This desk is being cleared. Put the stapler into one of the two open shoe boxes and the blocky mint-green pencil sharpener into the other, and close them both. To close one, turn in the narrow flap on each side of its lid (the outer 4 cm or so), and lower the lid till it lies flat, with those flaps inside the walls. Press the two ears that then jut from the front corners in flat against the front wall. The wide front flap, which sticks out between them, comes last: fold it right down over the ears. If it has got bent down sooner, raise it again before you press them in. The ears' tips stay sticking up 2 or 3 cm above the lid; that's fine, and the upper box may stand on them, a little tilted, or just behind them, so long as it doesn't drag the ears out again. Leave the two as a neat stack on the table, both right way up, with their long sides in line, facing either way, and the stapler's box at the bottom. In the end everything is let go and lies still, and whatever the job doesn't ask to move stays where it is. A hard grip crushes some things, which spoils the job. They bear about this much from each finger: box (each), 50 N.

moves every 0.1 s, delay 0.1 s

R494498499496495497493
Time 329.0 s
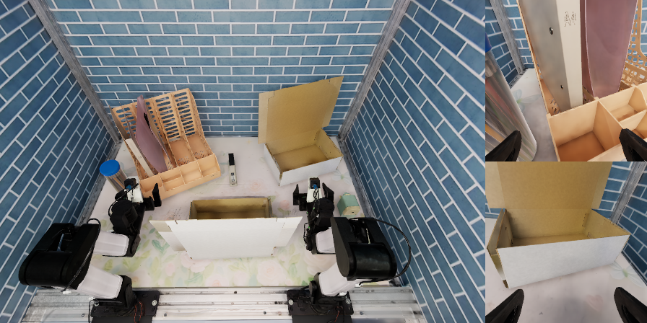C551 R565692381507518598598483496094 L406690376489516598599504510093

R489496497493491495493
R478490495486483489481
R471488495481476485485
R465493493474471482478
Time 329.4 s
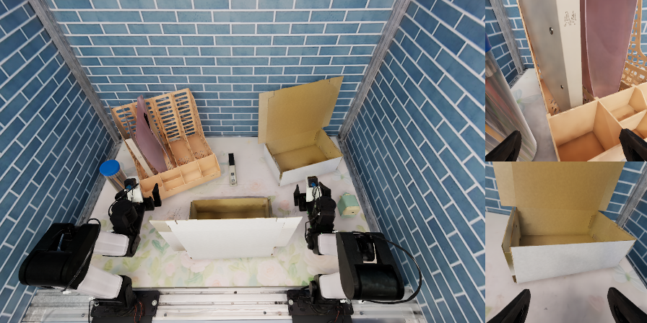C551 R561686380497522597597476508073 L406690376489516598599504510093

R462505489469469480485
R459519482464467480480
R458523477463466480487
R454521474465464482485
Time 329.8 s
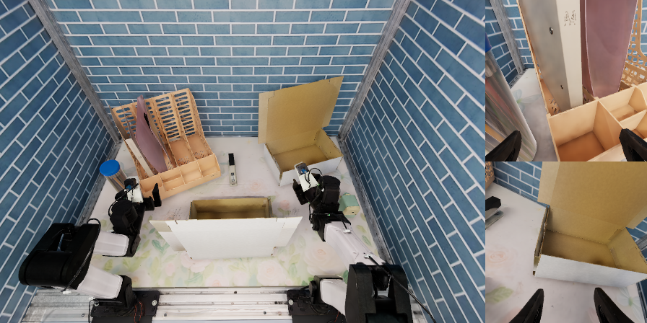C551 R551680380478546586584464541047 L406690376489516598599504510093

R453518473467462484491
R453520470469461486490
R453520468470460488495
R452519466472459491500
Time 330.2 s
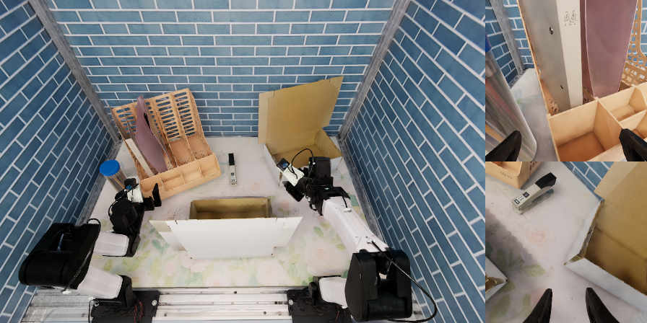C551 R537682377461570560557468575034 L406690376489516598599504510093

R451518466473458494500
R451517466474458497500
R451515465474458498500
R459511466477464499500
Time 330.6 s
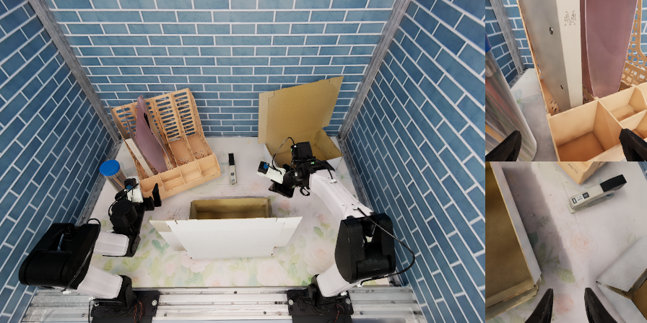C551 R522687373450583524521485597034 L406690376489516598599504510093

R467507467480470500500
R481503471485480501500
R491500475489488502500
R496499480492493502500
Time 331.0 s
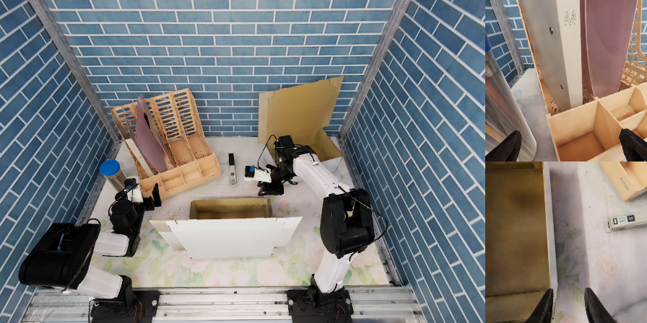C551 R515689369448586503499495600034 L406690376489516598599504510093

R497498484493496502500
R496498487494497502500
R496498488494497502500
R497498490495498502500
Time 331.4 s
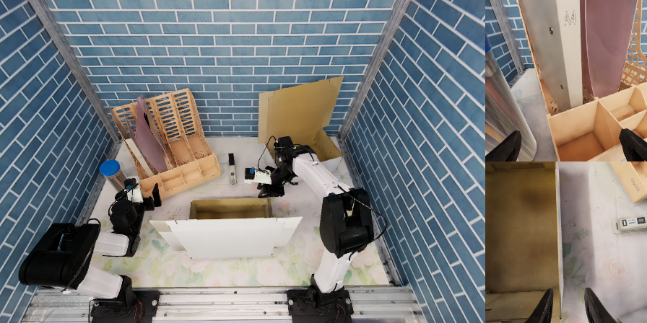C551 R515689367448585500496498600034 L406690376489516598599504510093

R497499493496498501500
R498500496
R499501498
hold
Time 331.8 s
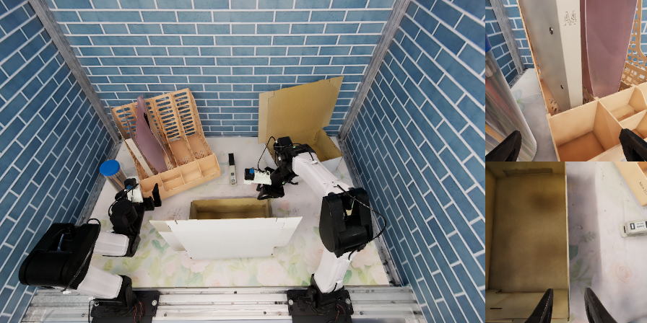C551 R514688365447585496494502600034 L406690376489516598599504510093

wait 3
R497506500
R494512500
R491525499501501500495
R491538498500501499495
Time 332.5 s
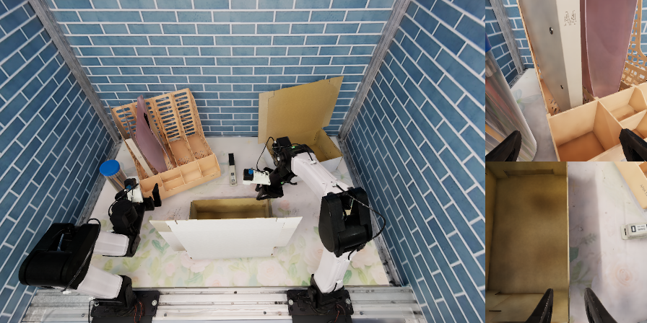C551 R512690365447584496493500600032 L406690376489516598599504510093

R494538499499502499491
R497531504501502500491
R499519507502503500491
R501510506502503500491
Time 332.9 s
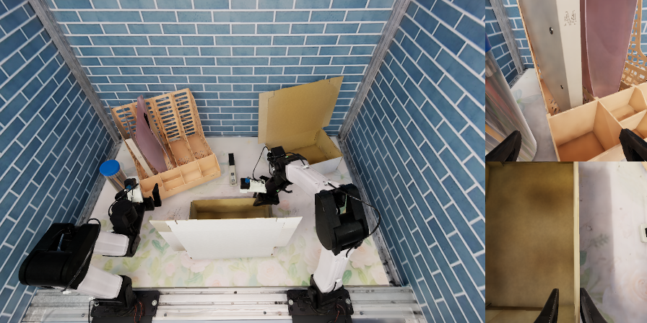C551 R510700363447585494492502600020 L406690376489516598599504510093

R501506505501503500491
R502505502500503500493
R502505501499503499494
R502505500499503499495
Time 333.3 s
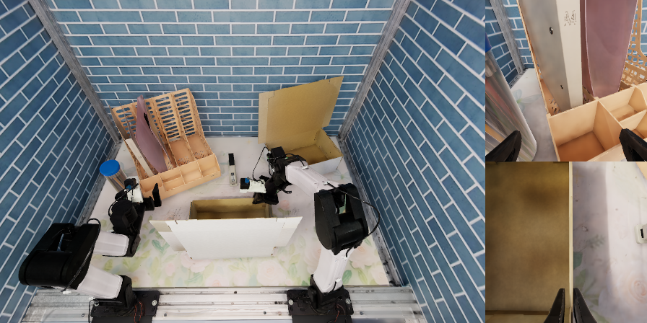C551 R510700365446584496493500600007 L406690376489516598599504510093

R503505499499502499495
R503505498
R503504497
R503504497
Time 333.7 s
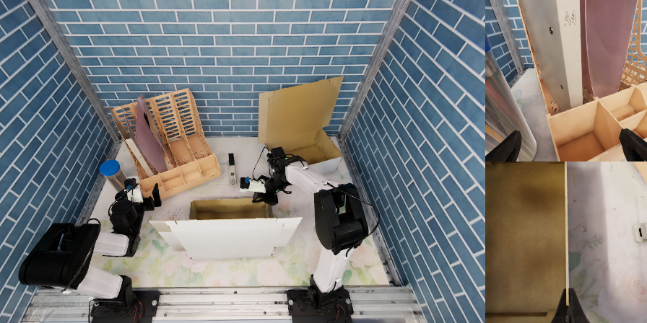C551 R510700365446584497494500600002 L406690376489516598599504510093

R503504497
R503504498499500499506
R503504497
R503504497
R502504497
R503504497
R503504497
R503504497
R502504497
R504502496499503499500
R506500494499506499500
R511497490499514499500
R516493485498521498500
R522493480498529498500
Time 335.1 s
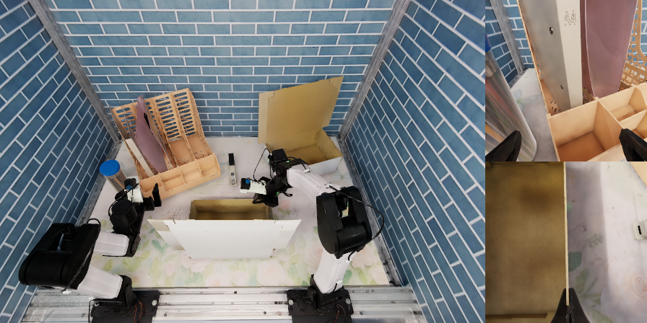C551 R511700362445583501502501600002 L406690376489516598599504510093

R525492481499534498500
R525492482500538498500
R523492484501541498500
R519493485502542498500
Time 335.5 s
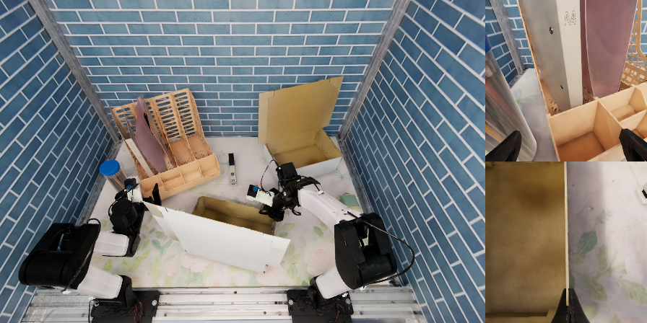C551 R518700351449585514533504594002 L406690376489516598599504510093

R516493485503543498500
R513492485503544498500
R512492485503545499500
R509492485503546499500
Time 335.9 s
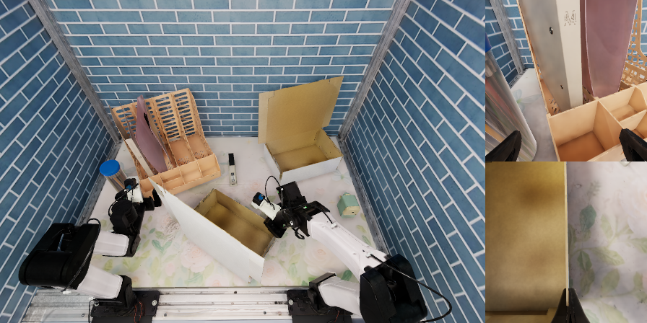C551 R520700341459586530562503578002 L406690376489516598599504510093

R507493483503547500500
R504493482503548500500
R504493482504550500500
R504496486504549500500
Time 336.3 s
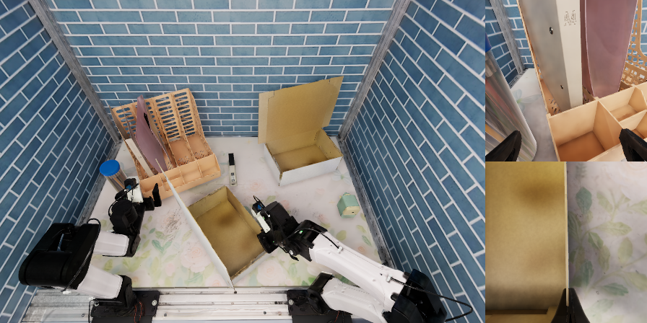C551 R516700330472587541584502554002 L406690376489516598599504510093

R506497490505548500500
R507496496505540501500
R508497499505532502500
R511497503504523502500
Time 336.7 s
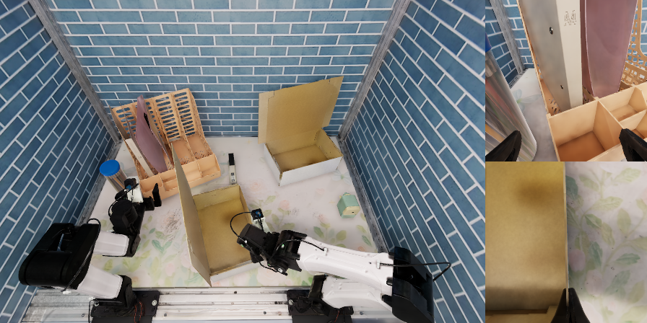C551 R514701325487586549597500525002 L406690376489516598599504510093

R510497505504517501500
R509497505503511500500
R508497505503508499500
R507497505503506499500
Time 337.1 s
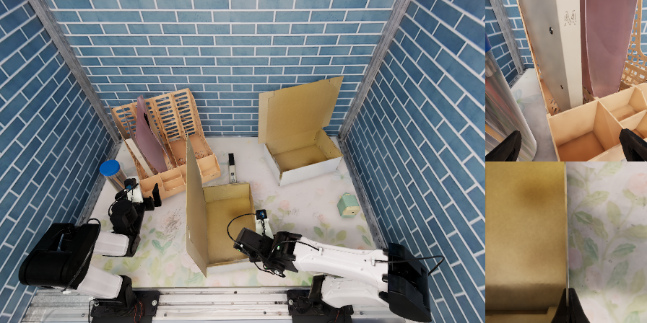C551 R515701326491586551599502515002 L406690376489516598599504510093

R506497504503505498500
R506497504503503498500
R505497504503502498500
R504497504502501498500
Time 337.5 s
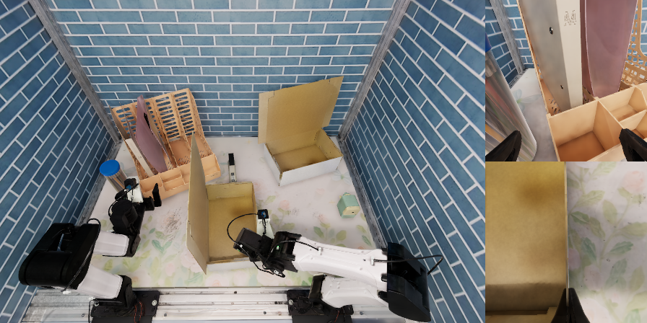C551 R516701326493585551599502511002 L406690376489516598599504510093

R503497503502500498500
R503497503502499498500
R502497502502499498500
R502497503502499498535
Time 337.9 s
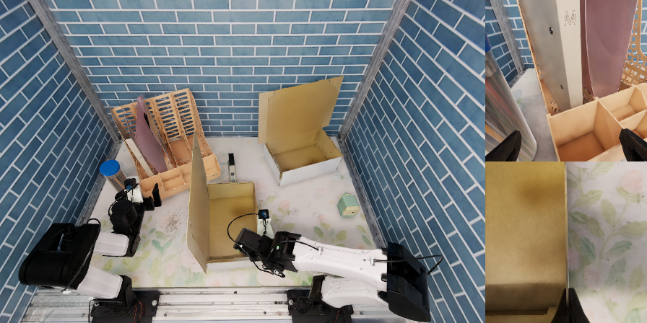C551 R516701326493585551599502510002 L406690376489516598599504510093

R502497502502499498535
R499497502502499500520
R495497501
R494498501500499503500
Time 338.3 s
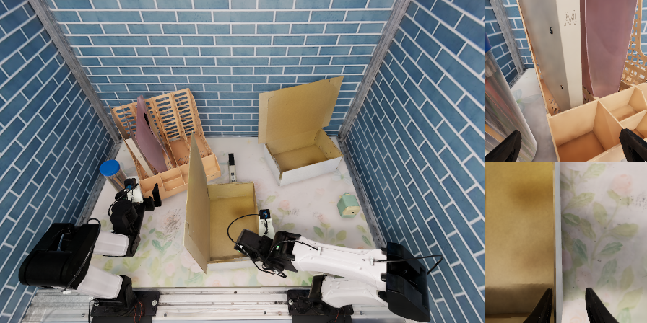C551 R519701326497585553600497510036 L406690376489516598599504510093

R494498501500499503500
R494486504500499503500
R494473508500499503500
R490458525499500503500
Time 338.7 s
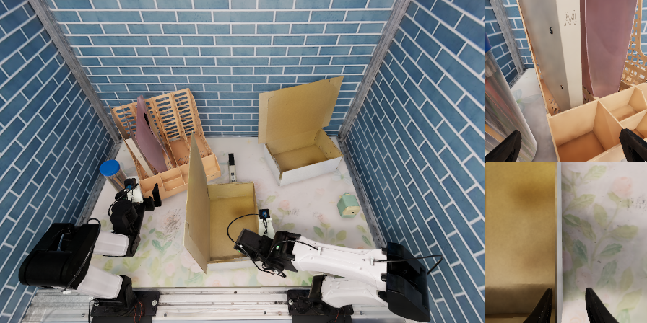C551 R518698328497584554599497510036 L406690376489516598599504510093

R488450540
R483464555497498500506
R477483561496495498506
R472499565495493498507
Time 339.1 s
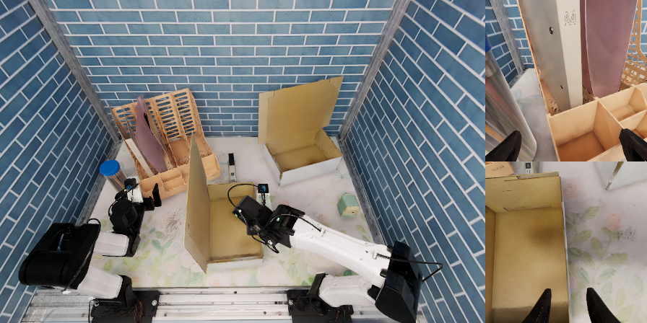C551 R514683345498583555600499505041 L406690376489516598599504510093

R467502568496493500500
R463498572498493503506
R461495574500494504500
R462496575500494505505
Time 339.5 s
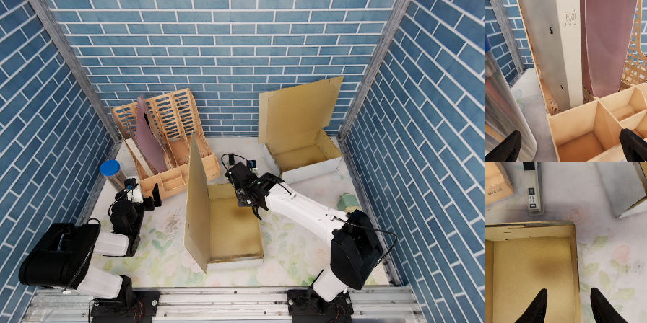C551 R506685369500586552600496507048 L406690376489516598599504510093

R463499574500495504500
R466508572499495503505
R468517570498496502500
R473535562497496502500
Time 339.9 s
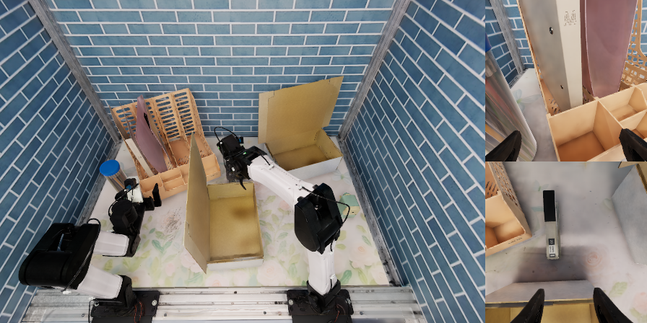C551 R495685395497584554600498508053 L406690376489516598599504510093

R477549556496497501500
R484551541496497501500
R485544533497497502500
R488525518498497503500
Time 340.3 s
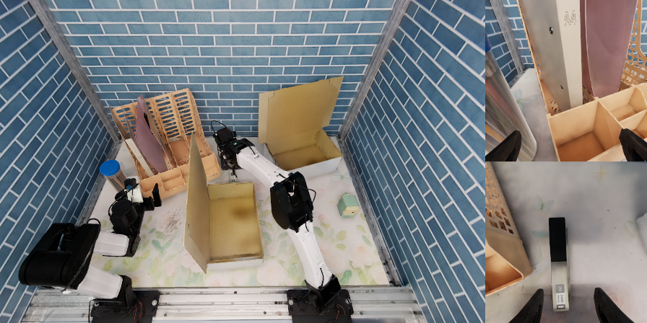C551 R491700410499586550599496509053 L406690376489516598599504510093

R489508511500498504500
R491499506501498505500
R492500504500499504500
R493501503500499504500
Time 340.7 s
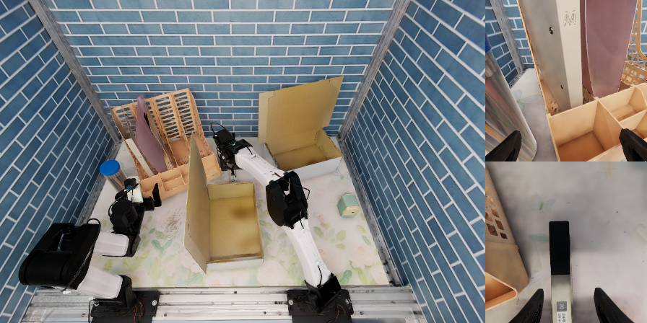C551 R490702412498586551599496510053 L406690376489516598599504510093

R493501503500499504500
R495504502500499503500
R496504502
R498505502
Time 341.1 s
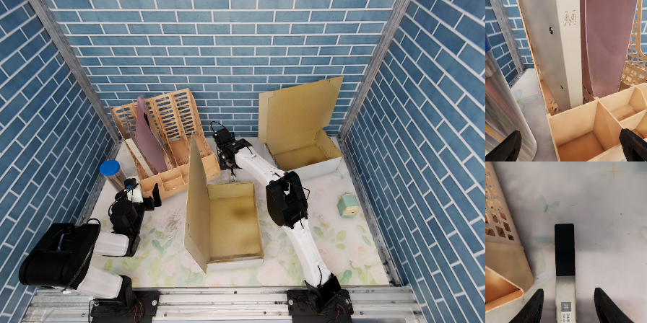C551 R488701412495586551599499511053 L406690376489516598599504510093

R500505500
R501504500
R502503500
R502503499
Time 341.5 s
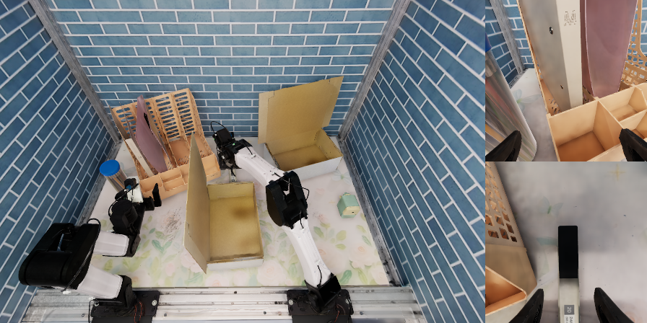C551 R488701413494586551599500511053 L406690376489516598599504510093

R502503499
R501503498
R501503498
R501503498
R501502499
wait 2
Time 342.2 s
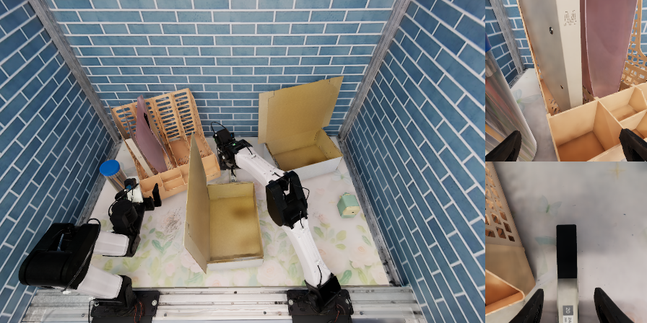C551 R488702413494586551599500511053 L406690376489516598599504510093

hold
R499508502
R498515504
R498529507
R498540510
R499538510500500500495
R499530511501500501495
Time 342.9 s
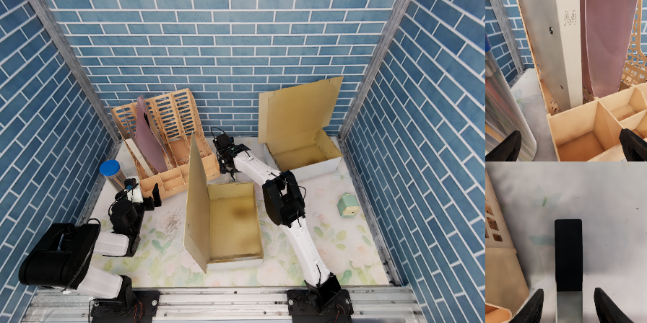C551 R488714414496587549599499511052 L406690376489516598599504510093

R498513509502500502466
R497500508503500502469
R497494506502500502484
R498494505502500501484
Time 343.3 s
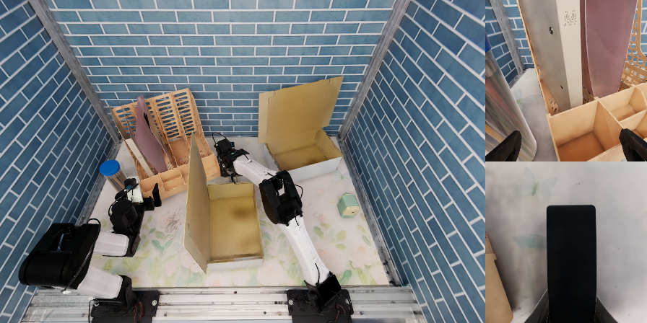C551 R488719415496587549599499511035 L406690376489516598599504510093

R498494505502500501484
R497494505
R498494505
R498494505
R498495504
R498495504
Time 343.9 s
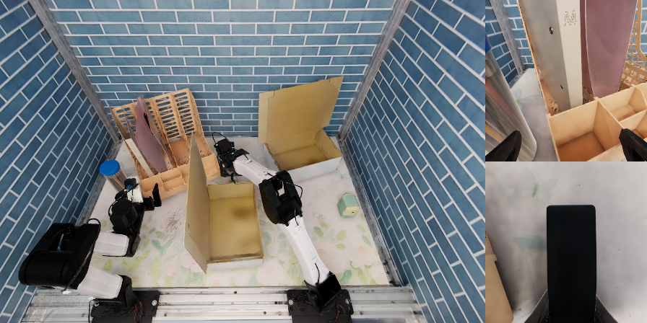C551 R488719415496587549599499511035 L406690376489516598599504510093

R498495503
R499495503
R499495502
R499495502
R499495502
R499495502
R499495502
R499495502
R499496502
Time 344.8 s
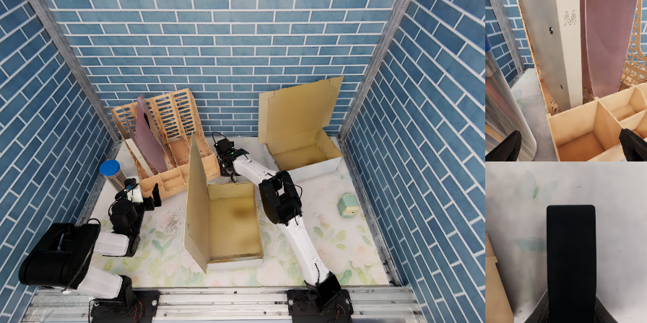C551 R487718416496587549599499511035 L406690376489516598599504510093

R499496501
R499496501
R499497501
R499497501
R499497501
R500498500
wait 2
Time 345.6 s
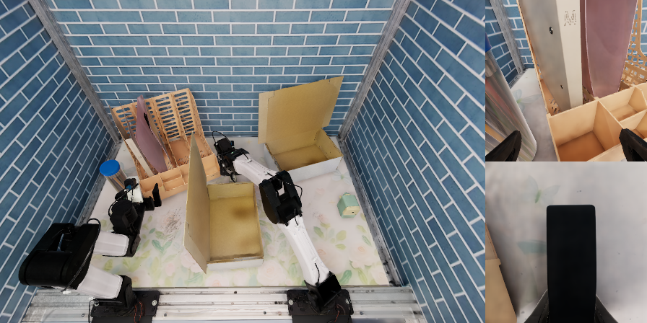C551 R487718416495586550599500511035 L406690376489516598599504510093

hold
R501491498
R501483496
R503459492
R504434488
R504412484
R505397481503500502490
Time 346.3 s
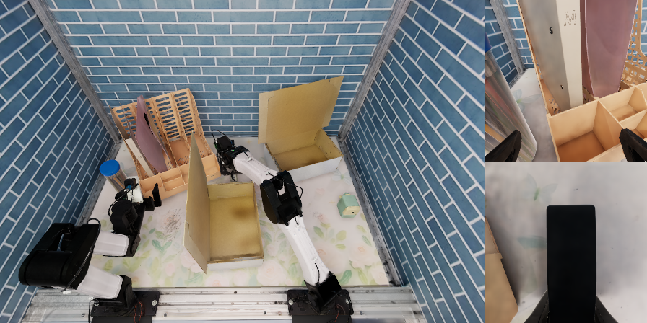C551 R488710415496588548599498511035 L406690376489516598599504510093

R508405463503499502490
R511424444501498500490
R511458423497497498490
R508484415496497497490
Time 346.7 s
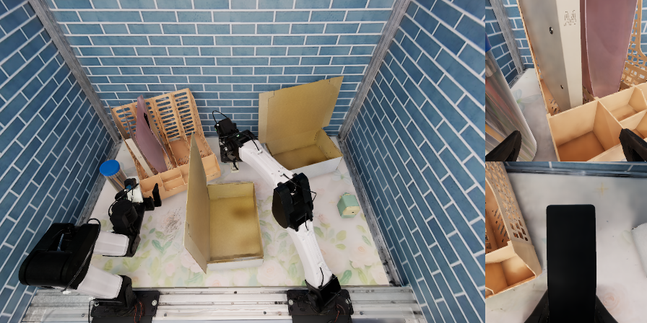C551 R491682404492585552599501513035 L406690376489516598599504510093

R506500415497497498490
R505503420500498500490
R506498426502499501490
R506491429504500503490
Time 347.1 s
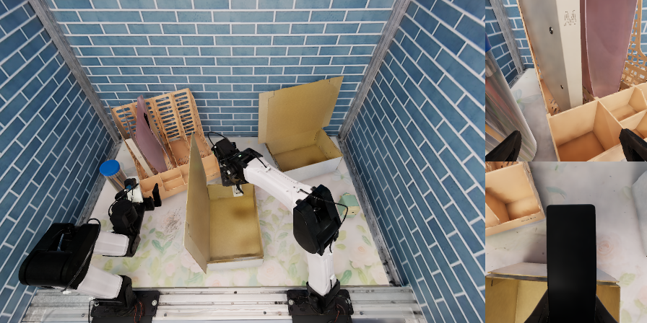C551 R493685375492588546598498520035 L406690376489516598599504510093

R506497432505501503490
R507508433504501502490
R508536452502503501490
R507558472501504500490
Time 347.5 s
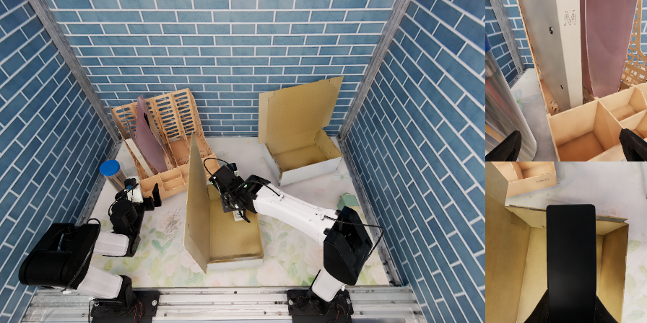C551 R493686352487587548597500526035 L406690376489516598599504510093

R505572493502505500490
R502576504503505500490
R497558508504504502490
R496541508504504502490
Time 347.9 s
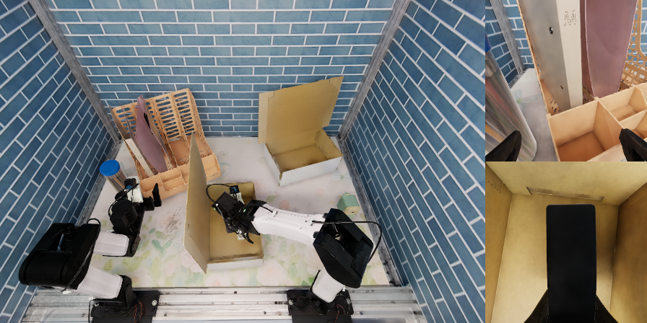C551 R496710349490588546597498524035 L406690376489516598599504510093

R497521506504503503490
R498512505504503502490
R503511502502503500518
R508513498501503498518
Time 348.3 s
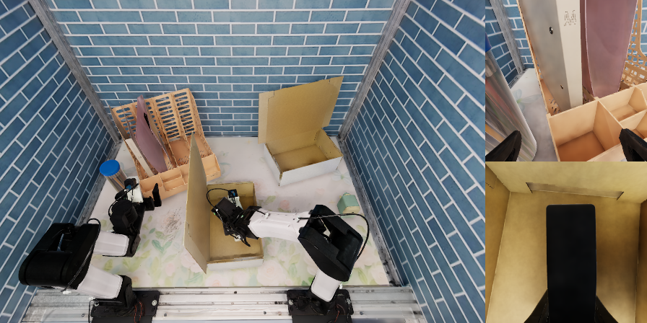C551 R492712352485585550597503524037 L406690376489516598599504510093

R511514497500503496515
R514517493497502495500
R516519490496502493500
R516520489495502493500
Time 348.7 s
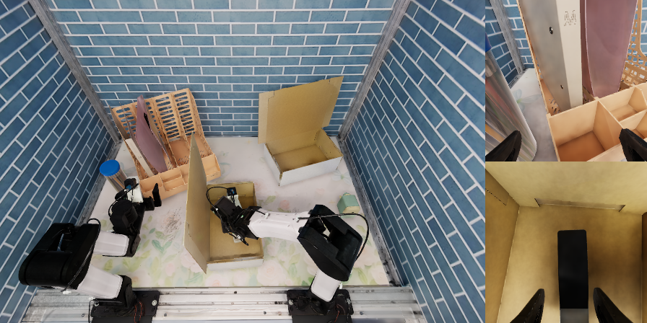C551 R491711353483583553597504523052 L406690376489516598599504510093

R515518490496502493500
R512513493496502495500
R508509495497501496500
R504504497
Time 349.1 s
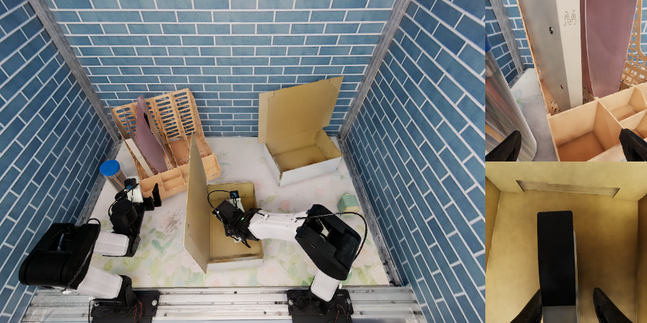C551 R494715351489585551598500521052 L406690376489516598599504510093

R501502498
hold
hold
hold
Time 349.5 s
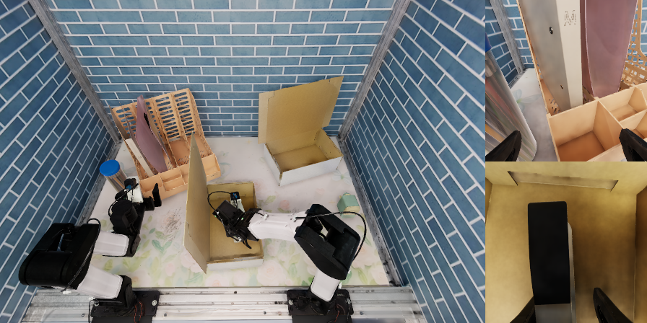C551 R495715351490586550598499521052 L406690376489516598599504510093

hold
R499486501501500500507
R499473501501500500507
R498447502
R495421504502499503500
R496414513502487504495
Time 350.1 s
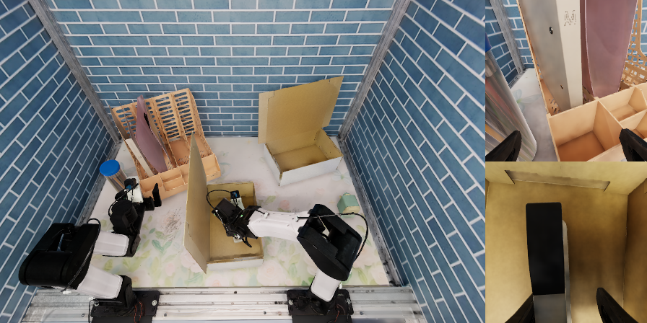C551 R495707351492587549598498521058 L406690376489516598599504510093

R501423519501476502495
R507453522498464497491
R505475522496456495494
R497486519497449496492
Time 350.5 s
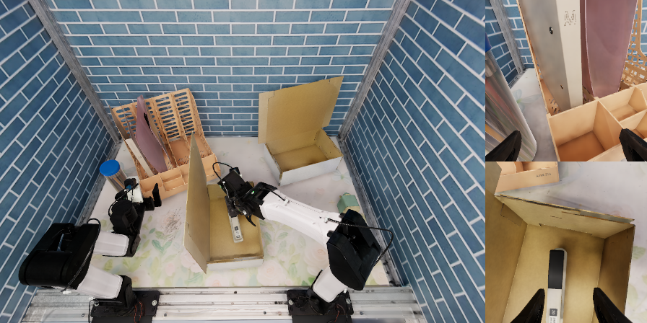C551 R498688361481586547592499540049 L406690376489516598599504510093

R490490520498446498494
R487492521498444500492
R487492521499444501495
R487492520499443503494
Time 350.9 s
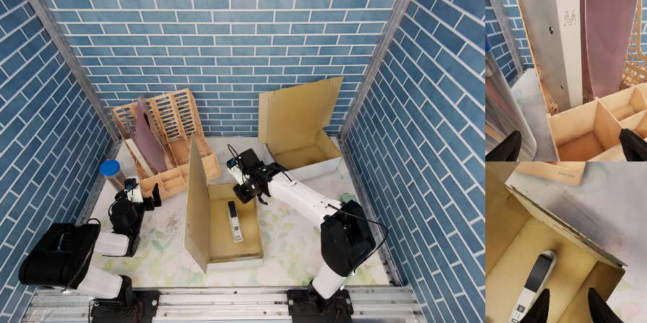C551 R499688371468590531567498575039 L406690376489516598599504510093

R488493517499443503500
R489496515499444503500
R491499512498444503500
R493500504497451504500
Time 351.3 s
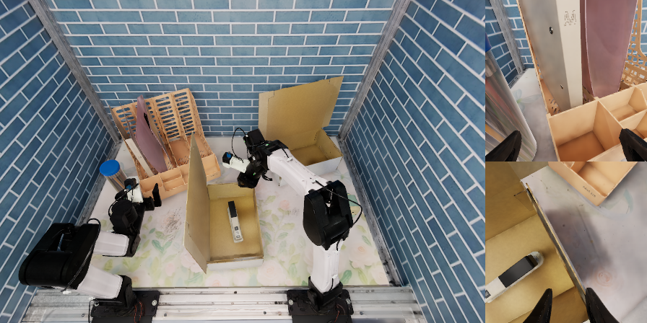C551 R498689382460591512525498597036 L406690376489516598599504510093

R495499498497459504500
R496497488496471505500
R495493485496481505500
R494491485497489505500
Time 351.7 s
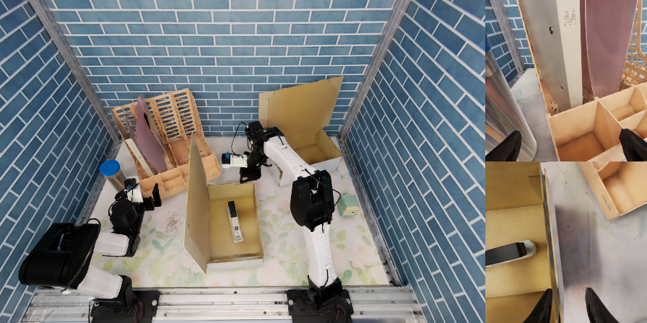C551 R498691385459591499495499600036 L406690376489516598599504510093

R494491489497493506500
R493492492498495506500
R493492493498496506500
R494492495498497505500
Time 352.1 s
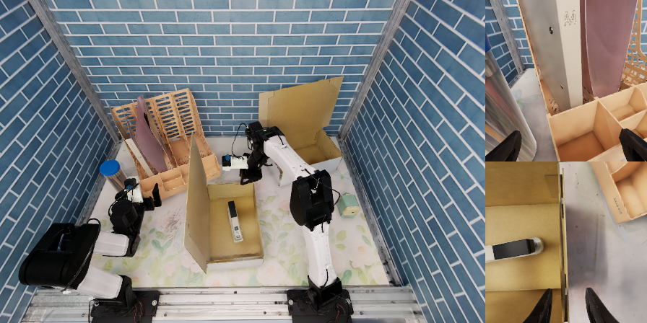C551 R498691383458591495491501600036 L406690376489516598599504510093

R495493497499498504500
R497496499
hold
hold
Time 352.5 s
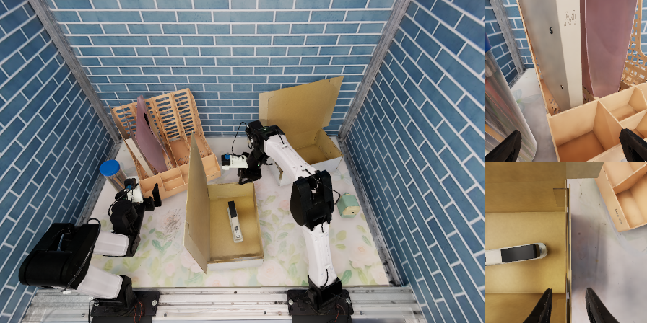C551 R496688382454589494489501599036 L406690376489516598599504510093

R501502501
R502502501
R501502501
R501502500
R501502500
R501502500
R501502500
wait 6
R496507499
R491513499
R487525499500500499494
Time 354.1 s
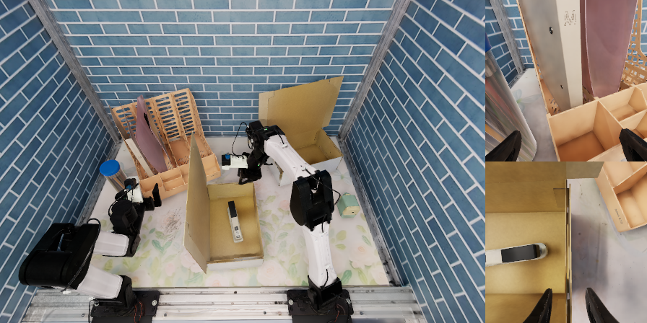C551 R497690382455589493489502599036 L406690376489516598599504510093

R483533501501501500494
R484533501502501500489
R487529503503501501489
R492514507504501501489
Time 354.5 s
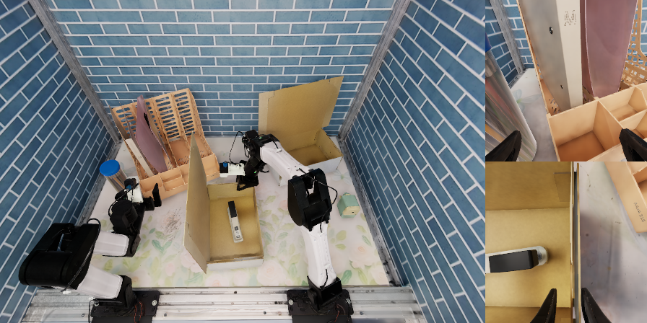C551 R494701380456589491489505599022 L406690376489516598599504510093

R494504508504501501489
R494498507504501501490
R495498504503501501493
R496498503502501501495
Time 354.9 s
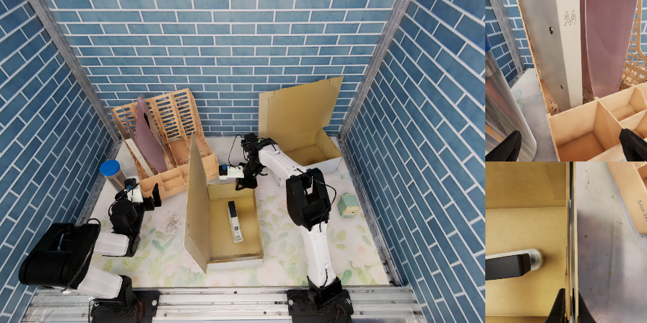C551 R494703381455589493489502599006 L406690376489516598599504510093

R496498501501500500495
R497498500
R497498500
R497498500
R497498500500500500504
R497498500
R498498500
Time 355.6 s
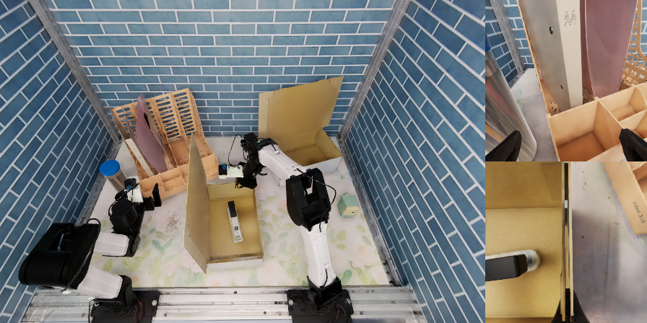C551 R493702382455589494489501599002 L406690376489516598599504510093

R498498499
R499499499
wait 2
R504498500499503501500
R508496500499506501500
R519494501499513501500
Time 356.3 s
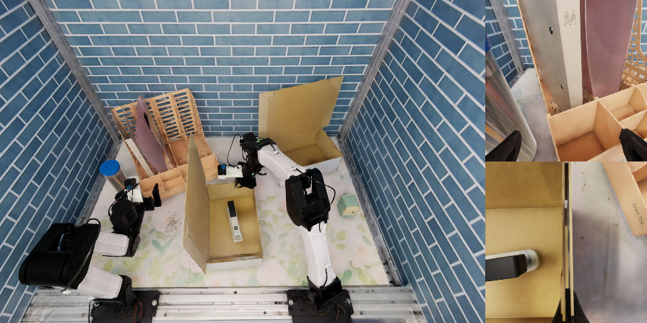C551 R493702382456589495490501599002 L406690376489516598599504510093

R530492501500520501500
R541491499500528500500
R551491498499534500500
R554491496499537500500
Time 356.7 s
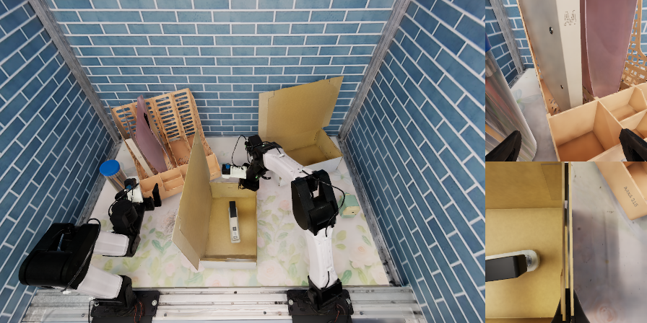C551 R500703381455589503509502600002 L406690376489516598599504510093

R552490495501538500500
R548490493502538500500
R546490491502538500500
R543490490503539500500
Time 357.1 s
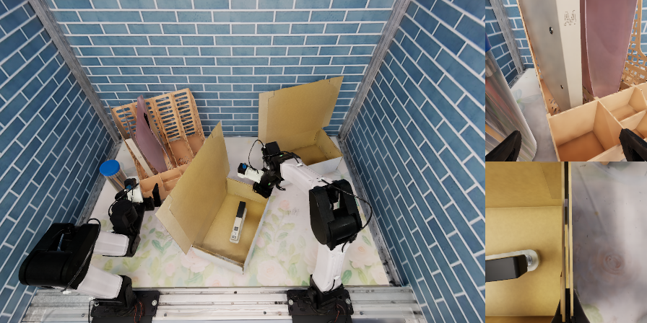C551 R514703376460590516543503590002 L406690376489516598599504510093

R542490488503539501500
R539489486504540501500
R537489484504540501500
R533489482505540501500
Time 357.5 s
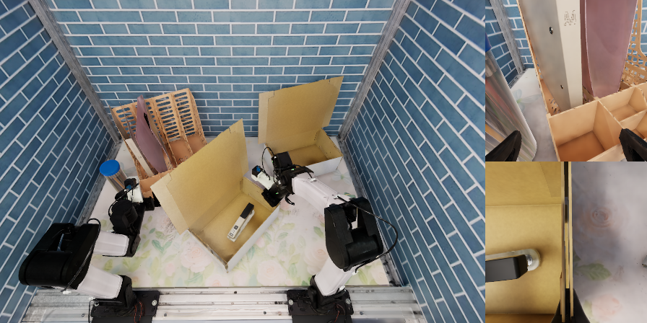C551 R525703369470591527572503570002 L406690376489516598599504510093

R529489481506540501500
R525490481506539501500
R520490480507539501500
R517493483507537501500
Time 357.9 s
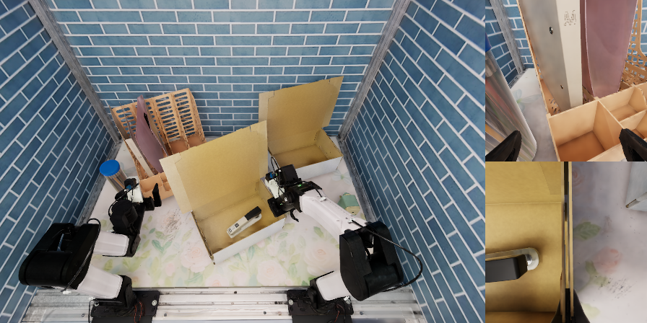C551 R532703359483592535591501541002 L406690376489516598599504510093

R515496484508535501500
R513497491508529501500
R512498496508524501500
R511498502507517501500
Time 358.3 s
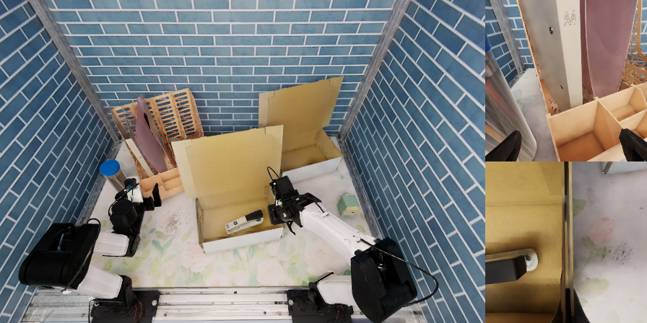C551 R533703353493592539599500517002 L406690376489516598599504510093

R510498504506512501500
R509498505506508500500
R509498505506506500500
R508498505506505500500
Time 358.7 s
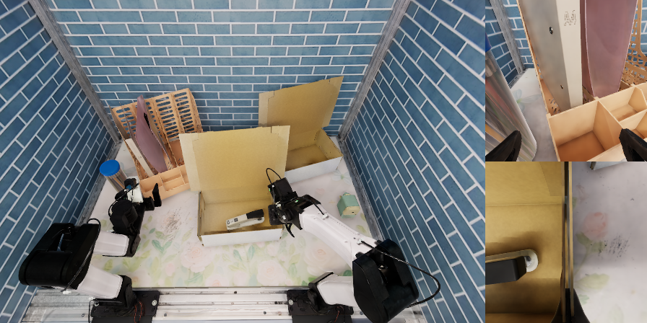C551 R534703352495591540599501510002 L406690376489516598599504510093

R507498505506504500500
R506498505505503500500
R504498505504501499500
R503499505503500498500
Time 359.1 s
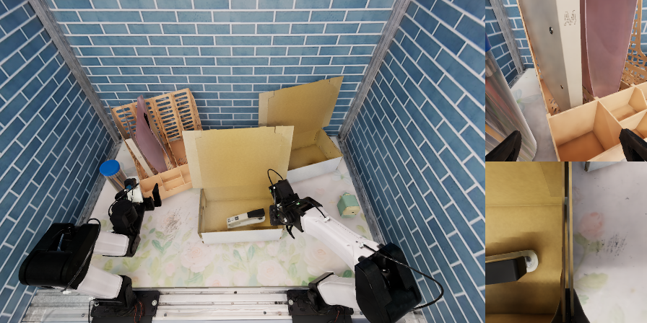C551 R534702352495590543600502507002 L406690376489516598599504510093

R502498505
R502498504
R502498504
R502498504
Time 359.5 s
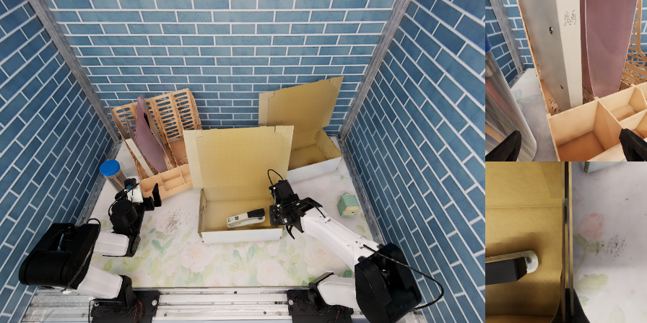C551 R534703353496590544600501507002 L406690376489516598599504510093

R502498504
R502498503
R500498502
R500498502
R500498502
R500498502
R500498502
R500498502
R500498502
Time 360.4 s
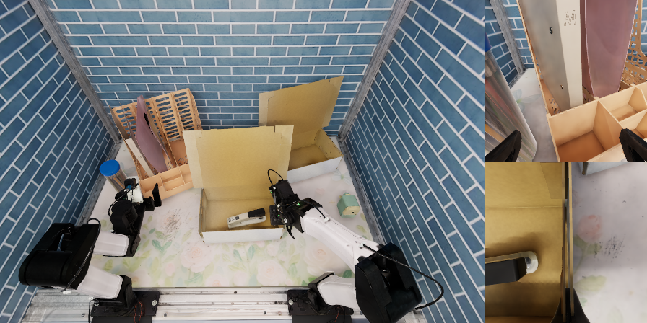C551 R535702353496590544600500507002 L406690376489516598599504510093

hold
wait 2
R500499501500500500535 L504499499500503500490
R500498501500500500535 L508499498500505500490
R499493497499500501521 L516498496500511500476
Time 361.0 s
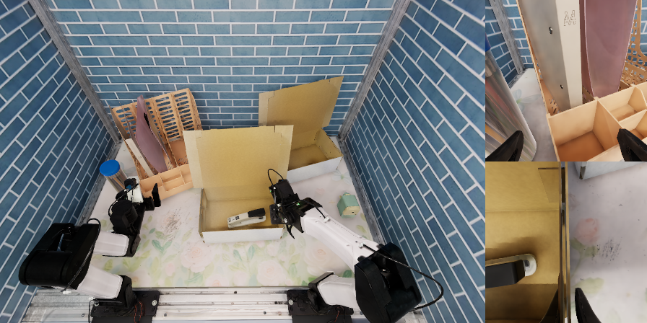C551 R536701355499588548600498506035 L407690376491516598600504509084

R496488491497499503500 L522496494500515500481
R497477486496498503500 L526495493500518500472
R497468482495498502500 L528495492500519500481
R501463482497496503500 L529497493499520500474
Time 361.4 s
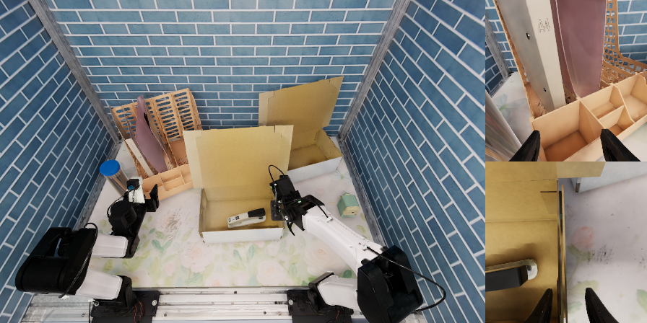C551 R536694356498587550600499506036 L413688375505515599600503494047

R506464483498494504500 L528499492498520500483
R516477491503488506500 L528498494498520500478
R521486500507483508500 L528497496499520500486
R521494509512477511500 L528495499499520500485
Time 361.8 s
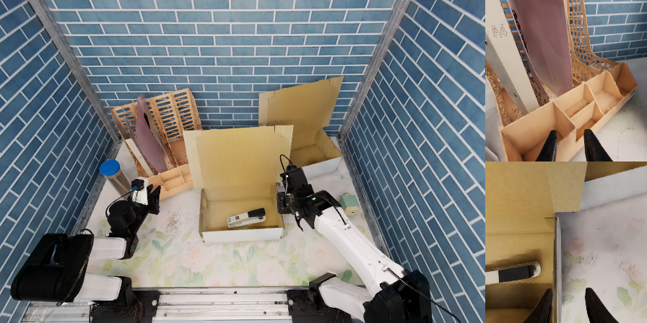C551 R543681358495581558600501507036 L421688373524517596597501476018

R514500514515471512500 L528492502501520500492
R507500520518467513500 L527490505501520500493
R500495524522463515500 L527492506501520500500
R489494531526461516491 L527496507499520500495
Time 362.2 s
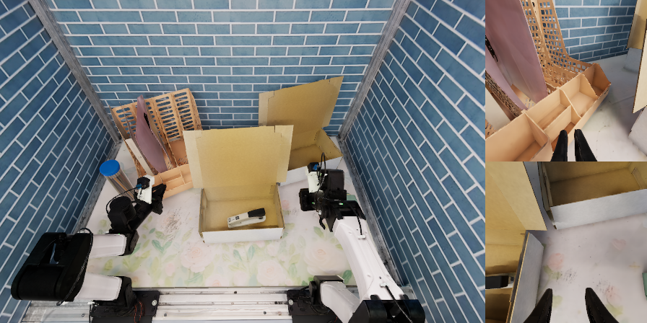C551 R557680365481571568597506522036 L429686374541516590591501458002

R480497535528460517491 L527497508499520500500
R470500536529460517484 L527497509499520500500
R466498536531462517489 L527496510500520500500
R467495535532464517486 L528496509500520500500
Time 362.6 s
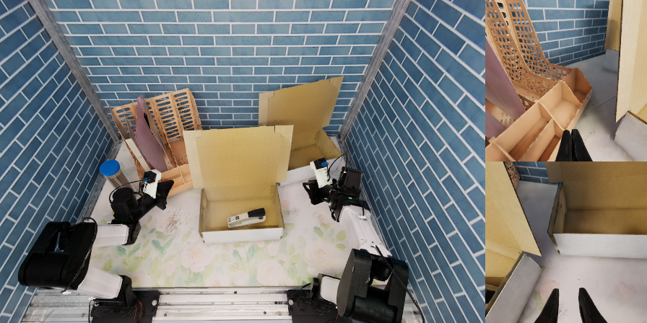C551 R557685379453551572586510549017 L436685378557516581582499443000

R470493533532466517491 L529496509499521500500
R474490525529470515488 L525497506499518500500
R477485518525474513494 L522498504499516500500
R482476507519480510500 L516501499499511500500
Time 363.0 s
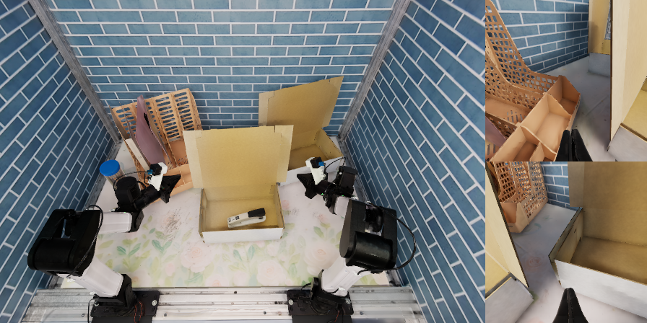C551 R552690391433528569573505569000 L442683382568515571572499431000

R485476498513485507500 L511502498499508500500
R486483491506488506500 L507502498499505500500
R488492489501490506500 L505501499500504500500
R489497489498491506500 L505500500
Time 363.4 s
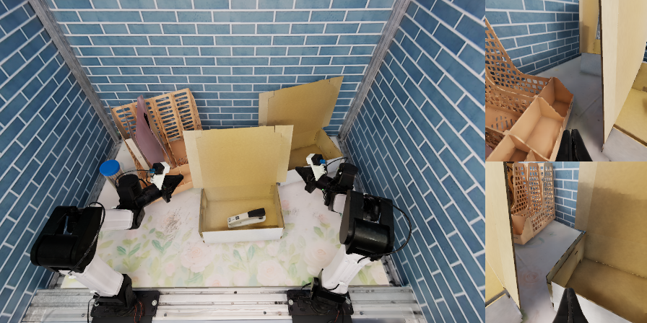C551 R551684394428517568568496573000 L444683381572515568569498428000

R489500489497492505500 L504500500
R491502490496493505500 L503499500
R492503492497495504500 L503500500
R495503494497496503500
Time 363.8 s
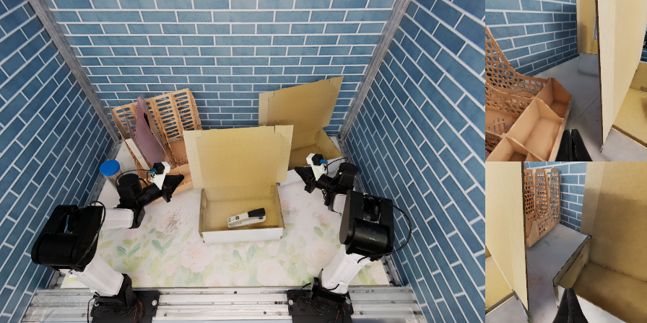C551 R549682392424515564564499577000 L444683381573515567567498426000

R496504496498498501500
R498505497
R499505498
R500505498
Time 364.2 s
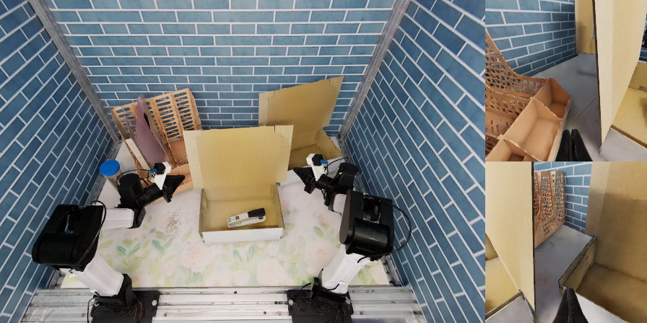C551 R548682392423514562563500578000 L445683381574515566567498426000

R500504499
R500504499
R500502500
hold
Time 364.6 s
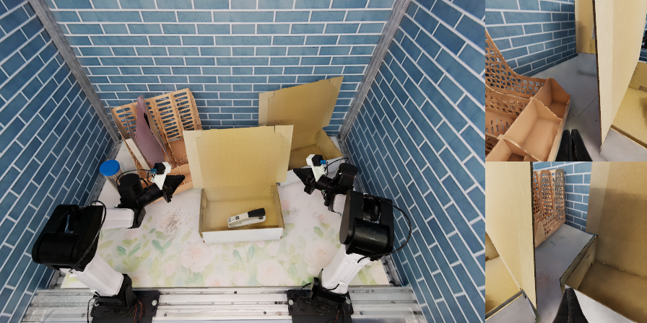C551 R548683391423515562563502578000 L445683381574515566567498426000

hold
hold
hold
R496500500 L504500500
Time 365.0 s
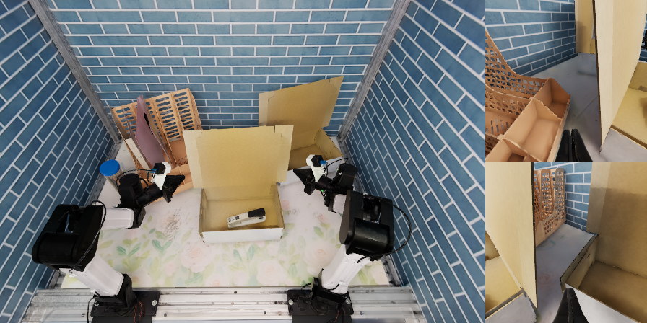C551 R548683391423515562563502578000 L445683381574515566567498426000

R491500499 L509499500
R483499498 L517499501
R475495498 L522499503
R473490495 L523498502
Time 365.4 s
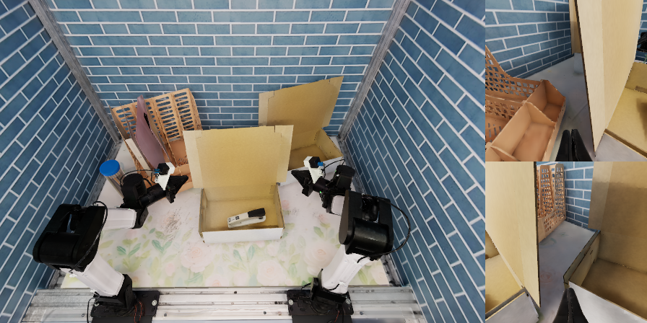C551 R544686390423517561563503578000 L451683380575516564565499424000

R476486493503501500500 L522497501499497500500
R486480486504502500500 L513494493500496499500
R493477482505502501500 L508492484500496499500
R490477477505500501500 L506491479500496499500
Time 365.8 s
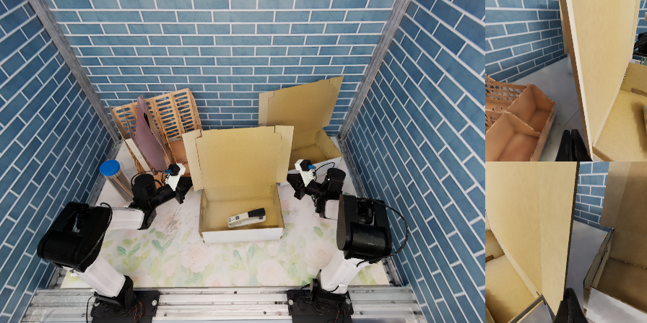C551 R539686385424519562564504577000 L458684378576517563564499423000

R486479478504499501500 L507489476500496499500
R481482484504499501500 L512491483500497499500
R479485489503500501500 L514495487499497499500
R483488495 L510498493499496499500
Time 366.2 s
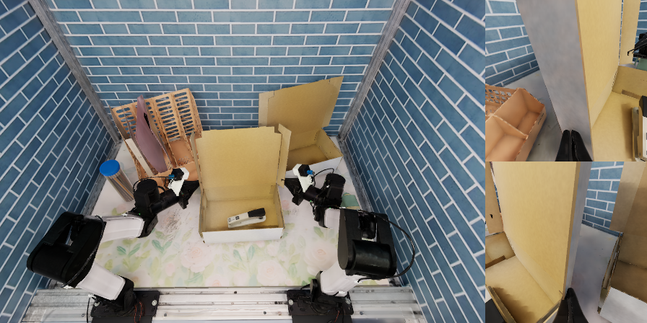C551 R534684379423518561563503578000 L463681372576516563564501423000

R488488498503501501500 L504499496498496499500
R509487497503502501500 L489494505499499498500
R524487492503501501500 L476488513499501498500
R535486486498502500500 L477481525500512497500
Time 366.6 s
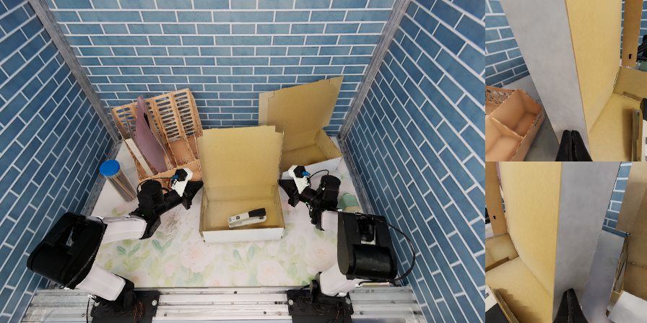C551 R534683378424518562564503577000 L462681374574517565566500425000

R540487483492503499500 L481476535501521496500
R534489480481506497500 L501477533502530496500
R529490480472508496500 L515484524500534497500
R526493479464511495500 L532486507498527498500
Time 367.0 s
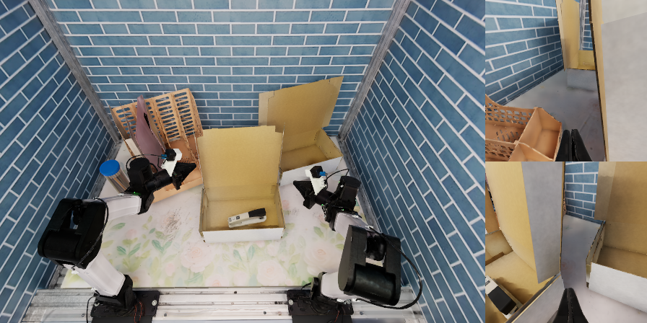C551 R549679375431528567571510569000 L458672390586511551551500414000

R526501476458514495500 L540486497498517498500
R517510474458515496500 L531488475497509499500
R508513472461514496500 L521489462497505500500
R502513473465513496500 L505488455497501500500
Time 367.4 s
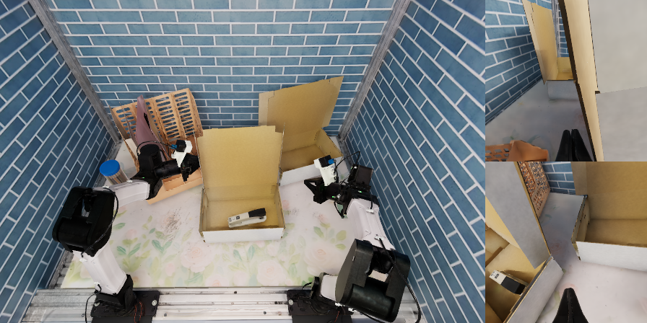C551 R556679371443555561581527552000 L469669386593511536536499407000

R500507476469513496500 L499482451
R500501480471513496500 L499487451
R502499482472514496500 L501497451
R502499481472515496500 L501510453497498501500
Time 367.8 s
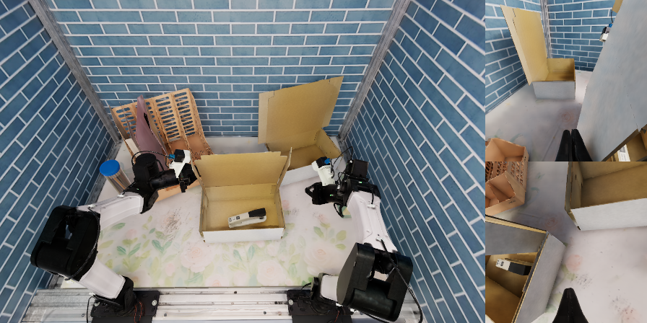C551 R556681365452573548587534534000 L470665371593511535535499406000

R502500479472515496500 L500516457497497502500
R502501473474514496500 L499521461496495506500
R502500469476513497500 L498526463495494510500
R501500465483510498500 L497533467491491520500
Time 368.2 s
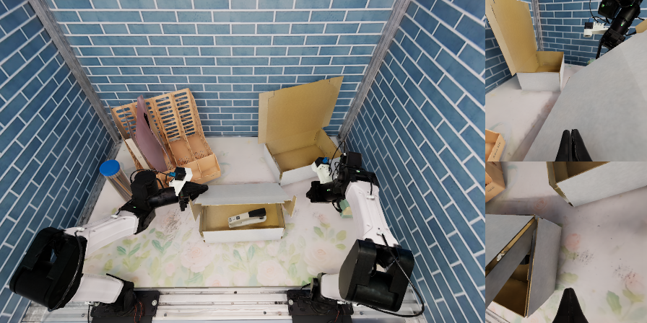C551 R557683359461586533592536515000 L471670357592516535536497407000

R500498465490507499500 L496540471487489528500
R498495465496504499500 L494546475483487536500
R498496463499503500500 L490549480480485541500
R495498466 L487545488484486535500
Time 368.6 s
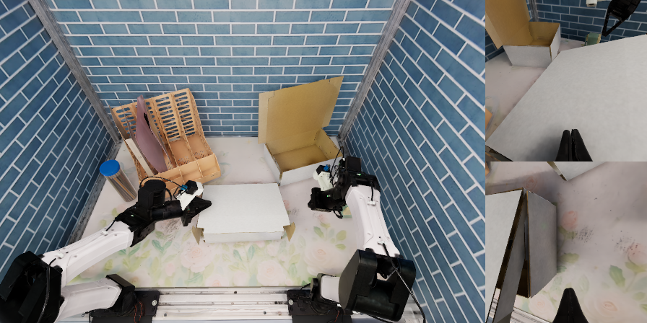C551 R556683349464589528593535508000 L475679347582545536542496409000

R494500470 L483542493488488528500
R492501472 L482542496490490522500
R492501473 L487537498492492518500
R492502473 L492523499495494512500
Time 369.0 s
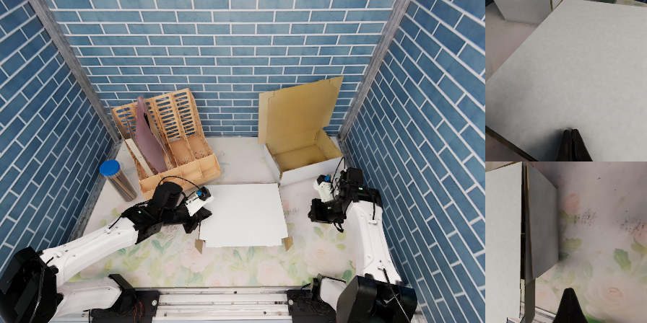C551 R555684341464589528593535507000 L472691344565567534549497413000

R491502473 L495512501498495508500
R491502474 L494511500498495506500
R489503474 L493510499498496505500
R487504474 L491500499497496504500
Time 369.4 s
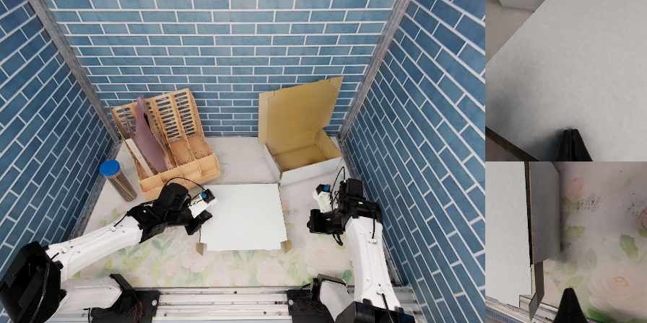C551 R553686333464589529593535508000 L473691345563569536550500414000

R486505475 L490491498497497503500
R484506478 L477480493497497503500
R483507481498502501500 L466471489498497502500
R483507485498503501500 L454474479
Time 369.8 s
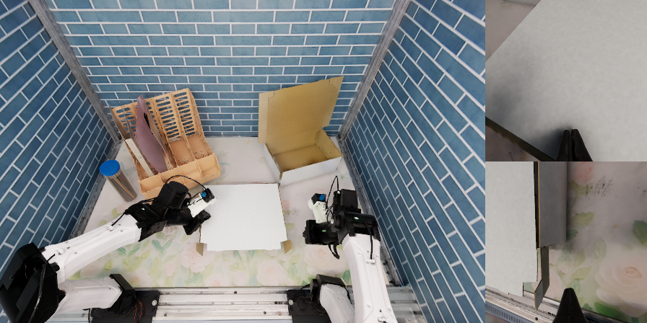C551 R548688326464589528593535510000 L469688343559572535552499415000

R484506488499504501500 L449484470
R489504494500505501500 L460501454
R493502498501506501500 L473516441495502502500
R498499502501506501500 L491523435494502503500
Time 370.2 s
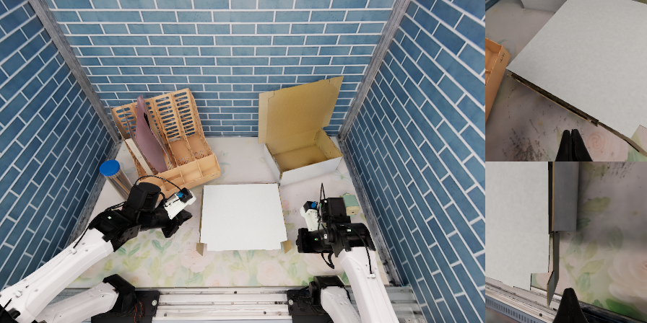C551 R543691322464589526593535509000 L456681334560569540554502416000

R499497503502505501500 L502523436495501502500
R499496503502503501500 L508523455496497502500
R499496502502502501500 L507523475496492502500
R499497502 L502517496497488502500
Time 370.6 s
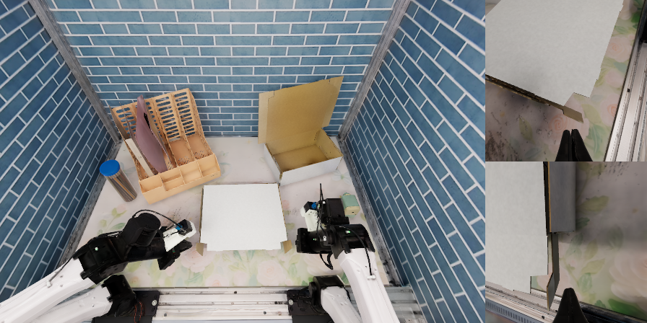C551 R543691322464589527593535507000 L462685313564571530543500410000

R499497502 L498511506499488501500
R499497501 L496504510501490499500
R499497501 L497501509501493498500
L497502507501494498500
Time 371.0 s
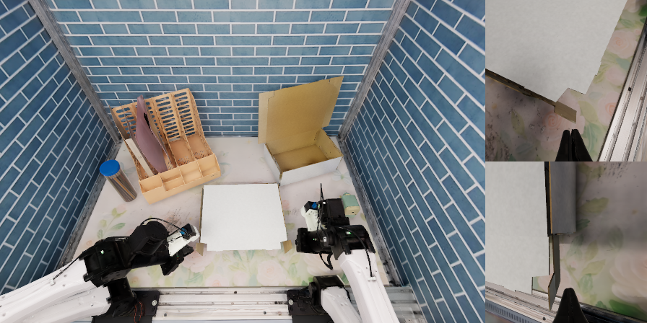C551 R543690322464589528593536506000 L461688314560573533549499413000

L498502505501495499500
L498502504501496499500
L499501503
L499500502
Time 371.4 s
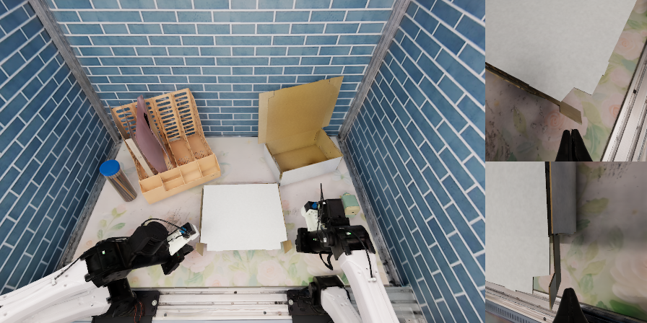C551 R543690322464589528593536506000 L461689315559573536552499415000

hold
hold
hold
hold
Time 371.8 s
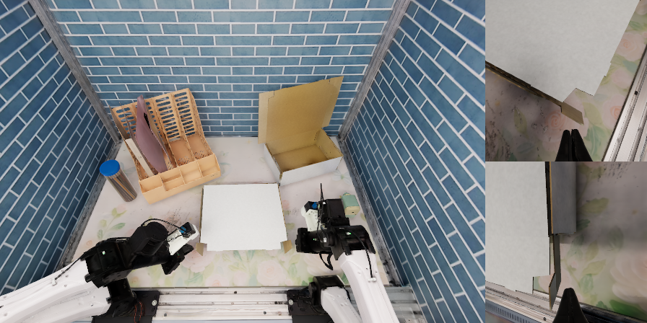C551 R543690322464589528593536506000 L461689315559572536553500415000

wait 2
R495499502 L506498502501501499500
R490498504502500500500 L512497504502501498500
R482498505501501500500 L520497506502501496500
R478498505500504499500 L527497507502501496500
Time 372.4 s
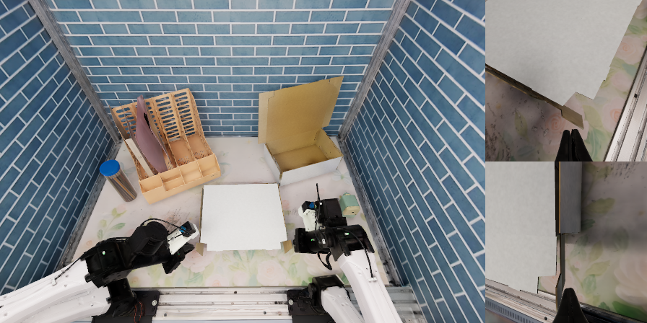C551 R540690322463588528593536510000 L463688316561570537552500415000

R476499506500506500500 L530498508503501495500
R476499509501508500500 L532496509503500494500
R478498515503509501500 L531493513504499492500
R478498518504509502500 L531491516505499491500
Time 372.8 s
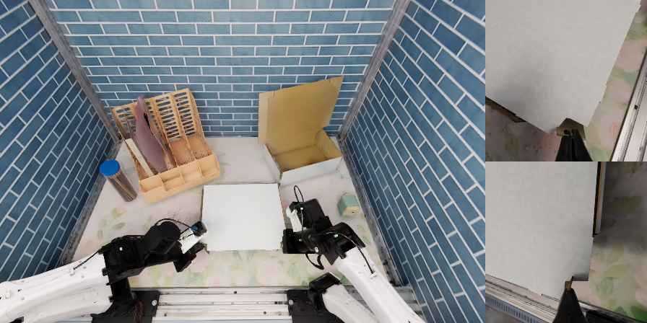C551 R530690321462589526592536512000 L471690318562569536551500414000

R479497524505509503500 L528491521506499490500
R480497527506508504500 L526491523506499490500
R483496531507507505500 L522491527506499491500
R484495533508505506500 L518492529506500492500
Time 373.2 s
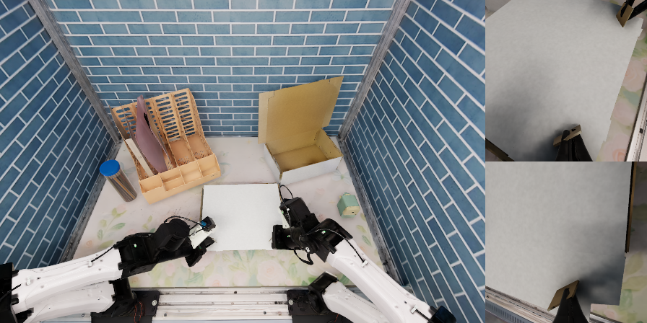C551 R524691327461587529592538508000 L478690324566563541553500415000

R489495527507504504500 L512495524505501494500
R494497521505503503500 L509496516504502496500
R498497513504503502500 L508495507503503497500
R500496510503502501500 L506497503502503498500
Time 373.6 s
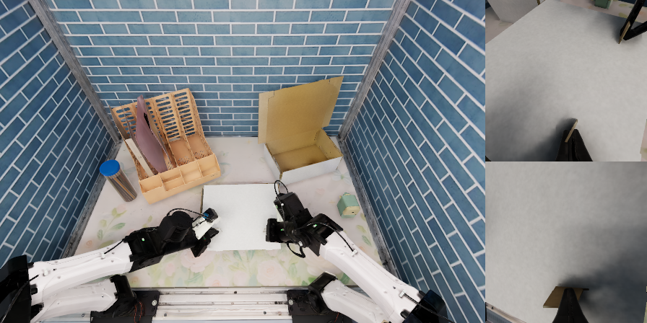C551 R521691332459585533591540508000 L480689330567559544555500416000

R501497507 L504498501501503499500
R501498506 L503499501
R501497506 L502500501
R501497505 L502501501
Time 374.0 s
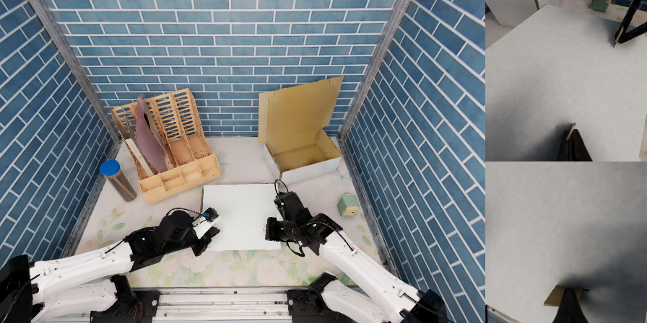C551 R521691332459585533591540508000 L481689330568558544554500416000

R501497505 L502500501
R501498504
R501498503
L501498500
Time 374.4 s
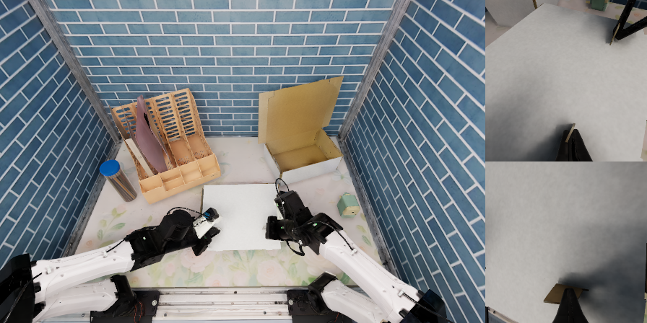C551 R521691333459585534591541507000 L481689330569559543552500415000

L501498500
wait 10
R500503500 L500502502
R500505500499500499500 L500505504499500501500
R500507500498500498500 L500508504
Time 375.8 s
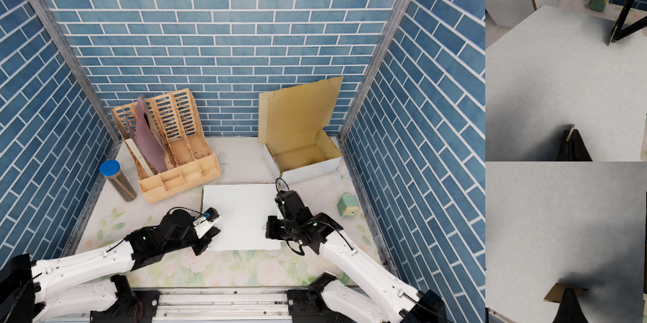C551 R521691333459585534591541507000 L481689331569558543552500415000

R500509500497500497500 L499510505498500502500
R503502491500500500500 L504504494496496506500
R505494482503500502500 L509499482493492510500
R514484482503500502500 L514499474490487514500
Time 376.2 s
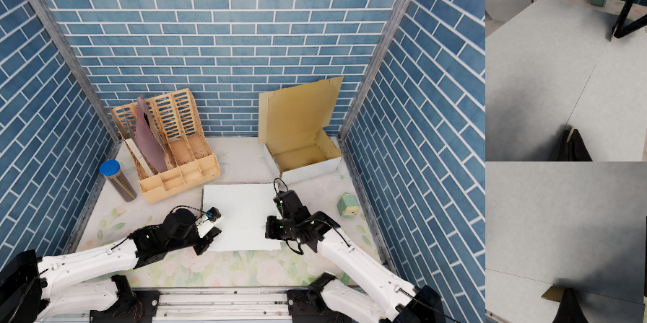C551 R521690334460584536591540508000 L484690329567562541552499415000

R521484484 L512504470488483516500
R539486499494500498500 L508523482488479517500
R551482513494498499500 L506535493490476516500
R555483524496495499514 L506541504492473514500
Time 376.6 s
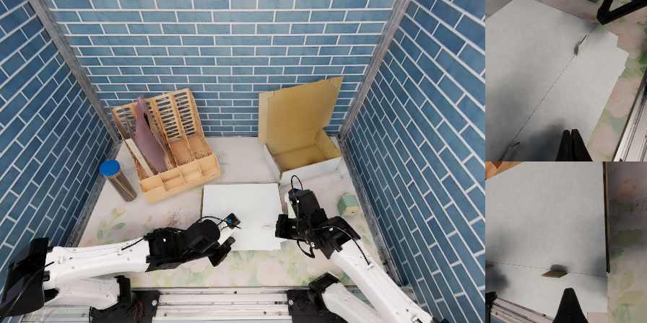C551 R534681337464583543592540500000 L495689321557572541561497421000

R547488526497488500506 L508539509494471511500
R536493532500483499506 L509534514496472508500
R531495539503482499500 L507532518497473507500
R528496548506483498510 L499528523498480505500
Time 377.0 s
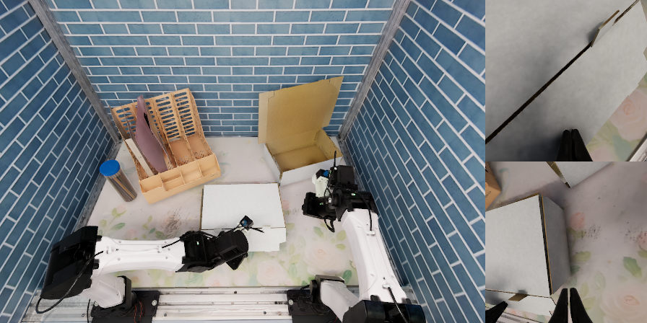C551 R554679351468586540594535499007 L503700324540578547578498437000

R528495554509485498508 L493525525499487505500
R528496560511487497512 L488518520500492504500
R528498563512489496508 L489512520501494503500
R528500564512490496510 L491509512501496503500
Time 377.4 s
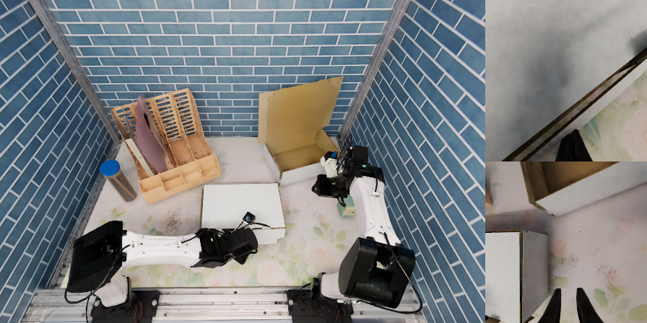C551 R566678370469585543595529510022 L503705329535580550583498445000

R529501566513491496506 L492508506501498503500
R530504567512492496506 L492509504500498504500
R530506567512492496500 L491509503500498505500
R529509567512492496500 L490510503500498505500
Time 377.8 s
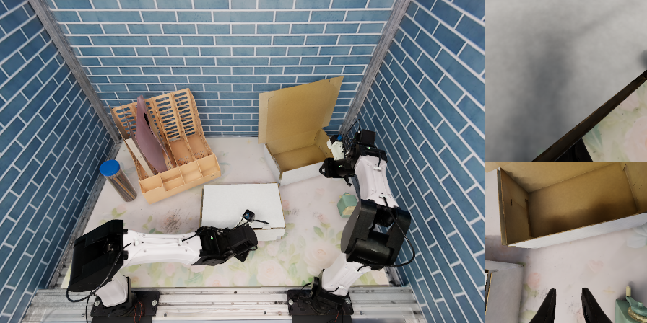C551 R578680392474582550596520518030 L503704330535579550584497445000

R529511566511492496500 L490509503500498505500
R529513565511492496500 L491508503500499504500
R530515565511492496500 L491506502501499504500
R529516564510492496500 L492505501501499504500
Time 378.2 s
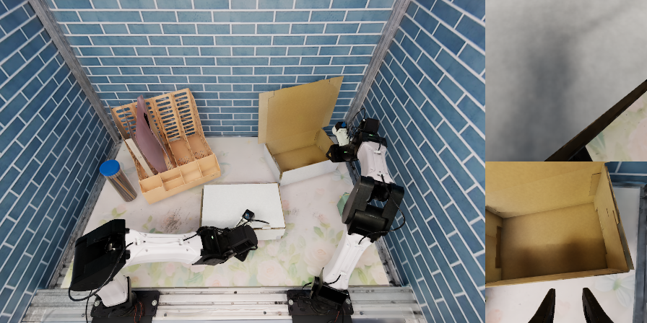C551 R591683415478578558597509524030 L503705331534579550584498446000

R529518563510492496500 L492505501500499504500
R522517552508493498500 L493505501500499503500
R514518538504493500500 L493505501500499503500
R502515517500494502500 L493505501500499503500
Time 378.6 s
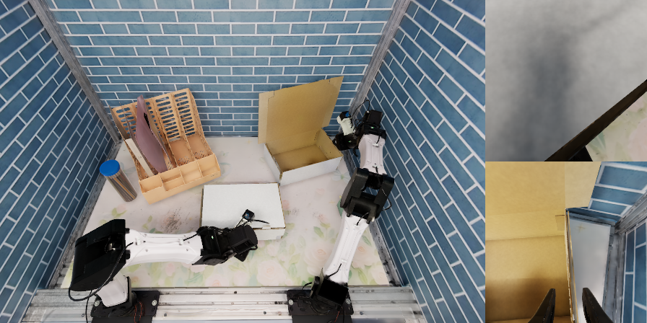C551 R603686436482572567596498528030 L503705331534579550584498446000

R494513504498495504500 L493505501500499503500
R489513494496496506500 L494505501500499503500
R489511495497496506500 L495504501
R489510496497497506500 L496503501
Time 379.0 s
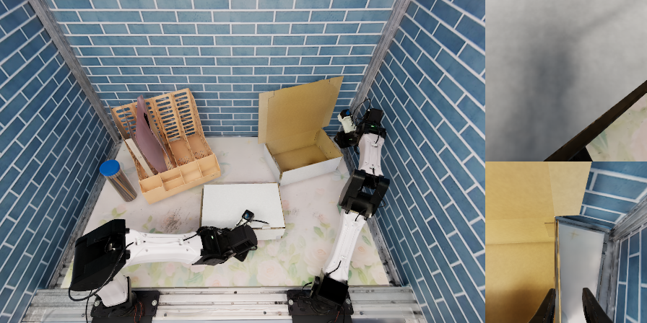C551 R604687438482572567596496529030 L502706331533580550584500446000

R490510496497497505500 L497503500
R491510497498497505500
R493509498498498504500 L505496500
R496509498498499502500 L506495500500501497500
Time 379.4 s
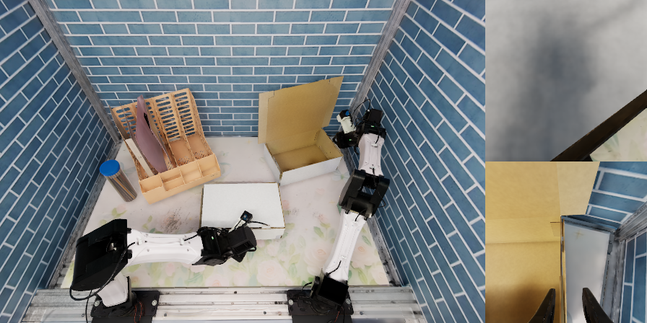C551 R602688437478572566595501531030 L500708331529581551585503447000

R498506499 L506495500500501497500
R499505500 L506495500500501497500
R500502501 L506496500500501497500
L506495500500501497500
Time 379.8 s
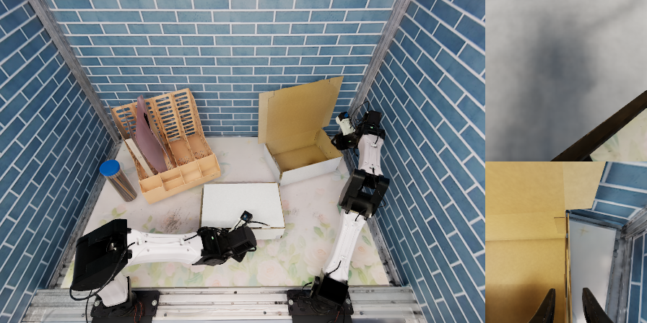C551 R601690436477573565595502532030 L500708331529581551585503447000

L506496500500501497500
L506496500500501497500
L505496500500501497500
R501499501 L505496500
R501497501 L505496500
R501497501 L504496500
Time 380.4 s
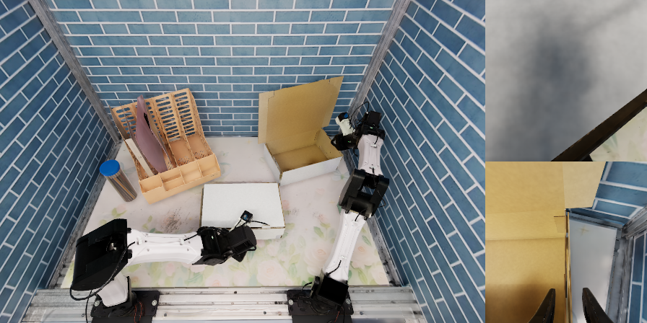C551 R601690436477573564595502532030 L500707331530581550585502447000

R502497501 L502497500
R502497501 L501498499
R501497501 L501498499
R501498501
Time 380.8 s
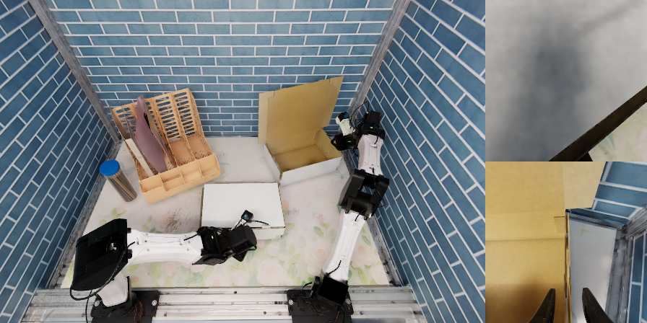C551 R601690436477573565595502532030 L501707331531581550584501446000

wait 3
R498504505 L495492489500500500504
R497509510 L491486478
R495522515500500500494 L472471471
R493536518499499501494 L452462466
R491541512498499502489 L433460474500499504500
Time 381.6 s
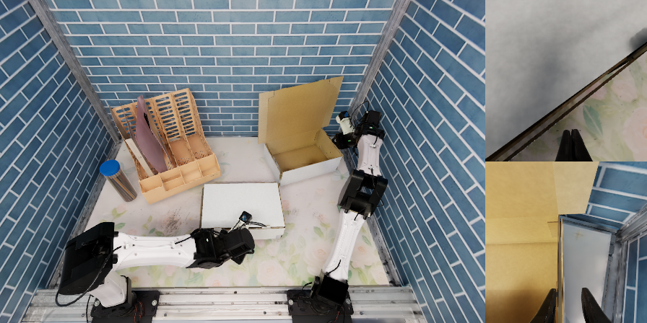C551 R602693440478572566595500531025 L498698325536578551583497445000

R492537507498500502490 L424463483500498505500
R495521502499500501493 L418475494501500507500
R497509502 L414485500501503508500
R496499501501500501492 L411495509502506509500
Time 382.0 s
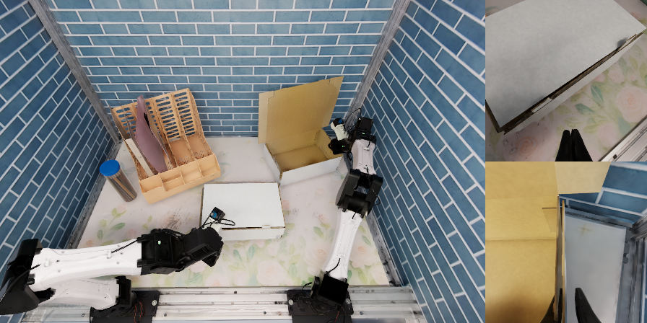C551 R601702442477573565595501532015 L476680323540573555584494446000

R496500500500500501495 L415499510503511508500
R496501499499501501494 L433504505502513507500
R496503497498501502495 L452508499500516507500
R496504497 L480513491497516508500
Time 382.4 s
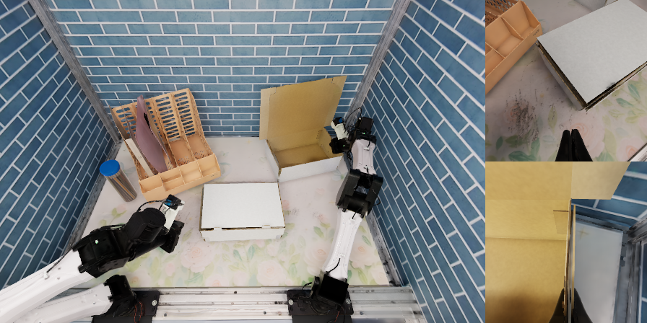C551 R601701443478572566595500532003 L450674330541567562585497447000

R496505496 L496518488495515507500
R496504496 L505518486494513506500
R496505496 L504516488494509504500
R496504497498499501504 L503513490495506503500
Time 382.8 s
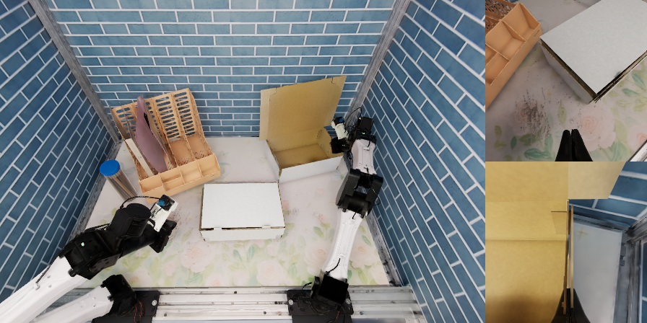C551 R601701443478571566595500531002 L448675329543569558580501440000

R496505497 L502513492495504503500
R496505497 L501511494495503502500
R496504497 L500508496497501502500
R496505497 L500504498
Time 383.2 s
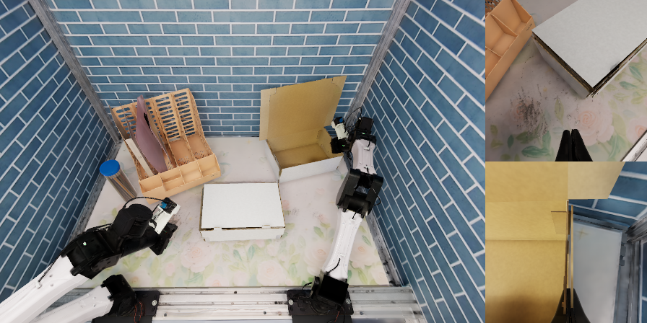C551 R601701443478571566595500531002 L449678327543573553578500437000

R496504497
R497504497
R496504497
R497504497
R495495495499501500500 L498496505501500498500
R494487492499502500500 L496493510503501496500
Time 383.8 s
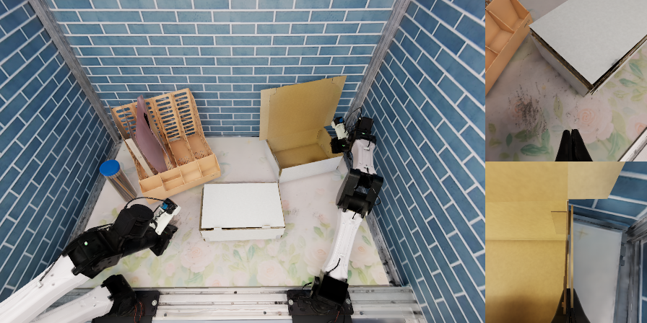C551 R601701442478571566595501531002 L449678327543573553578500437000

R490463485499506500500 L493486520506502494500
R489439481500510500500 L492480527509504491500
R488416477501514500500 L495475531512507489500
R488396479505516500500 L498470531514509488500
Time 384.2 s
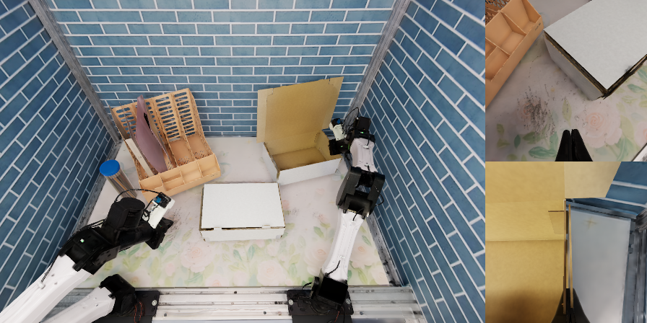C551 R596697435481578560596504526002 L443676334544569557580498440000

R484391475509516499500 L501469531515511488500
R479398468509515499500 L502469533515512489500
R467424458508513500500 L503467535516511489500
R458448453508510500500 L504464536518511488500
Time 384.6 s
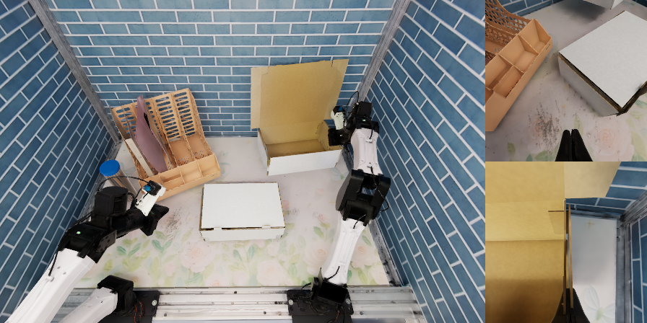C551 R587672424489577563599501516002 L440673344552561560578494437000

R452466451508508500500 L505460538519511488500
R453468457511507500500 L504458539520510488500
R455462464514508499500 L506457541521509489500
R456458466516509499500 L506458541521508489500
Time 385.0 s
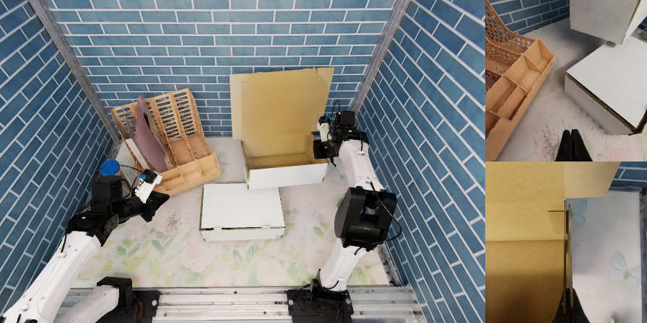C551 R568673401490582556599502515002 L439669355562550561574491433000

R456457466517509500500 L507460542520507489500
R455460464516509501500 L506460543520506489500
R456463463515510502500 L506461544519505490500
R456466463514510502500 L506461544519505490500
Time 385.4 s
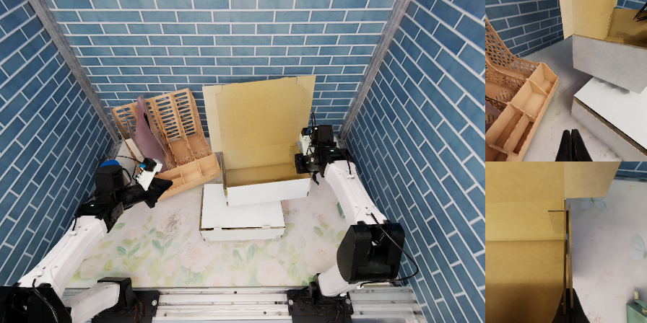C551 R549669384492580560599499515002 L441666366568538562569492428000

R459474461513511503500 L506461544518504490500
R463483458512511504500 L505462543518504489500
R481491470511512504500 L503464537516503490500
R498495485510513505500 L502466530515503492500
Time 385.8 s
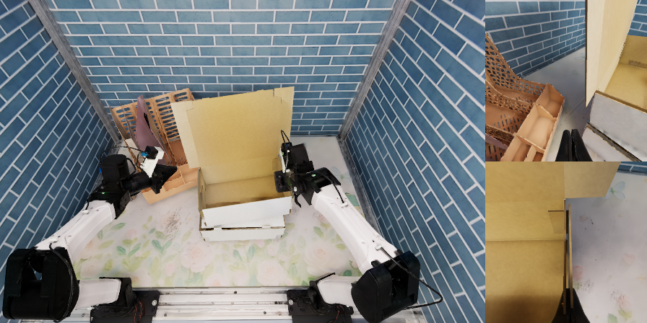C551 R533670366492579561599497517002 L443663379573526563567493426000

R507489502510512505500 L500469519513502494500
R509485510510510504500 L499472512511502496500
R509481513510508502500 L498477507508501497500
R509480514511508502500 L498481506506501498500
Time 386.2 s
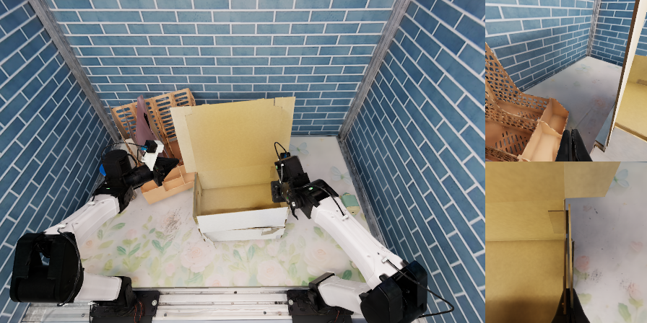C551 R533673363493578562599499512002 L444660382575519564565496424000

R508480514511507502500 L497484506505500499500
R508480513511507502500 L497485506505500499500
R505481512510506502500 L497487505504500499500
R502483510508504503500 L498493503
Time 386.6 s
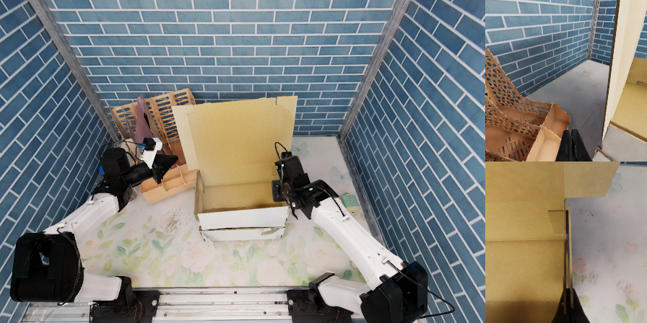C551 R535671365497576565600497508002 L443656383575516564565498424000

R499487507506502504500 L499498501
R497490505503500503500
R496493503502499503500
R496496501
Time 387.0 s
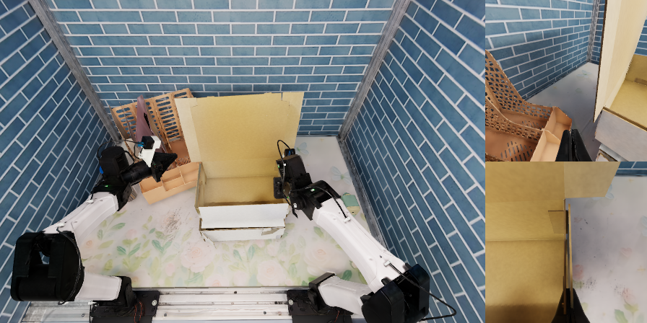C551 R536669366498573569600498505002 L443655384575515564565498424000

R497496501
R497497500
R497497500
R498497500
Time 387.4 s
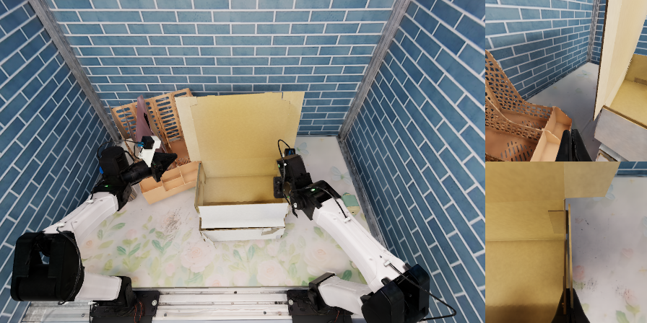C551 R535669367496573569600500506002 L443655384575515564565498424000

R498497500
R499498500
hold
hold
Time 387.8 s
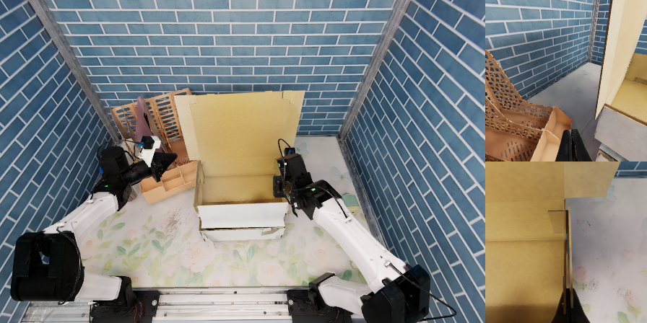C551 R535668367495572569600500506002 L443655384575515564565498424000

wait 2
R500501503 L501503489500501504514
R500501507 L502506478501501508507
R499502515 L503510457502502514508
R499504522 L504513439504503520500
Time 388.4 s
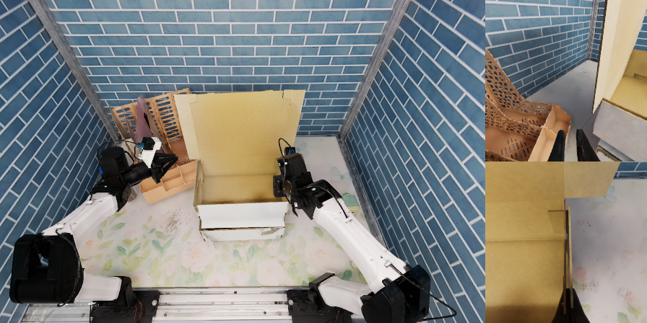C551 R535667368495572570600501506002 L443656380575519564565501424008

R498508526 L505518429503504524513
R498509527 L506525428502505527509
R497509527 L505534428499505528513
R496508527 L503541428497504529508
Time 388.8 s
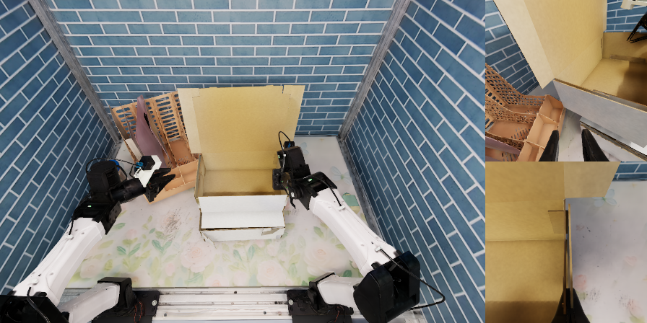C551 R535668375496572569600501505002 L445655359572528563559522422024

R496513522 L505543429498503530514
R497519517 L508543430500503531510
R498520510 L518543439504502533518
R499521506 L524544449509500534513
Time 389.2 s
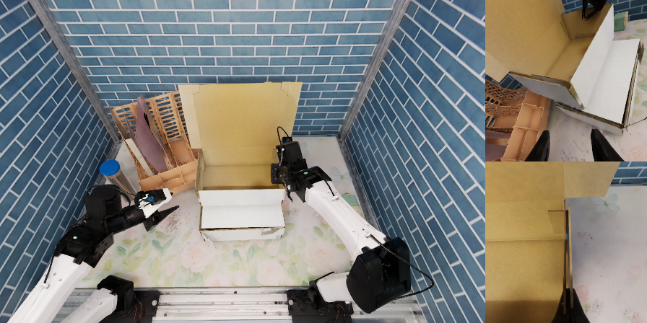C551 R534669381495571571600502505002 L453660334570542558542541419044

R500522502497499497500 L531541468515497533519
R501521501496499497500 L531537487521492530512
R501520500496499497500 L533528502526488526518
R501519499496499497500 L539517507530489521512
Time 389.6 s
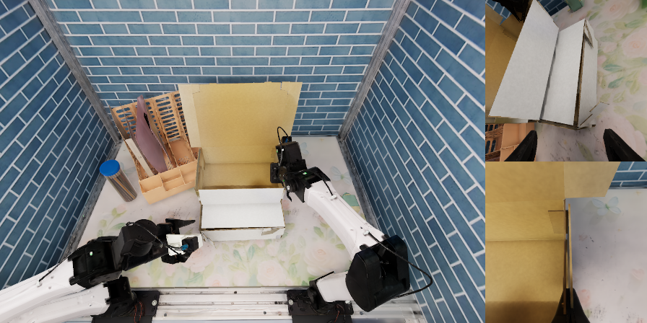C551 R534670382495570571600502505002 L470673319562556555512562423068

R501519499496499497500 L545508506533493517518
R501519499496499497500 L550502503535497514512
R501517499496499498500 L551502505537499509513
R501512499497499498500 L552505506538501505507
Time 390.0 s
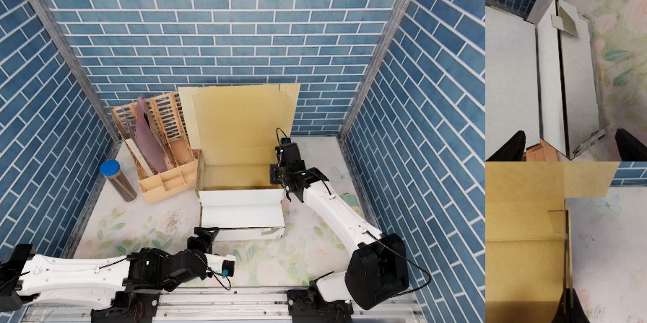C551 R534673382496572569600500506002 L486685318549553569491582444089

R501504500 L544516512538501499500
L534528515537501496500
L523528518531501493500
L521520520526501489500
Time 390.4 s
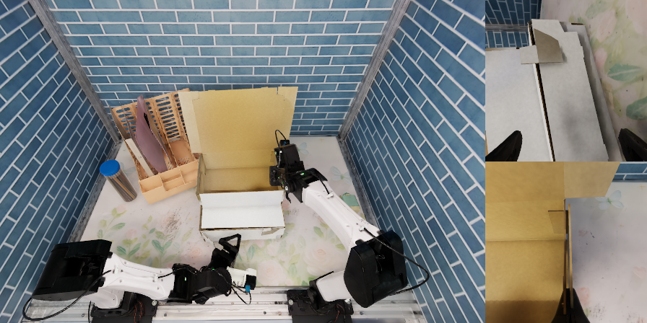C551 R534674382495572569600500507002 L497700321549535580479593472092

L516508518519501487500
L508500517513499488500
L503486511508499488500
L499489504505500494500
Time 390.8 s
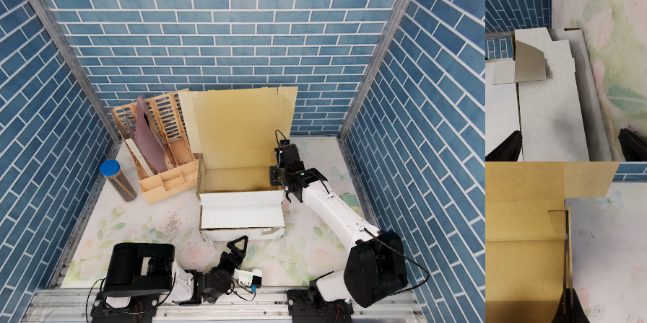C551 R534674382495572569600500507002 L502706327552520583486598485092

L499491500503500496500
L497496499
L496500499
L496502499
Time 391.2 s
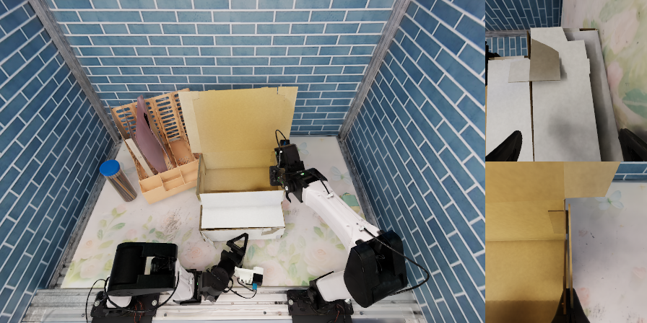C551 R534674382495572569600500507002 L503703327553516583491599487092

L496503499
L496503499
L497501499
L499500500
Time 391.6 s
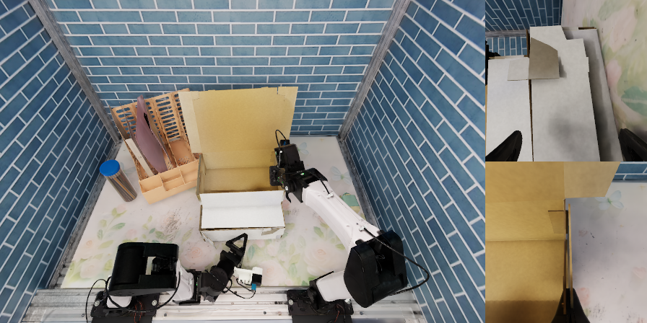C551 R534674382495572569600500507002 L502704327553516583490599488092

L499500500
hold
hold
L501499502
L503499505
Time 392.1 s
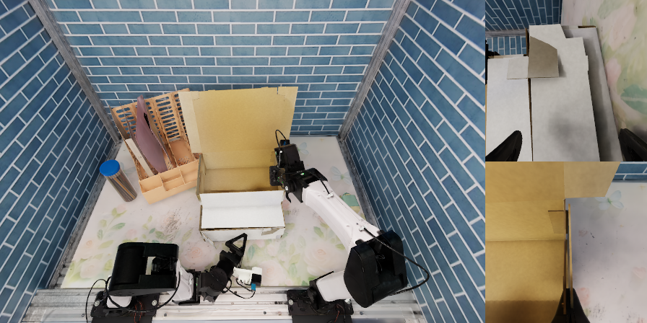C551 R534674382495572569600500507002 L502704327553516584490599488092

L505498508
L508497512
L511497515
L514499515
L514502514499502502500
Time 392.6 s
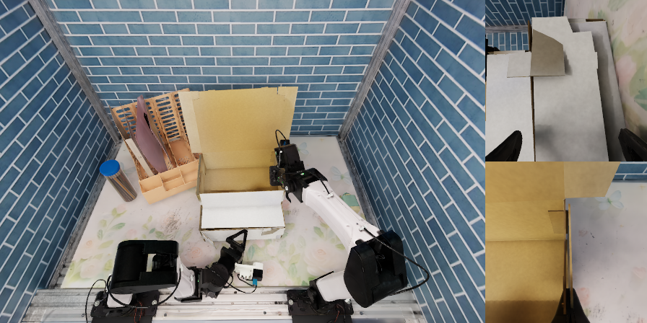C551 R534674382495572569600500507002 L503702331551514585492599488092

L514504514499503503500
L512504511499503503500
L510504508499503503500
L508504504499503503500
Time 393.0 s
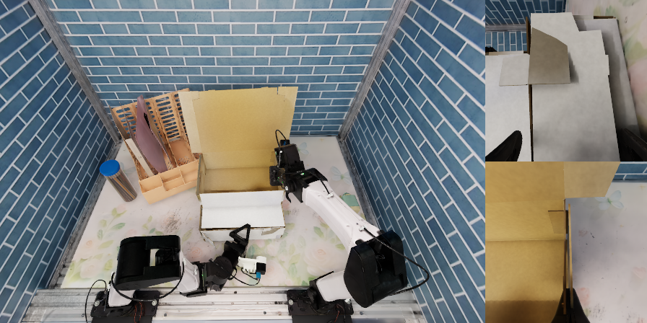C551 R534674382495573569600500506002 L505702334551515584491599488092

L506504503499502502500
L506502503
L505500503
L505496503
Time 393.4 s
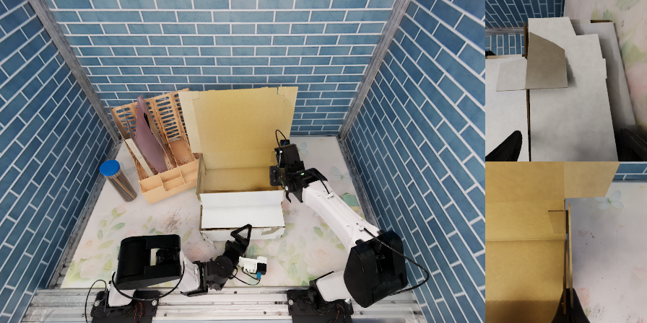C551 R534674382495573569600500506002 L506702335552515584491599488092

L505493502
L505490502
L505487502
L505485503
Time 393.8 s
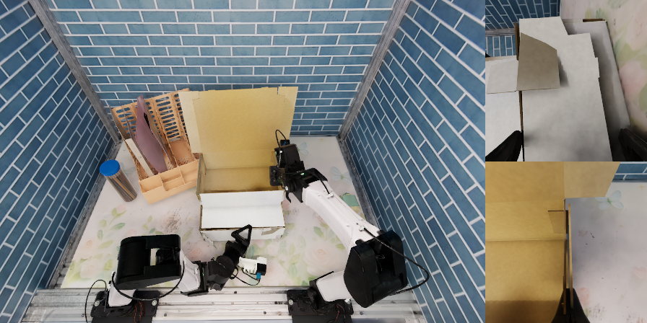C551 R534674382495573569600500506002 L505704334551518584487598487092

L505485503
L506487502
L506488502
L506487502
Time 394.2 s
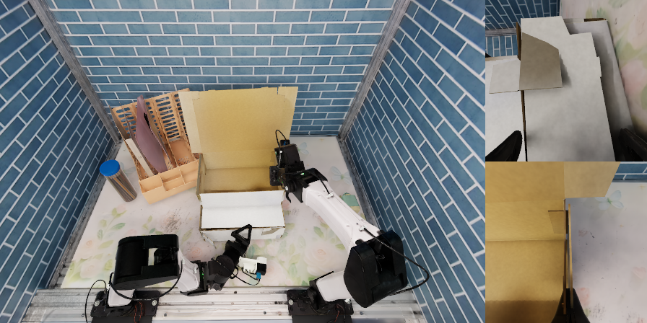C551 R534674382495573569600500506002 L506703335551518584487598487092

L505488502
L503492502
L501497502
L501496501
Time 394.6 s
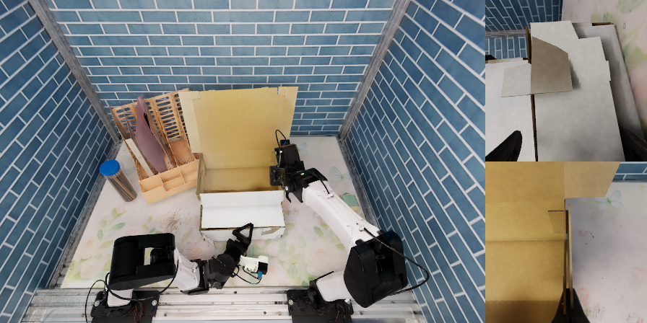C551 R534674382496573569600500506002 L507701335553518583488598487092

L501496501
L500496501
L500496501
L500496501
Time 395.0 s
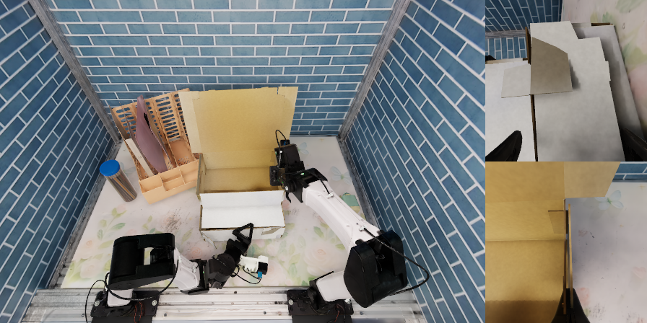C551 R534674382496573569600500506002 L507701335553518583488598487092

L500496501
L500496501
L500497501
L500497501
L500497501
L500497501
L500497501
L500497501
L500497501
L500497501
L500498500
L500498500
hold
L501497497
L501497495
L501495490
L501493485
L501491482
L501491480
L500491480
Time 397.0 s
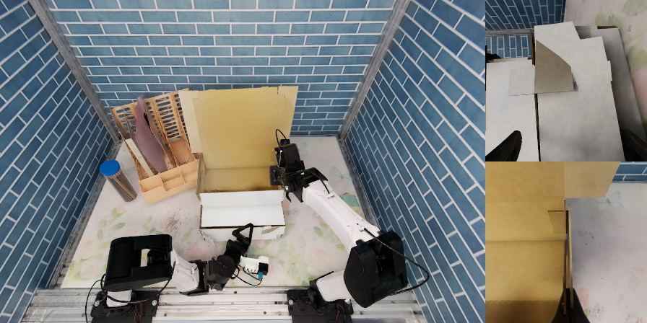C551 R534674382496572569600500507002 L507698332552517584489599487093

R500502499 L500492480
R500503499 L500490481
R500504499 L499490483
R500504499 L499490484
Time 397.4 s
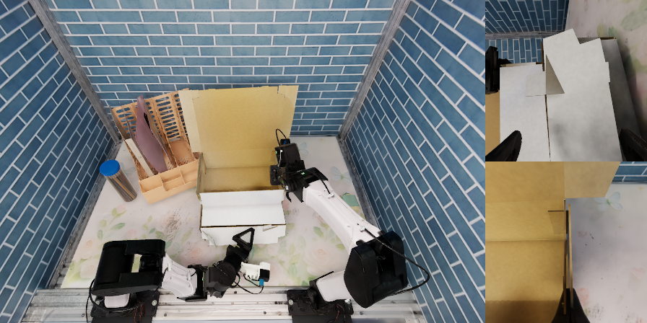C551 R534673382496572569600500506002 L508695327553516583490599487093

R500504499 L499489486
R500504499 L499490487
R500505499 L498491489500498503500
R500504499 L497495489500499505500
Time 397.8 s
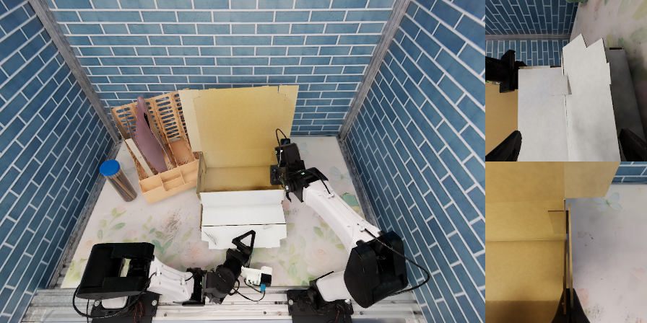C551 R534674382496572569600500506002 L509686324553511584498599488093

L496504488500500510500
L498511487500502513500
L499511487499502513500
L499513489499502513500
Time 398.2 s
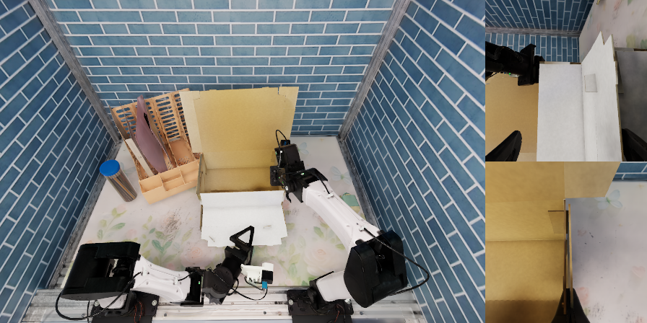C551 R534674382496573569600500506002 L508680323552510585500599489093

L499515489499502513500
L500520490500502513500
L500524490500502513500
L500525491500503512500
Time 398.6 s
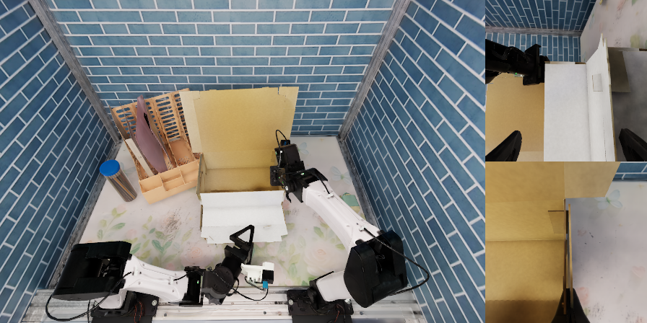C551 R534674382496573569600500506002 L508677323551510585500599488093

L500525491500503512500
L500525491499503512500
L500525491500503512500
L500524493500503512500
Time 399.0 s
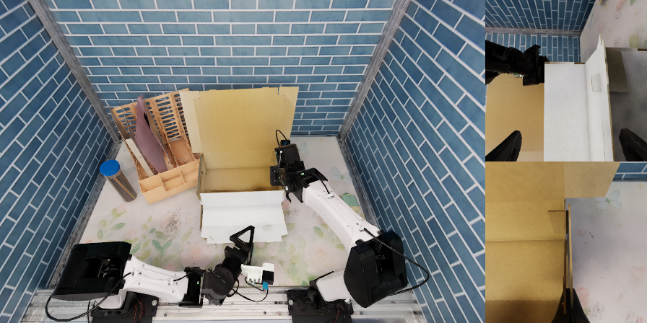C551 R534674382496573569600500506002 L508678321552511585498599488093

L499521495500502510500
L499519498500501508500
L499515499500501506500
L499510499500501504500
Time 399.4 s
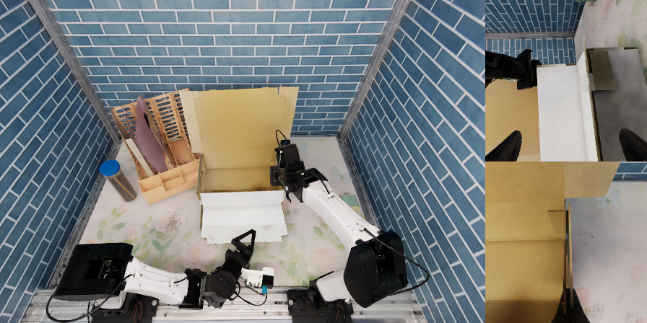C551 R534674382496573569600500506002 L508683320552515584491599488093

L500503499
hold
hold
hold
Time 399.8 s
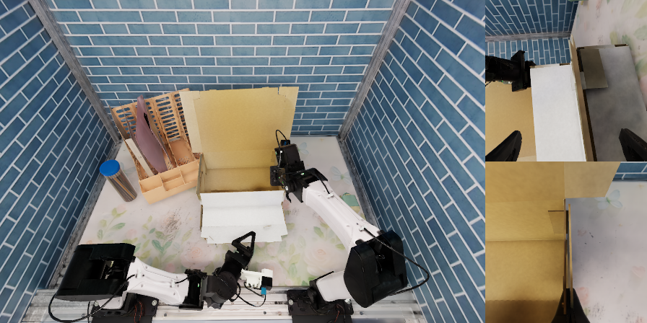C551 R534674382496573569600500506002 L508684320552516584489599488093

hold
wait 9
L498497494
L496496487
L495493479493497496494
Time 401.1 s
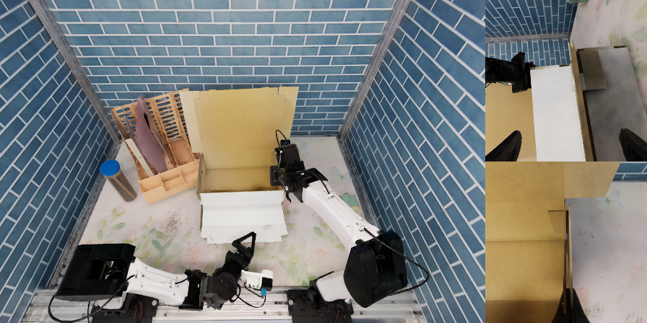C551 R534674382496573569600500506002 L508684318554516583488599489093

L492490476486493492494
L495487486477488486489
L498485496471484482489
L498493506467482482489
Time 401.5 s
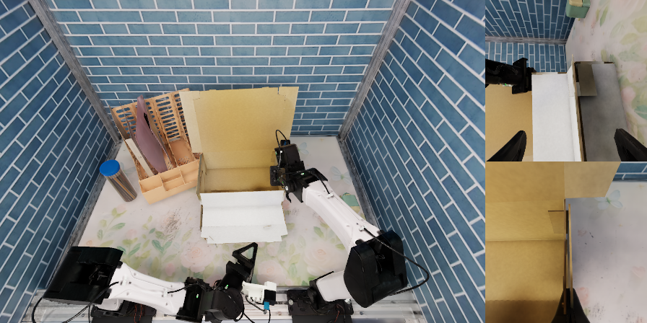C551 R534674382496573569600500506002 L511679310554524581501596471078

L496502510465482484489
L496508513463483485489
L498510516462483485489
L502513516462484485489
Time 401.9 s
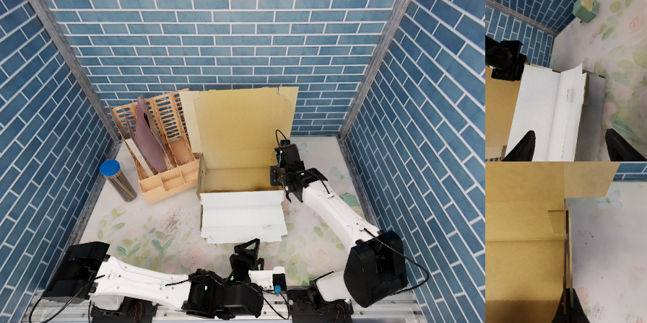C551 R534674382496573569600500506002 L514676312549541577526578443062

L505516515462485485489
L507519515461486486489
L509518515461486485489
L511519517461486484489
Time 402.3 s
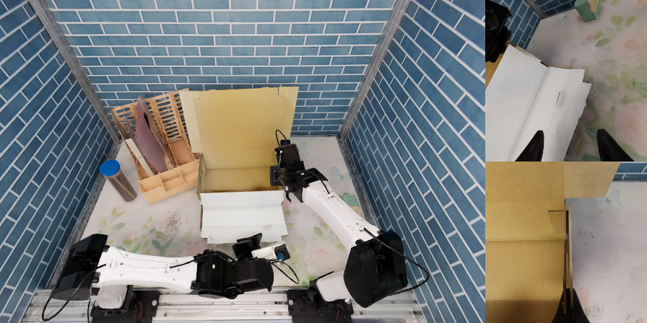C551 R534674382496573569600500506002 L518677317548558566547547425045

L513521518461486483489
L511527518467489486489
L510529517472491489489
L508524511480494492489
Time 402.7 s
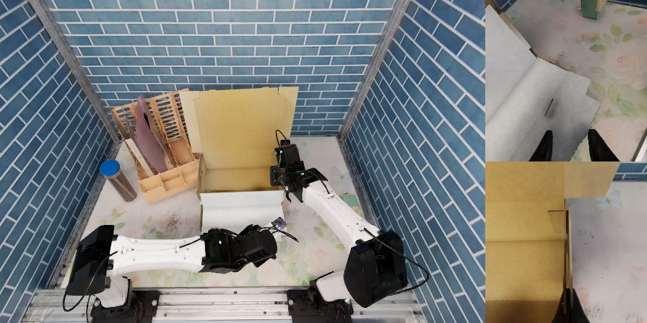C551 R534674382496573569600500506002 L521683324550570551561514422028

L508517508486495494489
L505509505492497496489
L503505505495497497490
L501503506497497499492
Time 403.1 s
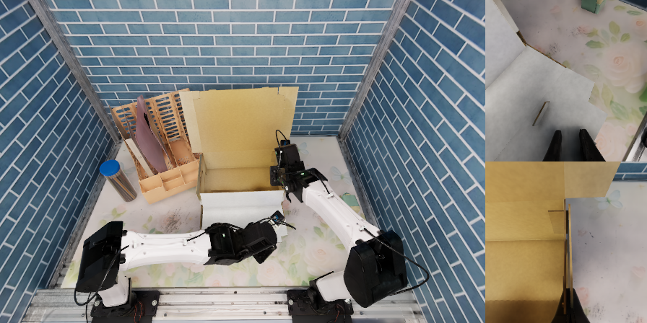C551 R534674382496573569600500506002 L523687324553572545563502422012

L499503507498497500494
L498503507499497500495
L498503508
L498503507
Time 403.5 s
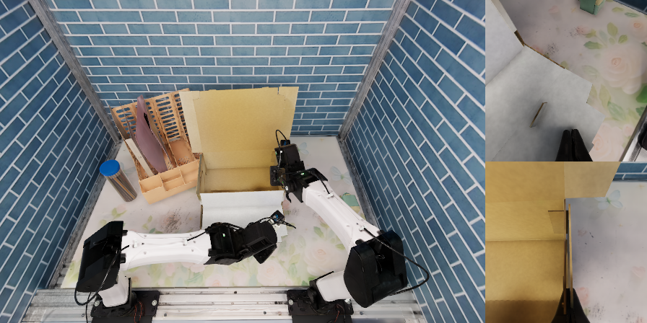C551 R534674382496573569600500506002 L523687325553572545564501423000

L499502504
hold
hold
hold
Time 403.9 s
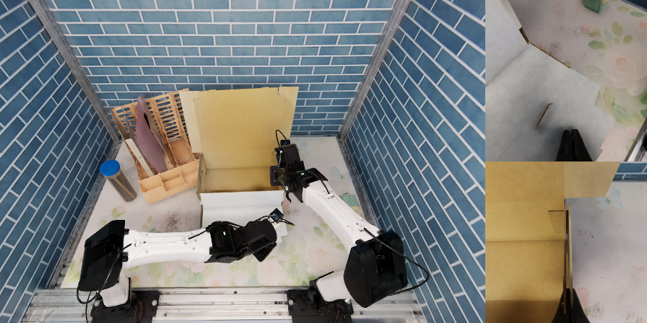C551 R534674382496573569600500506002 L523688326552573545565500424000

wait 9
L500501502
L500503504
L499506508
L499509512
L499511515
L499513515
L499512514499503502500
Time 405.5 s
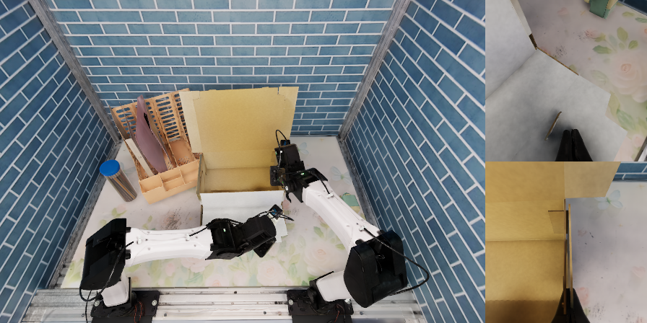C551 R534674382496573569600500506002 L523689331552572547567500426000

L499510513499503502500
L500507509499503501500
L502504505499504500500
L503503502499504500500
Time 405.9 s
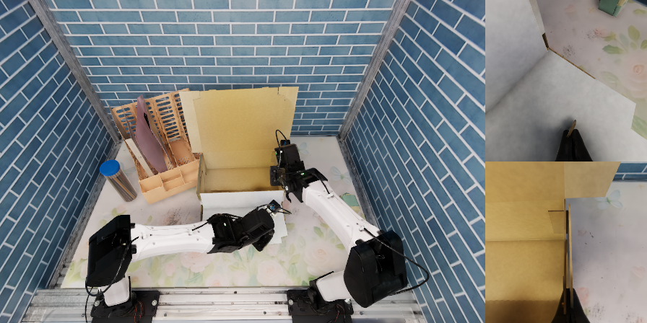C551 R534674382496573569600500506002 L522690335551572547567501426000

L503502500499504500500
L503503499
L502502499
L502502499
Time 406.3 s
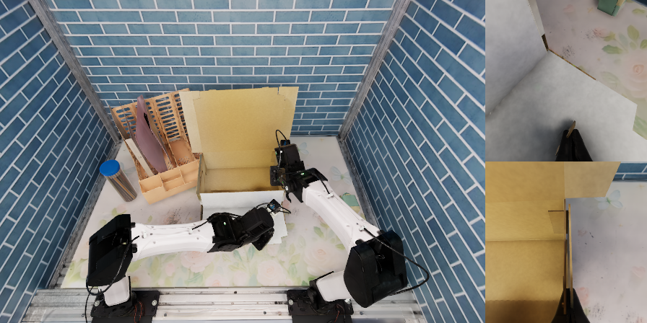C551 R534674382496573569600500506002 L522691335551573546566501425000

L502502499
L502502500
L501502500
hold
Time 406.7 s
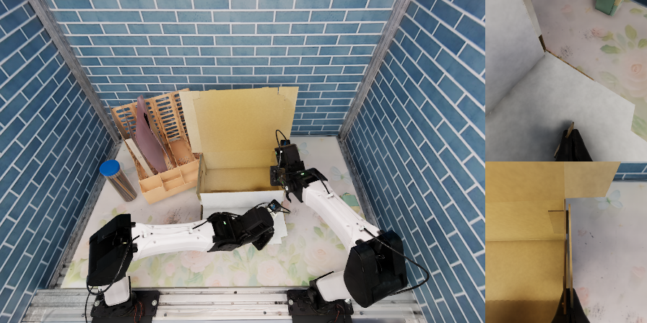C551 R534674382496573569600500506002 L523691335552573545565500424000

hold
hold
hold
L497497493
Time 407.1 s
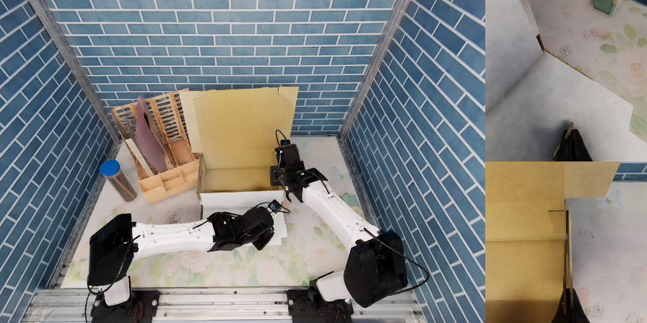C551 R534674382496573569600500506002 L523691335552573544564500424000

L494494485
L482484478
L469475474
L457468472
L452464475
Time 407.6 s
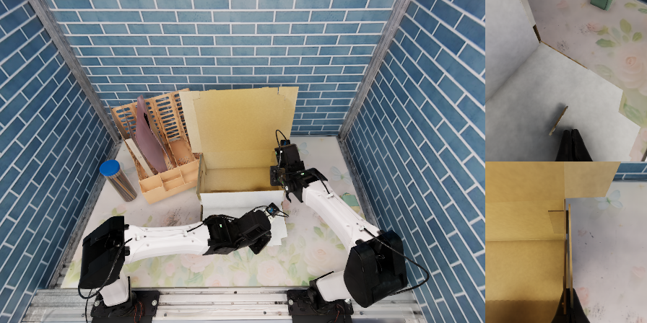C551 R534674382496573569600500506002 L518687329553573543563500422000

L446476480501500500500
L441490483500502503500
L438501486500504504500
L440503486500506504500
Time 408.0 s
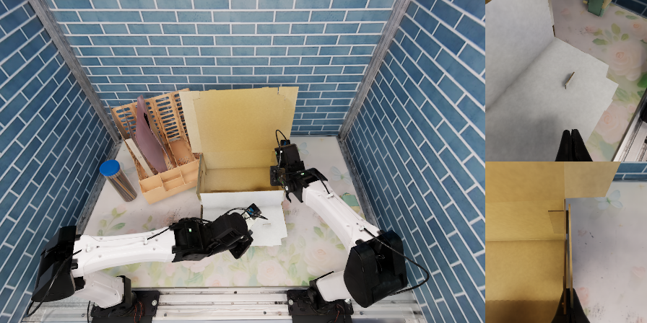C551 R534674382496573569600500506002 L503679323556571543562499421000

L440502489500507503500
L442502488499508503500
L444505486499509503500
L445511485499510503500
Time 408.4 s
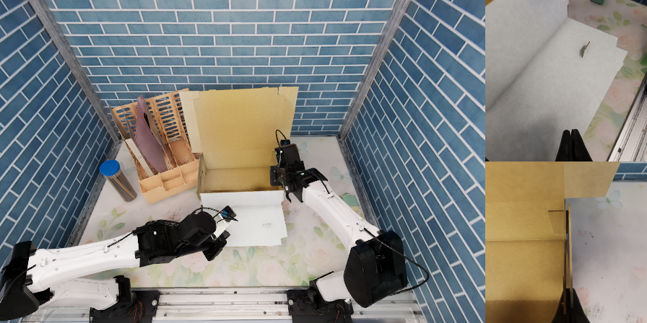C551 R534674382496573569600500506002 L486677322558570541558499419000

L460522486499509504500
L475529488498507504500
L490528489498505504500
L495522492498503502500
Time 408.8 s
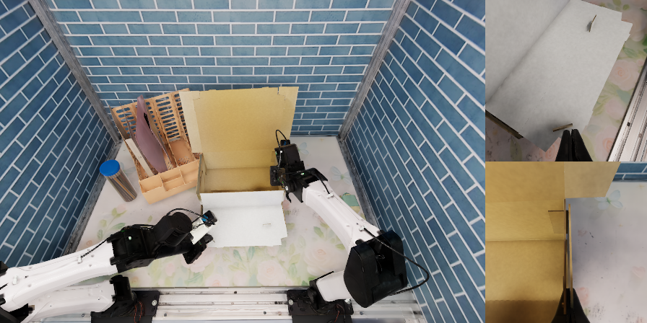C551 R534674382496573569600500506002 L476684320558573537553500415000

L498512496
L500510497
L499510498
L498510498
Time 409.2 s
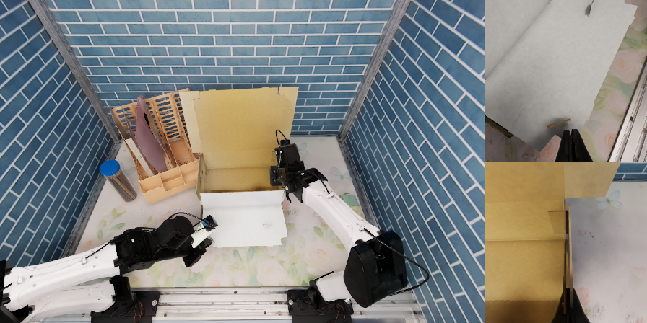C551 R534674382496573569600500506002 L476687319558573536553500415000

L498507498
L498506498
L498505498
L497505498
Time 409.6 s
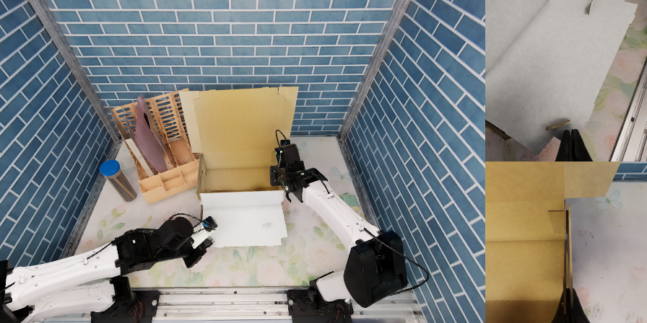C551 R534674382496573569600500506002 L476687319559572536552500415000

L497505497
L497506497
L497504498
L498501498
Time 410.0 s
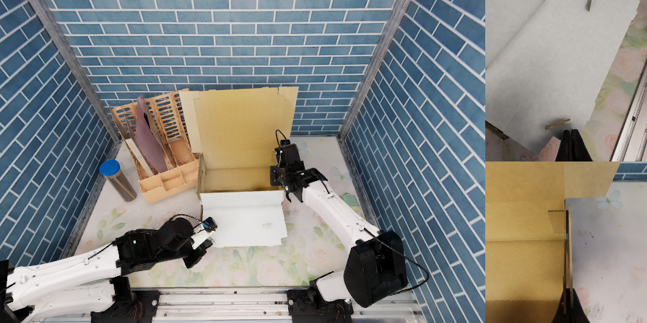C551 R534674382496573569600500506002 L475689319558573536552500415000

L499498499
L500497499
hold
hold
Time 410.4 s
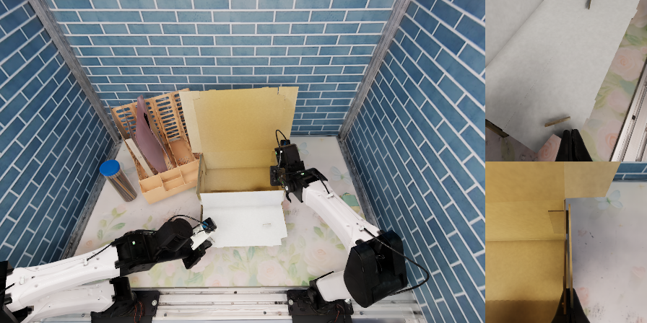C551 R534674382496573569600500506002 L475689319559573536552500415000

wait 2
L503499504501500499500
L507498509502500497500
L511500515502501496500
L513503520503500497500
L514504522503501497500
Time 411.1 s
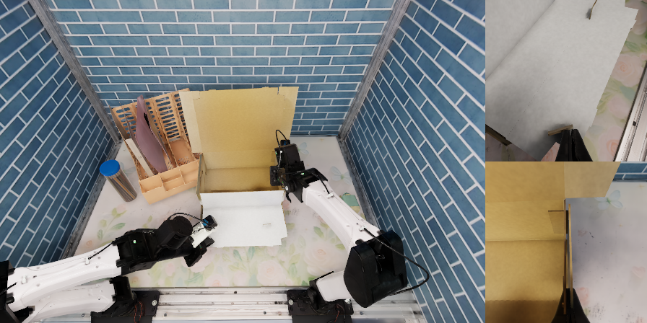C551 R534674382496573569600500506002 L477688322561570537553499415000

L515502522504501496500
L514499524504501494500
L513498525505501494500
L509500520504501496500
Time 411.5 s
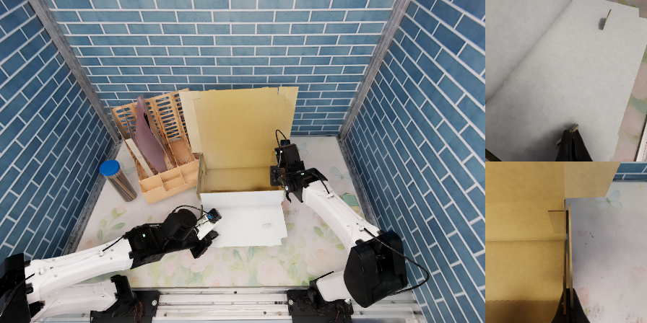C551 R534674382496573569600500506002 L480689329563567540554499416000

L506503513502502498500
L503503507
L502504504
L501504502
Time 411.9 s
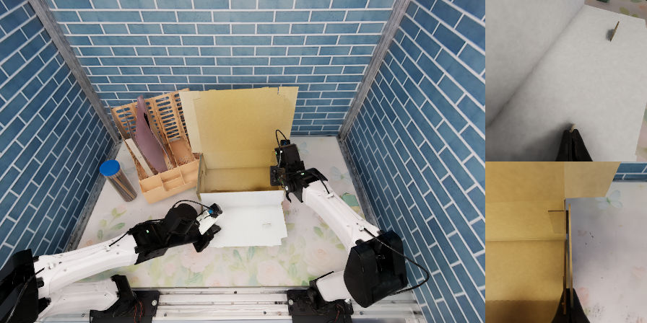C551 R534674382496573569600500506002 L482689332565564540553500415000

L501504501
L500505501
L500505502
L500504502
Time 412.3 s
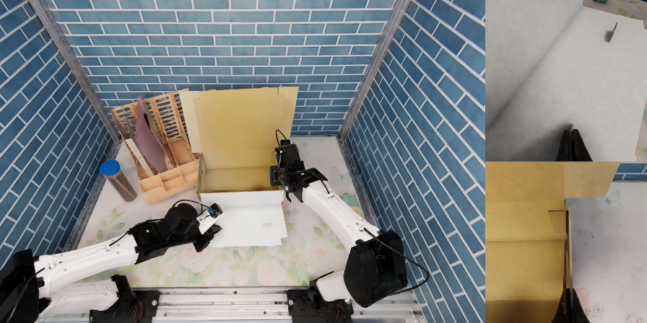C551 R534674382496573569600500506002 L482689332565564540552500415000

L500503501
hold
hold
hold
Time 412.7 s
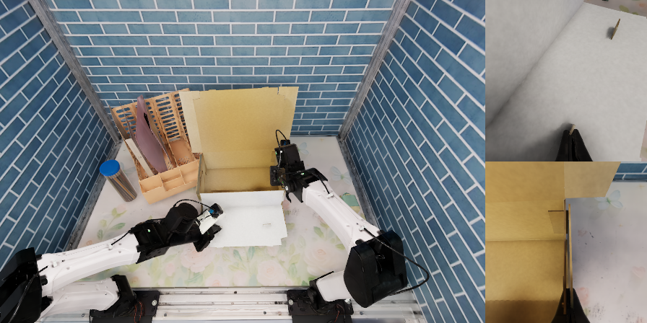C551 R534674382496573569600500506002 L482690332565565540552500415000

L500501499
L500501497
L506501486497495504500
L513499476494491507500
L520501472492486510500
L520501478492481510500
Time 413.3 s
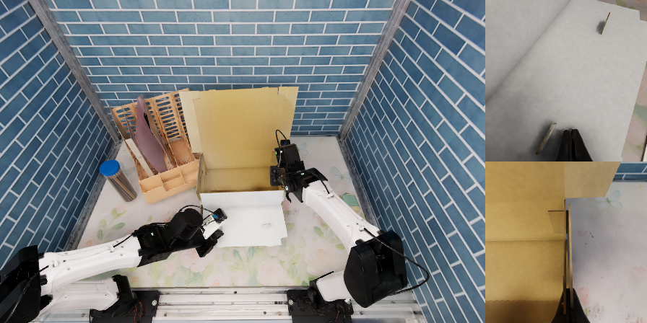C551 R534674382496573569600500506002 L487690325562569537552499415000

L517510491493476509500
L516518500494475508500
L516522508496472507500
L518521511497470506500
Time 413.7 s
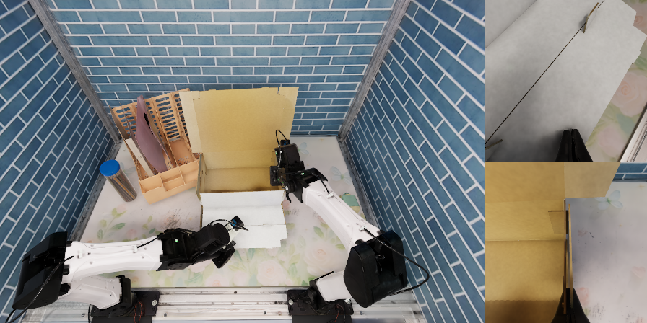C551 R534674382496573569600500506002 L495696322548577541566499425000

L517519516498472504500
L514518520499474503500
L505515524500481502500
L500513526501487502500
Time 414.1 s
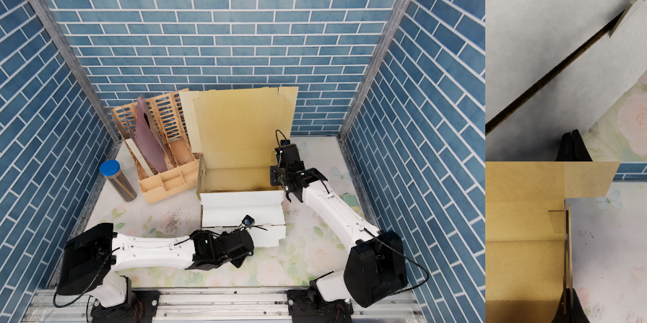C551 R534674382496573569600500506002 L503705326535581547581499441000

L496506523502492501500
L498500522503494500500
L501496513503496499500
L502496508503497500500
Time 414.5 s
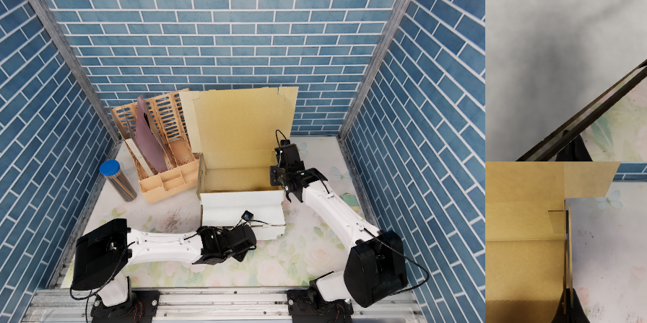C551 R534674382496573569600500506002 L501707331532581549584499446000

L501497505502498501500
L500497505502498501500
L500497505502498501500
L500497505502498501500
L500497504502498501500
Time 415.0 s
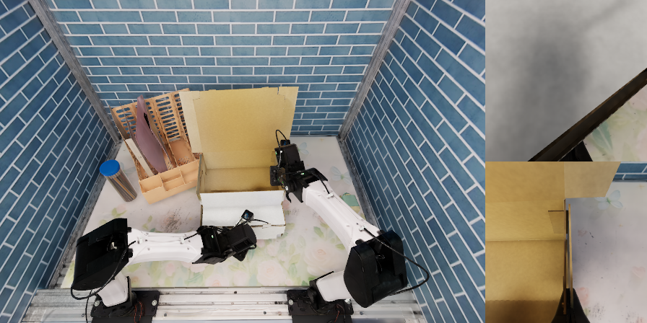C551 R534674382496573569600500506002 L502707331533581549584499446000

L498498504
L497499502
L497500501
L497501500
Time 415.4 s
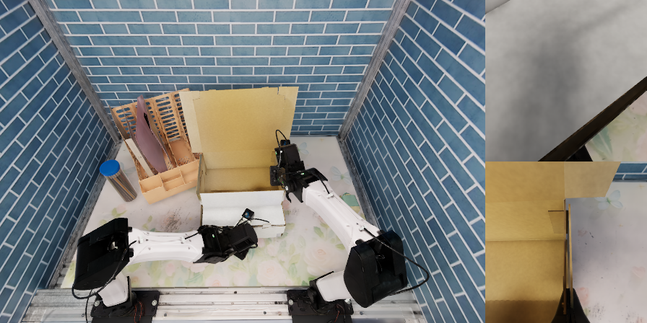C551 R534674382496573569600500506002 L502706332532580551584500446000

L498501500
L498501499
hold
L495495489
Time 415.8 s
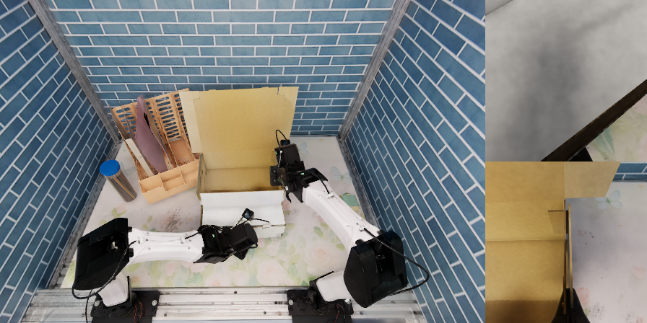C551 R534674382496573569600500506002 L502707332531580551585501447000

L490488479
L473472471
L456456466
L440447473
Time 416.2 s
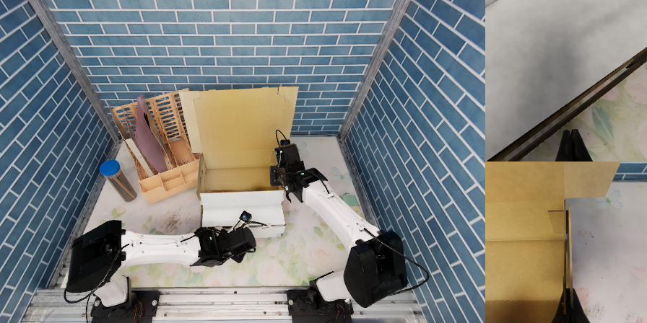C551 R534674382496573569600500506002 L496701327531581551585501447000

L432449482501500499500
L424464492502503501500
L419477499502505503500
L416487508503508504500
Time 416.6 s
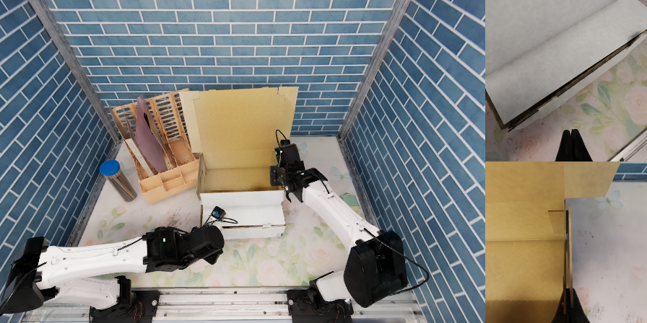C551 R534674382496573569600500506002 L475683325535576555586497449000

L422490509503513502500
L439496504503516502500
L457499499502518502500
L485505491500519503500
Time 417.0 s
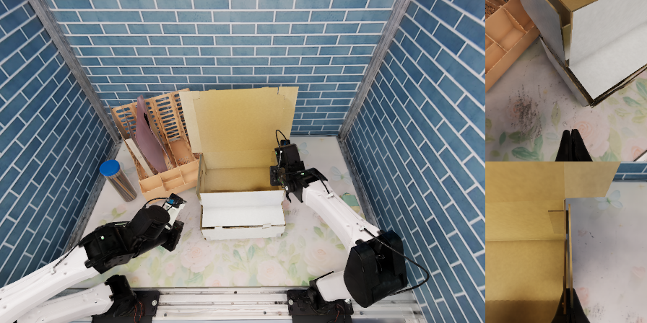C551 R534674382496573569600500506002 L449676331536571560586499449000

L501507488499517502500
L509509487498514501500
L509507489498511500500
L508505492499508499500
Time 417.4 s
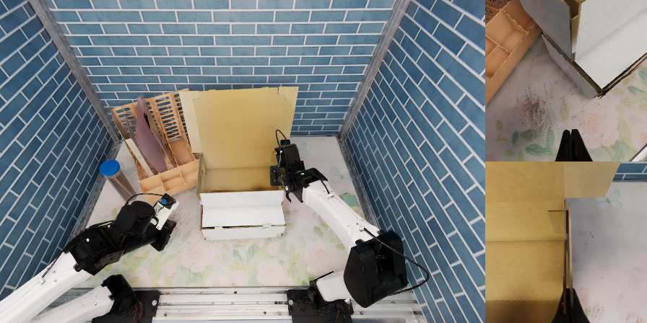C551 R534674382496573569600500506002 L447677330539573556582501442000

L507504493499507498500
L505503495499505498500
L504501497500503498500
L503498499
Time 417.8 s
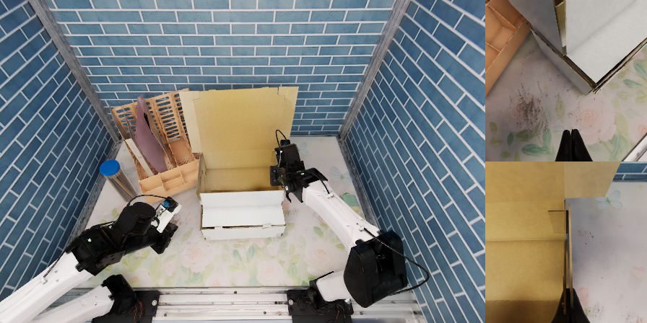C551 R534674382496573569600500506002 L449679328542575552578500438000

L502498501
L501497502
L501497502
L500498502
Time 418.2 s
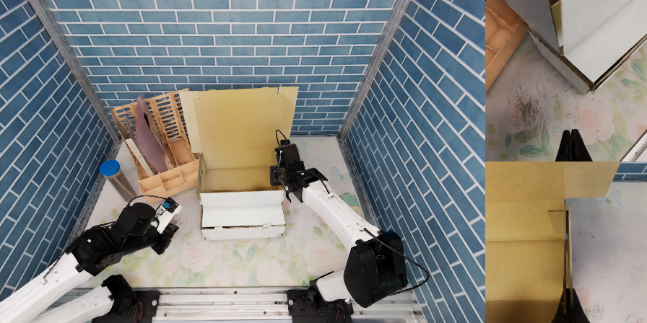C551 R534674382496573569600500506002 L449679328542574552578500437000

L500498501
L500499501
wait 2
R500499499
R500498498
R501493495
R501489492
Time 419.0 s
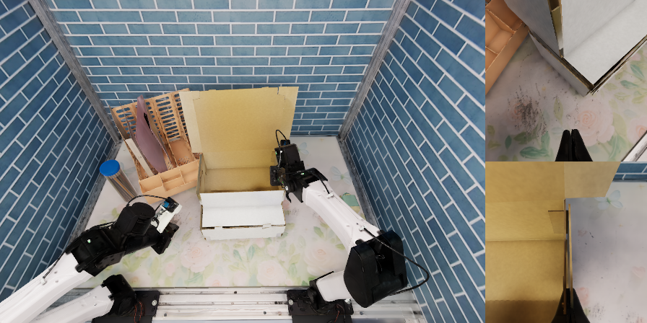C551 R534674382496573568600500506002 L449679329543573553578499437000

R502489488
R502488484
R501489481
R500492480
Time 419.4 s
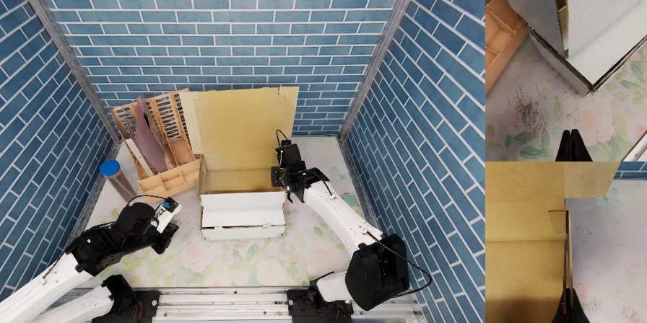C551 R535672378497573568600499506002 L449679329543573553578499437000

R500498480
R501503479
R501505479
R501504479
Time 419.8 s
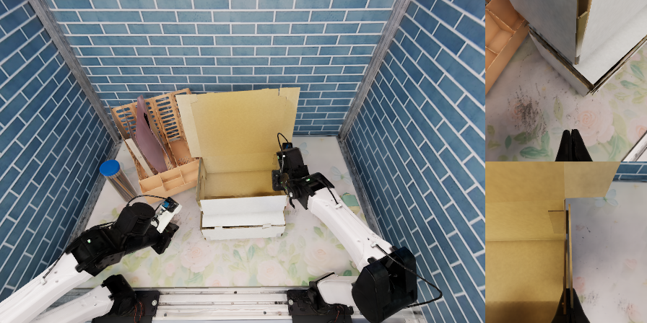C551 R535671373496573568600498508002 L449679329543573553578499437000

R500503481501502503500
R501503484501502503500
R500503488501503503500
R500502491500503502500
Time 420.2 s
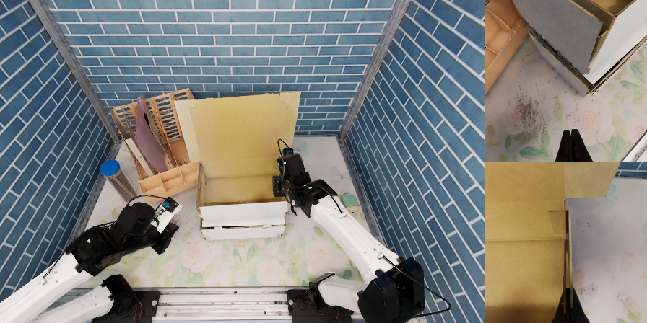C551 R535671369496572569600498508002 L449679328543573553578499438000

R500502494500502502500
R500502495
R500501496501502503500
R500501496501502503500
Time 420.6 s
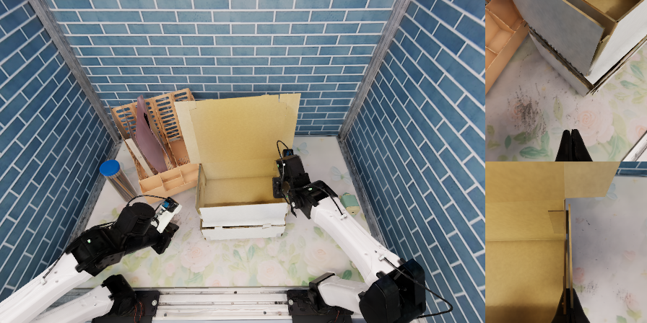C551 R535672368497573568600498507002 L449679328543573553578499437000

R500501496501502503500
R500500497
hold
hold
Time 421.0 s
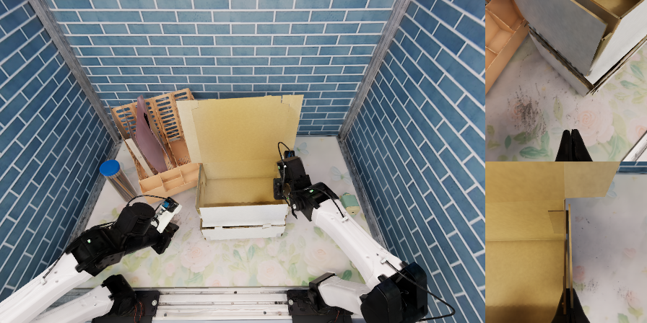C551 R536672367496573569600500506002 L449679328543573553578499437000

hold
hold
hold
hold
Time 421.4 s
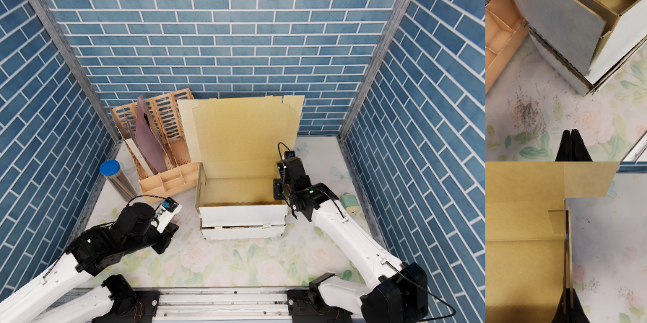C551 R536672367496572569600500505002 L449679328543573553578499437000

hold
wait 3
R500502499
R500503497
R499506495500499499500
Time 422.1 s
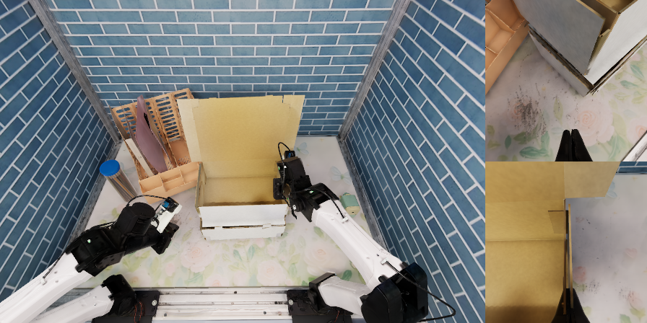C551 R535672367496572569600500505002 L449679328543573553578499438000

R499507494
R500506495
R500504497
hold
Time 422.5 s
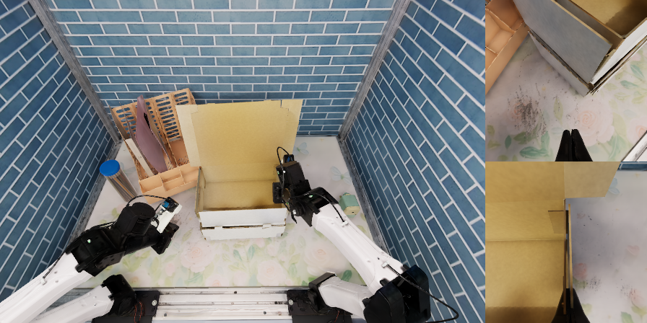C551 R535674365495572569600500507002 L449679329543573553578499438000

hold
hold
R502501500
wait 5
R501501500499500500535
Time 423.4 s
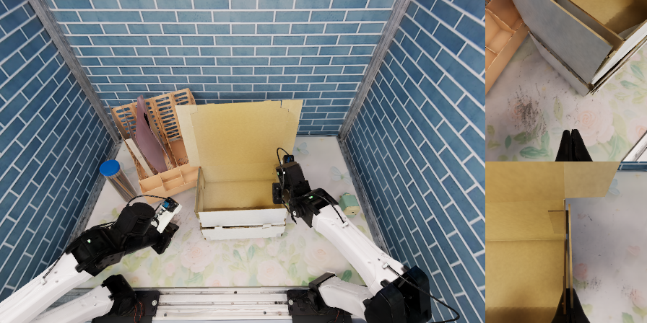C551 R535674365495572569600500507002 L449679329543573553578499438000

R501501500499500500535
R501501499499499499521
R501502498
R501502498
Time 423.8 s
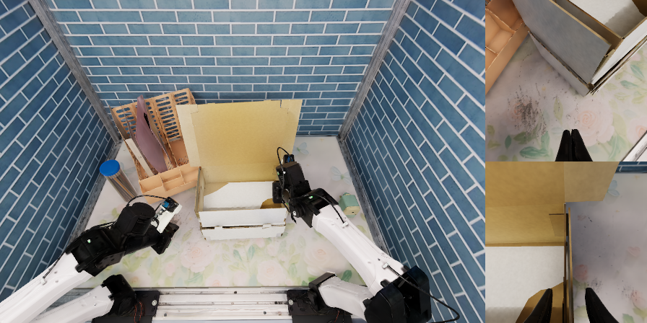C551 R535674366495571570600501506036 L449679329543573553578499438000

R501502498
R500489497
R500475496
R515456495499499500510
R530444496500499500510
R554464494498499499519
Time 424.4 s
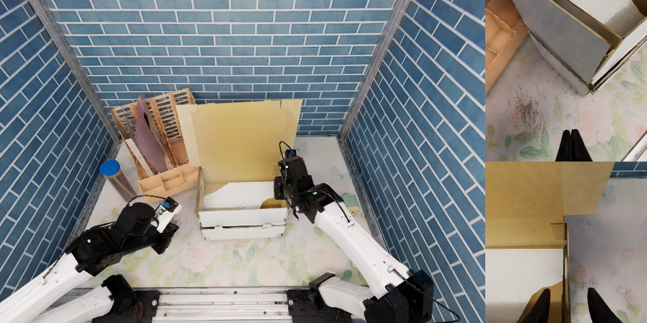C551 R539662366496570571600501504045 L449679329543573553578499438000

R567486490496497499515
R571510488494495498517
R566520490494491499510
R560527493494488500513
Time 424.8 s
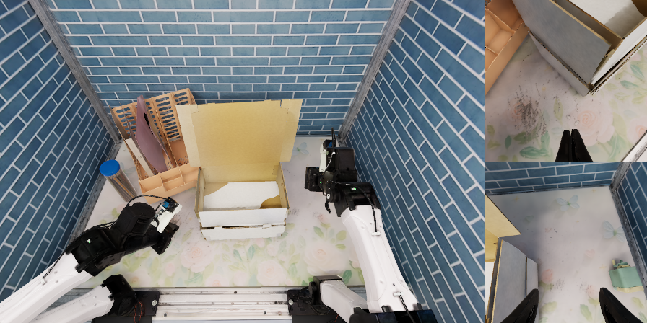C551 R568658364505571570600499493068 L449679329543573553578499438000

R557527495495487501508
R554530499496487502511
R553534501498487502507
R543548505500487502506
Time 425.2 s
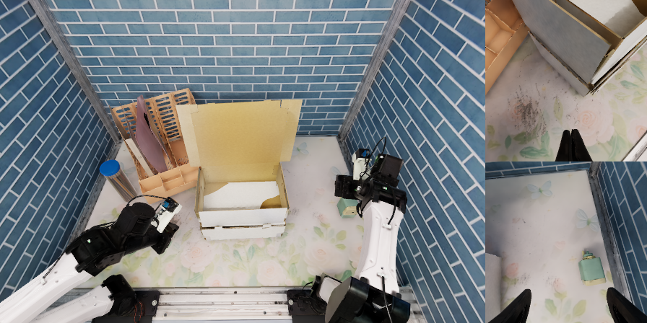C551 R592667361505576565600500492082 L449679329543573553578499438000

R534559508502488501500
R521563510503488501500
R516558513505490500500
R512538514507492499500
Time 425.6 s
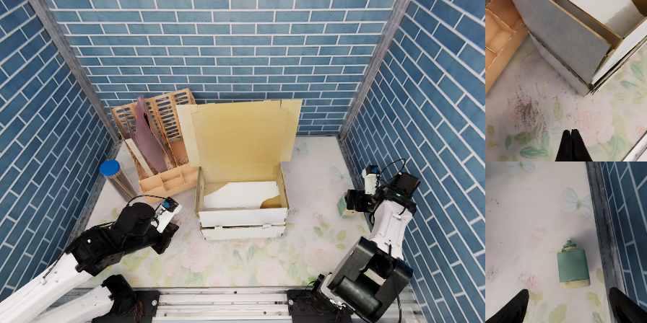C551 R603689361499579562600503498084 L449679329543573553578499438000

R509524513507494498500
R504508511507494498500
R500502509506495499500
R498502505504496501500
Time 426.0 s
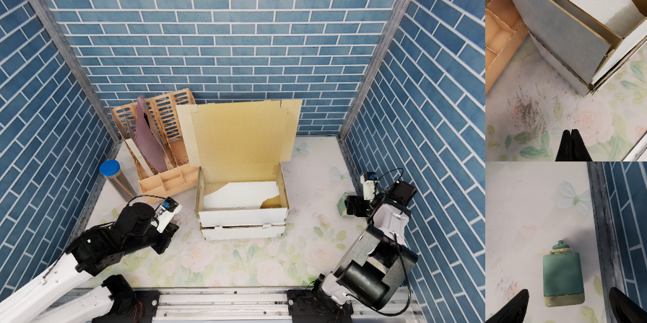C551 R606694363501576565600499500084 L449679329543573553578499438000

R496504503502496503500
R494505501501497504500
R494506501501497504500
R494505501500497503500
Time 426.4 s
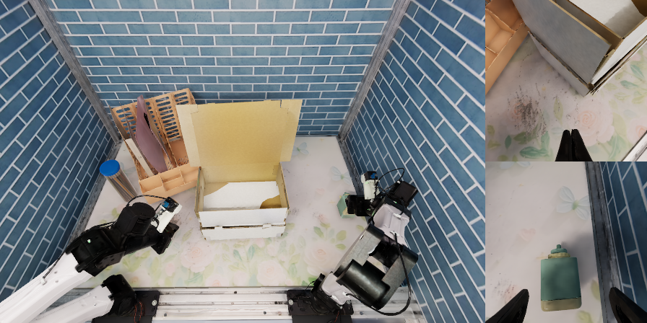C551 R606694364500575567600499501084 L449679329543573553578499438000

R496504500500498502500
R498502500
hold
hold
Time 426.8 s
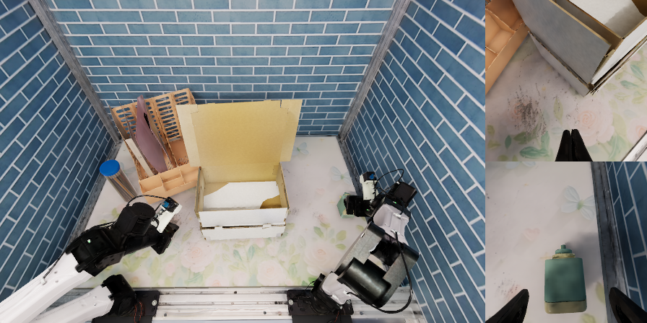C551 R605695364497574567600501503084 L449679329543573553578499438000

hold
hold
R498508501
R497514502
R496527507
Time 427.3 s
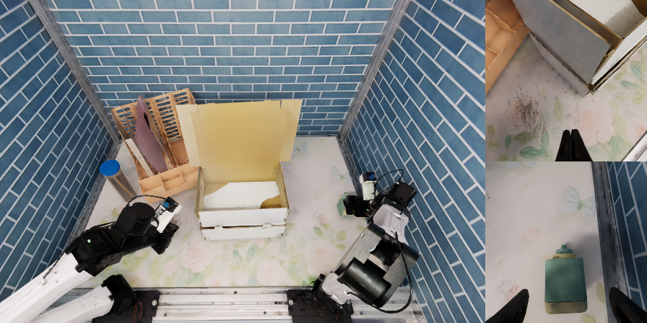C551 R605697364497575566600501504084 L449679329543573553578499438000

R498534512
R500531515501502499495
R503523515502503498495
R507507513503503496466
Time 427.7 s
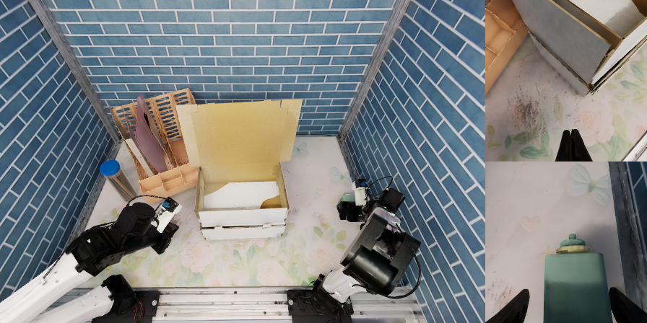C551 R602709365493576564600505505080 L449679329543573553578499438000

R508498510503503496469
R506495507502503497484
R504496505502502498494
R503496506502502498494
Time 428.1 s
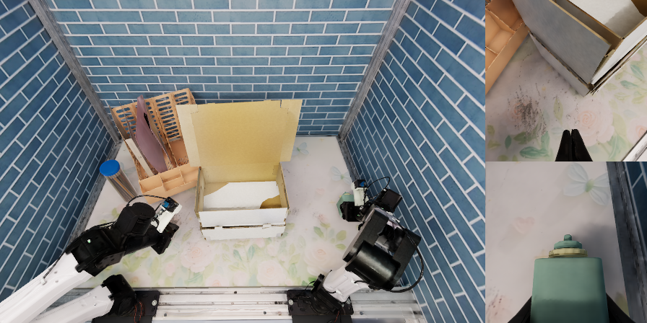C551 R603710366495576565600503503055 L449679329543573553578499438000

R503496506502502498494
R503496505501501498504
R502496504
R502497502
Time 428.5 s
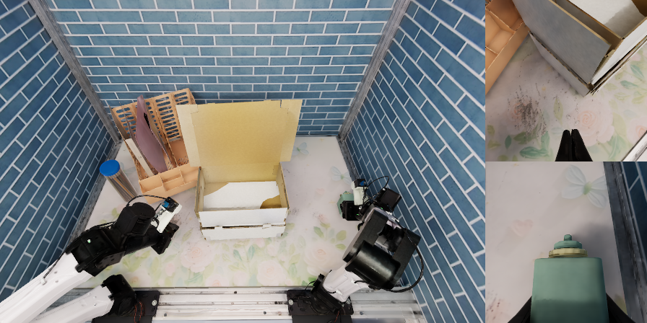C551 R604709367497575566600502502055 L449679329543573553578499438000

R502497502
R501497502
R501497502
R501497502
R501497502
R501497502
R501497502
R501497501
R501497501
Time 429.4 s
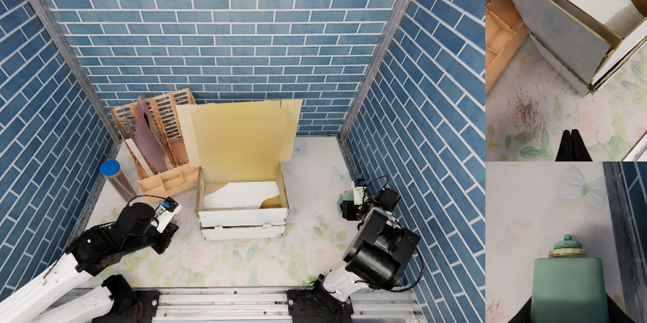C551 R604709367498575566600501502055 L449679329543573553578499438000

hold
hold
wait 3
R493489499500496500500
R486478498500493500500
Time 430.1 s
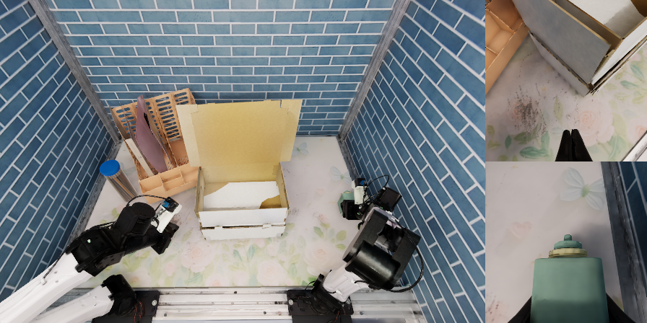C551 R604709368498575566600501502055 L449679329543573553578499438000

R473457497500485500500
R461440496501479500500
R452432494500474501500
R446435489498472502500
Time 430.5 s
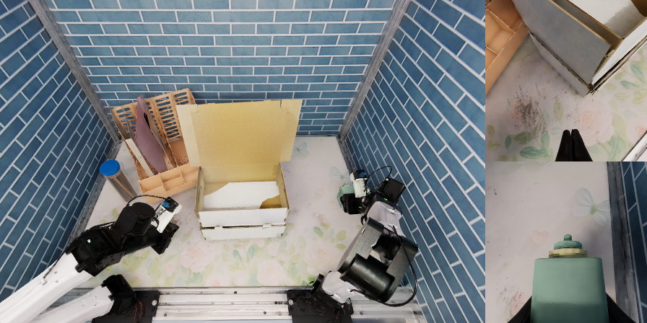C551 R598690369491573567599497517055 L449679329543573553578499438000

R442442484495472504500
R441446480493472505500
R442446479492472505500
R443444479493472505500
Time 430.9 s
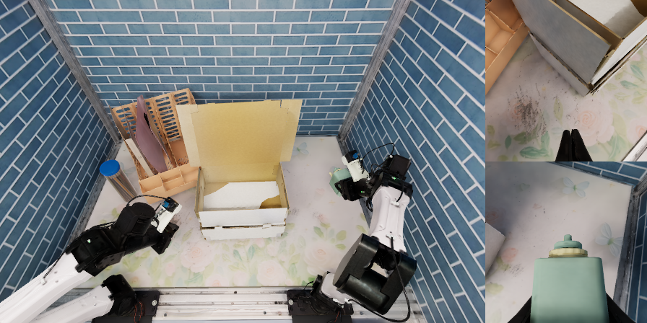C551 R584668369476574563591494542055 L449679329543573553578499438000

R439448479492470505500
R436456479491470506500
R426475478489468506500
R420488478489467506500
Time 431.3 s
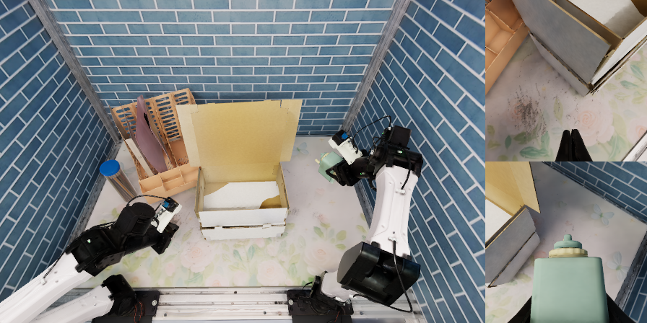C551 R566647368460574554574491567055 L449679329543573553578499438000

R415501478490467506500
R417507482491468505500
R419508485493470505500
R421507489495470504500
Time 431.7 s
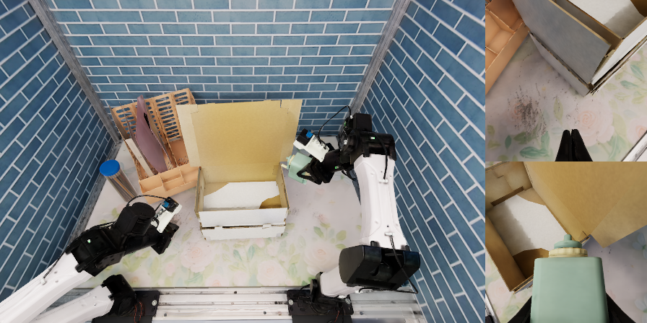C551 R539646363444576531546497589055 L449679329543573553578499438000

R422505492496471504500
R422504493496471504500
R424510494497472504500
R425517494496472503500
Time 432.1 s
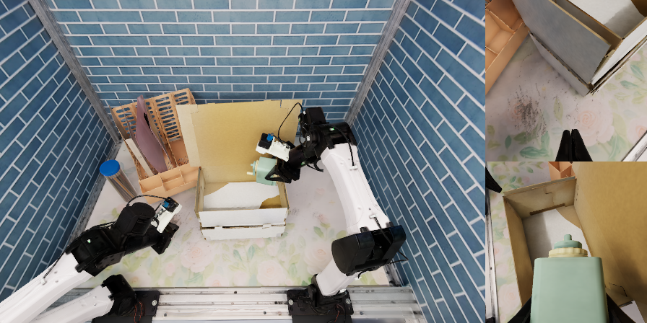C551 R513647361436576511515498599055 L449679329543573553578499438000

R445540496496479503500
R462558500497485503500
R483574502497492502500
R493578506499496502500
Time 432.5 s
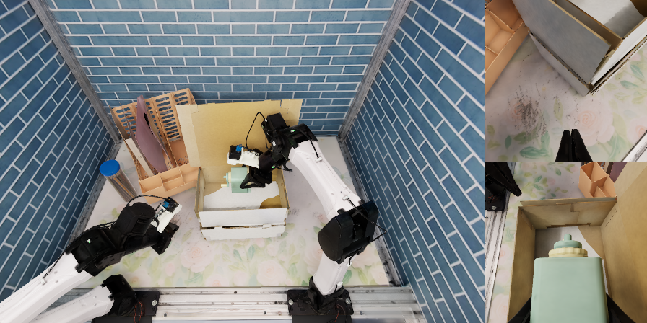C551 R498664359436577495497504600055 L449679329543573553578499438000

R495556507502497504500
R496536506504498505500
R495516505504498506500
R496511501502498505500
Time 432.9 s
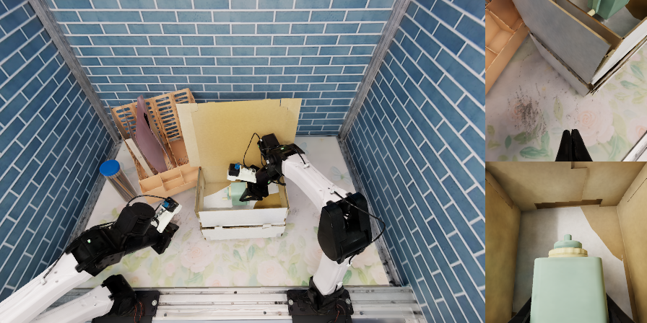C551 R497680361436577496496502600055 L449679329543573553578499438000

R498507497500498504522
R499505494498498503522
R501505492497498502515
R502506490496498501500
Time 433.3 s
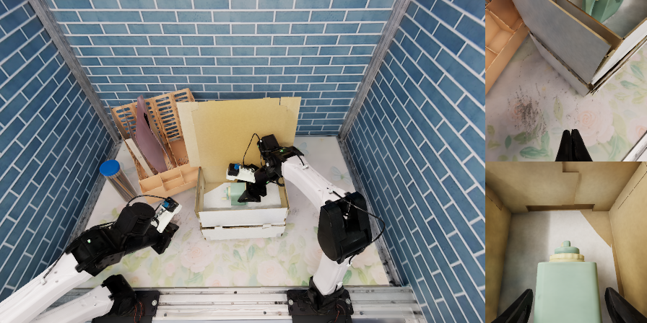C551 R496680363434575498495498600076 L449679329543573553578499438000

R503507489495498500500
R504507489495498500500
R503507490495499500500
R503505492496500500500
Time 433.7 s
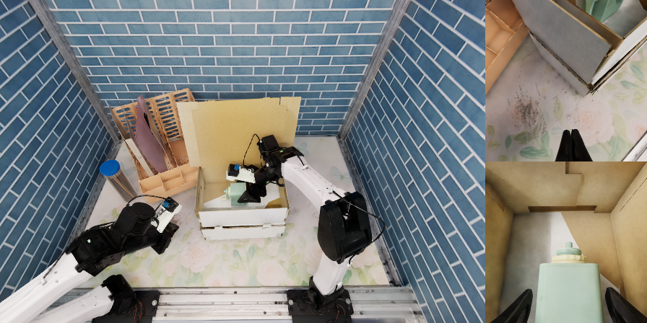C551 R496681362433574496493499600076 L449679329543573553578499438000

R503503495
R502500498
R501498500
R501498500
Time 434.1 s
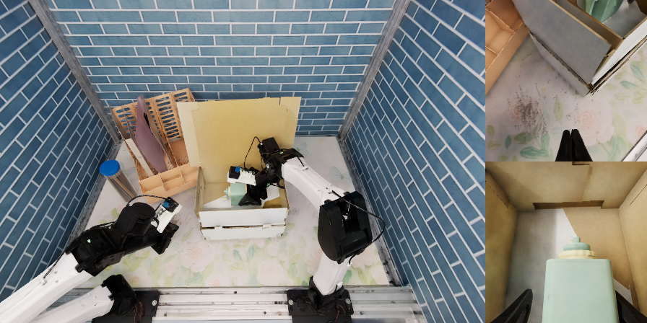C551 R496682361433574494494502600076 L449679329543573553578499438000

hold
hold
hold
hold
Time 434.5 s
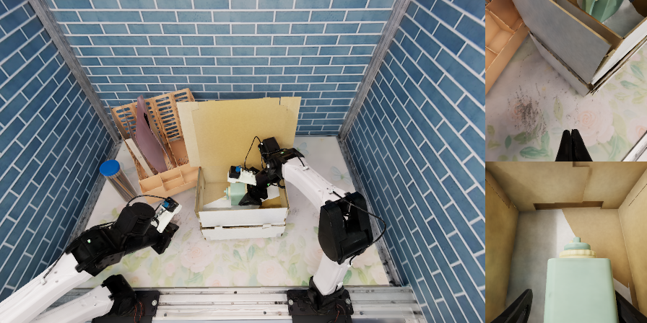C551 R497681361433574495494502600076 L449679329543573553578499438000

R502488501 L500497508502501499500
R505476501 L499493516504501497500
R513453502501501501500 L500486531508503493500
R520435503503501502500 L501479543512505489500
R538438501503507507480 L505475550514508487500
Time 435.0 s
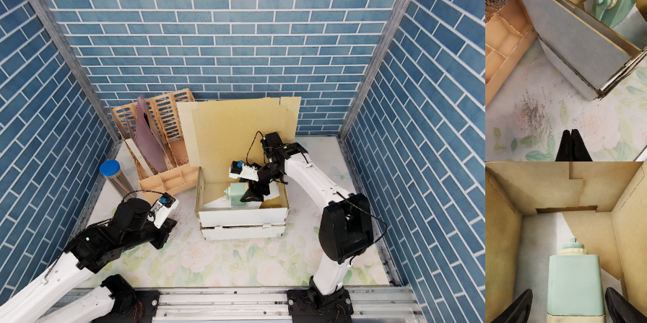C551 R500670363432574497496500600076 L446677336543570557580499441000

R553449498503511512480 L509472551516511486500
R566470495502516516468 L512469551518513485500
R568484498503518519478 L512464551520514484500
R566492502505518522468 L511461551522513484500
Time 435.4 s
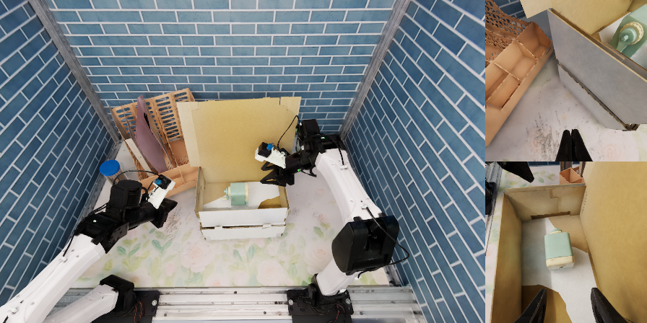C551 R522656364424563515517496599036 L445674352552560561578495438000

R564491510508518524479 L510458552523513484500
R556490528511519525480 L509459552522512484500
R549490542513520526490 L507459551522511485500
R532493560513519525491 L506459550522510485500
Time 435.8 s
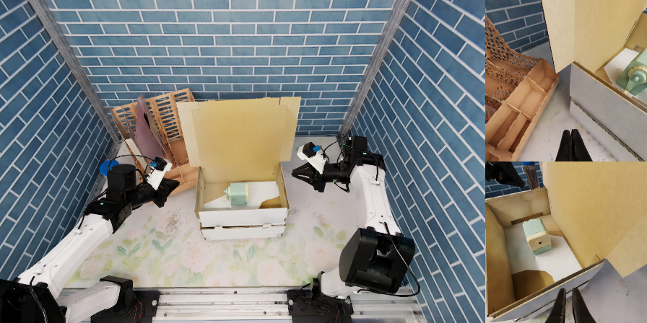C551 R544656369419543540543498590002 L446668369563542565573494432000

R519494573513519524500 L505459549522510485500
R511490571512516520500 L504462542519509486500
R508488569511515517500 L502466533517507488500
R505490553508511513500 L502473517513506492500
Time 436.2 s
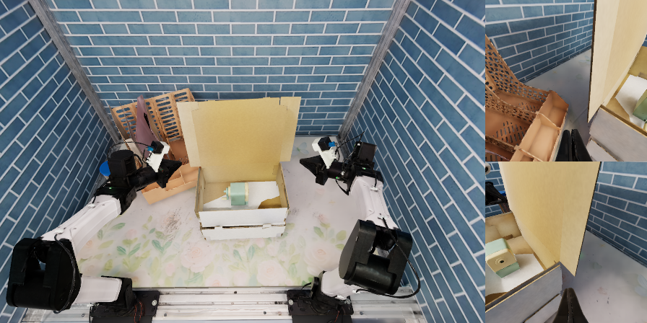C551 R549657385421524556558501582000 L446661384571525566569495428000

R504492536506508509500 L501480507509505495500
R503491522505506504500 L500486502506503497500
R502493515504504502500 L499492501504502497500
R502499512502503501500 L499496501502502498500
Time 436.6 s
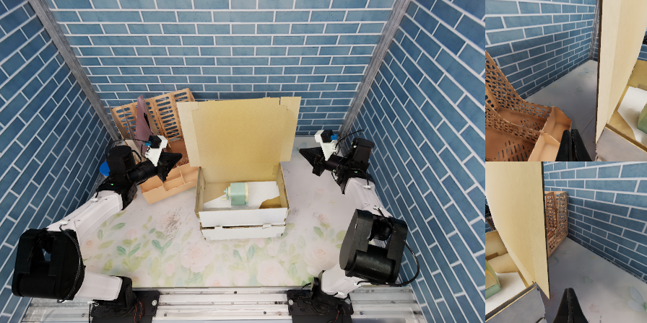C551 R549654392422516560561502579000 L447656385573518566567498426000

R501503510501503500500 L498497501
R501505509
R501506508
R501507506
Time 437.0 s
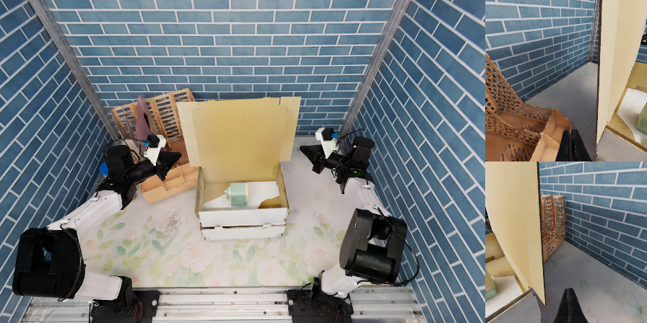C551 R549654393423515562562501578000 L446656386575516565566498425000

R501505504
R500502501
hold
hold
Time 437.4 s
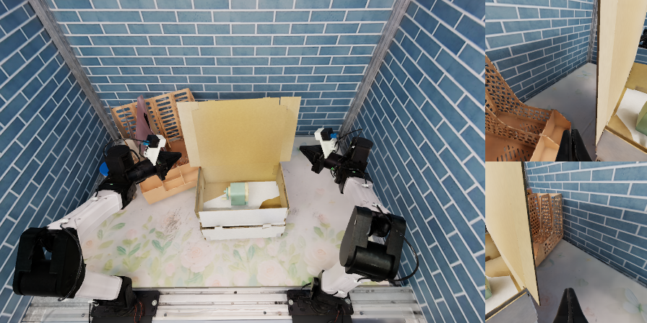C551 R550655394424515563563501577000 L446656385575516564565498424000

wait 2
R495500499 L505501500
R490500499 L509501500
R482499498 L518502501
R476497498 L525502501
R476494495 L529501498
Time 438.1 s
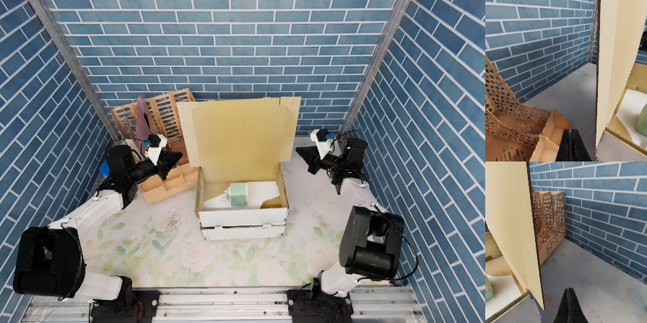C551 R544658394422517561562504578000 L450656386575516564565498424000

R477489492503502500500 L527499496
R487484484504502499500 L517496489501496500500
R495483478504502499500 L510496481501496500500
R493483474504501500500 L511495475501497500500
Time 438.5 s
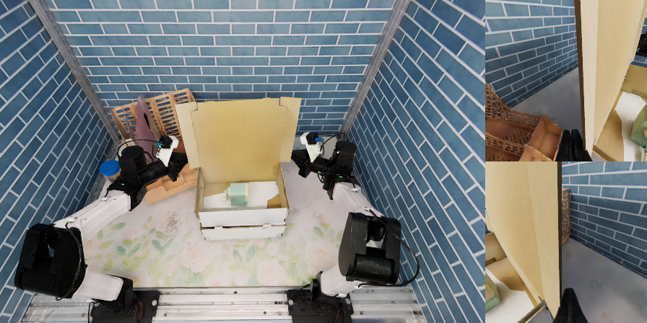C551 R539657390423517562563503578000 L457657384575517564565498424000

R488487474 L513494472
R484491481 L518497478
R481492487 L519503484
R486492494 L515507490498498501500
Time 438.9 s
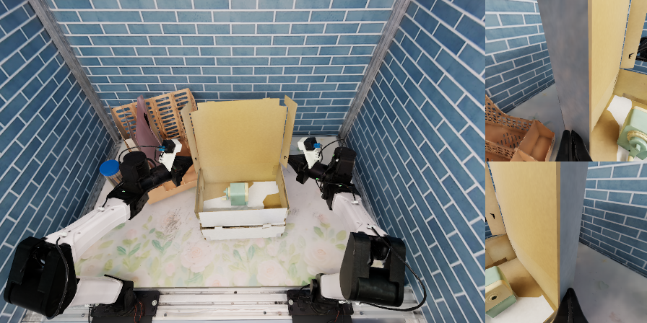C551 R534656383423516561562502578000 L462653378575514564565500424000

R491492496 L510508493498498501500
R511491495 L492501503498499501500
R525491491 L480495510498502500500
R537490486496502499500 L481487521499513499500
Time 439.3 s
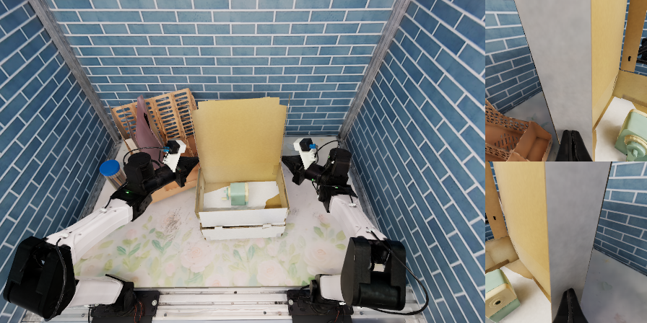C551 R534656383423516562564503577000 L462652379574515565566499425000

R543490483490504497500 L485482531500522498500
R537488480480507495500 L505482529500530498500
R532486478473509494500 L520485520500535498500
R528492474466512494500 L538486504499528499500
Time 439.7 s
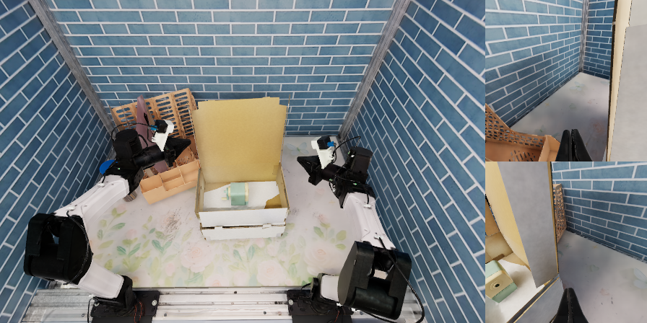C551 R548652381431528566571512569000 L457644394585510551551499414000

R527502472460515494500 L547487493499519500500
R519512472459515495500 L536490472498510501500
R511519473461514495500 L527492458498506501500
R505520473464513496500 L511495452497502501500
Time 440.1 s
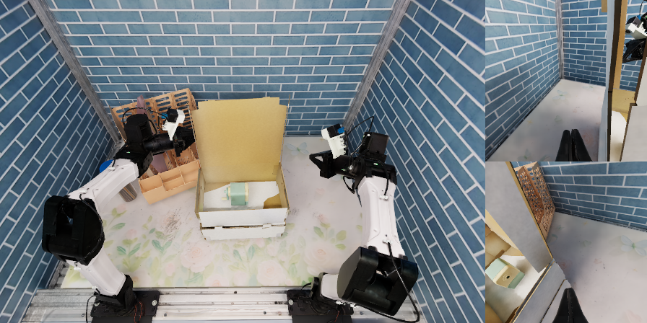C551 R556650376443553563582526552000 L469640391593509536536499407000

R503514474467512496500 L503491447
R502508477469513496500 L503495448
R503505478470513496500 L506505448
R503505475470514496500 L506519451496499503500
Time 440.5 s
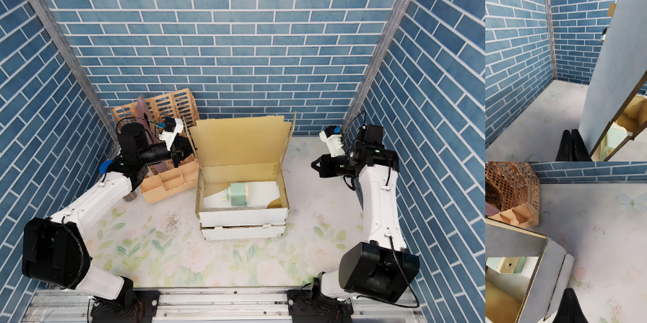C551 R556653371453572550588534533000 L469637376593508536536500407000

R503505473470514496500 L505526455495498505500
R502505467472513496500 L504531459494497509500
R502504463474512496500 L503535461493495513500
R502504460481509498500 L501541464489493522500
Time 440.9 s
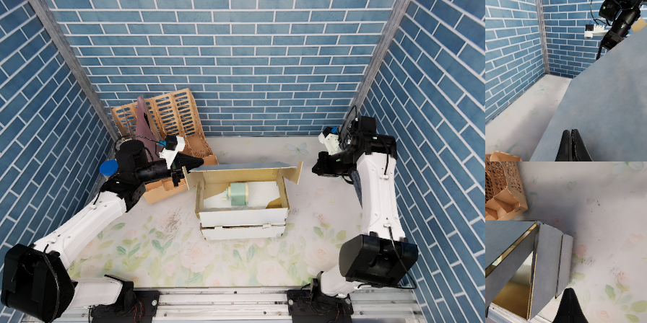C551 R556654365461585535592536514000 L471642363592514536537498407000

R501502460488506499500 L500549466484491530500
R500501460494503500500 L497552471481489538500
R499498458497502500500 L494551474480488542500
R497497461 L490548480484489536500
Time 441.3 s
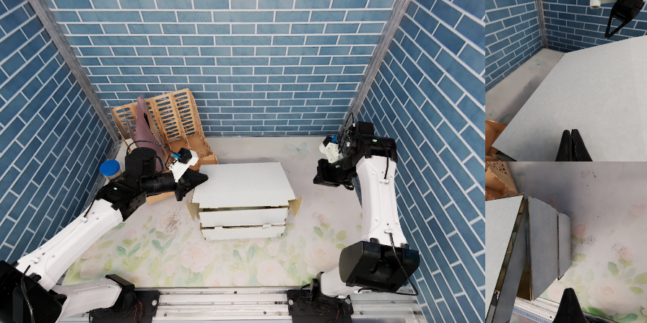C551 R556656355464589528593536507000 L474650354582542538544497410000

R496499465 L487552486486491530500
R494502468 L486554489487492525500
R493503469 L489545491490494521500
R493503470 L493531491494497515500
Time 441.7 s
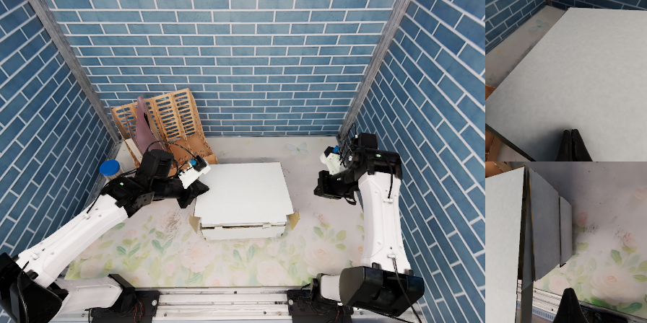C551 R555657346464589529593536507000 L473662351567565537551497414000

R493502470 L494521493496497511500
R491503470 L495512494498498507500
R490503470 L496511494498499506500
R488504471 L494501493497499506500
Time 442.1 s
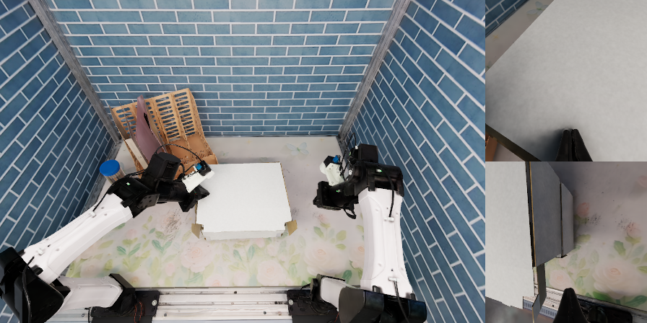C551 R553659338464589529593535506000 L473665351563568537552498415000

R487505472 L492491493497500505500
R484507474 L480481488497500505500
R483508477 L468476482498500504500
R484507483 L455487471497501504500
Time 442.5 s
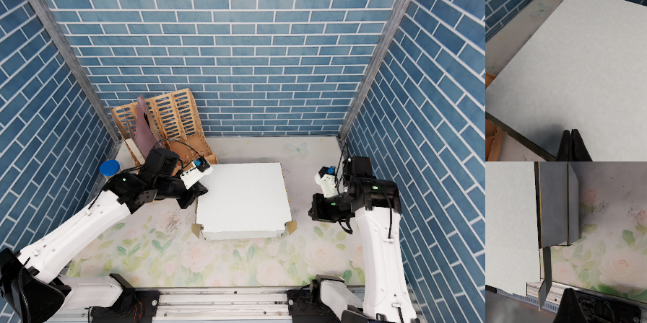C551 R547661330464589527593536508000 L470659351561570538554499416000

R486506489 L448494460497502503500
R490504493500503500500 L460503444498504503500
R494502496500504500500 L475515433496505503500
R498500498501504500500 L494524428494506504500
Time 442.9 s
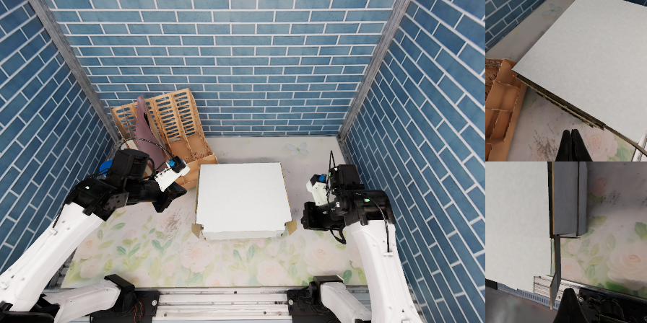C551 R543664327464589527593536508000 L456654341560568542556501417000

R500499499501503500500 L505526431494504504500
R501499499 L511527449495501504500
R501498498 L510527468495496504500
R500498498 L503521489496493504500
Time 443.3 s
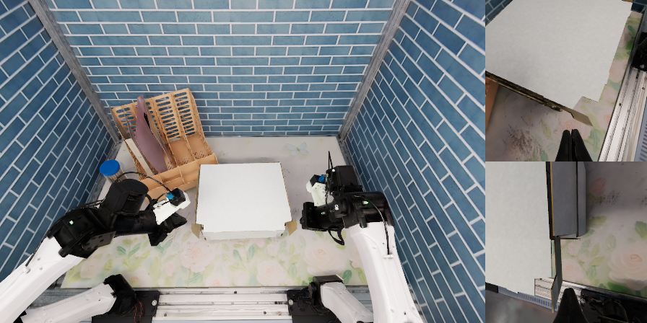C551 R543664328464589528593536506000 L462658320564570532546499411000

R500498497 L498514499498492503500
R500499497 L496509503500494502500
R500499498 L496508502500496502500
L496508500500498502500
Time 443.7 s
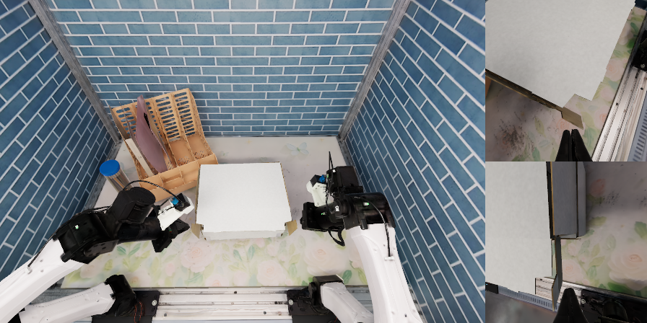C551 R543663327464589529593536506000 L462660321561571535551498414000

L496509499
L497507498
L498503498
hold
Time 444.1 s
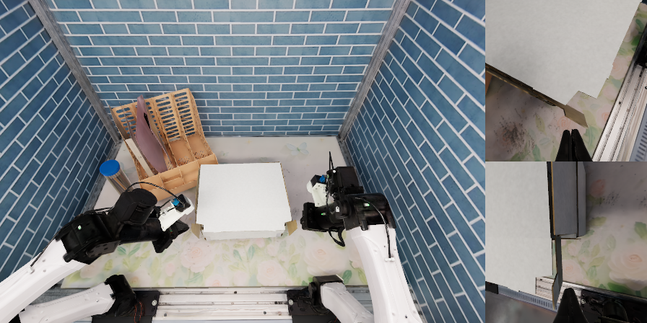C551 R543663327464589529593536506000 L461662321559572535552498415000

hold
hold
hold
hold
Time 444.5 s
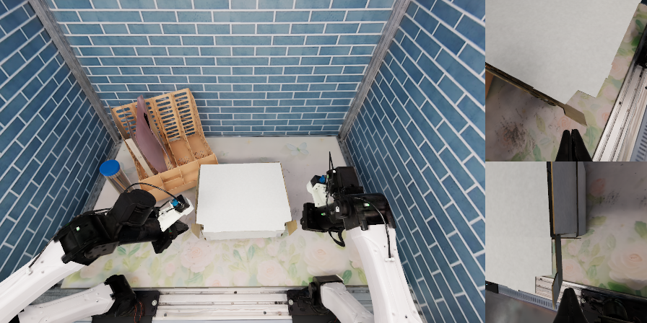C551 R543663327464589528593536506000 L461662321560572536552499415000

R496499502 L506499501501500500500
R491498504501500500500 L512498502502500499500
R482498504 L520498504502500497500
R477497506 L526498507502498496500
R474497508503503501500 L529498510502498496500
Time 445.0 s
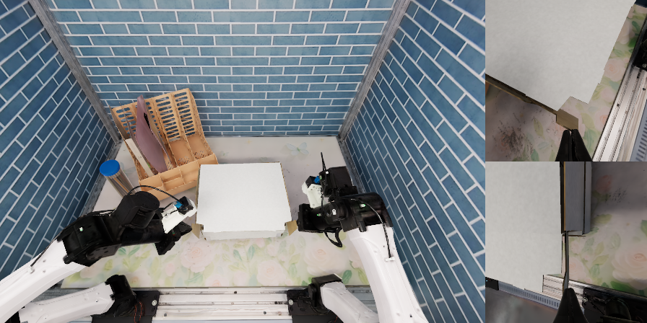C551 R537663326464589526593535510000 L466661320561570536551500414000

R474497511503505501500 L531498512503497496500
R475497516503506502500 L529497517503497495500
R476498520504507503500 L528494519504497493500
R478497525505507504500 L525493524504497493500
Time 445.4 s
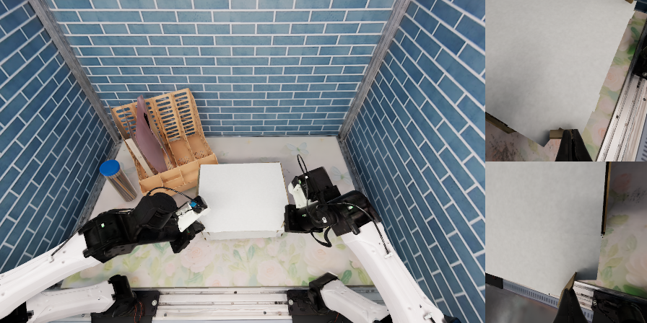C551 R529664326463589526593536510000 L474663323563569537551499414000

R478496528507506504500 L524494526505498493500
R481495531507505505500 L520495530505498493500
R483495533508504505500 L516494532505499493500
R488496528507504504500 L510496527504499495500
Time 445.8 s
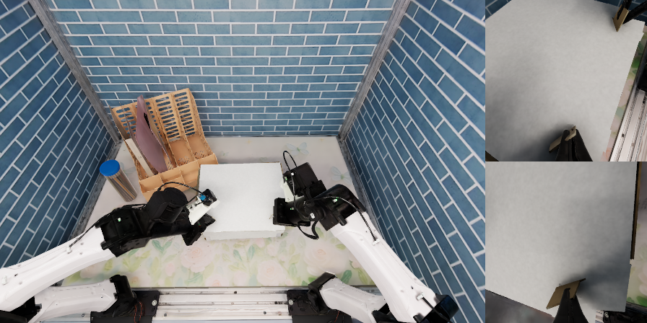C551 R523664333461588529592538508000 L480663330565564541554500416000

R492496521505503503500 L507499519503501497500
R496496514504502502500 L505499509502502498500
R498497510503502501500 L504499506
R499496509503501501500 L503500504
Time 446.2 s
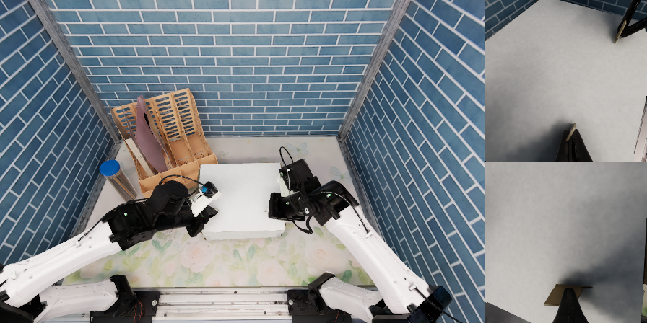C551 R521664336461586531592539508000 L481662334566562542554500416000

R499496508503501501500 L503500504
R499496508503501501500 L502501504
R499496507503501501500 L502501504
R499497505 L501500503
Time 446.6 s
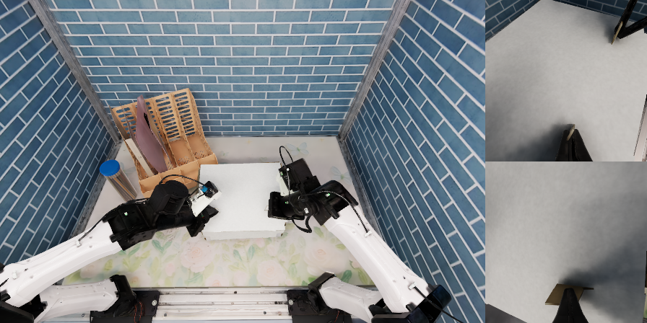C551 R520664337460586532592540508000 L481663334566562542554500416000

R500498503 L501500502
R501499502
hold
hold
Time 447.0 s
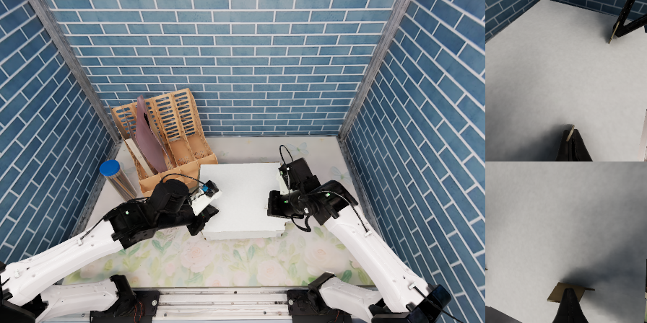C551 R520664338460585534591540508000 L482663335567562542553500415000

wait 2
R500502498499500499500 L500501498500500501500
R500504496498500498500 L500502497
R503501489499500499500 L506502486496496506500
R506499483500500500500 L512502476492492510500
R517491483503498501500 L518504470490487512500
R526486485505497501500 L516505474489481513500
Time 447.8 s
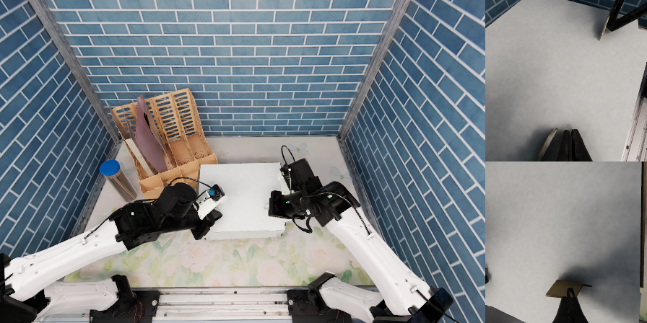C551 R522662336459584536591541508000 L488663328563567538553499415000

R547486495508494500514 L513514487491477511500
R561488501510490500506 L513521498493475510500
R567490510512485500529 L512525506495472508500
R560491514515478501524 L514524509496470507500
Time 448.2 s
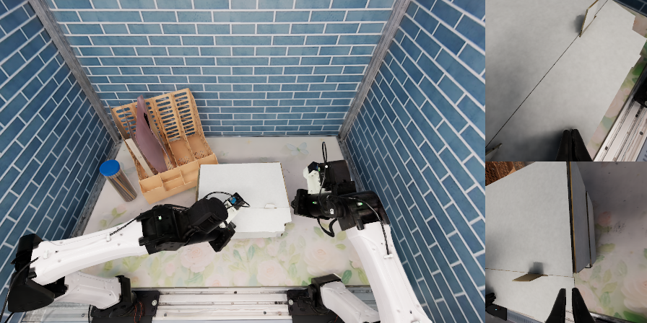C551 R546658340465580548592539502016 L496669324548577542567498425000

R537491515516474502540 L513521514498472505500
R521495517515473503529 L511521518499474504500
R499494508512476503517 L502517523500480502500
R491489501510483502500 L498513525501487502500
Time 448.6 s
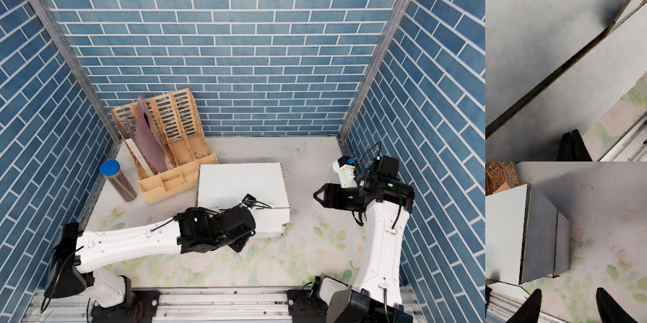C551 R561659347458576549591539518060 L503679328535581547581500441000

R486488497508488502500 L495505521502492501500
R487490496505492503500 L496501519503494500500
R488493496503494504500 L497500511502496500500
R489493496502495504500 L498501506502497501500
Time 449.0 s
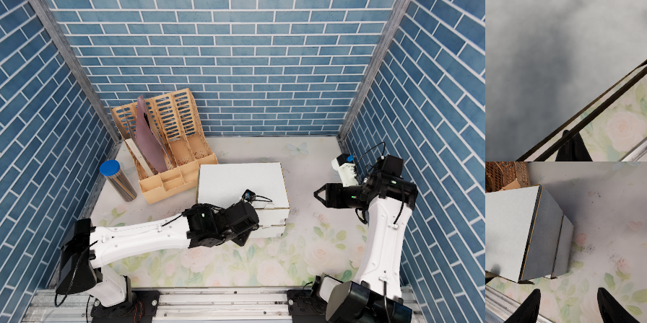C551 R560658348455574550589537526060 L502680333533580549584498446000

R491494496502497503500 L496502504502498502500
R494495497501498502500 L496502503502498503500
R496498498 L495503503501498503500
L494503503501498503500
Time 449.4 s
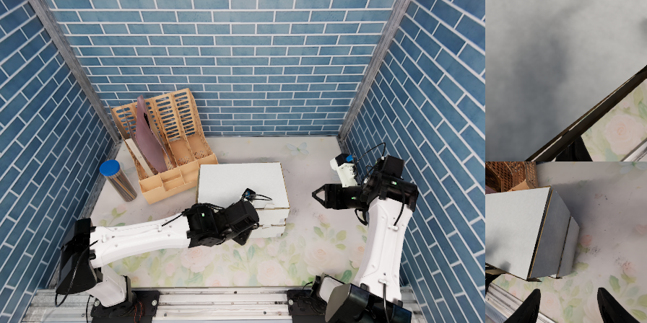C551 R558656347452572550588538529060 L503679334534580550584498446000

L495503503501498503500
L495502502501498503500
L495502501501498503500
L496501501
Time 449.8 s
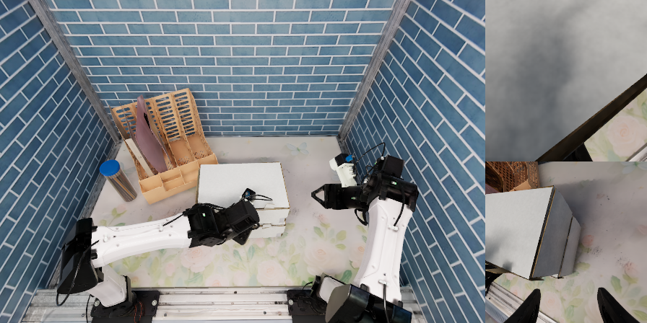C551 R558656346451572550587539530060 L502680334532580551585500447000

L498500500
hold
hold
L501498499
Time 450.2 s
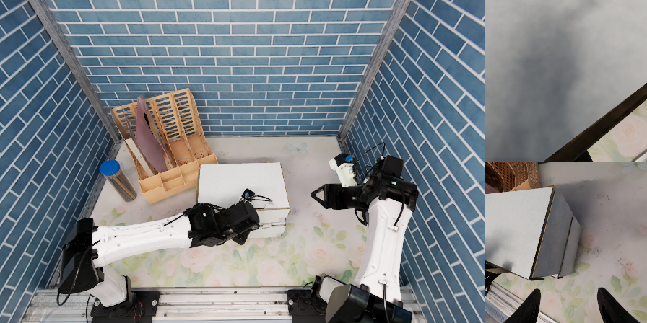C551 R558656346451572550587539530060 L501681335530580551585502447000

L502498499
L502498499
L502497499
L502498499
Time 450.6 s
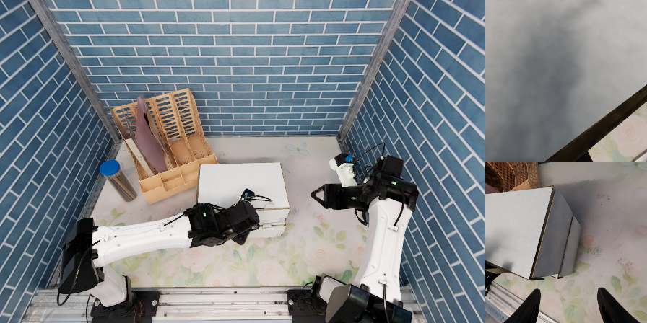C551 R558656346451572550587539530060 L501681335530580551585502448000

L502498499
hold
hold
L496494489
L490488479
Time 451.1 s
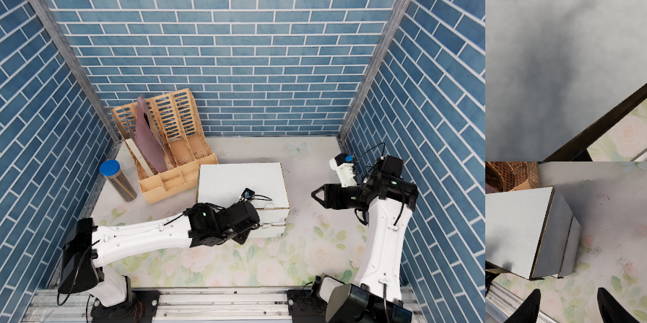C551 R558656347451572550587539530060 L501680335530580551586501448000

L472472472
L455455468
L436445477501499498507
L425448484501499499507
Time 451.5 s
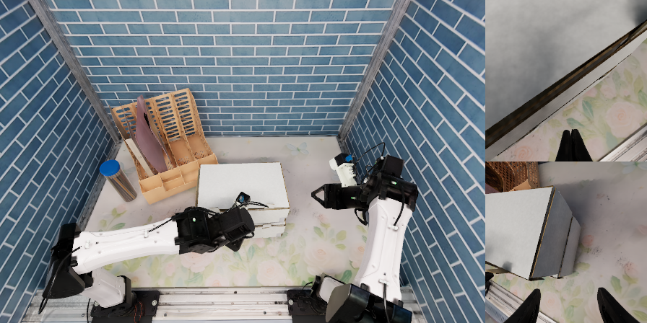C551 R558656347451572550587539530060 L493669326533579551585499447000

L418465492500499503522
L415480498499500506519
L412494505498501508535
L414500505497504507525
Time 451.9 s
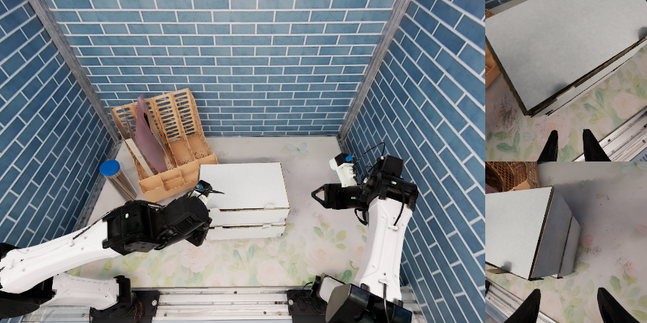C551 R558656347452572550587538529060 L468655327532577555588498452034

L430503502497506506526
L448504497496509505513
L476508492496511504507
L493511491496511504500
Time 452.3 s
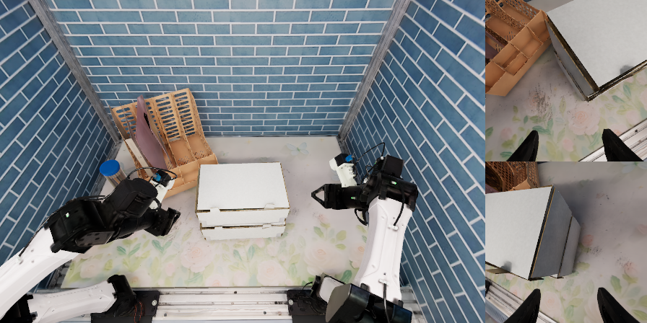C551 R558656347452572550587539529060 L447652330528578556590500456060

L503510490497510502500
L504508492498508501500
L503507494498506501500
L502507494498505500500
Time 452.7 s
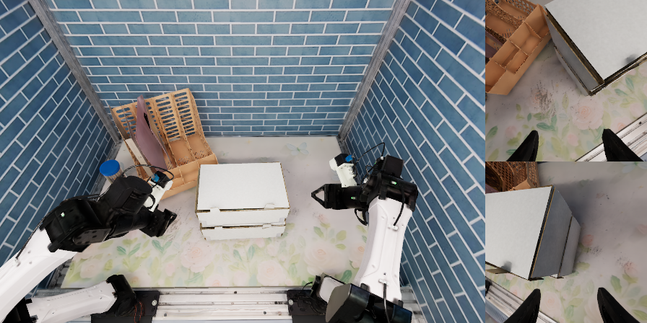C551 R558656347452572550587539529060 L447654329530580553587501450060

L501504496499503500500
L501502497
L501499499
hold
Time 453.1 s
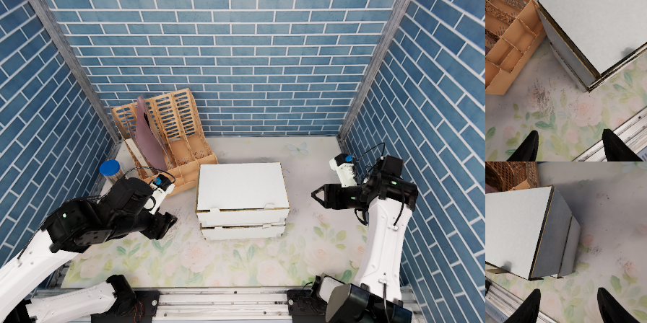C551 R558656347452572550587539529060 L447655328531580551585500448060

hold
hold
hold
hold
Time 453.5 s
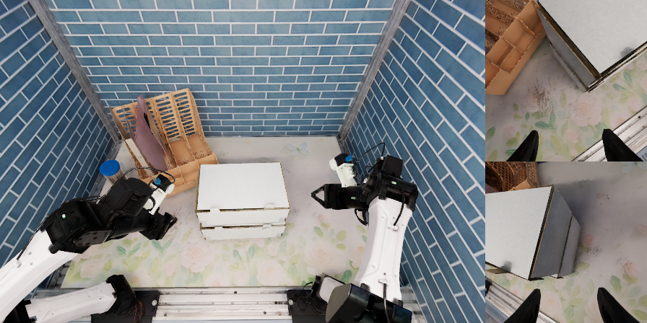C551 R558656347452572550587539529060 L447655328531580551585500448060

hold
hold
hold
hold
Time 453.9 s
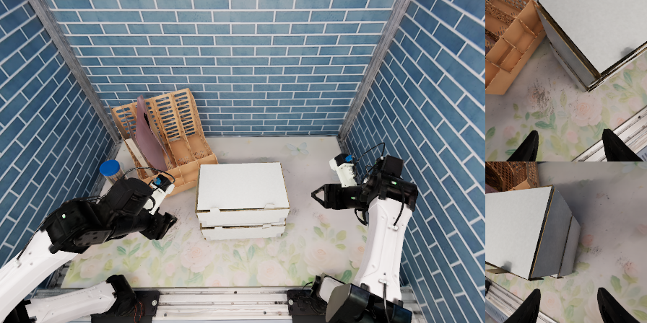C551 R558656347452572550587539529060 L447655328531580551585500448060

hold
hold
hold
hold
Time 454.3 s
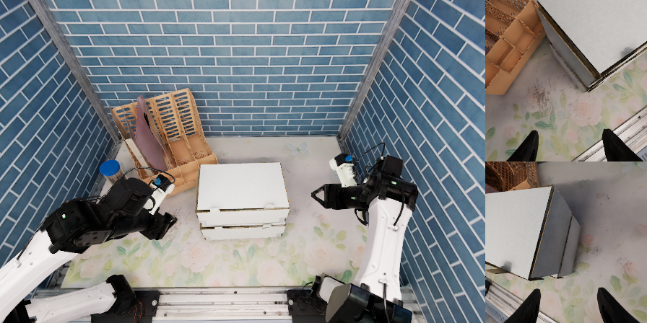C551 R558656347452572550587539529060 L447655328531580551585500448060

done
